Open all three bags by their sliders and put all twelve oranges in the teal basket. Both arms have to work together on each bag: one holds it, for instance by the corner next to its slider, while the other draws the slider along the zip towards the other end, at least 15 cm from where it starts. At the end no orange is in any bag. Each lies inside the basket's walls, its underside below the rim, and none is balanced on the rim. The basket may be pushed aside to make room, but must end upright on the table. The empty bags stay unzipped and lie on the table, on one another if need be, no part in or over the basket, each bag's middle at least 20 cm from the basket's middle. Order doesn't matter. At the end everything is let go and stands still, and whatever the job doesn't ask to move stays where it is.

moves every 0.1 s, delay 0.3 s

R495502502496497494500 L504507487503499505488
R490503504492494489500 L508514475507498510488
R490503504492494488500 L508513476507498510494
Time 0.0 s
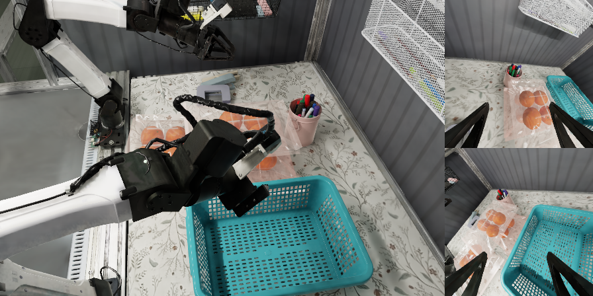C546 R520624354554556563556532424091 L514621450591537480493467406092

R489498504491493484495 L510511480509495511488
R491496504490493480495 L510509483510492512488
R493496504492494482500 L509506486508493509493
R493496504491493481500 L509510482509493511487
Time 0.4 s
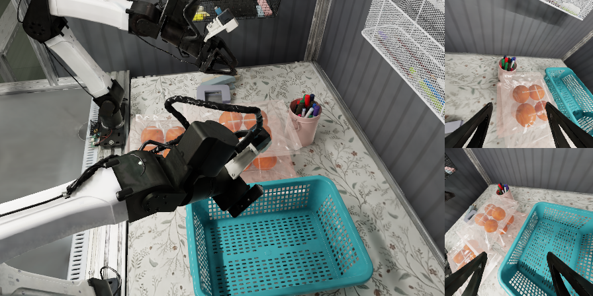C546 R516627355553558562561524425090 L515626440586546479492471405078

R494496504490493480500 L509514482510492513488
R495496504492494482500 L509509485508493510494
R494495504491493482495 L508511483508494511487
R495494503492494482495 L506511488508492511487
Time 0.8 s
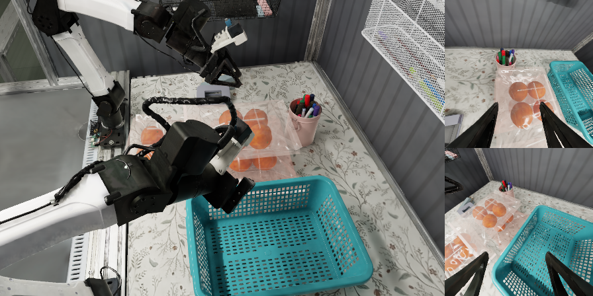C546 R513628356556556561568511428087 L518630432582556484496478402062

R494495504492494482500 L508509486509493510494
R497494502495496486500 L504507490506495507500
R499494502495497488500 L502506495506494507488
R499493502496497489500 L503504497505494506488
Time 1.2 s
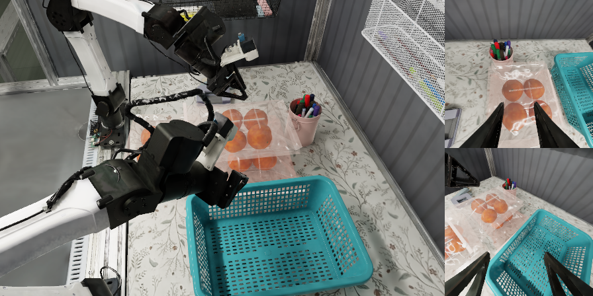C546 R509630358559554560574492434082 L521634423574567493501488401045

R497494503496496489500 L505503494505495505493
R497495502497497490500 L503504493504496505500
R498494502498497491500 L502504496504496505500
R499494502498498491500 L503503497504496504500
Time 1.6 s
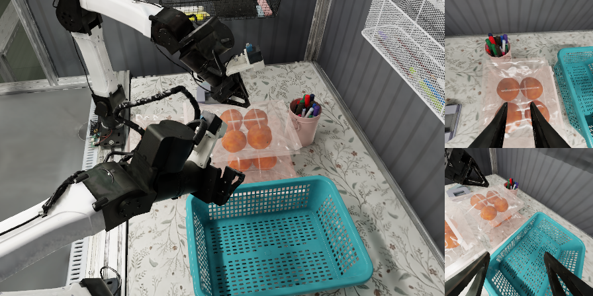C546 R508630358561552559576481438082 L522637419569572498504494400033

R499494503499498492500 L503502497504497504500
R498494503499498492500 L503503496504497504500
R499494502499498493500 L503502498503497503500
R500493502500499494500 L502501500502497502500
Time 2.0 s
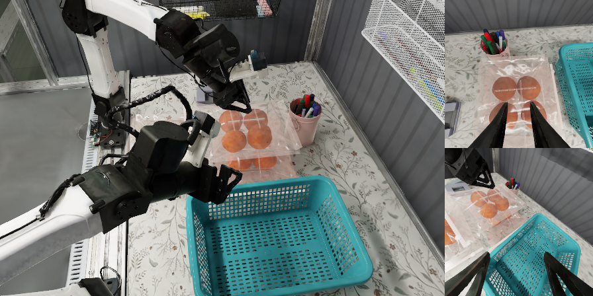C546 R507631359563551559576475441082 L523639416566575501505497400033

R501493501501499495500 L501500502502497501500
R501494502501499496500 L501498503
R500494502501499496500 L502498502
R500494501501499497500 L502497502
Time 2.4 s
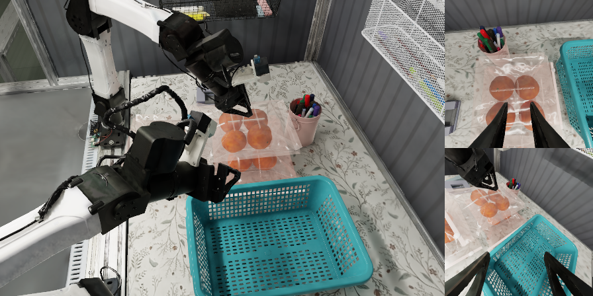C546 R506631359563550559576471442082 L524640414564577503506499400033

R500496501 L502498501
R500498500
hold
hold
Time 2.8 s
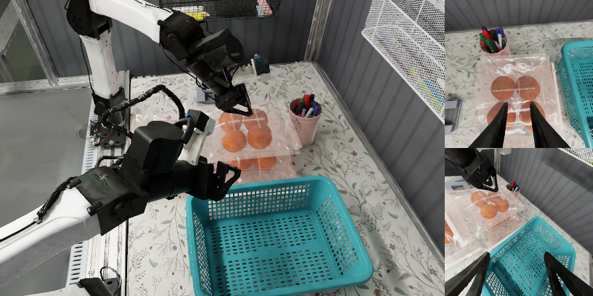C546 R506629359565548560576469443082 L524639415564577504507500400033

hold
hold
hold
L500503499
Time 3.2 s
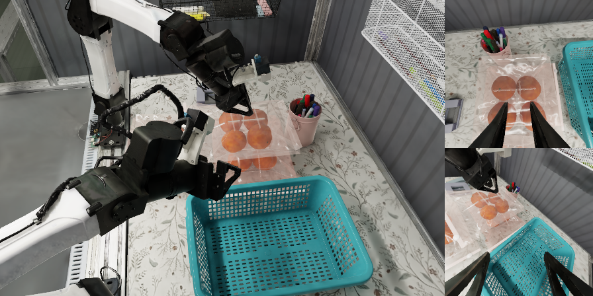C546 R506629359565547560576469443082 L524640415563577506508500400033

L500506499
L500508499
L500510499
L500513499500499500500
L499516499
L499517499
L499517500
L500515500
L500515500
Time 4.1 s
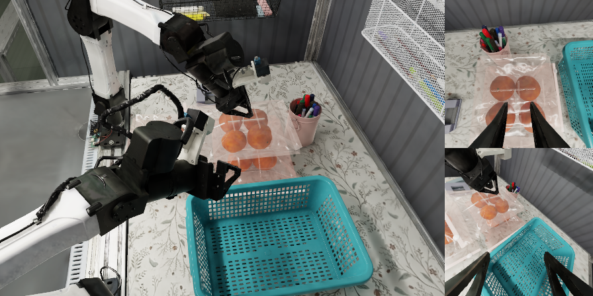C546 R506629359565547560576469443082 L524641414564577506508500400033

L500516500
L500515500
L500515500
L500515500
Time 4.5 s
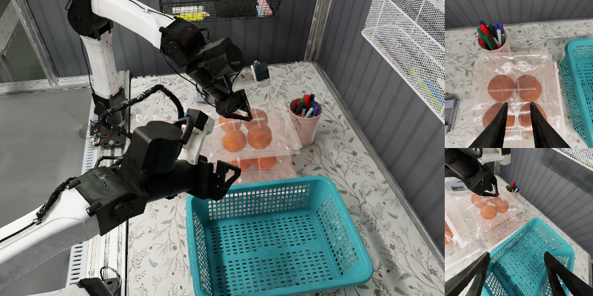C546 R506629359565547560576469443082 L524644414563577506509500400033

L499514500
L499516500
L500515500
L500515500
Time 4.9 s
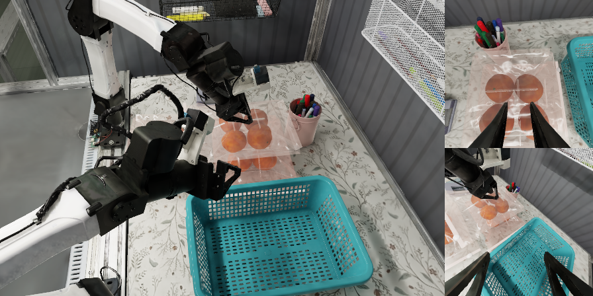C546 R506629359565547560576469443082 L524646414563577506509500400033

L499515501
L498518501
L497519501
L496518501500500503468
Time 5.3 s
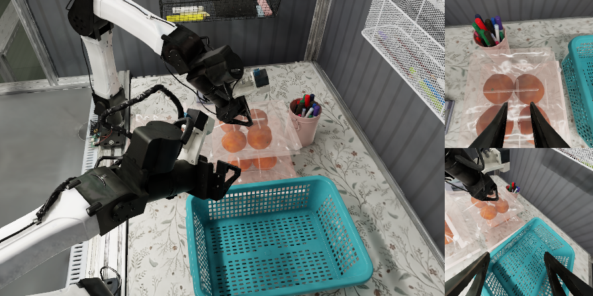C546 R506629359565547560576469443082 L524647414564577506509500400033

L500500500500500500468
L500500500500500500489
hold
hold
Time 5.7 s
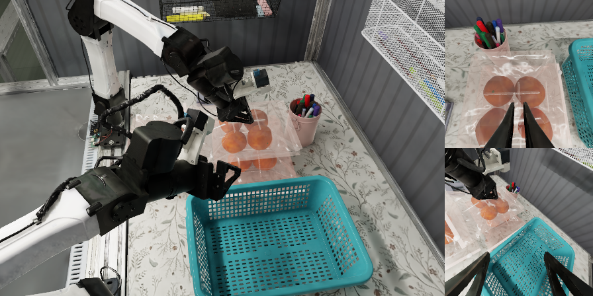C546 R506629359565547560576469443082 L525648414566575507510500401012

hold
R495502503496497494500 L500487500
R490503505492494487500 L500472500
R485505507488492482494 L499460500
R486501507487491478494 L498456500
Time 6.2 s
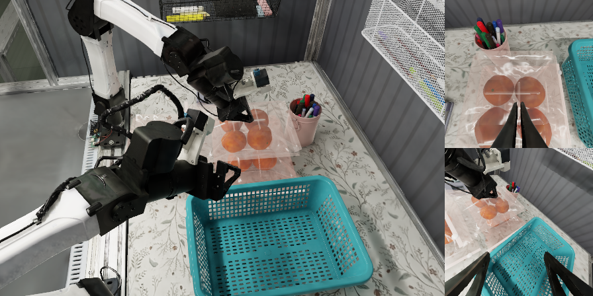C546 R506629359565547560576468443082 L525647414566575507510500401004

R490497506487492476494 L497461494500496502498
R491496506488493476500 L497466488501492504498
R491496506488493476500 L497471479501485505498
R492496506488493476500 L496476479501481506498
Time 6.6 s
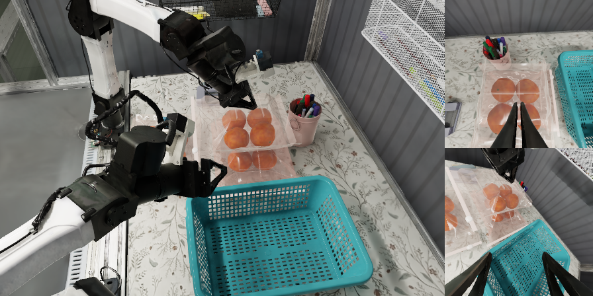C546 R500633361564547561577455454077 L526636413567574506510499401004

R497494504492495481500 L493487490502483506498
R496493504492495481495 L490497505503487505498
R493493506491494480495 L488503516504491505498
R488496508490492478495 L493501516504493503498
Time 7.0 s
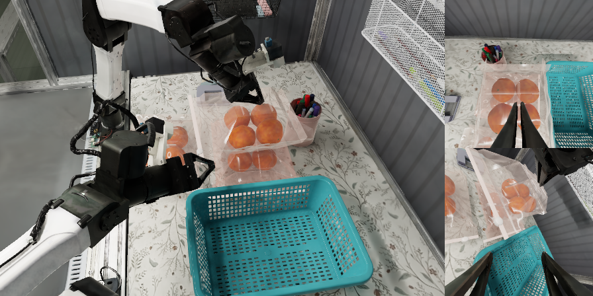C546 R495635363567541562568432472074 L529623402565575510520496402004

R488497507489492477500 L498498511502496500498
R494495504493496482500 L501497508501497499498
R496492504494496483500 L501497508
R496492504494496484500 L501498507
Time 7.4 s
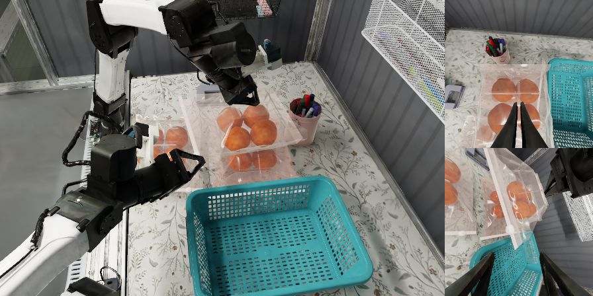C546 R491636365567537564559420484069 L526624402560578516526500404004

R494494505494496485500 L500498506
R496494504496497488500 L499498503
R497494504497498489500 L499498501
R496495503497498489500
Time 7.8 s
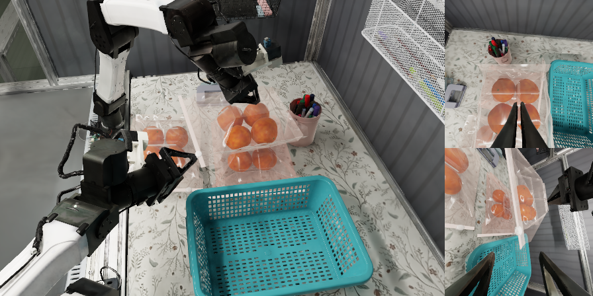C546 R488637366568532566544410499068 L526623404560578518529500404004

R494496504496497489500
R494496504496496489500
R497494503498498491500
R499494502500499493500
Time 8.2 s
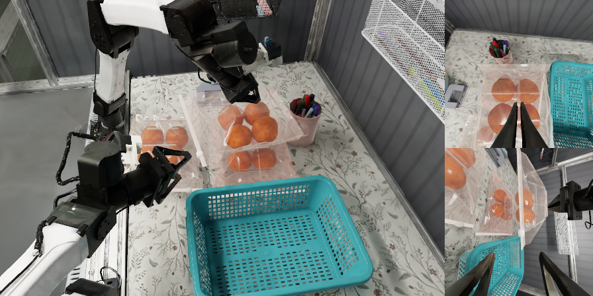C546 R486638367568530567535407506068 L527623404560578519529501404004

R500493502501500496500
R501493502502501497500
R500493502502501498500
R500494502503501498500
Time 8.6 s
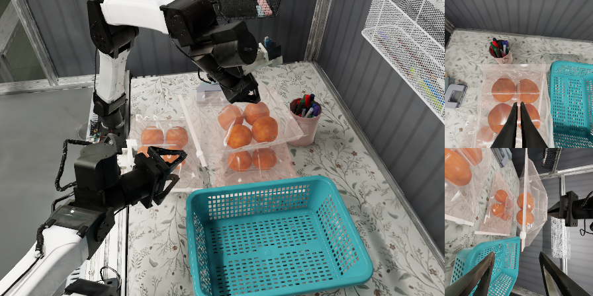C546 R484638367568528568528405512068 L527623404560578519529501404004

R501495502
R501497501
hold
hold
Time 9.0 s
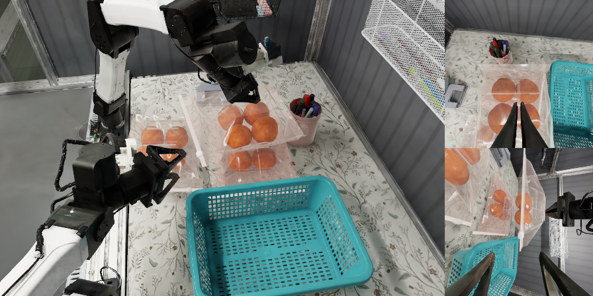C546 R484637368569526568526404511068 L527623404560578519529501404004

hold
R500502500
hold
hold
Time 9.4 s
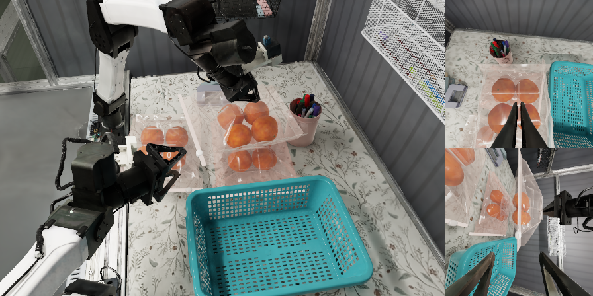C546 R485635368570524568525404508068 L526623404560578519529500404004

hold
R511503509
R522505518
R527506523
R525501526501497500500
R518489526505495499500
R515479525508495498500
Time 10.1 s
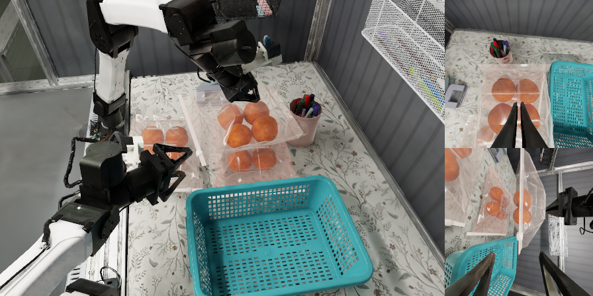C546 R489639369571527565526404511068 L526623404560578519529500404004

R510478522508496498500
R507483517507496498500
R504484512506497498500
R504485509505498498500
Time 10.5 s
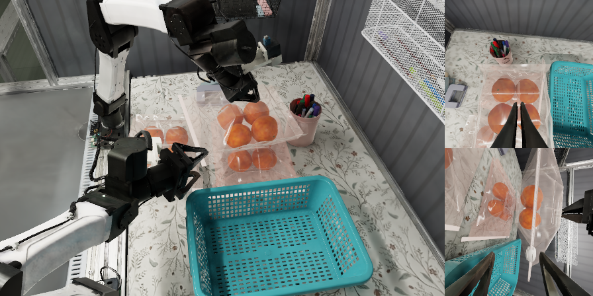C546 R495644374570531564528405515068 L526623404560578519529500404004

R502486507504498499460
R502488506503498499460
R502488506503499499460
R502490505502499500471
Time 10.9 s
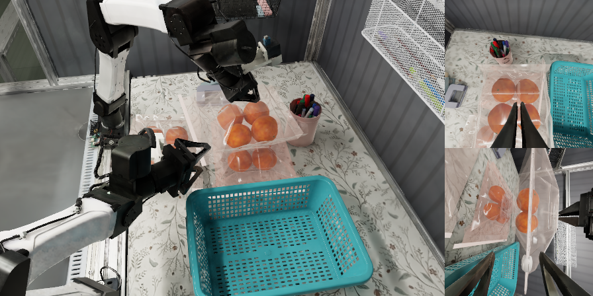C546 R497643377570528566527404512058 L526623404560578519529500404004

R501493504501499500482
R500495503501499500485
R499496503501499500485
R499496503501499500485
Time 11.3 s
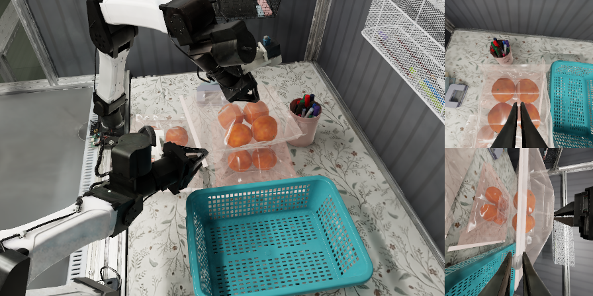C546 R497641378570526567526404511016 L526623405560578519529501404004

R496496514
R493497524
R488497536
R484497542 L501500497
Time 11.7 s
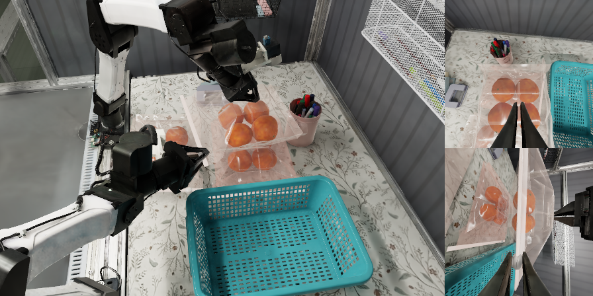C546 R498640378570527567526404511016 L526623405560578519529501404004

R483497542 L501500496
R483497542 L501500496
R483498542 L501500496
R483498540 L501500496
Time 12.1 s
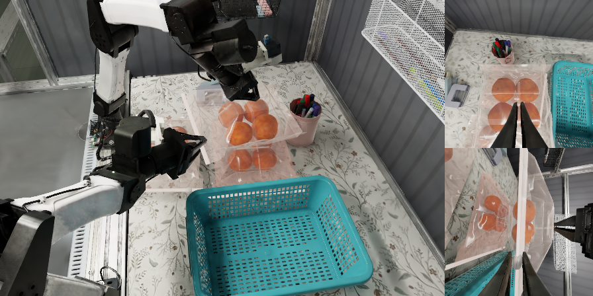C546 R495640389570527566527404511016 L526623406559578520530502405004

R483498541 L501500496
R483499538 L501500496
R484499535 L501500497
R486499527 L501501498
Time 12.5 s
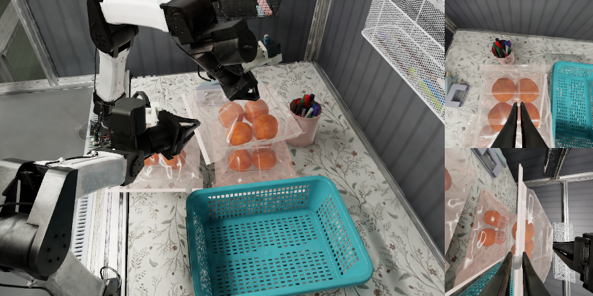C546 R491640403570527566527404511015 L526623406559578520530502405004

R487500522 L500501498
R488500519
R488500517
R489500515
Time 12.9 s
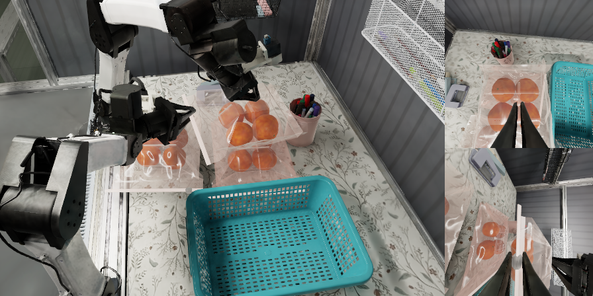C546 R488640414570526566526404510015 L526623405560578520530501404004

R490500512
R490500511
R490500511
R490500511
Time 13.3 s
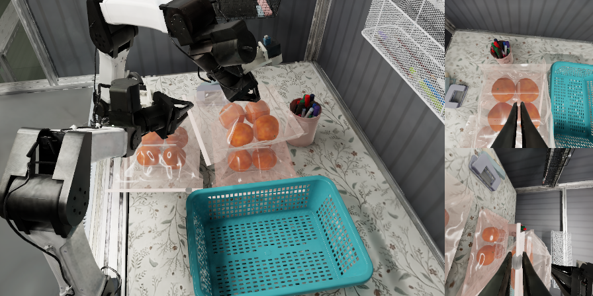C546 R487640418570526566526404511015 L527623405560577519530501404004

R491501509
R492501507
R492501505
R492501504
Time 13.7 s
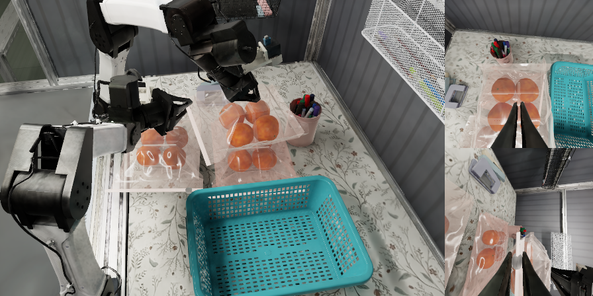C546 R486640421570526566526404510015 L527623405560577519529501404004

R492501503
R493501503
R494501503
R495501503
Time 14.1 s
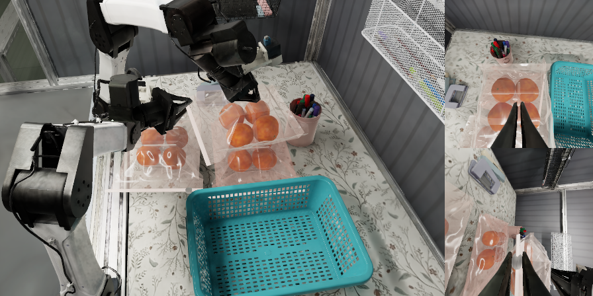C546 R486640422570526566526404510015 L527623405560578519529501404004

R496501503
R497501502
R498501501
hold
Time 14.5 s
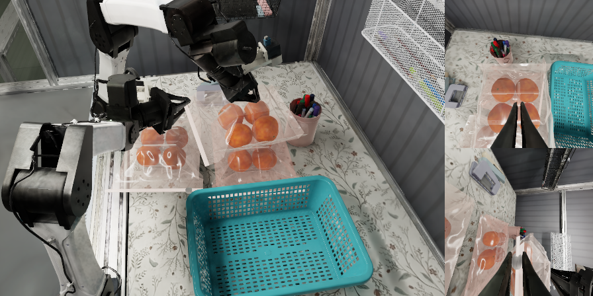C546 R485640422570526566526404510015 L526623405560578519529501404004

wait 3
R500501500500499500526
R500501500500499500526
R501501500500500500520
R506503495499503500500 L500499504
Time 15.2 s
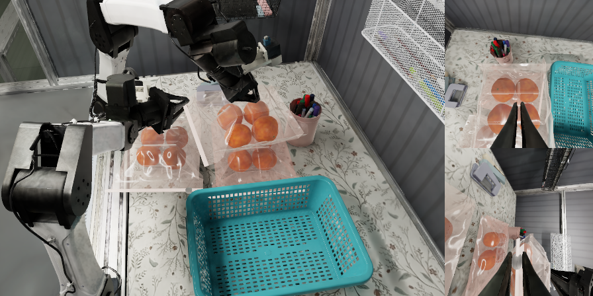C546 R484640423570526567526404510017 L526623405560578519530500405004

R508503494498504500500 L499500505
R508504494498504500500 L499500505503500500498
R500500488498504500523 L499499505
R492497482498503500523 L499499505
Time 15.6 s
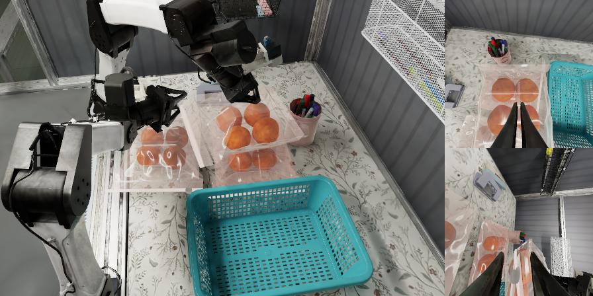C546 R482639424567525570526404510040 L527623404560578517529498404004

R484492471501504503512 L501501496502506500498
R477486462504504506500 L502504488502512500498
R482483466505504506500 L502504486501512500498
R490486469507506509500 L506502471500515498498
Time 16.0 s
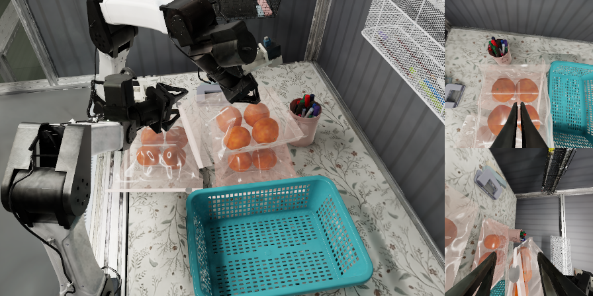C546 R482640424568526569525404511062 L527623404560578517529499404004

R497494470507507512500 L510499459499518495498
R498502472506507513500 L511500456499518495498
R497501472507506514500 L514501452499518494498
R496499473508506515500 L517503451499517494498
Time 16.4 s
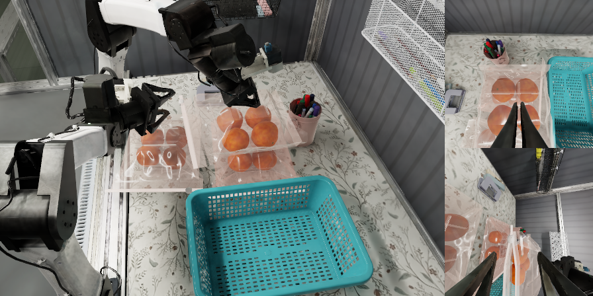C546 R474634415567525570531405505062 L527624401562577514519502402004

R496499472509506515500 L520505447499517494498
R495499471509507516500 L521505442498518493498
R495500471509507517500 L519502441498519492498
R495501472509506516500 L517499445497518492498
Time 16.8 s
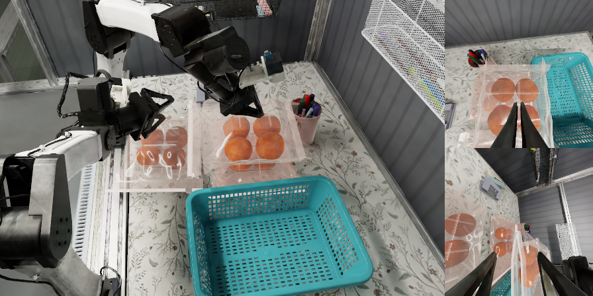C546 R473633409566529569543410496062 L528623389568573503503502400004

R496501470509507516500 L517497444496519491498
R495502469509507517500 L516497442495520490498
R495502473508506516500 L515498448496518491498
R495502471509506517500 L513498445495519490498
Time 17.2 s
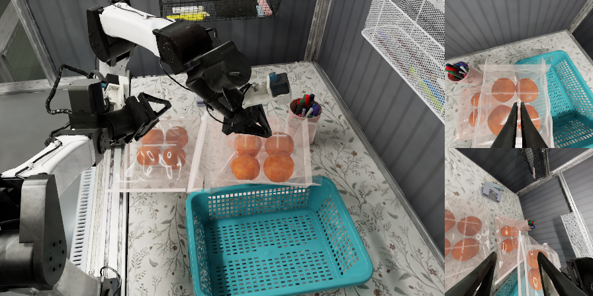C546 R472631403565531569556418485062 L531623375572569492487502401004

R495503469510506518500 L512498442494521490498
R495505474507505515500 L510497450494518491498
R494503473509505517500 L509498448493520490498
R492504471510505519500 L507498445492522490498
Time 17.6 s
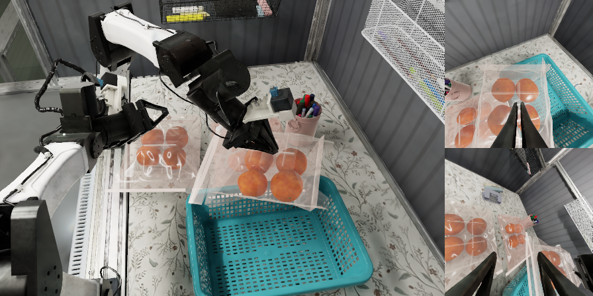C546 R470629396564534569566430473062 L533623363574564479471502404004

R491504466511506522500 L505499442491525489498
R491502464512506523500 L503504441491527489498
R492504464512507524500 L502508453494521492498
R492507464511507524500 L503507466495515494498
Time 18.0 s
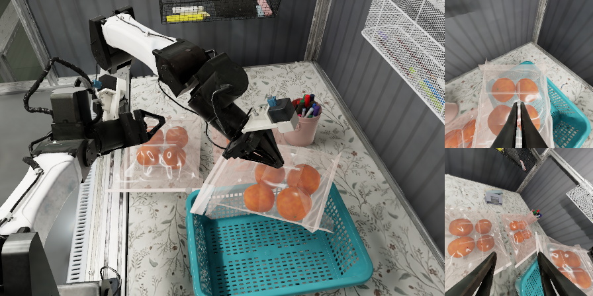C546 R468627389562535570574445463062 L533620351575556464456501410004

R492508465511507524500 L504504476496509496498
R492508465511507524500 L504503481496506497498
R494511474506505517500 L504504484497505498498
R495511476505504516500 L504505484497505498498
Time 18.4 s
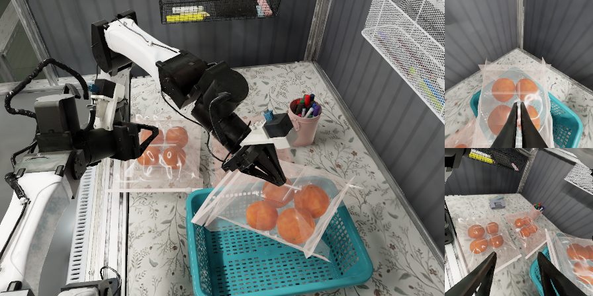C546 R466624380558537573582469451062 L533621342571550450442501418004

R495512477504504515500 L503505486497504498498
R495511476505504515500 L502501490497503499498
R496509481503503511500 L501496495498502499498
R498510484502503509500 L500495498
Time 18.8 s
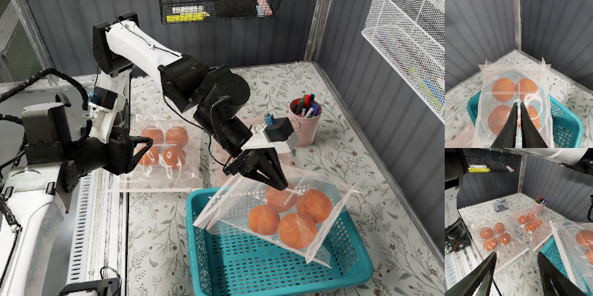C546 R464622373554538575583490445062 L534622340570549448440501420004

R498511486501503508500 L501496500
R497510486501503508500 L501497501
R498509485501503508500 L501497501
R499508484502503507500 L501497501
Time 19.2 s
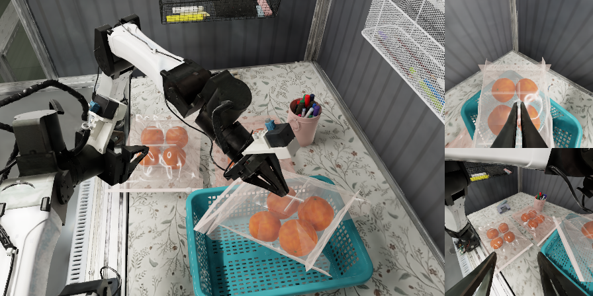C546 R463621368552538577582504443062 L534623338569548445438500422004

R500507484502503507500 L501497501
R500507487501503505500
R501509490499502503500
R501509492498502501500 L500503501
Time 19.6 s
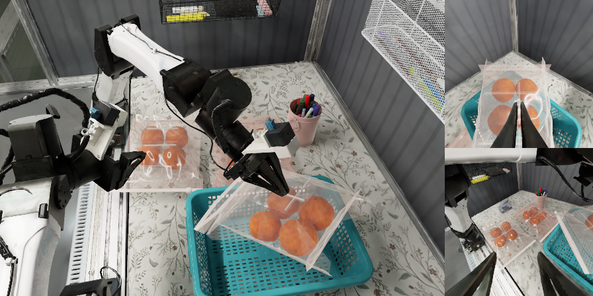C546 R462621365550539577580512442062 L534622338569547445438500422004

R502508493 L500503501
R502507493 L500503501
R503507493 L500503501
R503506494 L499502501
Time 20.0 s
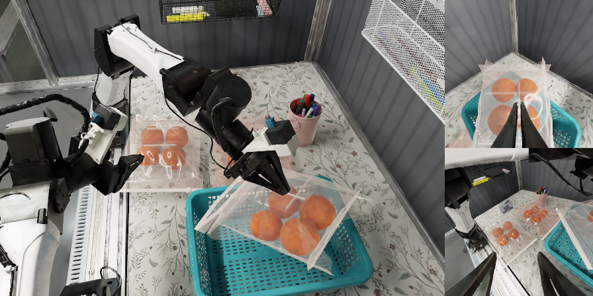C546 R461621364549539578580516442062 L534621338569546445438500422004

R503505496
R502502498
hold
hold
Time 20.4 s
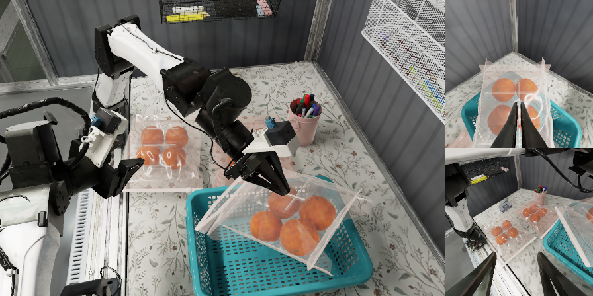C546 R461623363550540577579516441062 L534621338569547445438500422004

hold
hold
hold
hold
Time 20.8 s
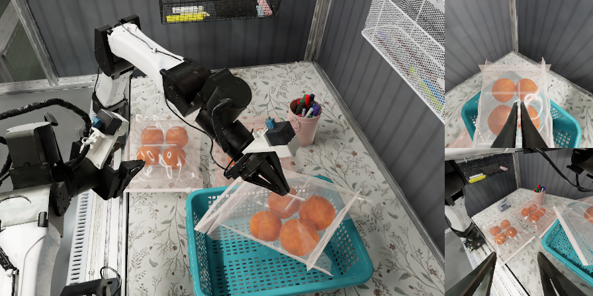C546 R462623362550541576579515440062 L534622338569547445438500422004

L503502486497505497498
L506503471495509494498
L505501466491513490498
L501497467487515486498
L493496478482515483498
L488495488479514480498
L484488500477511479498
L482474506475507478498
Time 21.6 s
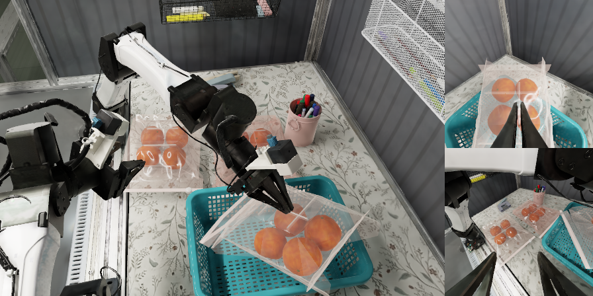C546 R462623362550541576579515440062 L535628331565541436430500428004

L485468509475505479498
L487475511477503483498
L490478512480502486498
L490477513482501488498
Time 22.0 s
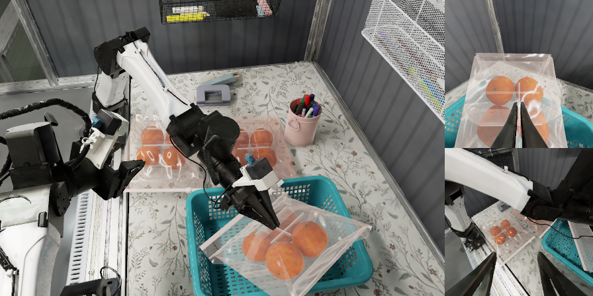C546 R462623362550541576579515440062 L530638331563524426424502435004

L491476514483501488498
L490477515484501489498
L492472509487501492498
L494467502489500494498
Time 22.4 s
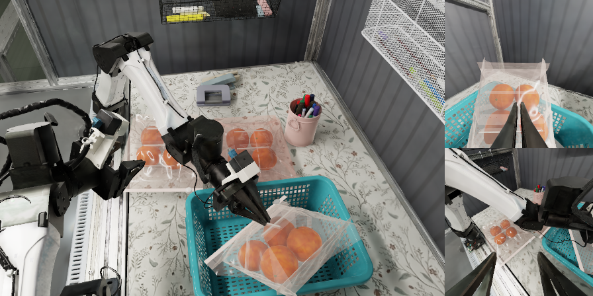C546 R462623362550541576579515440062 L527638333563507423423502437004

L496459495492500495498
L496453491493500496498
L497447488494500497498
L496447487495500498498
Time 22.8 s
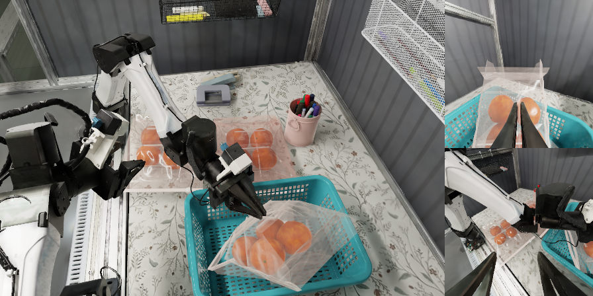C546 R462623362550541576579515440062 L525636335563497423423501437004

L496451488497500499498
L496456489
L497461490
L497463490
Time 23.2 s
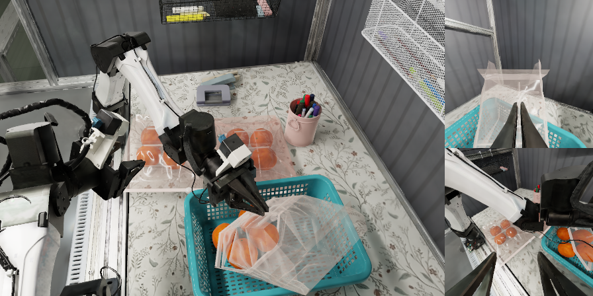C546 R462623362550541576579515440062 L524624330562490422422501438004

L497463489
L497463489
L497474494
L498488498501499503498
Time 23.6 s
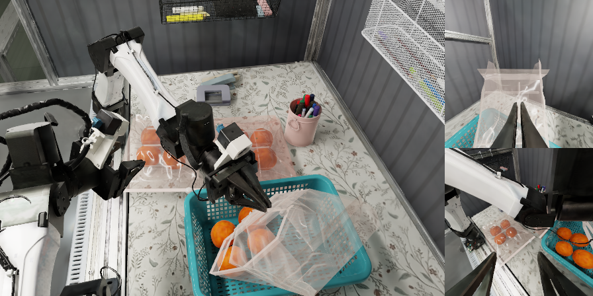C546 R462623362550541576579515440062 L524615326562488422422501438004

L499500501502499504498
L500499502501499503498
L499496502
L499494502
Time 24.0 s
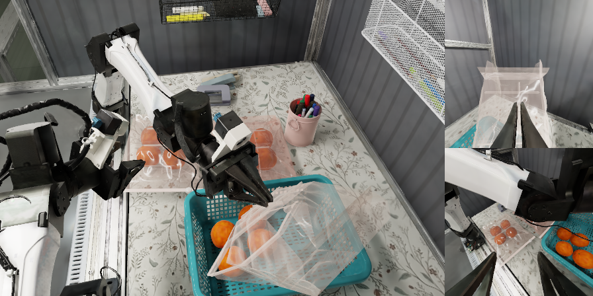C546 R462623362550541576579515440062 L523606323562488422422501438004

L499493502
L498492502
L498490502
L498490502
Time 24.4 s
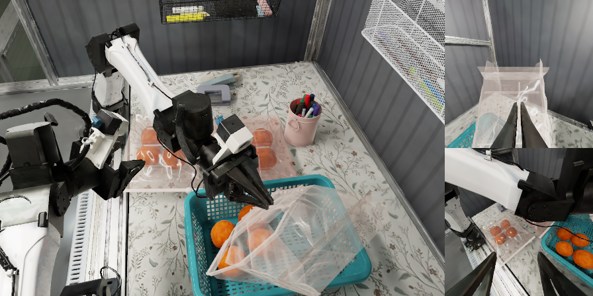C546 R462623362550540576579515440062 L524608323562490423422501437004

L498491501
L499494501
L499498500
hold
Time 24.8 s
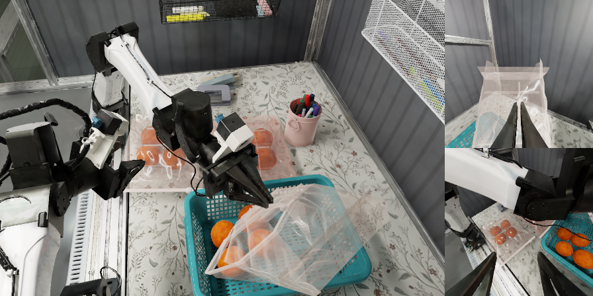C546 R462623362550540576579515440062 L524607323563491423422500437004

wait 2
L497501515502498501498
L493502529504495503498
L490504542505493504498
L493505533504494503498
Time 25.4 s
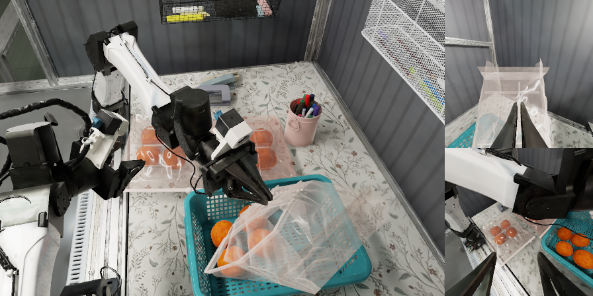C546 R462623362550540576579515440062 L523606323563490423422500437004

L498511534506494504498
L502522537508493507498
L501530544510492509498
L502525534509493507498
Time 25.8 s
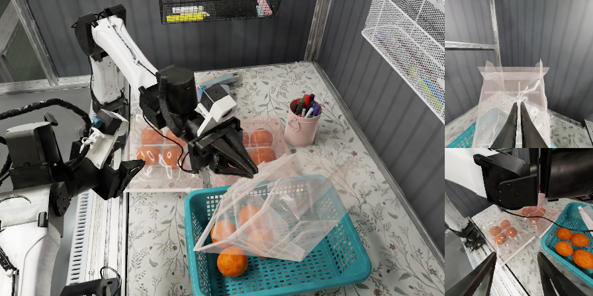C546 R462623362550540576579515440062 L518600333566490425425499434004

L502521535508493507498
L501522537508493508498
L501528545510492510498
L502526535508493508498
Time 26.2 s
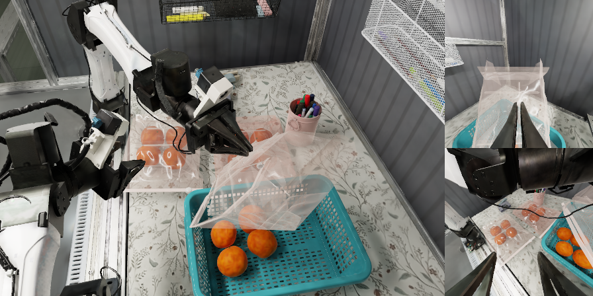C546 R462623362550540576579515440062 L517600345571496429429499429004

L503525535508493508498
L503528536509493509498
L503532544510492511498
L503528534508494510498
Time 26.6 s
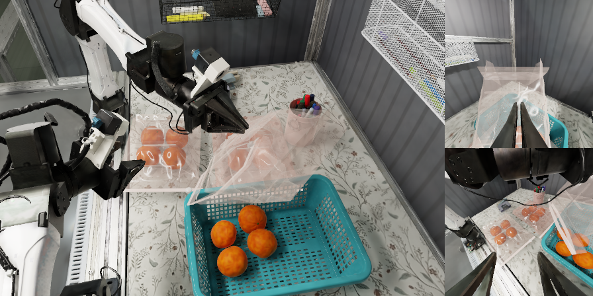C546 R462623362550540576579515440062 L516599357575500434434499425004

L503527534508494510498
L505529536508494511498
L506533544509492513498
L504531534508494511498
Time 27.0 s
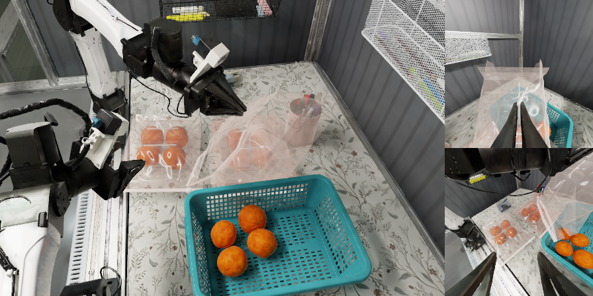C546 R462623362550540576579515440062 L516600368580506440440500420004

L503530532508495511498
L504531534508495512498
L507533542509494514498
L505531532507496512498
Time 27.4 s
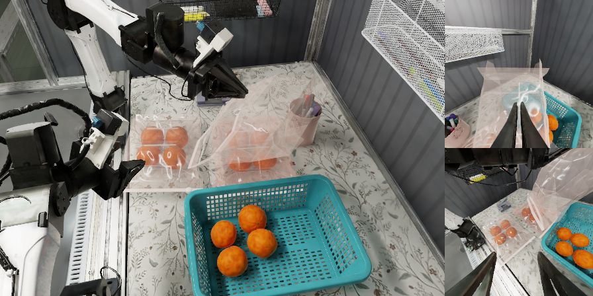C546 R462623362550540576579515440062 L517600381584512447447500415004

L505530530507496512498
L506529531507497512498
L509527540507495513498
L506522530505496510498
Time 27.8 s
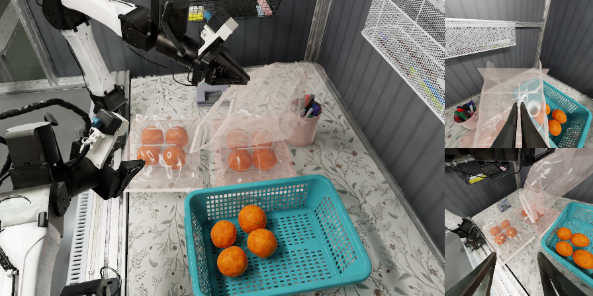C546 R462623362550540576579515440062 L519601393587520455454500411004

L506516528505497509498
L508513530505497509498
L512512538505496510498
L510512529505497508498
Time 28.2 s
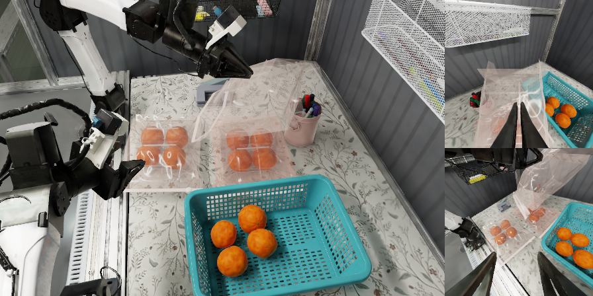C546 R462623362550540576579515440062 L521606404588529462461499408004

L511517526505498510498
L513521528505498512498
L518521536505496513498
L515523528505497511498
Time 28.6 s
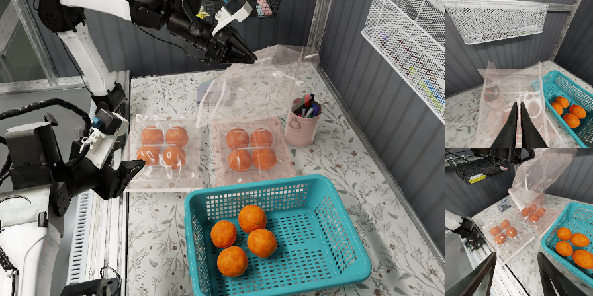C546 R462623362550540576579515440062 L524604416589533469468499405004

L515525525504498512498
L516525527504499513498
L522523536504497513498
L517522527504498511498
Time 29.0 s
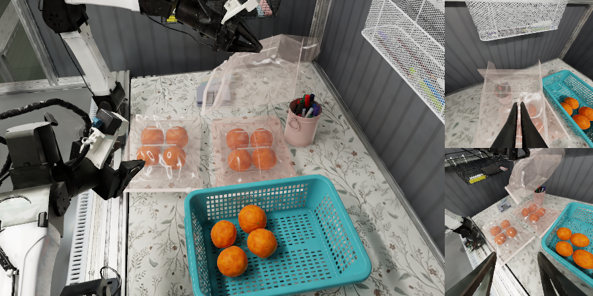C546 R462623362550540576579515440062 L528604427589539476474499403004

L516524524503498512498
L518525526503498513498
L524523534502497513498
L518524528502497511498
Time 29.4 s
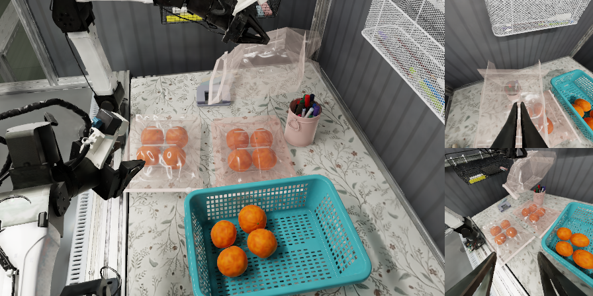C546 R462623362550540576579515440062 L534605437588545482481500402004

L517526526502498512498
L519526526501498512498
L526523532501497512498
L520526528501497511498
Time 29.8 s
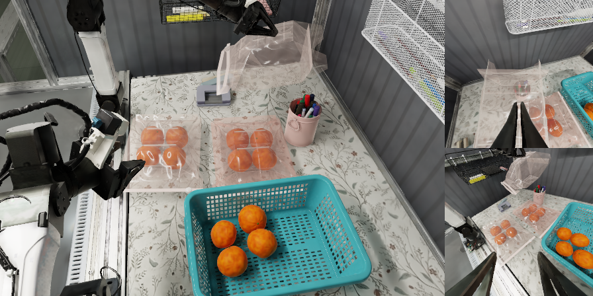C546 R462623362550540576579515440062 L540605447586550489487500401004

L519530526501498510498
L520530526500498509498
L528528534500496507498
L522527527500497507498
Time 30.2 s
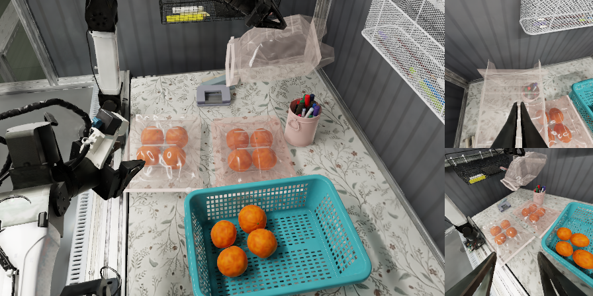C546 R462623362550540576579515440062 L546605456584554494492500400004

L522530526500499507498
L524530526500500507498
L531529532500500506498
L523531526500500506498
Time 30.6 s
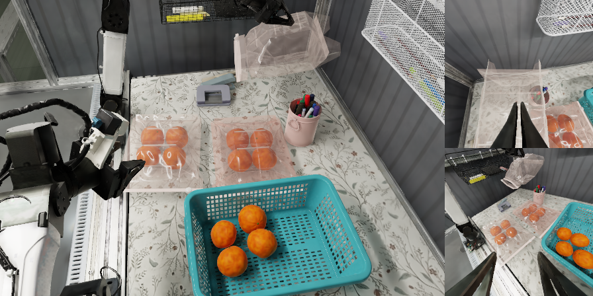C546 R462623362550540576579515440062 L553607465583555498498500400004

L521541522499501507498
L521547520499503508498
L525547522499503506498
L522557520499503506498
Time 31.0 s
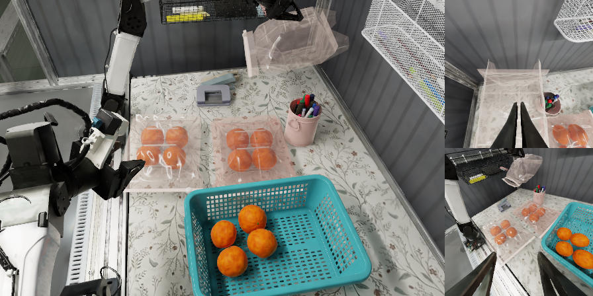C546 R462623362550540576579515440062 L560608473584555501501501400004

L516563515499503505498
L514566509500503504498
L511554506500503503498
L510551506500503501498
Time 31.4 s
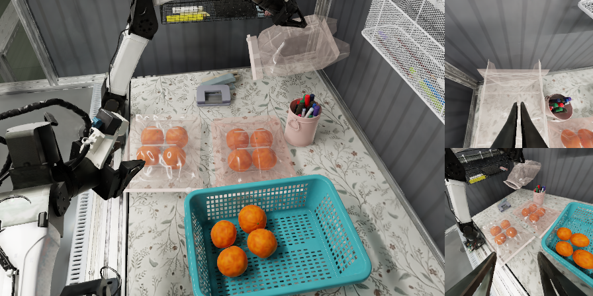C546 R462623362550540576579515440062 L565618480582558501502500400004

L510552506
L508562506
L506550505
L507547505501502502498
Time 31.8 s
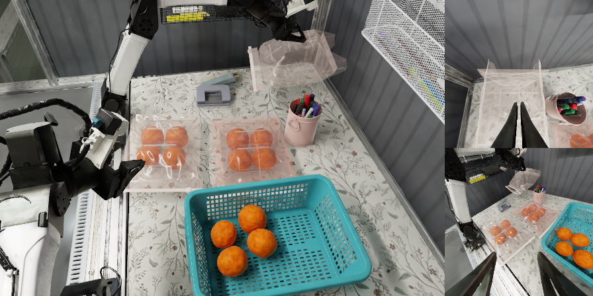C546 R462623362550540576579515440062 L567630480581559500501499400004

L508552506501502504498
L506566505500502507498
L503580505499502513498
L500582504499502516498
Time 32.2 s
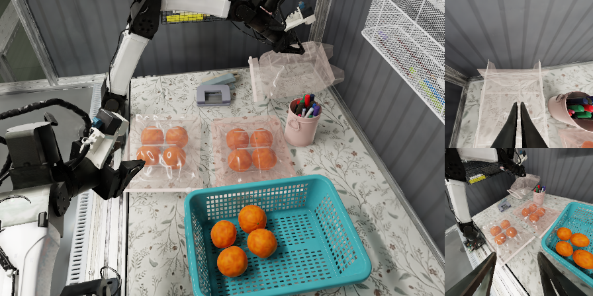C546 R462623362550540576579515440062 L568639481581558500500500400004

L499574504500502516498
L497556504500501513498
L497547503500501512498
L497541503500501511498
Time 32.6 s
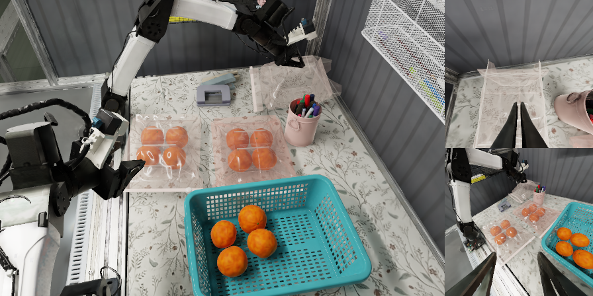C546 R462623362550540576579515440062 L570653481577563499500499400004

L497542502500501511498
L495546501500501512498
L493547500500501513498
L493545501500501512498
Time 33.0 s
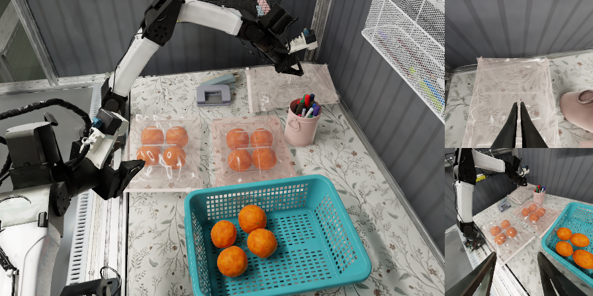C546 R462623362550540576579515440062 L571659482574567499500499400004

L493542501500502511498
L494541500500502511498
L494541500500502511498
L494540500499501510498
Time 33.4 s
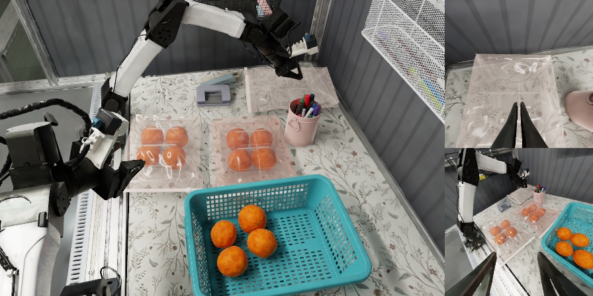C546 R462623362550540576579515440062 L571664483570571500501500400004

L492537499499501510498
L492535499499502509498
L493533499499502508498
L494532499499502508498
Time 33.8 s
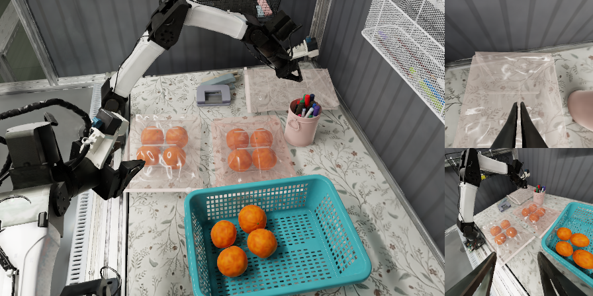C546 R462623362550540576579515440062 L571666483569573500500500400004

L494532499499502508498
L493529499499501507498
L494520499499501505498
L496508499
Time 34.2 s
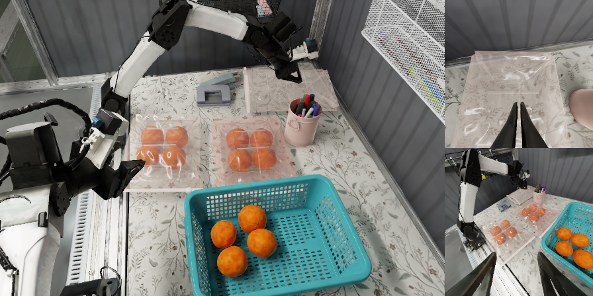C546 R462623362550540576579515440062 L571669483567574500500500400004

L498503499
L498502499
L498502499
L498502499
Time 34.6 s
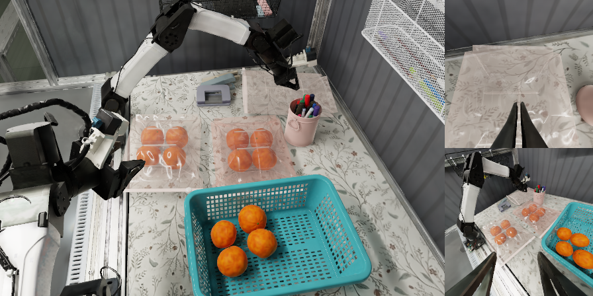C546 R462623362550540576579515440062 L570674483564577499499500400004

L499501499
hold
hold
hold
R514503496504502506500 L500499499500500500527
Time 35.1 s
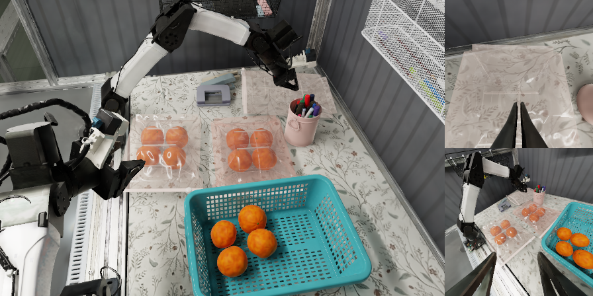C546 R462623362550540576579515440062 L569675483563578499499500400004

R528505493509505511500 L500499500500500500527
R526506494508504509500 L500499500500500500519
R518509498508500509500 L497484497500500499500
R514509504508496510500 L495470493500500498500
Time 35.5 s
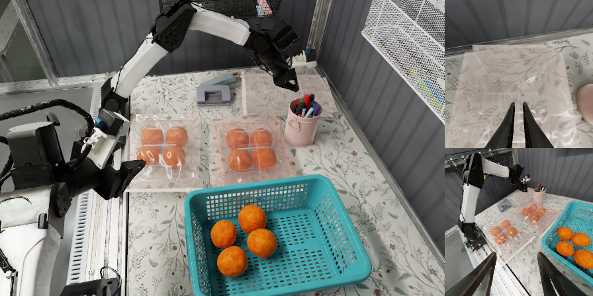C546 R464623362551541576576519438062 L569675483563578499499499400020

R519512502507498510500 L493460492500499497500
R521510501509498511500 L488450484501499495500
R519508503512496512500 L484445477501499492500
R515507505511495511500 L484452477501498492500
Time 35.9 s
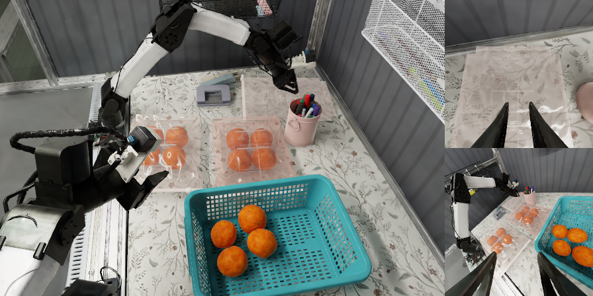C546 R476624357556538574566533433062 L568675482562579498499499400030

R517507504512495511500 L483462475501497491500
R518506506513495512500 L483471475501496491500
R518508506512496512500 L483478479501495492500
R519509505511497512500 L485477477502495490500
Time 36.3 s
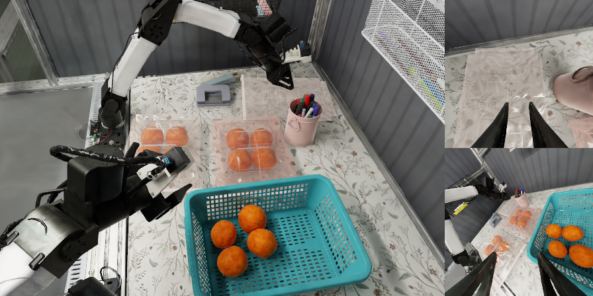C546 R486626354557537573557546432062 L562665474563577497496499400030

R517507505512496512500 L486475477502495488500
R521506503513498512500 L483475475502495487500
R524507501513500512500 L484474473501495487500
R523507502513499512500 L485474473501494486500
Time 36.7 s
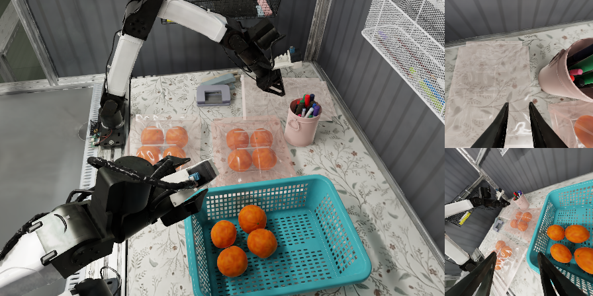C546 R495628353555536575549559436062 L553665465564577497497498400030

R523506501513500511500 L485475474501494486500
R524505500513501511500 L484477474501494487500
R525504500513501511500 L484478474501493487500
R525504499513501511500 L484478475500493487500
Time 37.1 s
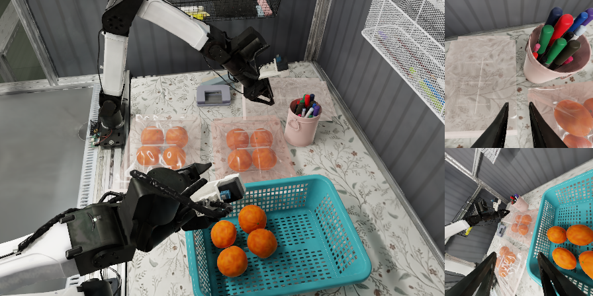C546 R504630351555534576538571441062 L543664453567574497496499400030

R526502498513502510500 L483478474500493487500
R527500498514502510500 L483479475500493487500
R526494499513502507500 L485479477500492487500
R519492501511501505500 L492480487499492489500
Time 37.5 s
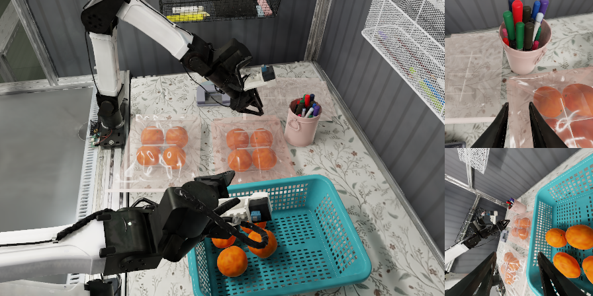C546 R514634349554535577523582447062 L534664441571570497496500400030

R516490501509500503500 L494480491499492490500
R514490501508500502500 L496481494499492490500
R515492500507501503500 L494483493499493491500
R513495500507500503500 L495484492499494491500
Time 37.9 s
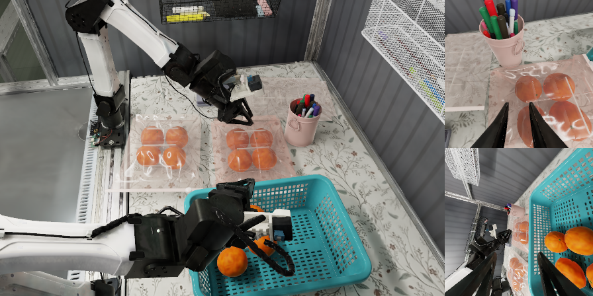C546 R522637348554533578512588455062 L527664431575567498496501400030

R511495500506500502500 L497483495499494492500
R509495500505500502500 L499483498499494492500
R508495501504500501500 L500483499498494492500
R508494501504499501500 L499484499498495492500
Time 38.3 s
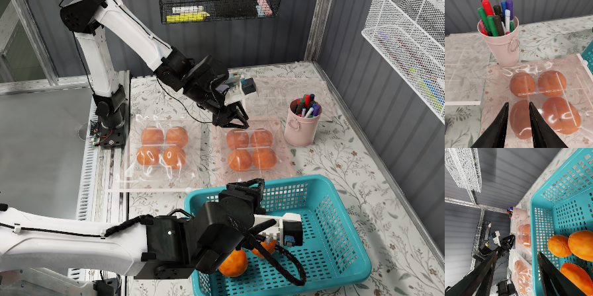C546 R526636347554531578507591460062 L524663428576565499498502400030

R508496500504500501500 L499485498498495493500
R508497500503500501500 L499484497499495493500
R505497501 L502484499499495493500
R503496501 L503485502499495494500
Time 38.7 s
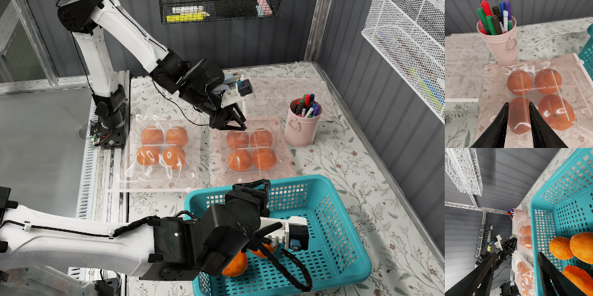C546 R528636347554530578504593462062 L522663426577563500499501400030

R502496501 L504485505498495494500
R502496501 L504485505498496494500
R502496501 L504486505499496494500
R502497501 L503486504499496494500
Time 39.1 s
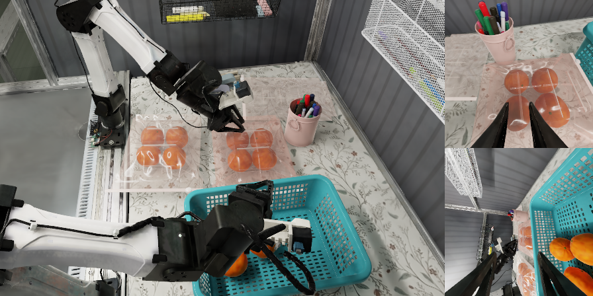C546 R529636347555529578502593464062 L521663424578563500499502400030

R501498501 L503487503499497495500
L503491503499497497500
L502496501
hold
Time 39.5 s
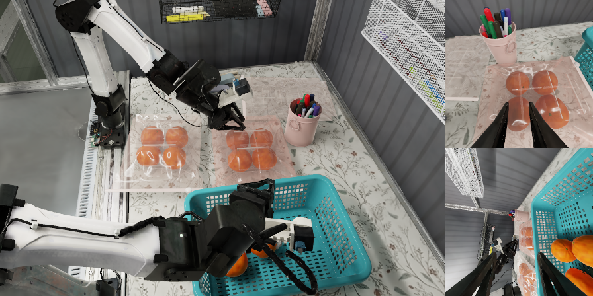C546 R530635347555528579503593464062 L521661424579561501501501400030

hold
hold
hold
L501503498
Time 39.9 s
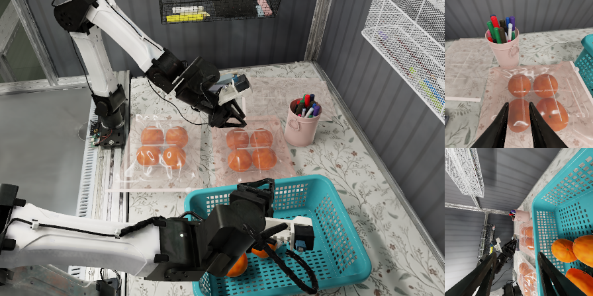C546 R530635347554528579504593465062 L522659425581559503504500400030

L502506497500499500500
L502507497
L502510497500498500500
L502513498
L501513499
L500515500
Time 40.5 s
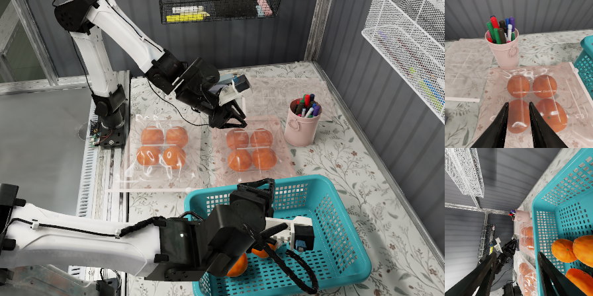C546 R530635347554528579504593465062 L522659425581558504505500400030

L499516500501499502500
L498516500
L497518500
L497518501
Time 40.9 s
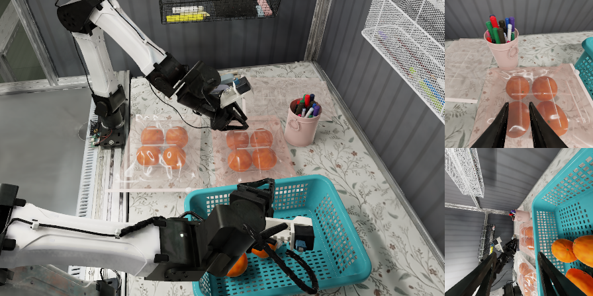C546 R530635347554528579504593465062 L523660424582557504506499400030

L497518501
L497518501
L497518501
L497516501
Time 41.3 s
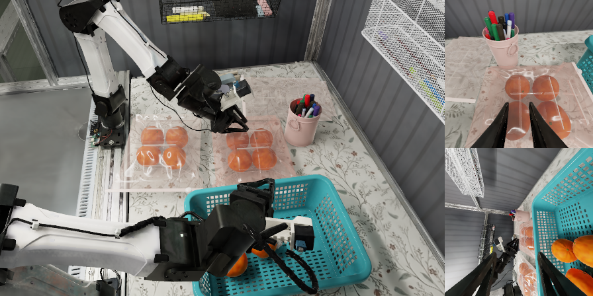C546 R530635347554528579504593465062 L523662424582557505506499400030

L497517501
L498517501
L498517501
L497515501501500502471
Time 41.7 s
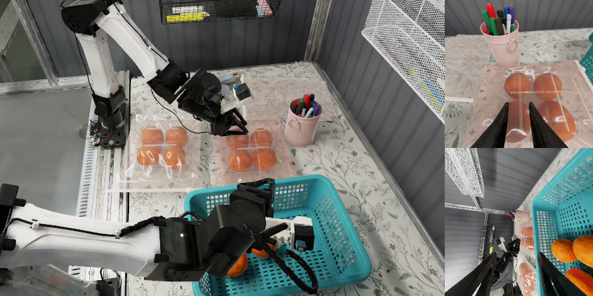C546 R530635347554528579504593465062 L523665424582557505506499400030

L496513501501500502471
L495513502501500503489
L495514502501500503500
L495514502501500503500
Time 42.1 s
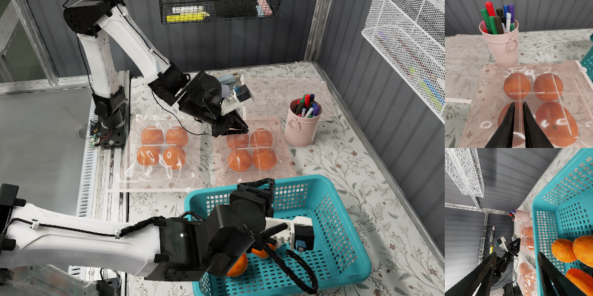C546 R530635347554528579504593465062 L524666424582556505507499400008

L495513501501500504500
L500500500500500500498
hold
hold
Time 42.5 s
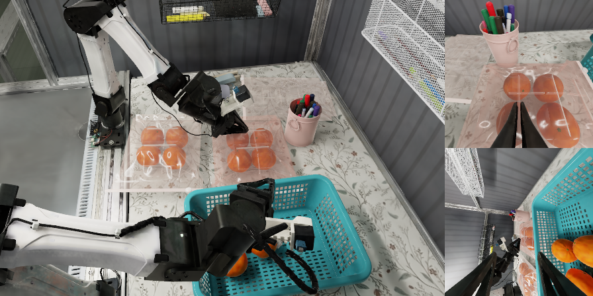C546 R530635347554528579504593465062 L524666424583556505507499400004

hold
R514503497505502505500 L496486503
R528505493509505510500 L493472505
R527504494509504510500 L492470505
R515498498507502505500 L492458505
R502492502504499500500 L494452505
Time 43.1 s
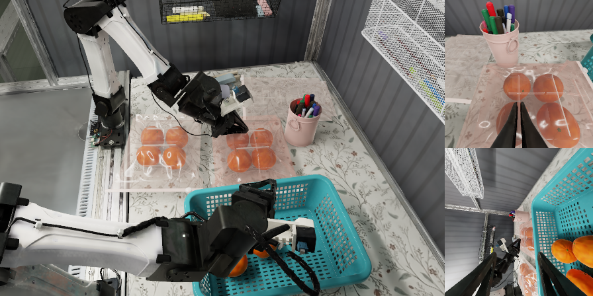C546 R532636346555528579500594466062 L523666424583556505507499400004

R499491503503498498500 L496457504
R498493503502498498500 L495453506
R498494503502498498500 L494450507
R498494503 L496452506499501497498
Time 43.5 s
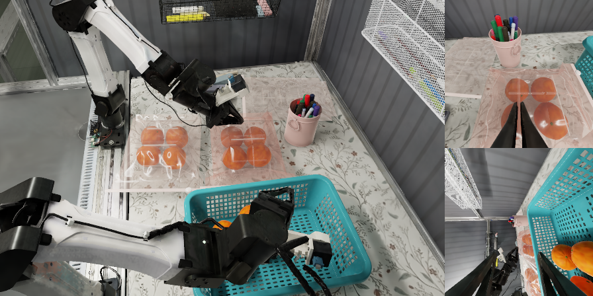C546 R538638344556529578491595471062 L520658426582557505507499400004

R498496503 L497442505498501494498
R499497502 L496440506498501494498
R499498501 L497447505499501495498
L498444503499502494498
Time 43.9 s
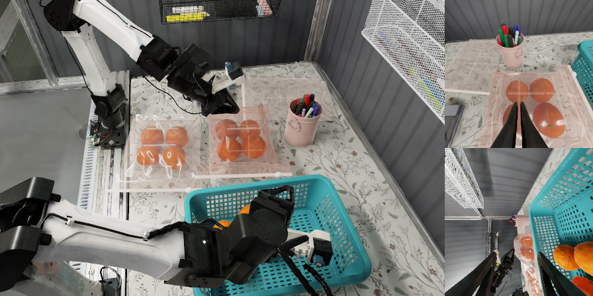C546 R538637345555527579492596472062 L517650428580560506507500400004

L499444501499503495498
L507446489499507495498
L515446478499510495498
L515457477499509495498
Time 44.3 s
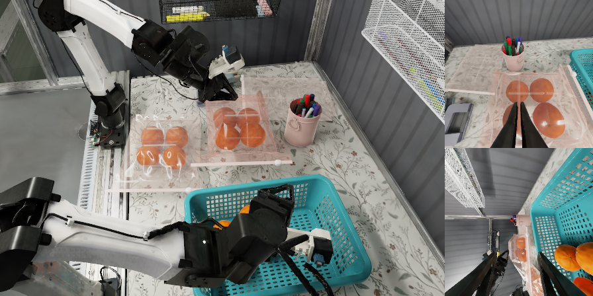C546 R538636345555526579493596473062 L515640429580560506507500400004

L518469471500511497498
L519477466500513498498
L524475463500514497498
L520472470499511495498
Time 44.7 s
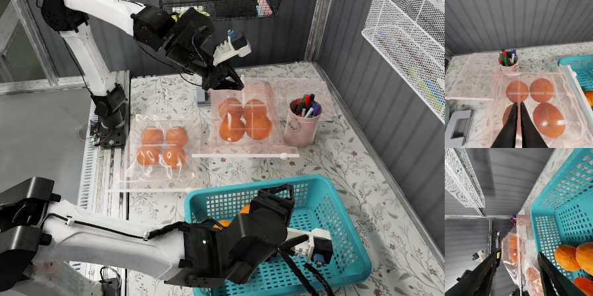C546 R538636345555526579493596473062 L519630424581559501502500400004

L517470473498510494498
L515469477498509493498
L516469477498509493498
L514471479498508494498
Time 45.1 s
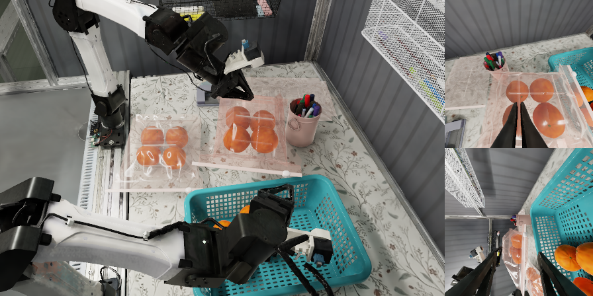C546 R538636345555526579493596473062 L525631415578563494492501400004

L512472481498508494498
L510472484498507494498
L509472486498506494498
L509472486498506493498
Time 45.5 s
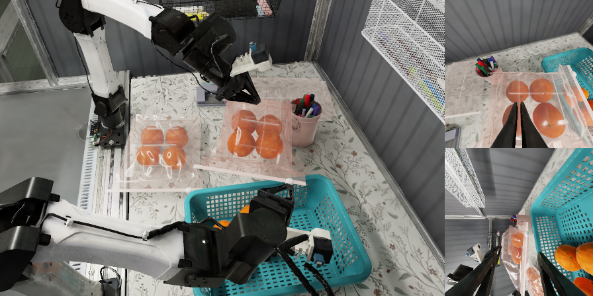C546 R538636345555526579493596473062 L528629410577563489486501401004

L509472486498506493498
L509472486497506493498
L508472488497505493498
L507472491497504493498
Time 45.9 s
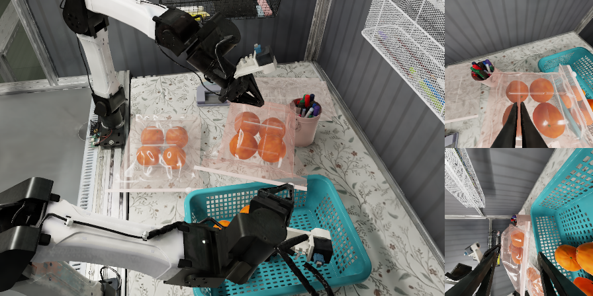C546 R538636345555526579493596473062 L530629408576563487483501402004

L505473493498503493498
L505473493498503493498
L505473493498503493498
L505473494497503493498
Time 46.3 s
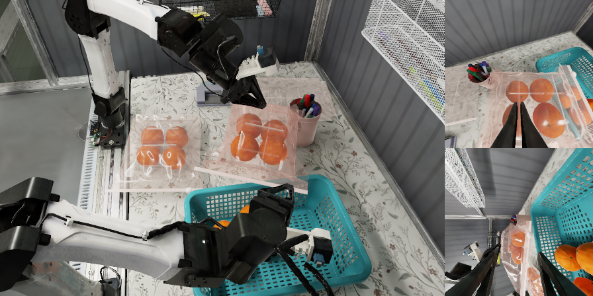C546 R538636345555526579493596473062 L531629406576564485480501402004

L505476495497502493498
L503483497498501495498
L502488498499501496498
L501489499499501497498
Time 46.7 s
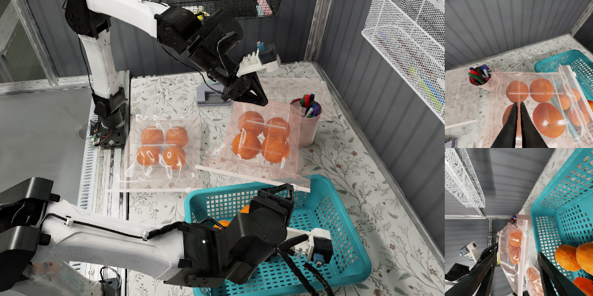C546 R538636345555526579493596473062 L532626405577562484479501402004

L501491499
L500493500
L500495500
L499496501
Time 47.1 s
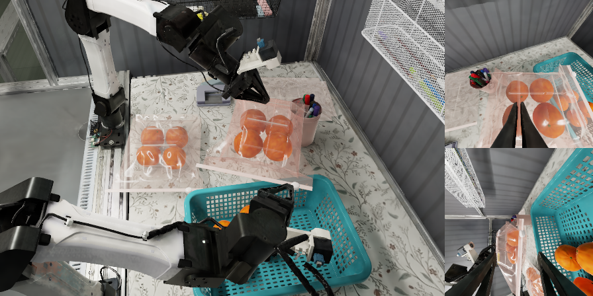C546 R538636345555526579493596473062 L532624404578560483478501402004

L499496501
L499497501
L499498501
hold
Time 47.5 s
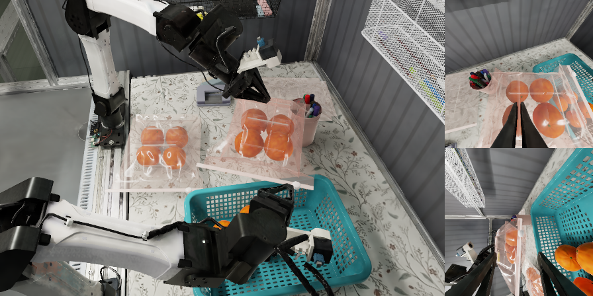C546 R538636345555526579493596473062 L533623404579559483478501402004

hold
hold
hold
R507504513
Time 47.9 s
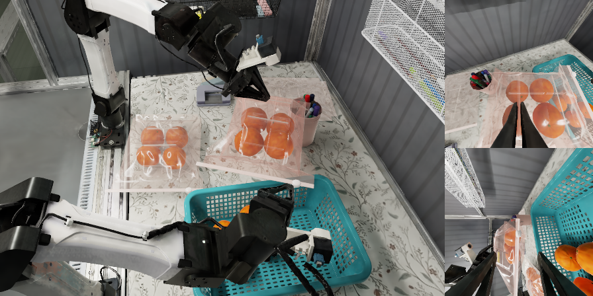C546 R538636345555526579493596473062 L532622404579559482478500402004

R513508526
R514507525
R519506526
R523500524500503497500
R525498525501503496500
R523499523501502497500
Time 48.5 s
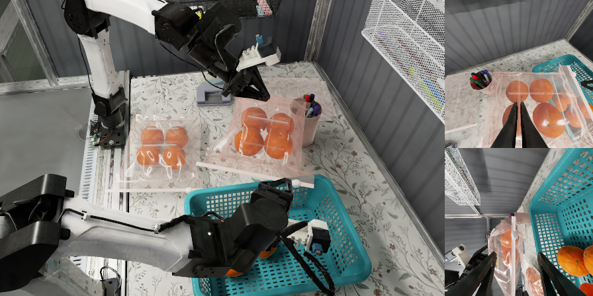C546 R538640351553529580491596472062 L532622404579559482478500402004

R520499515501503498500
R517498511501502497500
R513496507501502497500
R510497505
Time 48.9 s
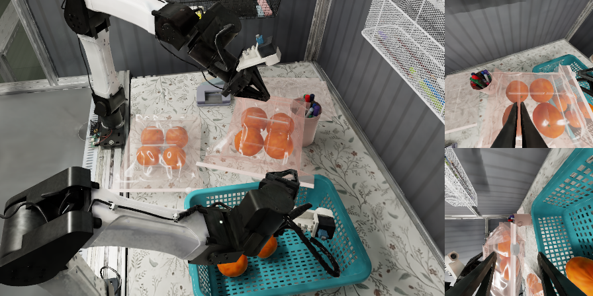C546 R543642359553529580491595471062 L532622404579559482478500402004

R508497504501501498460
R507497504501500498460
R507497505501500499460
R507497505501500499476
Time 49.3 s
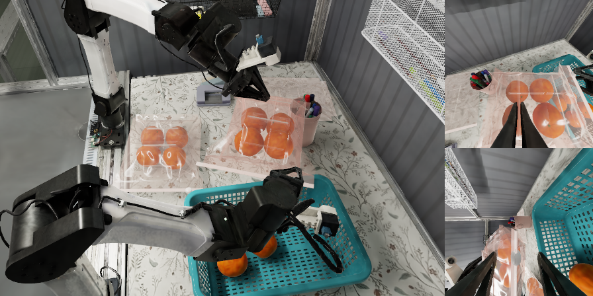C546 R545642360554528579492595472062 L532622404579559482478500402004

R506498504501500499486
R503499501501500499486 L499502500
R502500500500501499486 L499503499
R490500502 L499503499
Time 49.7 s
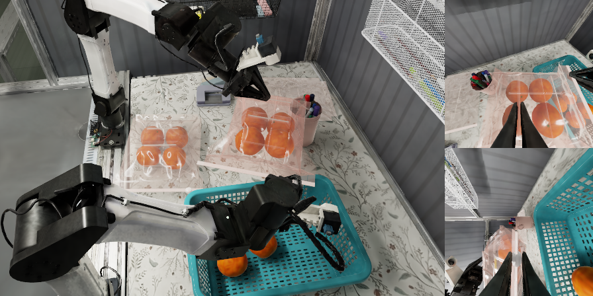C546 R546641360555528579492596472014 L532622404579558483478501402004

R478500504 L499503499
R464500507 L499503500
R453499508 L500502501
R450496510
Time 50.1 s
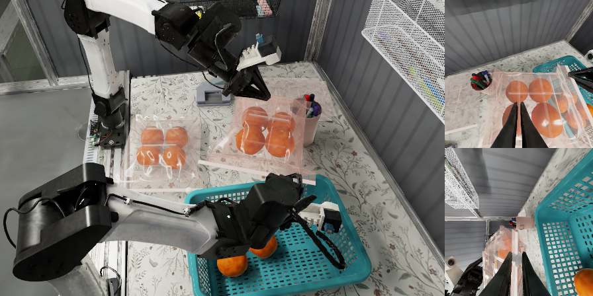C546 R546641361555527579492596473014 L532622404579558482478501403004

R450495511500497497490 L502499502499497499498
R450495511500497497490 L502499502
R450496511500497497490 L502499502
R449497511500497498490 L502499503
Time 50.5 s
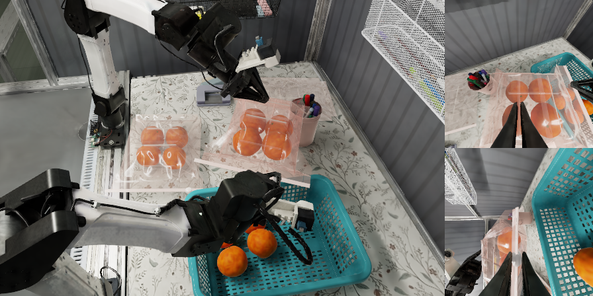C546 R534642363557528577490596472014 L532622403578559480475500403004

R452498510499497498490 L502500503
R457500508499498498490 L502500503
R464501505 L501501502
R470503503 L501502502
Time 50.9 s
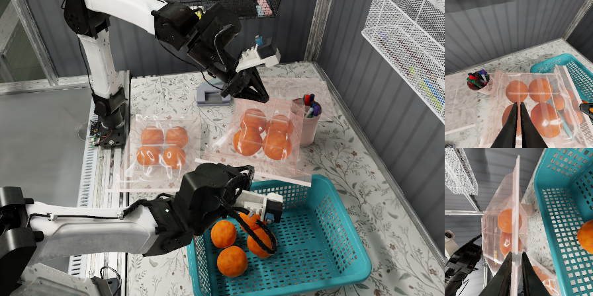C546 R520641367557527578491596473014 L532622403578559480476499403004

R475503501 L500502501
R478504501 L500503502
R481504500 L500503502
R483504499 L500502502
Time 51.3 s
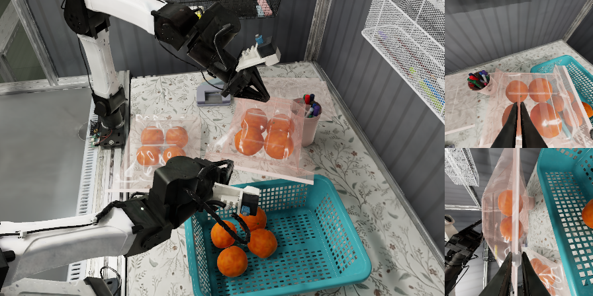C546 R511640370557526578492596473014 L532622403579558481477499403004

R485503499
R485503499
R484503499
R486504499
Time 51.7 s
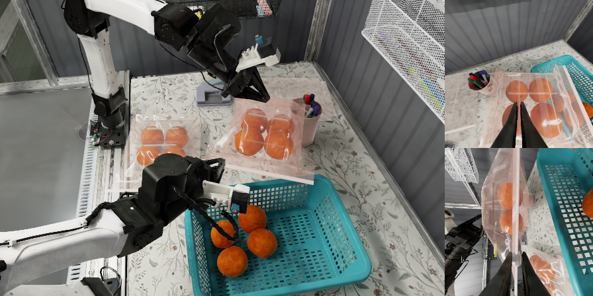C546 R506640371557526578492596473014 L532622403579558481477499403004

R488504498
R491504498
R492504498
R492504498
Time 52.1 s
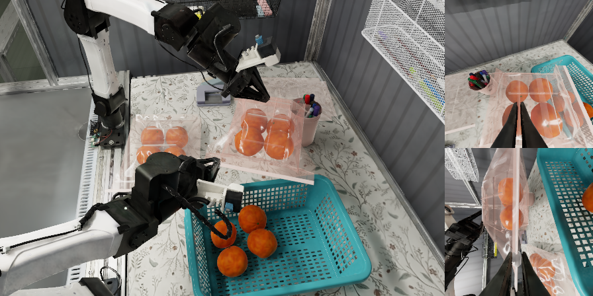C546 R503640371557526578492596473014 L532622403579558481477499403004

R492504498499497500490
R492504498499497500490
R493504499
R495504500
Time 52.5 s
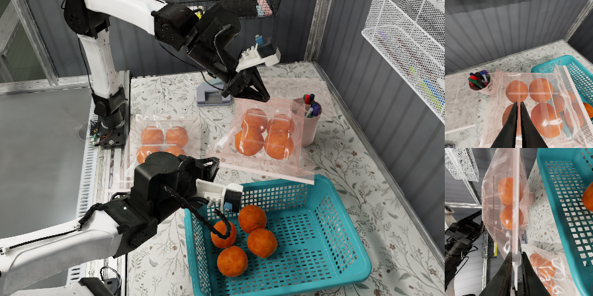C546 R503640372557526578492596473014 L532622403579558481477500403004

R496503501
R497503501
R497503501
R498502501
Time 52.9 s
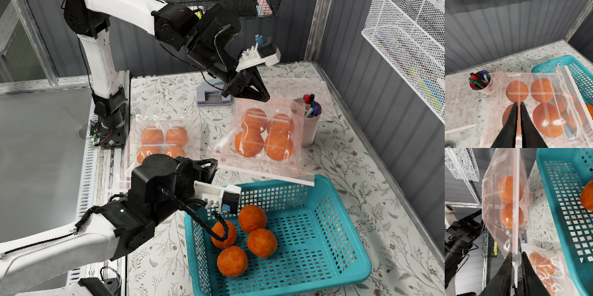C546 R502640371557526578493596473014 L532622404579558482478500402004

R498502501 L499500498
R498502501 L500500497
R498501501 L500500497
L500499497
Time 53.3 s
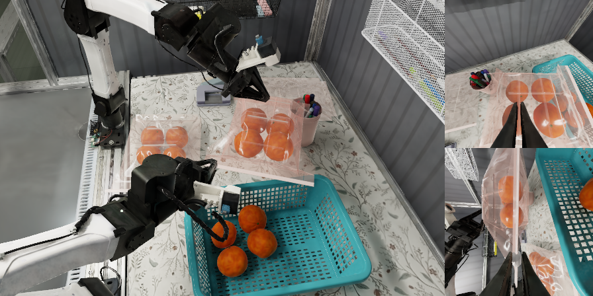C546 R502640371557526578492596473014 L532622404579559482478500402004

L500499497
L500499497
L500500497
L500500497
L500500497
L500499498
hold
L500499498
L500499498
R500500500500500500526 L500499498
R500500500500500500526
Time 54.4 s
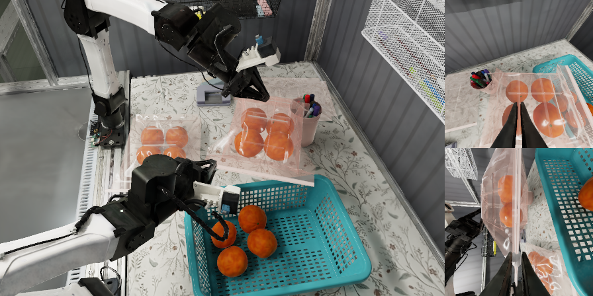C546 R502641371556527578493596472014 L532622404579559483479500402004

R501500500500501500521
R507500495501505501500
R509500494501506502500
R508500494501506502500
R502497488501505502524
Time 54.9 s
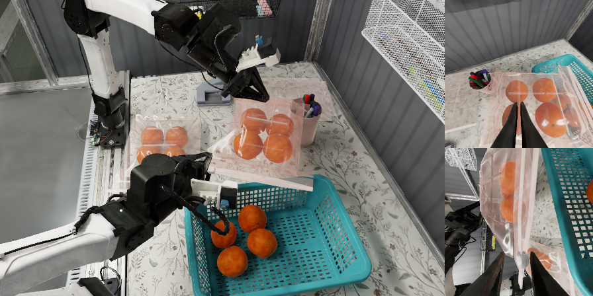C546 R499640372552527581496596471039 L532622404579559482478500402004

R495493482501504501524
R494491470500504502513 L509497489504501496498
R496494461499504503500 L518494477508503493498
R497501462497503505500 L523493472510503492498
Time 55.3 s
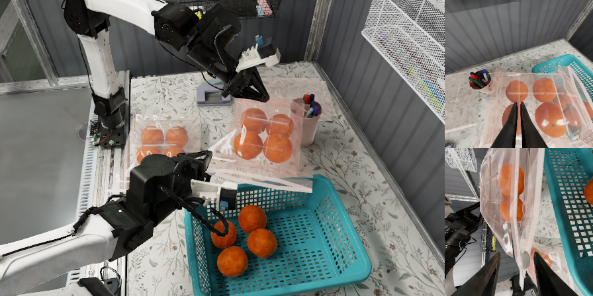C546 R499640371553526581496596471056 L532622404579559482478500402004

R501511464495500508500 L524491470512504490498
R506516466493498509500 L523489474513503489498
R511516466493498509500 L523487475514503487498
R510509469494496508500 L522488475514503487498
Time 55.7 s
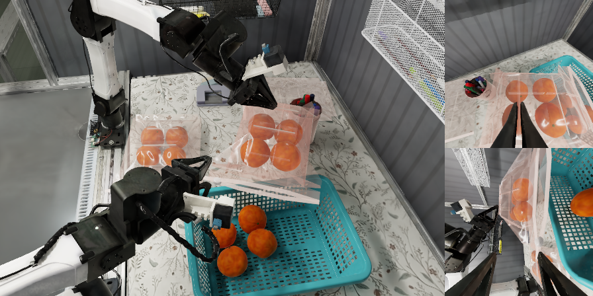C546 R500633360560521577497597476063 L536622398580557482475505403004

R510500472496494505500 L520489475514503487498
R512496472497494504500 L519490476514503487498
R505496484498493502500 L515491485511501490498
R505496484499493502500 L513491486511502490498
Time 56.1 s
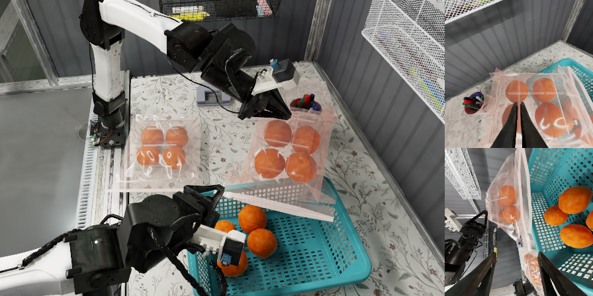C546 R506638344563532571485594470063 L543621386585550483470520407004

R507495481499493502500 L512491485511502489498
R515494470498496502500 L512491480512504488498
R511494480498495501500 L509493484510503490498
R508495482499494501500 L506495484510503490498
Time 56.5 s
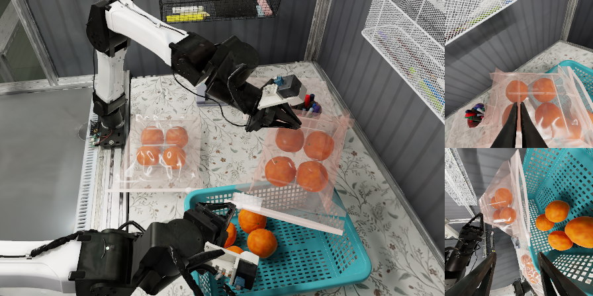C546 R510639335562537569480593468063 L546620379588544484468533411004

R509496479499495501500 L504494486511502490498
R516493470498497501500 L503495484513502489498
R512493478498497500500 L502498487511501492498
R510494480499496501500 L500501487512500493498
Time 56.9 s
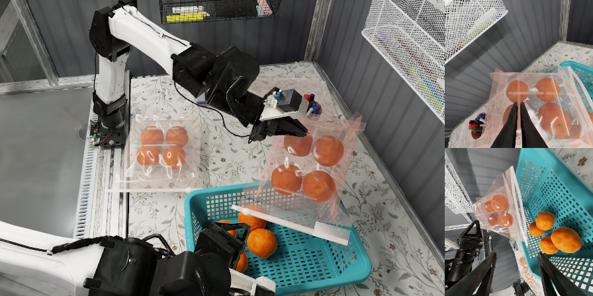C546 R516641325561542567474591466063 L548620373591538484467544417004

R511496476499496501500 L499501487514499493498
R517496469499497503500 L497501485516498492498
R512497477 L498500488512498493498
R503496492500496500500 L497500487512498494498
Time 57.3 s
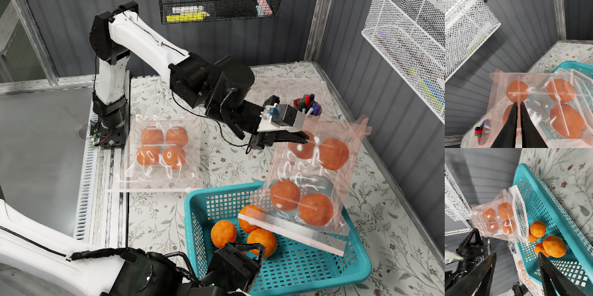C546 R521641315561546565471589464063 L548620368593533484467555423004

R496495503501496499500 L497501487514498494498
R497494505502496499500 L496504486515497494498
R498493504502497499500 L495507485516498495498
R499493504503497499500 L495506485515498495498
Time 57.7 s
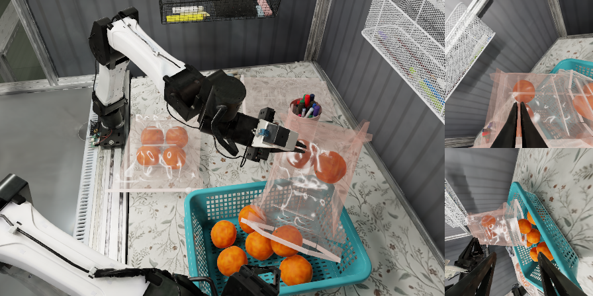C546 R526642306561549562468587462063 L546620362595529486470565430004

R500493503502498499500 L496502487514498496498
R501494501 L497501488513498496498
R501497500 L496501488513498497498
L499497498511498498498
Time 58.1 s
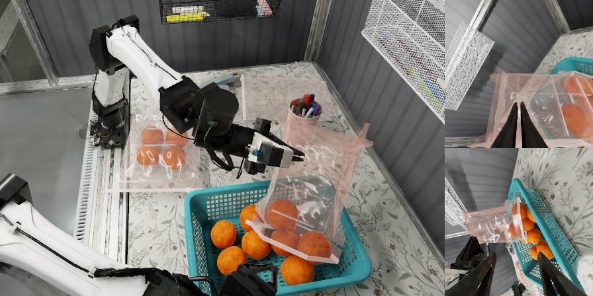C546 R525641307559549564469587462063 L544620357597524490475576440004

L503491508509498500498
L506486517506498501498
L508482522505498501498
L508481526505498502498
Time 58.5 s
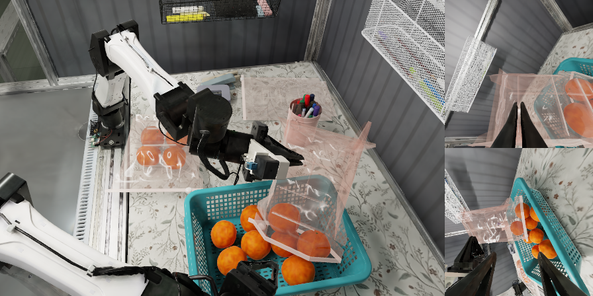C546 R525640307559548565470588463063 L543617353598520492479582446004

L507477527504499502498
L504471525503500502498
L500469523
L498471520
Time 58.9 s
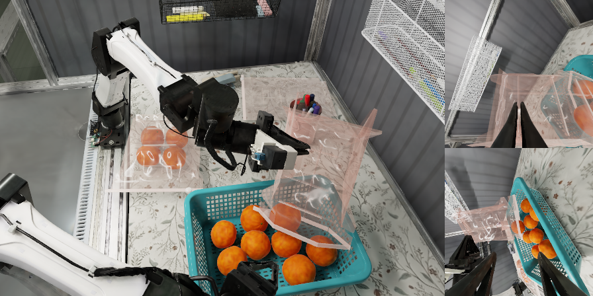C546 R525640307559548565470588463063 L546614356598519495481583448004

L497479515
L497485513502501502498
L498489512503501503498
L498490514503500503498
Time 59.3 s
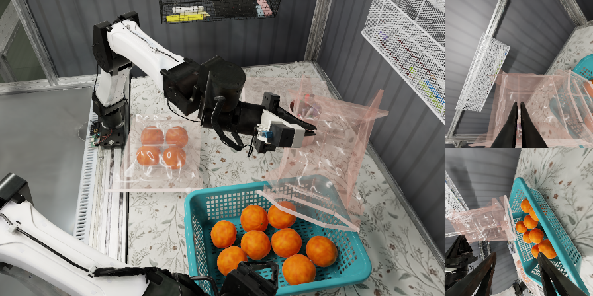C546 R525640307559548565470588463063 L548606362598519496482583448004

L498486515503500502498
L498486515
L498486515
L497486514
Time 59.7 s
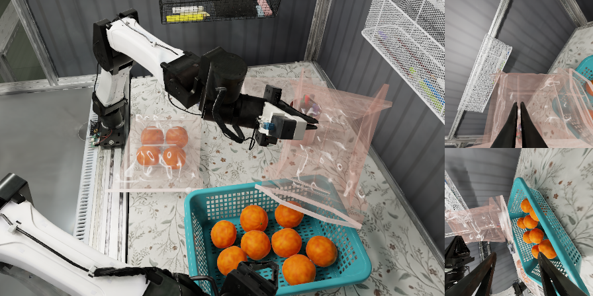C546 R525640307559548565470588463063 L549604363598519495481584448004

L496487512
L495489510
L495490509
L495491509
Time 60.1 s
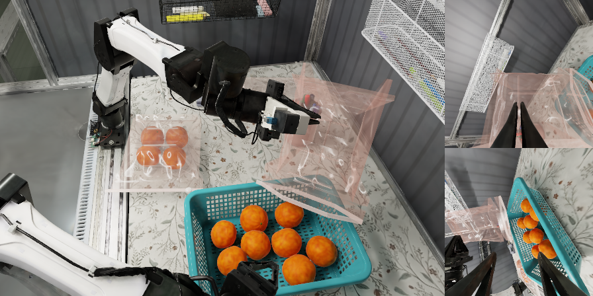C546 R525640307559548565470588463063 L550603365598520495481584449004

L496490508
L497493506
L499498503
L500503500
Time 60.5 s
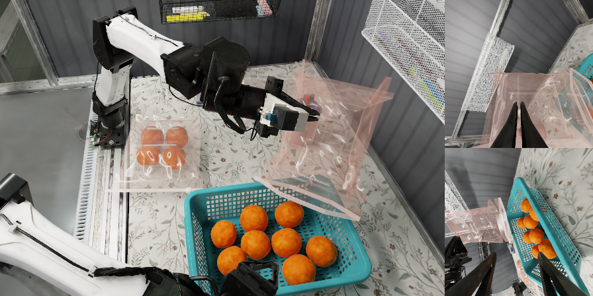C546 R525640307559548565470588463063 L549602366598521495480584450004

L501506499
L501506499
L501505499
L502505499
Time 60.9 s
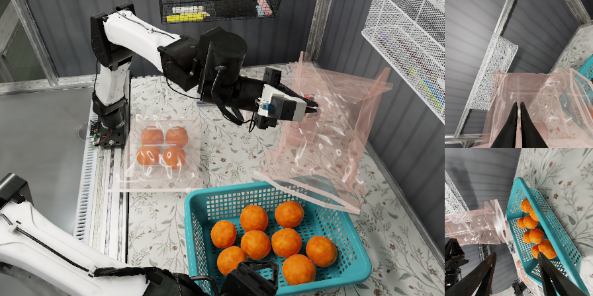C546 R525640307559548565470588463063 L548599368598520495480584450004

L501505499
L501505499
L501505499
L501505499
L501504499
L501504499
L501504499
L501504499
L501503499
L501502499
L501502499
L501502499
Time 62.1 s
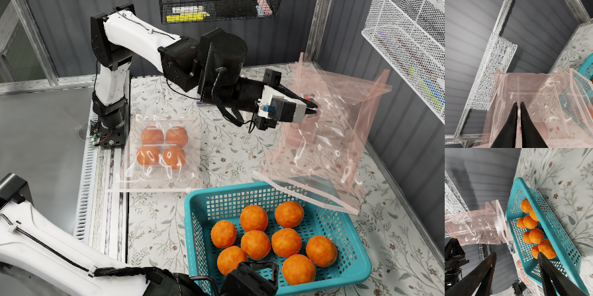C546 R525640307559548565470588463063 L548599368598521495480584450004

L501502499
L501502499
L501502499
L501502499
L501502499
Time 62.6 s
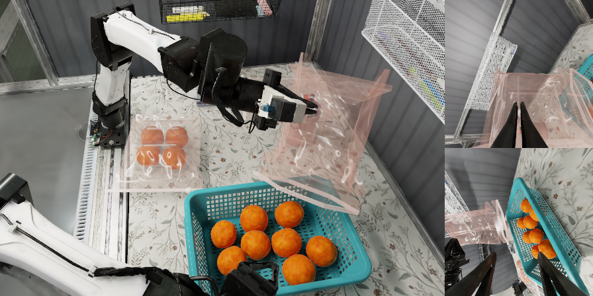C546 R525640307559548565470588463063 L548599368598521495480584450004

L487505504497498501498
L473508509493497503498
L460508514490496504498
L463487514488496500498
L460474517485495497498
L460476522483493497498
L456487526483492500498
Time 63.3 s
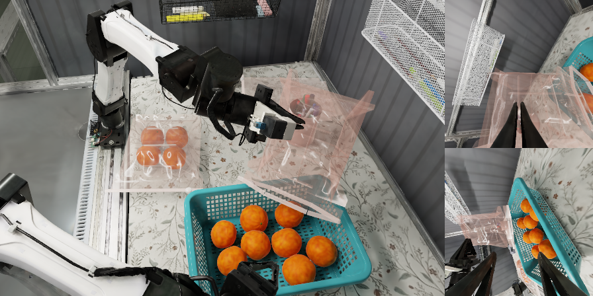C546 R525640307559548565470588463063 L543610369596528497474583450004

L466488520486493499498
L467490522486492501498
L466495526486490503498
L460501532485489505498
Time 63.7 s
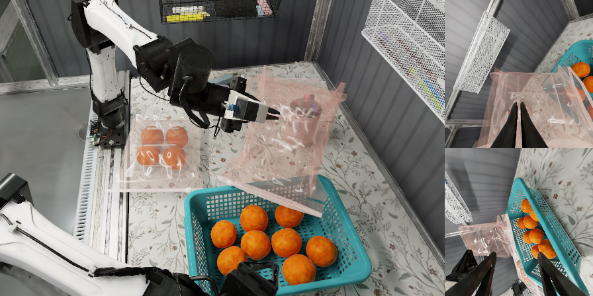C546 R525640307559548565470588463063 L532609374596528497476576440004

L468498527488491504498
L470500530487490504498
L471505534487489505498
L469512538487488507498
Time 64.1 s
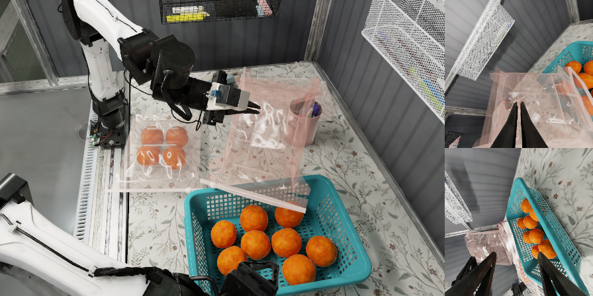C546 R525640307559548565470588463063 L523610380595531500478568430004

L471513542486488507498
L475513544484488507498
L477515545484488507498
L483516547484489507498
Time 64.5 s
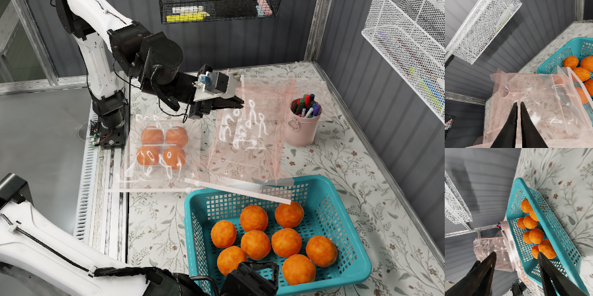C546 R525640307559548565470588463063 L516613387593536504480559422004

L487517545484490507498
L490519544484491507498
L491513530488494505498
L494513529489495505498
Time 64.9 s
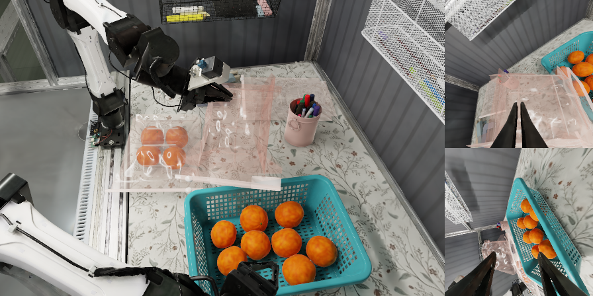C546 R525640307559548565470588463063 L511619401589544508486545412004

L498514530489495505498
L501518538489494505498
L500511528490496503498
L502510522492498501498
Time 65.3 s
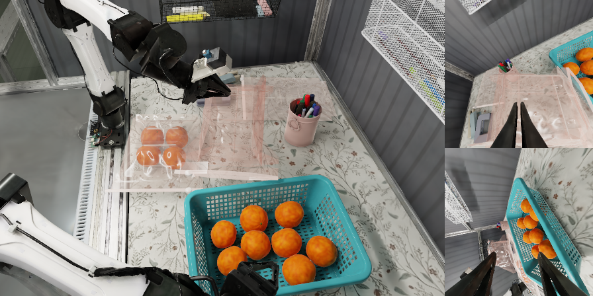C546 R525640307559548565470588463063 L510624411586549510491535407004

L506511522494498500498
L509516529496497501498
L506510522
L508511518
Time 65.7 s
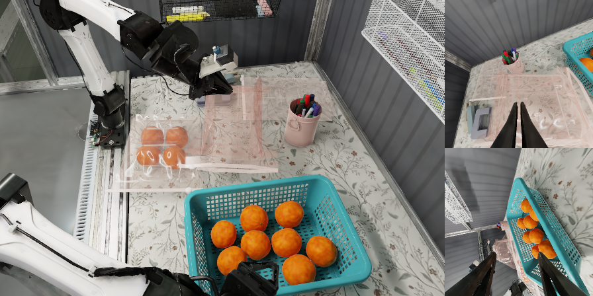C546 R525640307559548565470588463063 L512632423582556512496527404004

L511515518499503498498
L513522525
L511515517500502498498
L509519505498504497498
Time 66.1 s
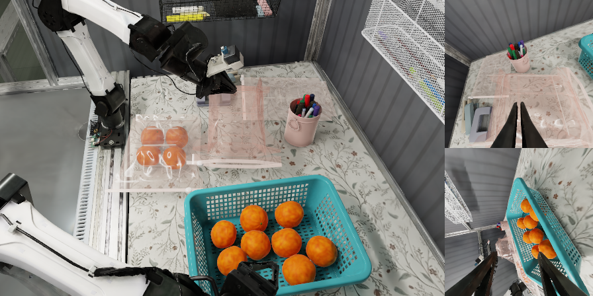C546 R525640307559548565470588463063 L515638432580558514500524403004

L507524498495504497498
L504534499494503498498
L503539501491502498498
L503536499489502498498
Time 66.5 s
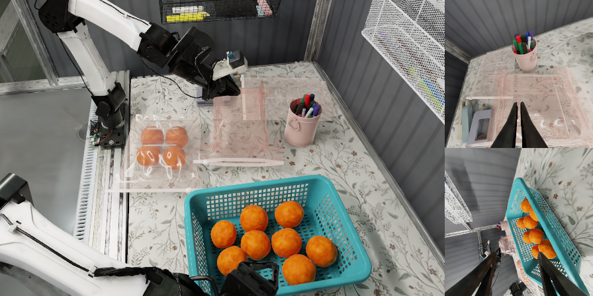C546 R525640307559548565470588463063 L518647439580558514500523403004

L503529497488502497498
L505512495490501496498
L505507494491501495498
L505506495492500495498
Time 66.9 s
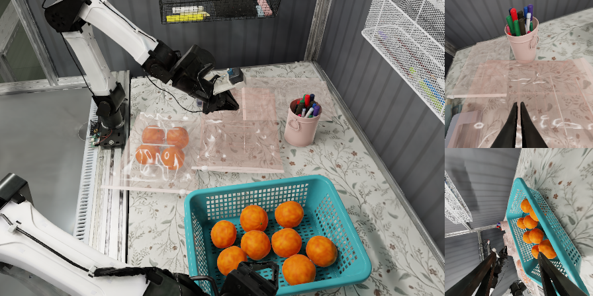C546 R525640307559548565470588463063 L517662441579561509499517401004

L503512497492500497498
L501513499493500498498
L501509499494500498498
L501506498495500498498
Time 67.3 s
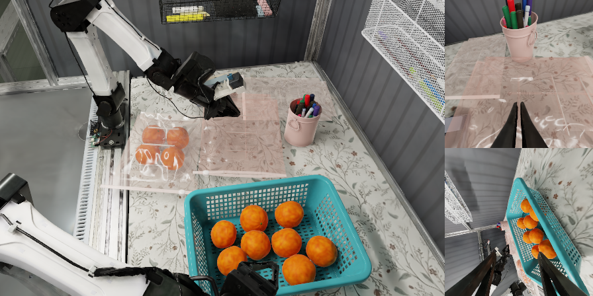C546 R525640307559548565470588463063 L518667440580559504498509400004

L501505497495500498498
L501507498495500499498
L500508499496500500498
L499506499496500500498
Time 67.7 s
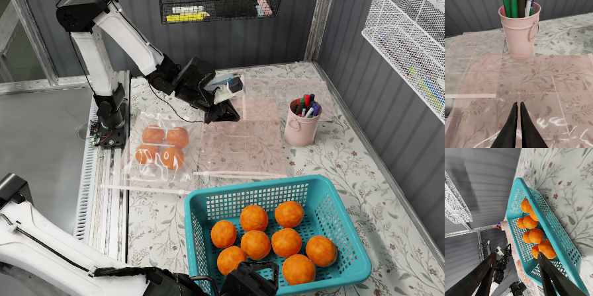C546 R525640307559548565470588463063 L518671440581559502498505400004

L499503499
hold
hold
L498502499
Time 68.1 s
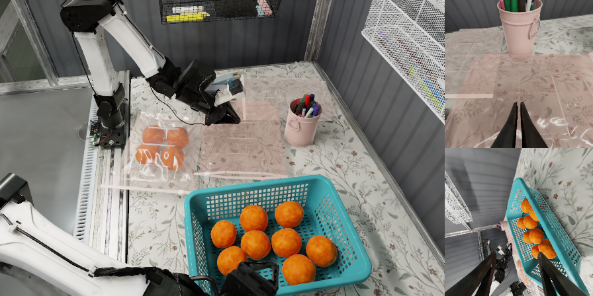C546 R525640307559548565470588463063 L519673440581558500499502400004

L498502500
L498502500
L498501500
hold
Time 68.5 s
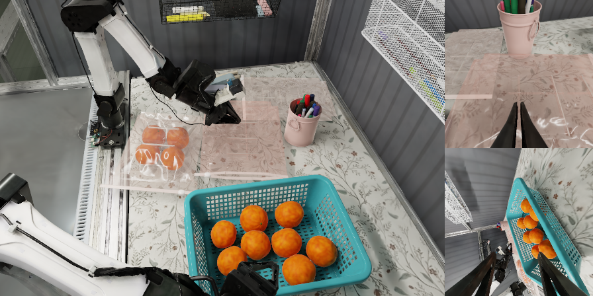C546 R525640307559548565470588463063 L519673440582558499498501400004

hold
hold
hold
hold
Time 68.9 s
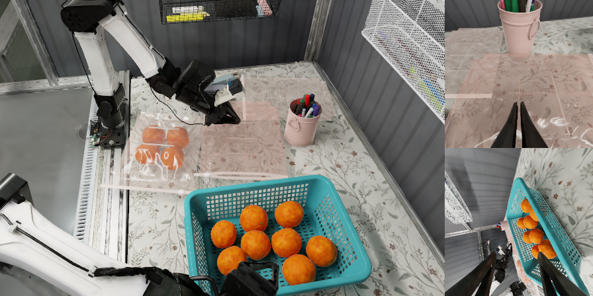C546 R525640307559548565470588463063 L519673440581558499499500400004

R504499515502499498500 L499500500501500500529
R507497530504497495500 L499501500501500500529
R507497533504497495500 L499500500500500500519
R507496533504498494500 L496484498
R511493529504500493500 L493470496500501500500
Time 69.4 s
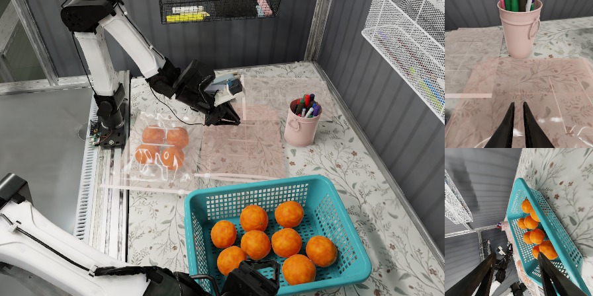C546 R526640309559547566471588463063 L519673440581558499499500400021

R511494532504500493500 L491456494
R512493535505500492500 L484456490
R513491537505500491500 L477463485501502500500
R513491532504500491500 L473477487
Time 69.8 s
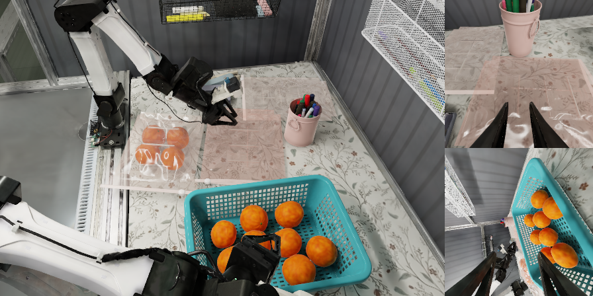C546 R528639321557541571477591466063 L516669440581559499499500400031

R514490531504501491500 L468489488501500503500
R515493531505501492500 L464497489501499503500
R514497531505501493500 L462501488502499503500
R511499518504502495500 L460505489502499503500
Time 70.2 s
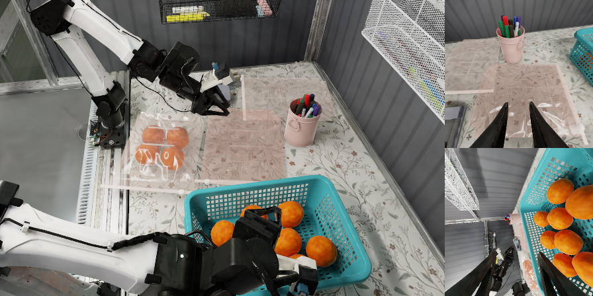C546 R531637334556534576485594469063 L509657434583556494494499400031

R508498506502503496500 L461506490502498503500
R504498499501503497500 L459507491502497502500
R502501499 L471506497502496502500
R501502499 L471506498502495502500
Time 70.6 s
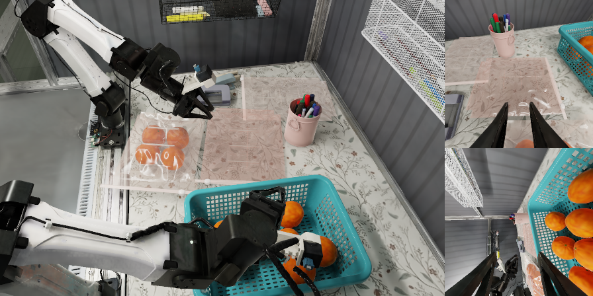C546 R533637343555529578490595472063 L499655429582556491490498400031

R500503499 L469506498503494502500
R499504499 L461506492503496501500
R499503500 L472504499503495501500
L473505503503493501500
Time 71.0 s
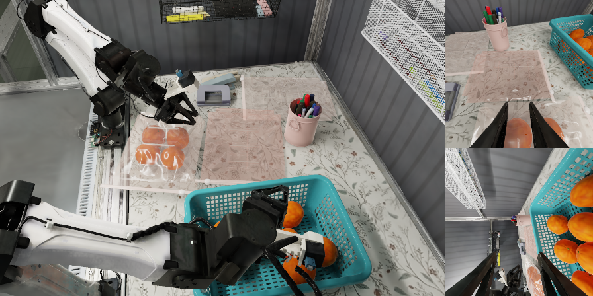C546 R535635343557527577491596473063 L488656424581557489488498401031

L471504503503492500500
L464503496503495499500
L474499501502493498500
L482495506501491497500
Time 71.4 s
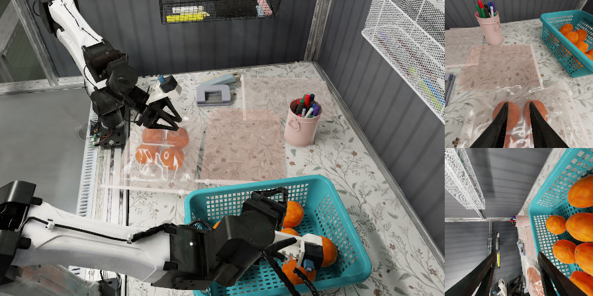C546 R535636343558527577491596473063 L475656417580558486485497401031

L487491505500491496500
L487489501500493496500
L489489501500494496500
L492489503500494496500
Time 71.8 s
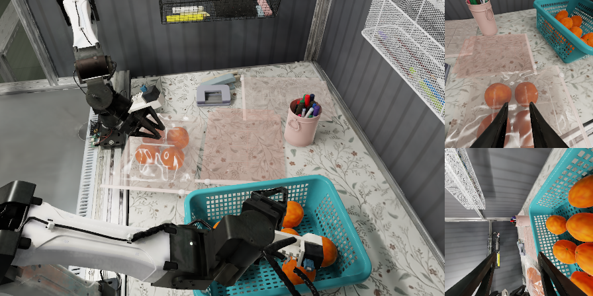C546 R535636343558527577491596473063 L464660414578561486483499401031

L494489503500494495500
L496489502500495495500
L497489502501496495500
L497489502501496495500
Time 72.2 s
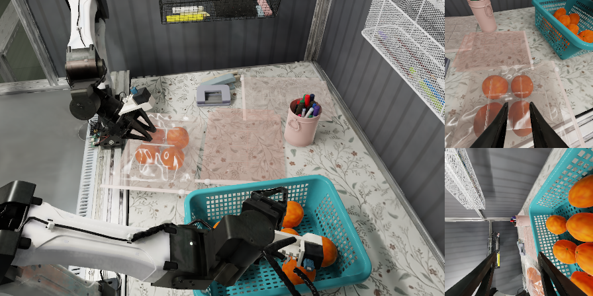C546 R535636343558527577491596473063 L459660412578561486484498401031

L496488500501497495500
L499489501501498495500
L502489502501498495500
L504489504501498495500
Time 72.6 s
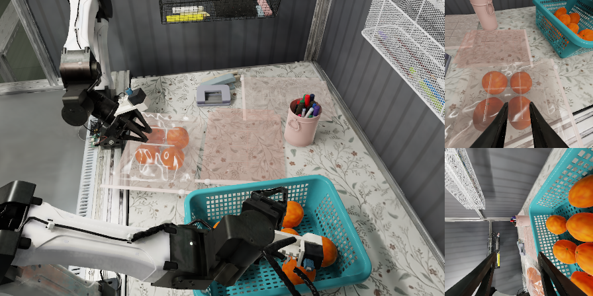C546 R535636343558527577491596473063 L456660412578561488486498401031

L504489503501498495500
L504489503502499495500
L504489503502499495500
L504490502502499496500
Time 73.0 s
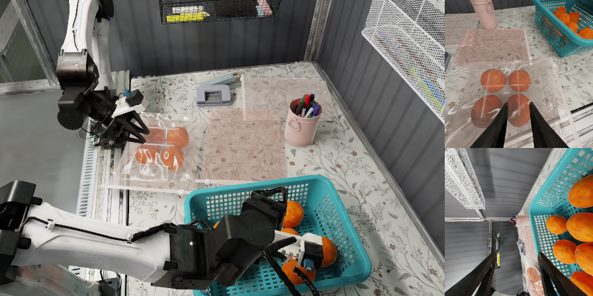C546 R535636343558527577491596473063 L455661411578561488487498401031

L503493501501499497500
L501497501
hold
hold
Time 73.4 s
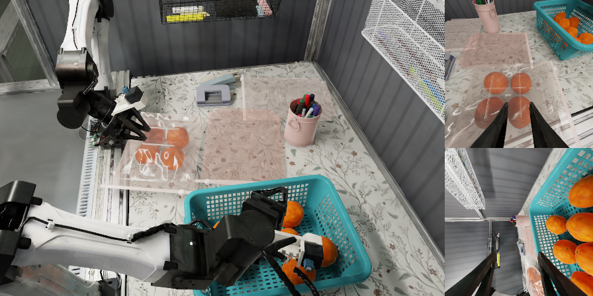C546 R535636343558527577491596473063 L456658412580559489488499401031

hold
hold
hold
L500503498
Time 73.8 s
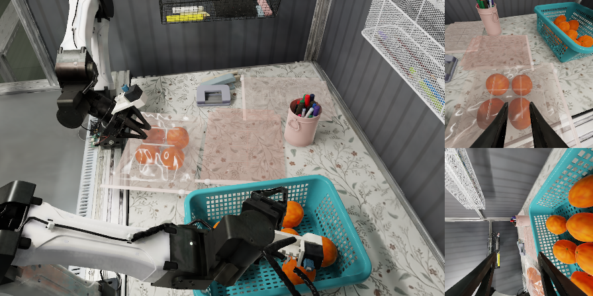C546 R535636343558527577491596473063 L457657412581558490489499401031

L501506497
L502508497
L502511497500501501500
L502513498
L503515499
L502516500
L501517500
L500516500
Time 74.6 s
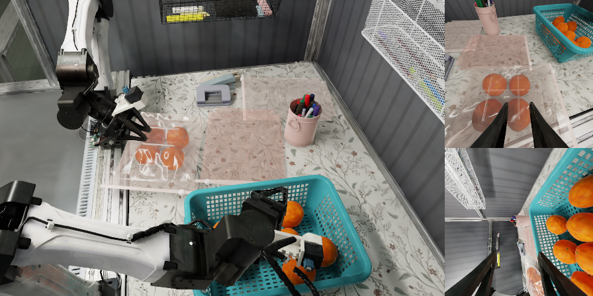C546 R535636343558527577491596473063 L457658411581557489489497401031

L500515501
L500515501
L500516502
L500516502
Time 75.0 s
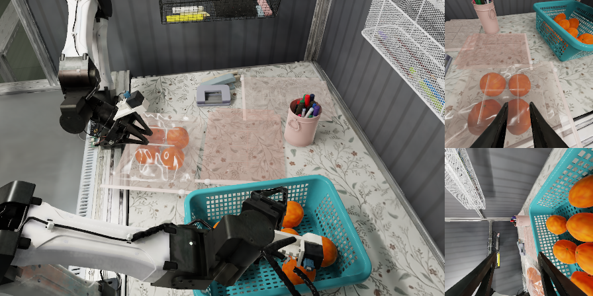C546 R535636343558527577491596473063 L457661410581557489488498401031

L500516502
L500515502
L500516502
L500516502
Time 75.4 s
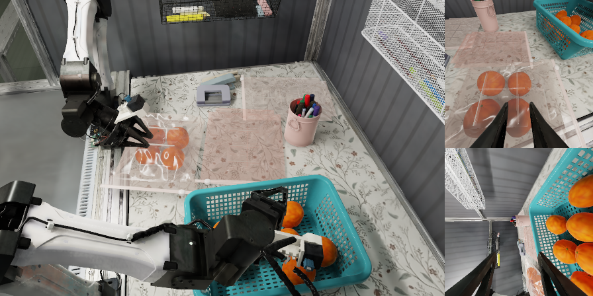C546 R535636343558527577491596473063 L457664410581557490488499401031

L500516502
L500514503502502501469
L499513503502502502469
L500500500500500500489
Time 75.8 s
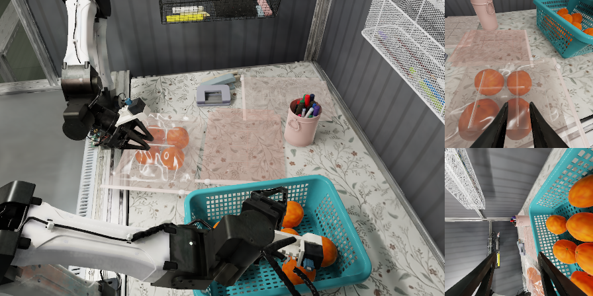C546 R535636343558527577491596473063 L458666410581557489488498401031

L500500500
hold
hold
hold
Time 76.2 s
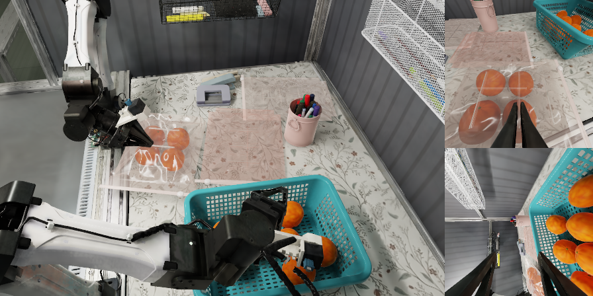C546 R535636343558527577491596473063 L458666410583555489488499401004

L508488501
L515475502
L514476501
L515473500502503500498
L516473500504504501498
L514478500503504501498
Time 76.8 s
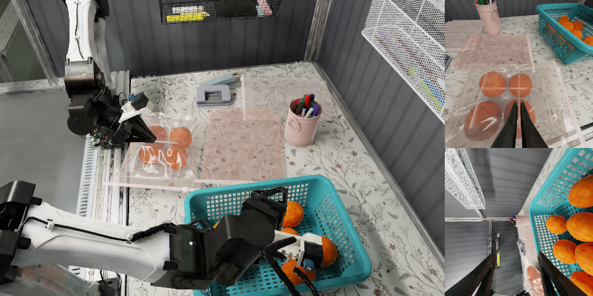C546 R535636343558527577491596473063 L461661411583555491491496400004

L515473498502505500498
L516470498502505500498
L515473496501504500498
L516468495500505500498
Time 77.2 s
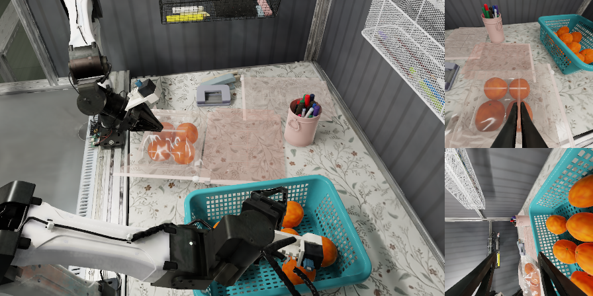C546 R535636343558527577491596473063 L466654413583555492492498400004

L518467496500506500498
L515472496500505500498
L519471491499506499498
L523471487500507500498
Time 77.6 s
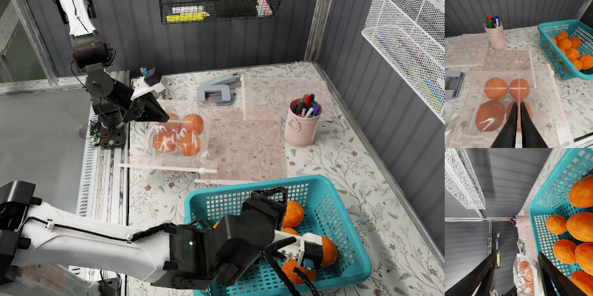C546 R535636343558527577491596473063 L472645414583556493492499400004

L521476489499506499498
L526477481498507498498
L530482474497509499498
L538477472496508498498
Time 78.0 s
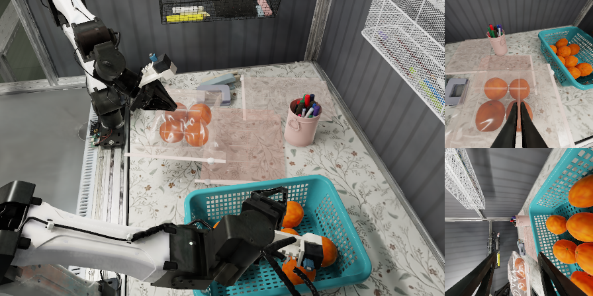C546 R535636343558527577491596473063 L478637415582557494492500400004

L542473467494509496498
L542473464493510495498
L543473464493510495498
L545473464494510494498
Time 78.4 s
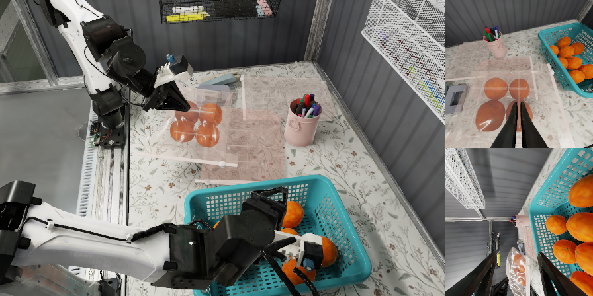C546 R535636343558527577491596473063 L486636411579561494490504401004

L545472464494510494498
L545472465494510494498
L545472465494510494498
L546472466494509494498
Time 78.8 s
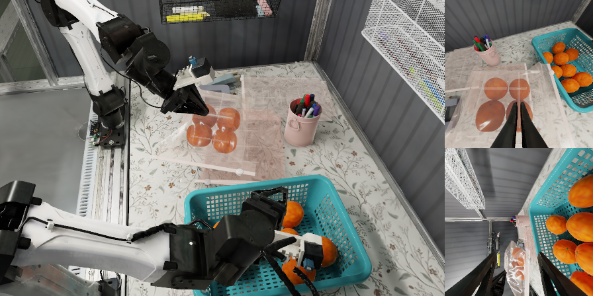C546 R535636343558527577491596473063 L497634405578562491486504401004

L543473468494509494498
L533476474494508493498
L527478478494507493498
L525478479495507494498
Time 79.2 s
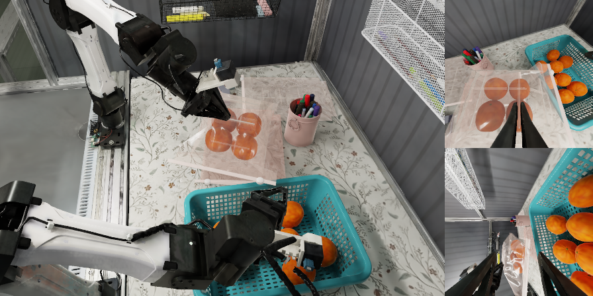C546 R535636343558527577491596473063 L511630396576563486480503402004

L526478479495506494498
L524479482495506494498
L519483485496505495498
L516484487496505495498
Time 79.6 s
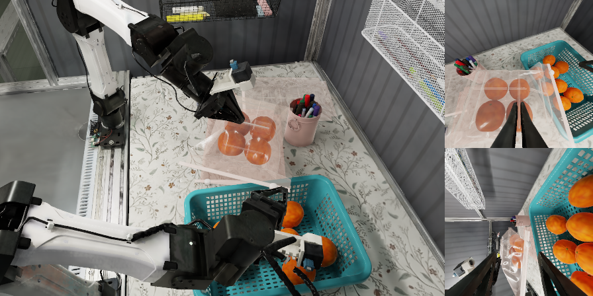C546 R535636343558527577491596473063 L519628391576563483476502403004

L516485487496505495498
L515485488496504495498
L515485488496504495498
L515485488496504496498
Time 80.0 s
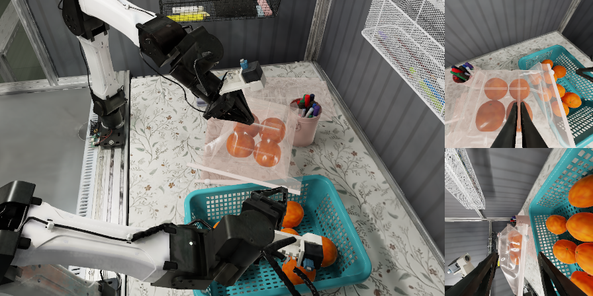C546 R535636343558527577491596473063 L523626389576562481475502403004

L512485490496504496498
L510486491496504495498
L508487492497504495498
L507487492497504495498
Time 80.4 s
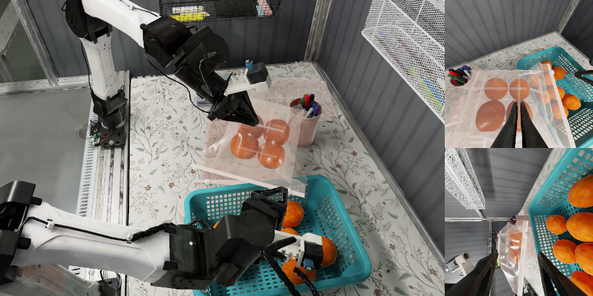C546 R535636343558527577491596473063 L525626387576562480474502404004

L507487493496503495498
L507487492496503495498
L508487493496503495498
L507488494496502495498
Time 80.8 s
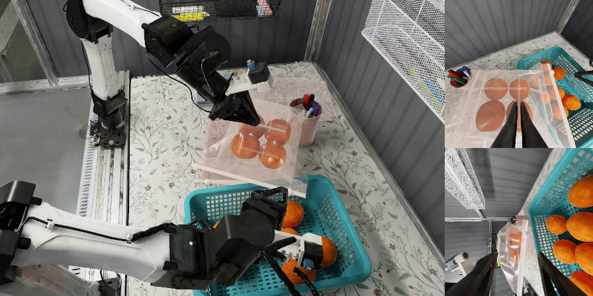C546 R535636343558527577491596473063 L525626387576562480473502404004

L506490495497501496498
L503495497
L502497498
L500500499
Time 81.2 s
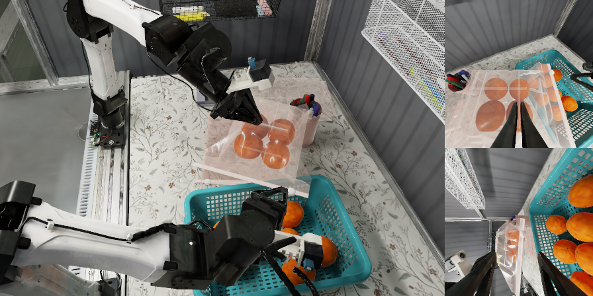C546 R535636343558527577491596473063 L527623386577560477471500404004

hold
hold
hold
hold
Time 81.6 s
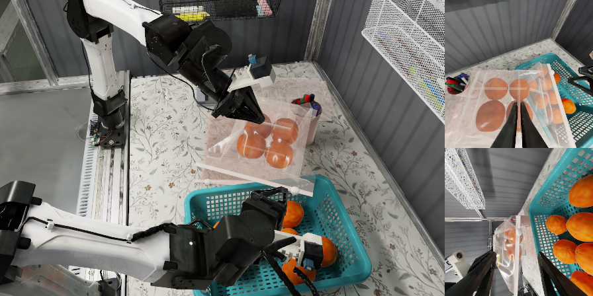C546 R535636343558527577491596473063 L528622385578558476471500404004

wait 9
R509504511
R517508523
R518507521
R524504518500503499500
R527498516501505497500
R528496518501505496500
R526499516501505497500
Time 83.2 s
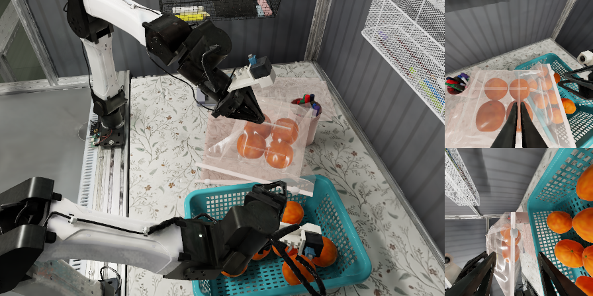C546 R536640350554529579489595472063 L528622385578558476471499404004

R522498510501505498500
R520497506501505498500
R516496503501504498500
R513496500501504498500
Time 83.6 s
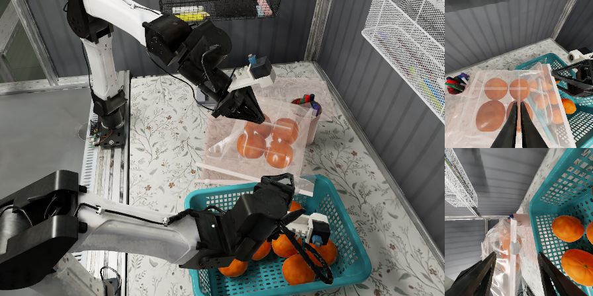C546 R540642356554529579490595471063 L528622385578558476471500404004

R511497499501503499460
R510497499501503499460
R510497499501503499460
R510498499501503499476
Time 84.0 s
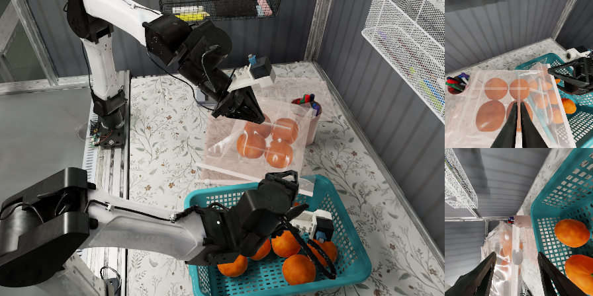C546 R542642357555529578491595472054 L528622385578558476471500404004

R509497499501503499487
R507497498501503499487
R506498497501503499487
R494498500501503499490
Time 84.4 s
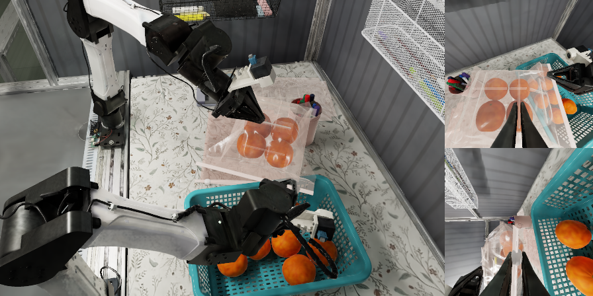C546 R543641358555528578491596472014 L528622386578558477472500404004

R482498504
R468499507 L499502499
R455499511
R450497514 L501498500
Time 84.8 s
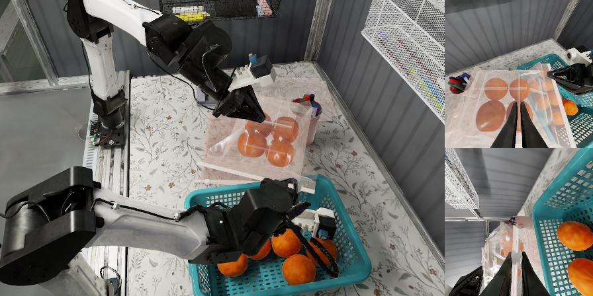C546 R543641358556527578492596473013 L528622386578558477472500404004

R447496516501497499490 L502497500
R446497517501496500490 L502497500
R446499517501495500490 L502497500
R446500517501495500490 L502497500
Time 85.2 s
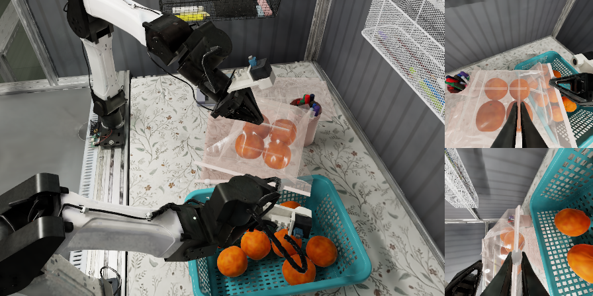C546 R534642360561528574490596472013 L527623386577560476470500405004

R448503515500495501490 L502497500
R452503514500495501490 L502497500
R460504511499495501490 L502497500
R466505509499495501490 L502498500
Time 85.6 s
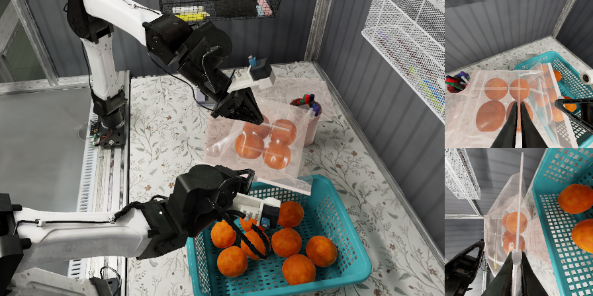C546 R522640364562527574491596473011 L527623386577560476470500405004

R470506507499495501490 L502498500
R473506506499495501490 L501498499
R475507505499495501490 L501498499
R477507505499495502490
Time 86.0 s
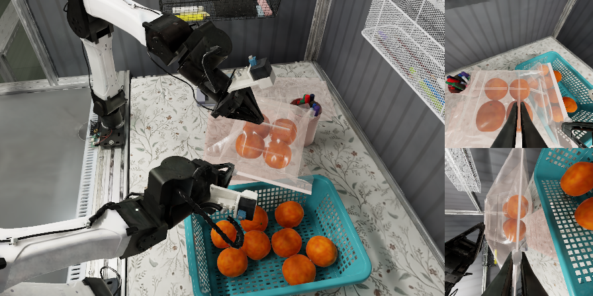C546 R511639368562526574491596473011 L527623386577559477471500404004

R478508505499495502490
R478508504499495502490
R478508504499495501490
R480508503499495501490
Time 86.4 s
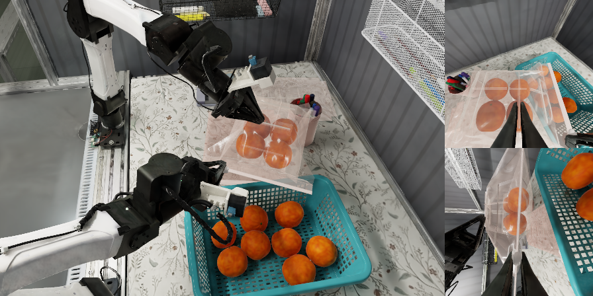C546 R507639369562526574492596473011 L527623386577559476471500404004

R483509503499495502490
R486509502499494502490
R487509502499494502490
R487509502499494502490
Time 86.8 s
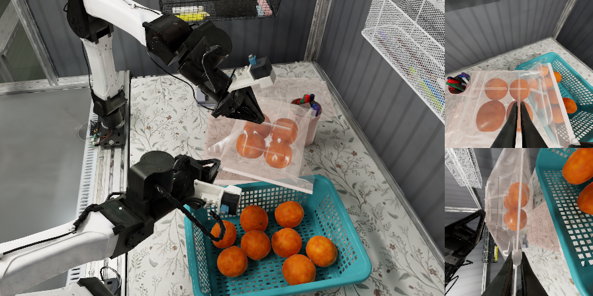C546 R504639370562525574492596474011 L528622386578559476471500404004

R487510502499494502490
R488509502499494502490
R489509503498495502490
R491509504498495502490
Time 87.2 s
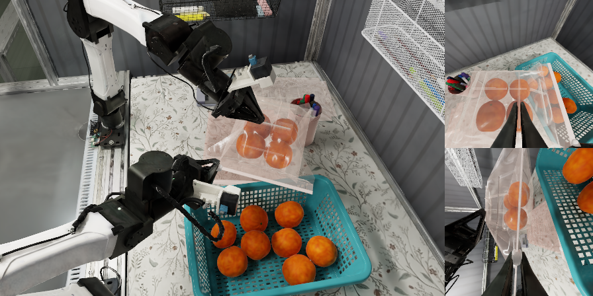C546 R504638370563525574492596474011 L528622386578559476471500404004

R492509503497495502490
R494509502497496502490
R495507502498497502490
R497507501498498502490
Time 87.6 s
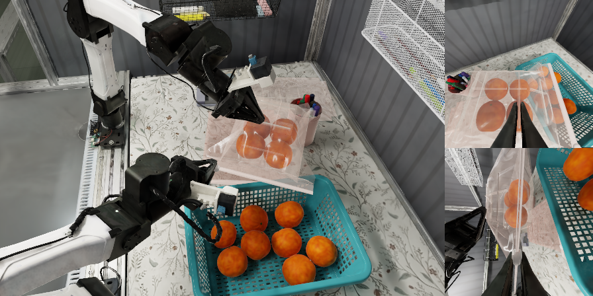C546 R502639370561524575493596475011 L528622386578558477472500404004

R498507500497499501490
R498506500 L499499498
R499506500
R499505500
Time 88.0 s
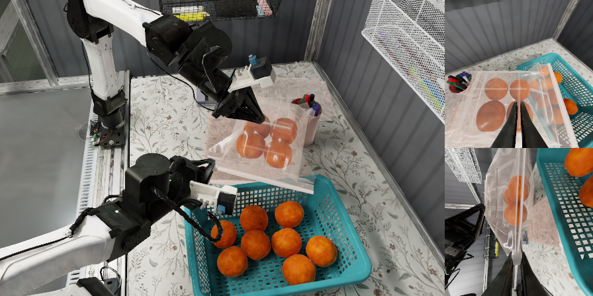C546 R501639370559525576492596475011 L528623386578558478472500404004

R500504499
R500503499
R500503500 L500498499
R500502500 L500498499
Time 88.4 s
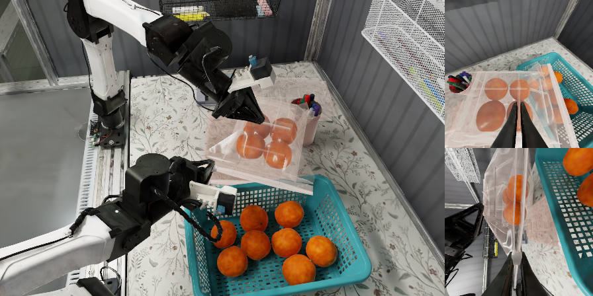C546 R501640370559526576492596474011 L528623386578559478472501404004

R500502500 L500498499
R501502499 L500498499
L500498499
L500498499
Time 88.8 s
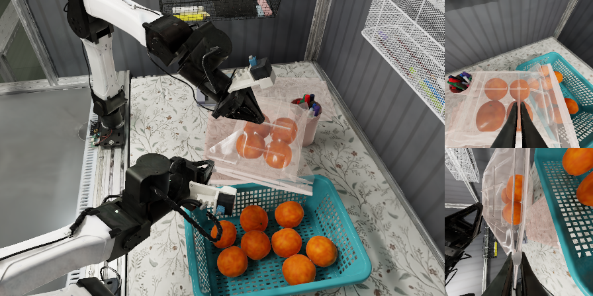C546 R501640370559526577492596473011 L528623386578559478472501404004

L500498499
L500498499
L500498499
R501501499500500500530 L500498499
R501501499500500500530
R502499499501501500522
R507488498504504498500 L499502505502498501498
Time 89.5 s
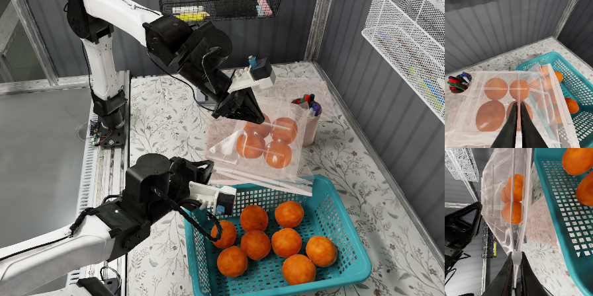C546 R500640370558527577492596472014 L528623386578559477471501404004

R508488498504505498500 L499502506502497501498
R507488498504504498500 L499502506502497501498
R501485491504504498524 L499502506502498501498
R495481485504504498524 L499502505503498501498
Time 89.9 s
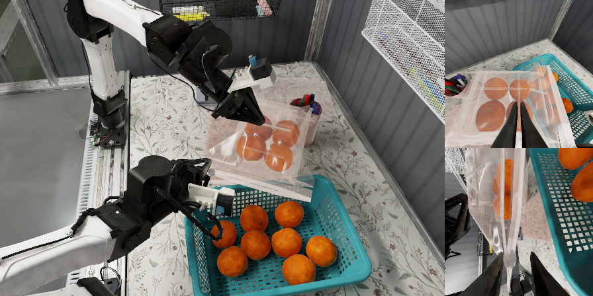C546 R499644371555531578491595469040 L528622384577558473469498405004

R494481473503504499512 L498501490507499498498
R496487465501504502500 L497499475511500496498
R497498461498503504500 L497499460514502494498
R496506474497500505500 L498506468513502496498
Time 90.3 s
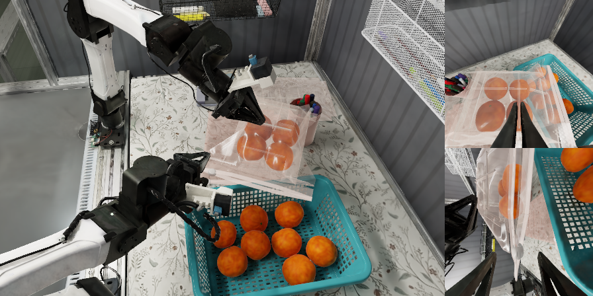C546 R497639369556527578494596472063 L528622385578558475470499405004

R500510476496498506500 L498512474516501496498
R508510473495498506500 L500512476518500495498
R513508467495499506500 L500508468520501493498
R513500467497497504500 L497508463521503493498
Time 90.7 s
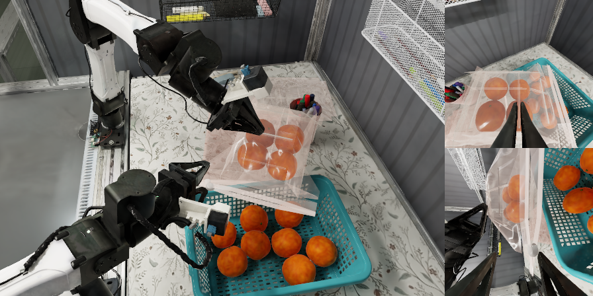C546 R498634357562524575492597475063 L526618372581553476468507405004

R511493471498494502500 L495510466522503493498
R512491472498493502500 L497511471522502493498
R505493485499492501500 L500511484519500495498
R505493485499492501500 L500512487519500494498
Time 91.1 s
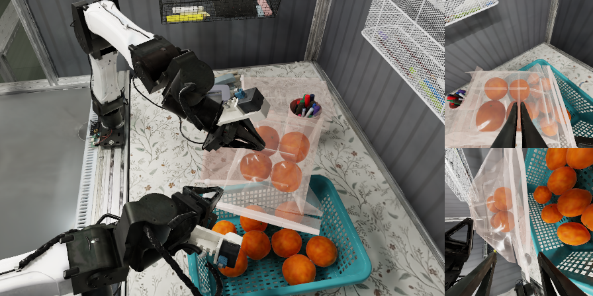C546 R504639345564533569483594471063 L526618362585550481468519407004

R507493481499492500500 L498512487520501494498
R516491471498495500500 L497512483521502493498
R511492480499495499500 L498511485518502494498
R509492483498494499500 L497512485518501495498
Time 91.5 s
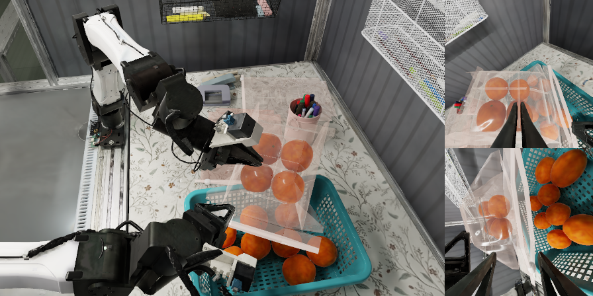C546 R509640336562538568478592468063 L524618352588546484467533412004

R510493479498494499500 L498512487519500494498
R517490469498497499500 L498512486521499493498
R512491478498497498500 L499514493519499495498
R510495480498496500500 L498522492518499496498
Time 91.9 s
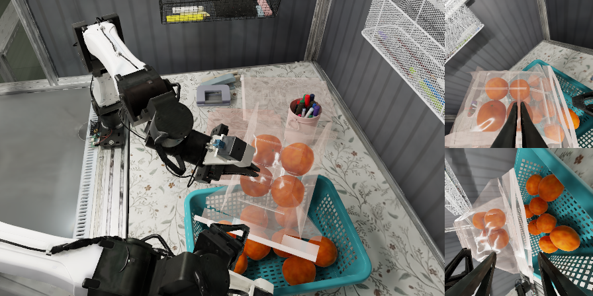C546 R515641325560543567472590467063 L522619347590541489468548418004

R511493478498496499500 L498528492518499496498
R519492469498497500500 L498534489518499495498
R513494476 L498534491516499497498
R504494491500496499500 L497537491517499498498
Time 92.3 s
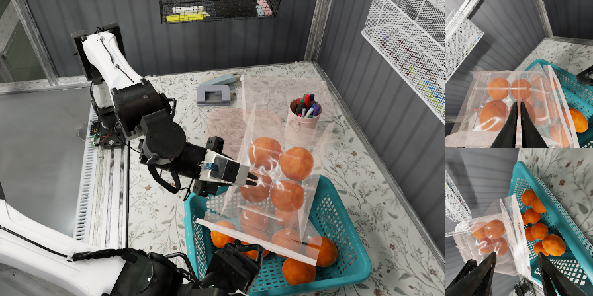C546 R521642315560547565469588465063 L521621343593537494471560425004

R497493502501496498500 L497537491518499497498
R497492505501496498500 L497533490518499497498
R499491503501497498500 L495531489519500497498
R499491503501498498500 L495527489519500498498
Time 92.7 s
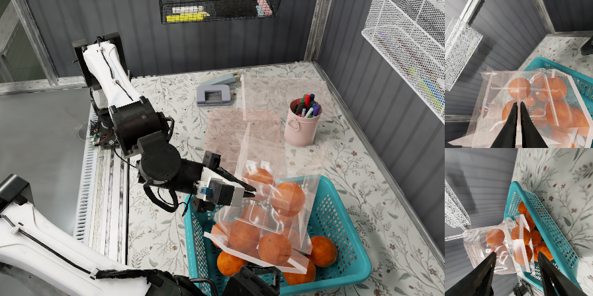C546 R526642306560549563467587463063 L520625340594533498475568431004

R500491503502498498500 L495523489520500498498
R501492502501498498500 L499514496517500499498
R500494502 L501507504515500500498
R500497501 L504500513512500501498
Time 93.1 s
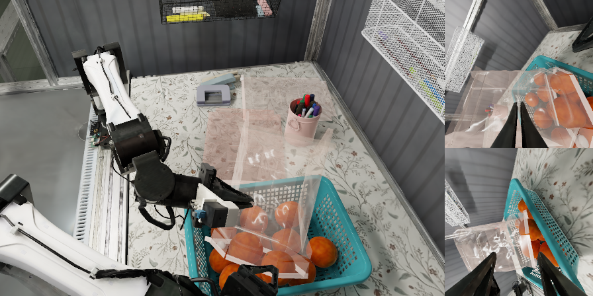C546 R525642307559550564468587462063 L519628337596528502479575437004

L506492518510500502498
L507485523508500502498
L508478528507500502498
L506478527506501503498
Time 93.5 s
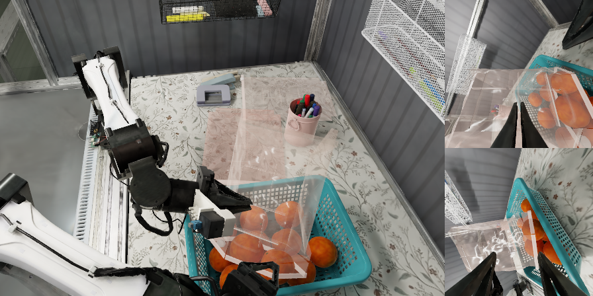C546 R525640307559548565470588463063 L519628336597525503481581445004

L504485523507502503498
L502495517508502504498
L501506511509503505498
L501509508509503506498
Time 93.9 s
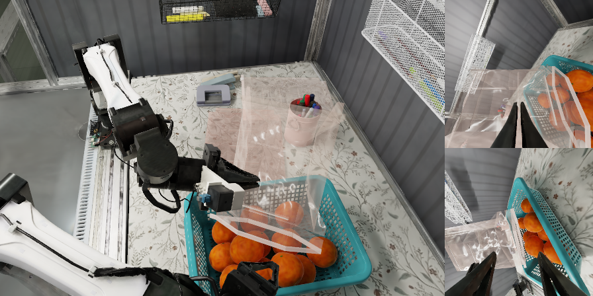C546 R525640307559548565470588463063 L522618343597523505484581443004

L501508509509503505498
L501505510508502505498
L501501511507502504498
L500500511506502504498
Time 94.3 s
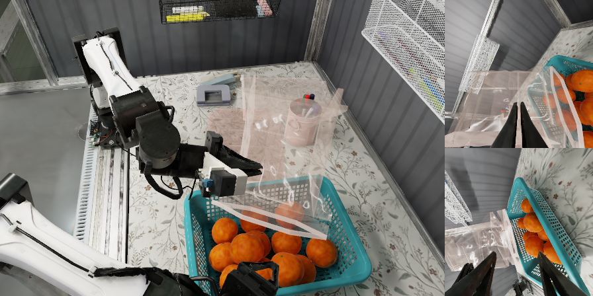C546 R525640307559548565470588463063 L523615345597523505484581444004

L500499511506502504498
L500499510506502504498
L500502508506502504498
L500504506506502504498
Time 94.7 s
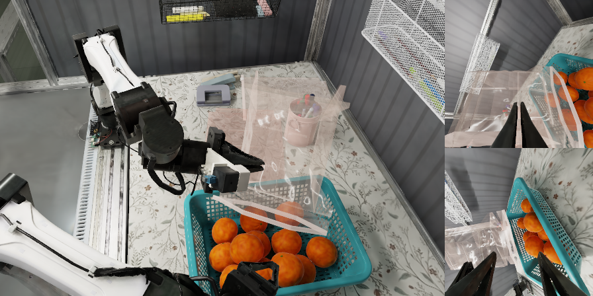C546 R525640307559548565470588463063 L524613347597524506483582445004

L499504505506502503498
L499504505505502503498
L499503505505502503498
L499503504505502503498
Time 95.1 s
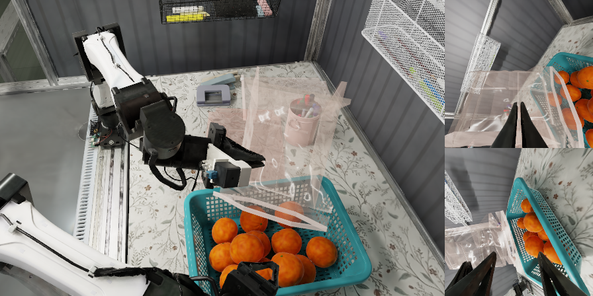C546 R525640307559548565470588463063 L524613348597524506483582446004

L499504504504502503498
L499505503504501502498
L499506502503501502498
L499507500
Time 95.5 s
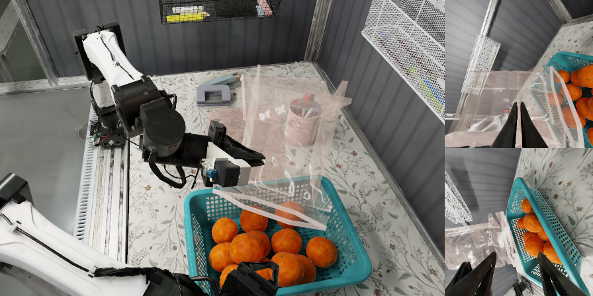C546 R525640307559548565470588463063 L524612349597525505481583448004

L500506500
L500503500
hold
hold
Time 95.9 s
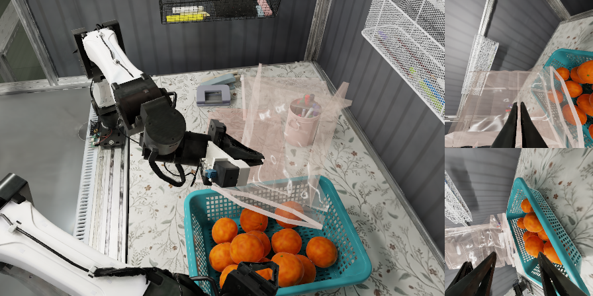C546 R525640307559548565470588463063 L524613349596527505479584450004

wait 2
L498503514493497502498
L496507528487495504498
L496506530486494504498
L496503534482493504498
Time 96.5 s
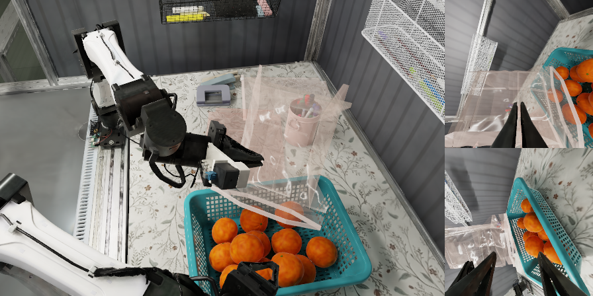C546 R525640307559548565470588463063 L524614350596527505479584451004

L495505534479492504498
L494509527482494504498
L495511529481493505498
L495512531480492506498
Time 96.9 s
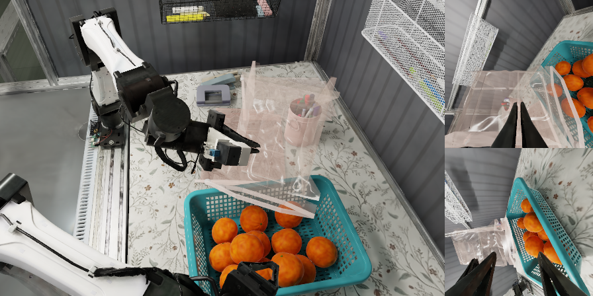C546 R525640307559548565470588463063 L523616360594532507478577440004

L496512526483493506498
L496511529482492506498
L495513531481492506498
L495514527484493506498
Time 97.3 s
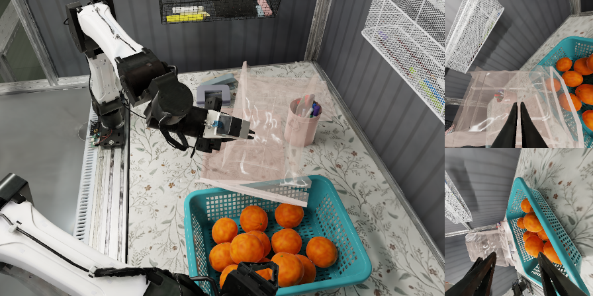C546 R525640307559548565470588463063 L521618370592537508479567428004

L496514530483493505498
L496513531481493505498
L496514526484494505498
L498511527482493504498
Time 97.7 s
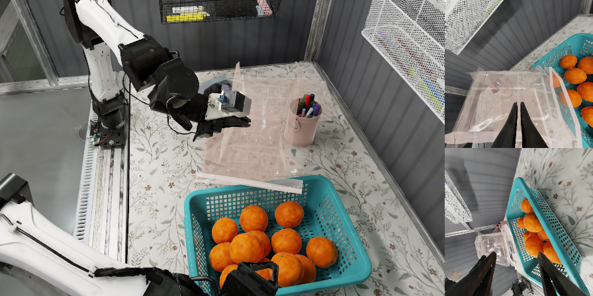C546 R525640307559548565470588463063 L520621383589545509483552416004

L497513527481493504498
L497516525483494504498
L499518526482494503498
L500519524480495502498
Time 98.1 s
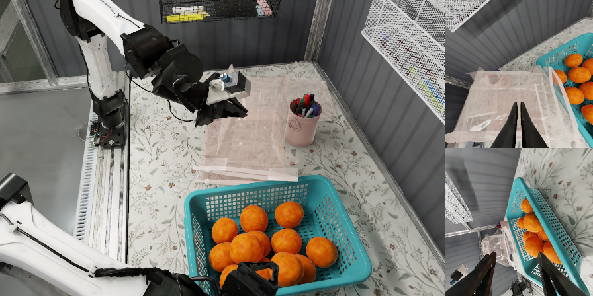C546 R525640307559548565470588463063 L519624394586551509487538408004

L500522524481495502498
L501524522481496501498
L502525518482497500498
L502528518482497500498
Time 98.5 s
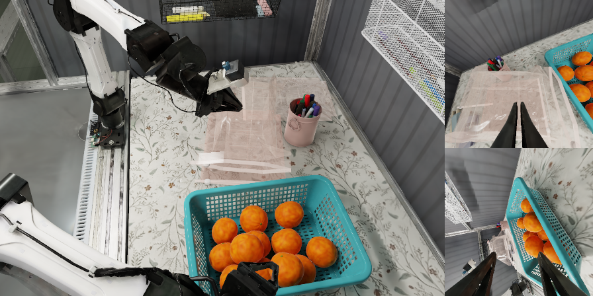C546 R525640307559548565470588463063 L517631407582556508493524403004

L504517508486499499498
L505518505489500497498
L505522504491501496498
L504531510492501497498
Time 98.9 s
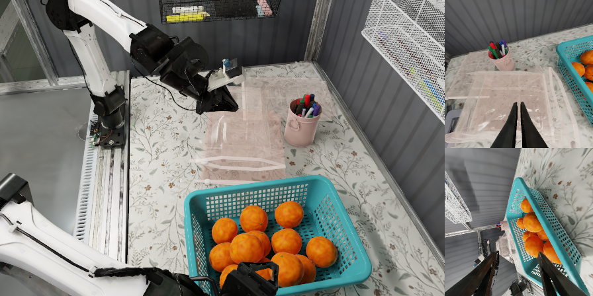C546 R525640307559548565470588463063 L515641417580560505498510401004

L505535506494501497498
L507532499495502496498
L508528493497502496498
L510521492498502496498
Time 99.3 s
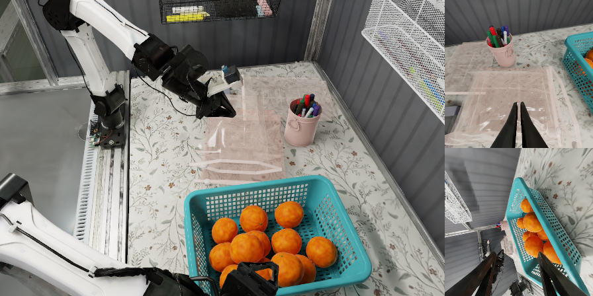C546 R525640307559548565470588463063 L514651422579561502500503400004

L510519494499501497498
L508517494499501497498
L507518495
L506518496
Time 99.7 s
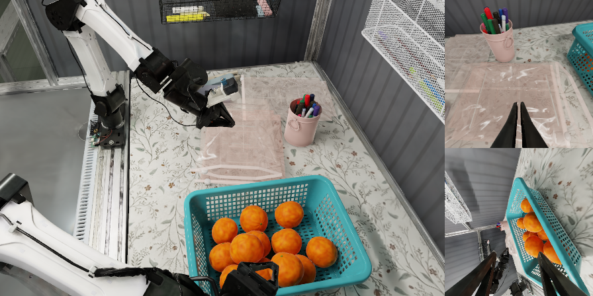C546 R525640307559548565470588463063 L514660422580560500499501400004

L505515496
L505513496
L504514497
L504515497
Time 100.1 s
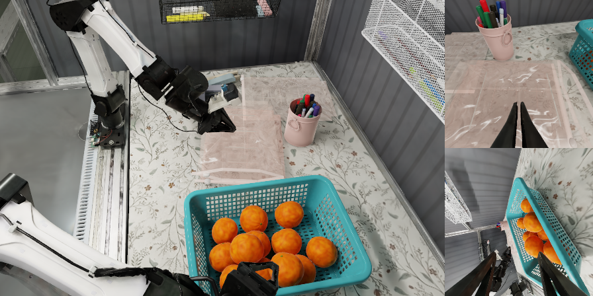C546 R525640307559548565470588463063 L515664422581559499499500400004

L503516497
L503513497
L503510497
L503508497
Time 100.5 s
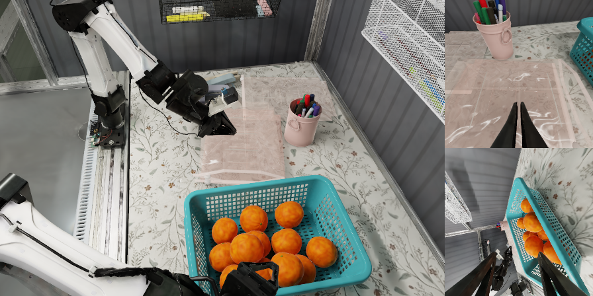C546 R525640307559548565470588463063 L515667422581558499499499400004

L502508498
L502509498
L501509498
L501508498
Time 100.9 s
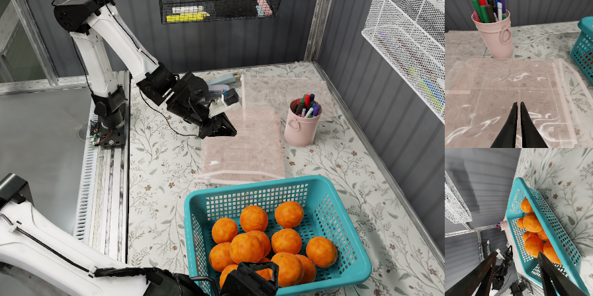C546 R525640307559548565470588463063 L515668422582558499499499400004

L500504499
hold
hold
hold
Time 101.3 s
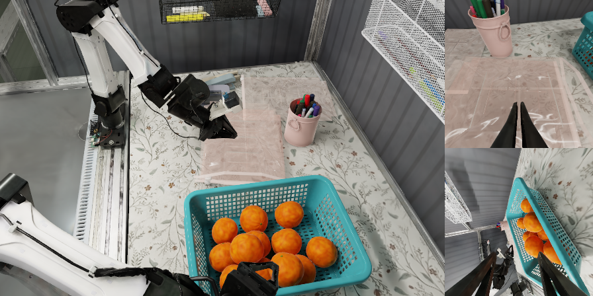C546 R525640307559548565470588463063 L516670421581558499499500400004

L500500499500501500522
L500500499500501500522
L500501499500500500515
L499501500
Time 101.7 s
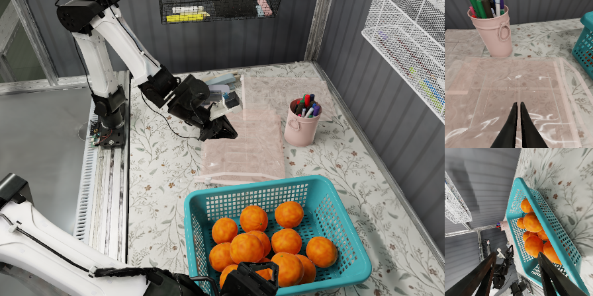C546 R525640307559548565470588463063 L516670421581558499499500400004

hold
hold
L500487501500500500508
L500475501500500500508
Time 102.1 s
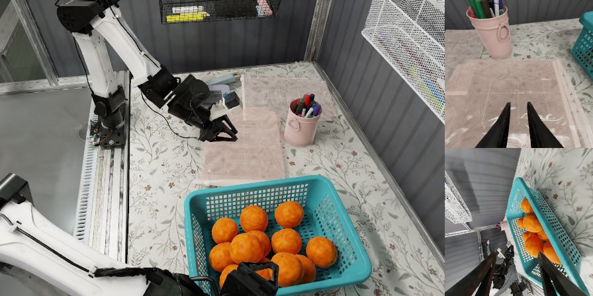C546 R525640307559548565470588463063 L516670421581558498498500400024

L492461500500500500505
L486448499
L474447500
L463456501
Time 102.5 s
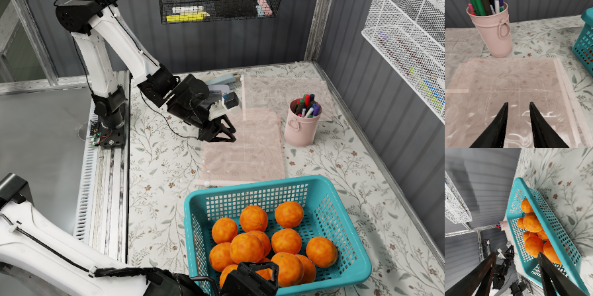C546 R525640307559548565470588463063 L515670422580560499498501400031

L471475504501498503500
L483490506501497504500
L494498507501496504500
L498497506501496502500
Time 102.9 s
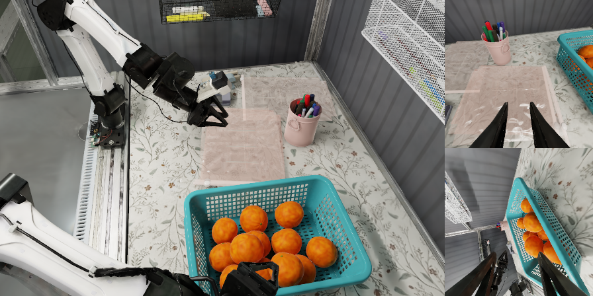C546 R525640307559548565470588463063 L508653420583556495495499400032

L500493504500496500500
L501492503499497499500
L502492501
L501493501
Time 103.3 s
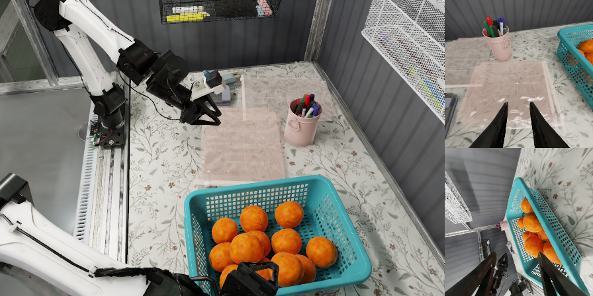C546 R525640307559548565470588463063 L504653421581559497496500400032

L501495500
L500497500
L500497500
L500498500
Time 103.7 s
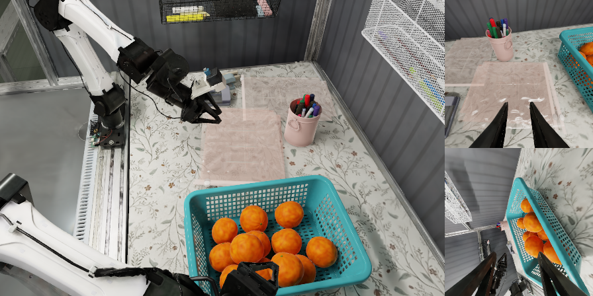C546 R525640307559548565470588463063 L505652421581559498498500400032

L500498499
hold
hold
hold
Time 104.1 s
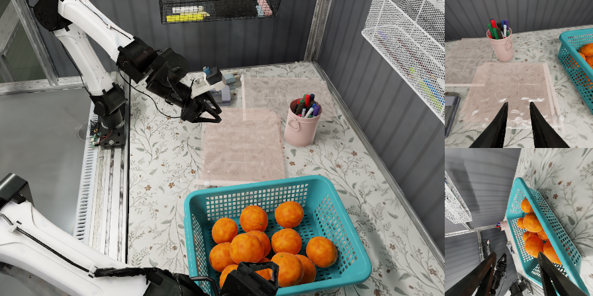C546 R525640307559548565470588463063 L505651421581558498498500400032

hold
hold
hold
hold
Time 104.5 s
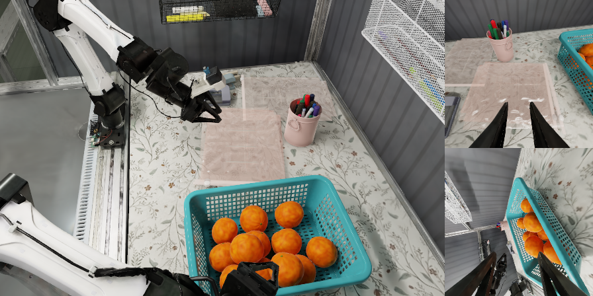C546 R525640307559548565470588463063 L505651421581558498498500400032

hold
hold
hold
hold
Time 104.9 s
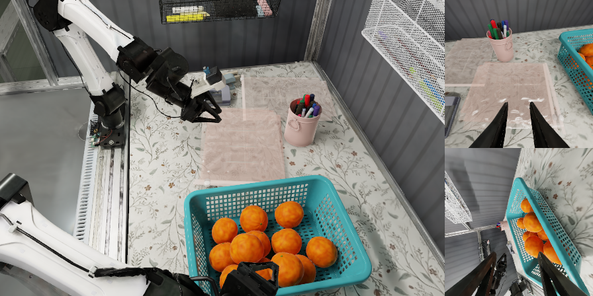C546 R525640307559548565470588463063 L505651421581558498498500400032

hold
hold
hold
hold
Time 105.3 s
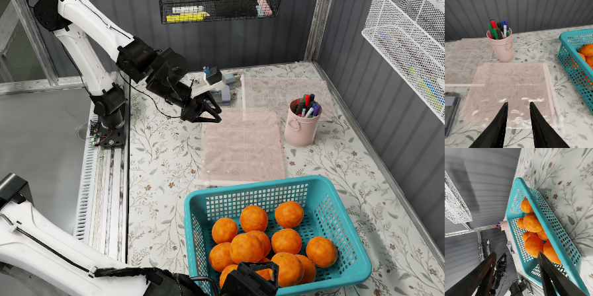C546 R525640307559548565470588463063 L505651421581558498498500400032

done
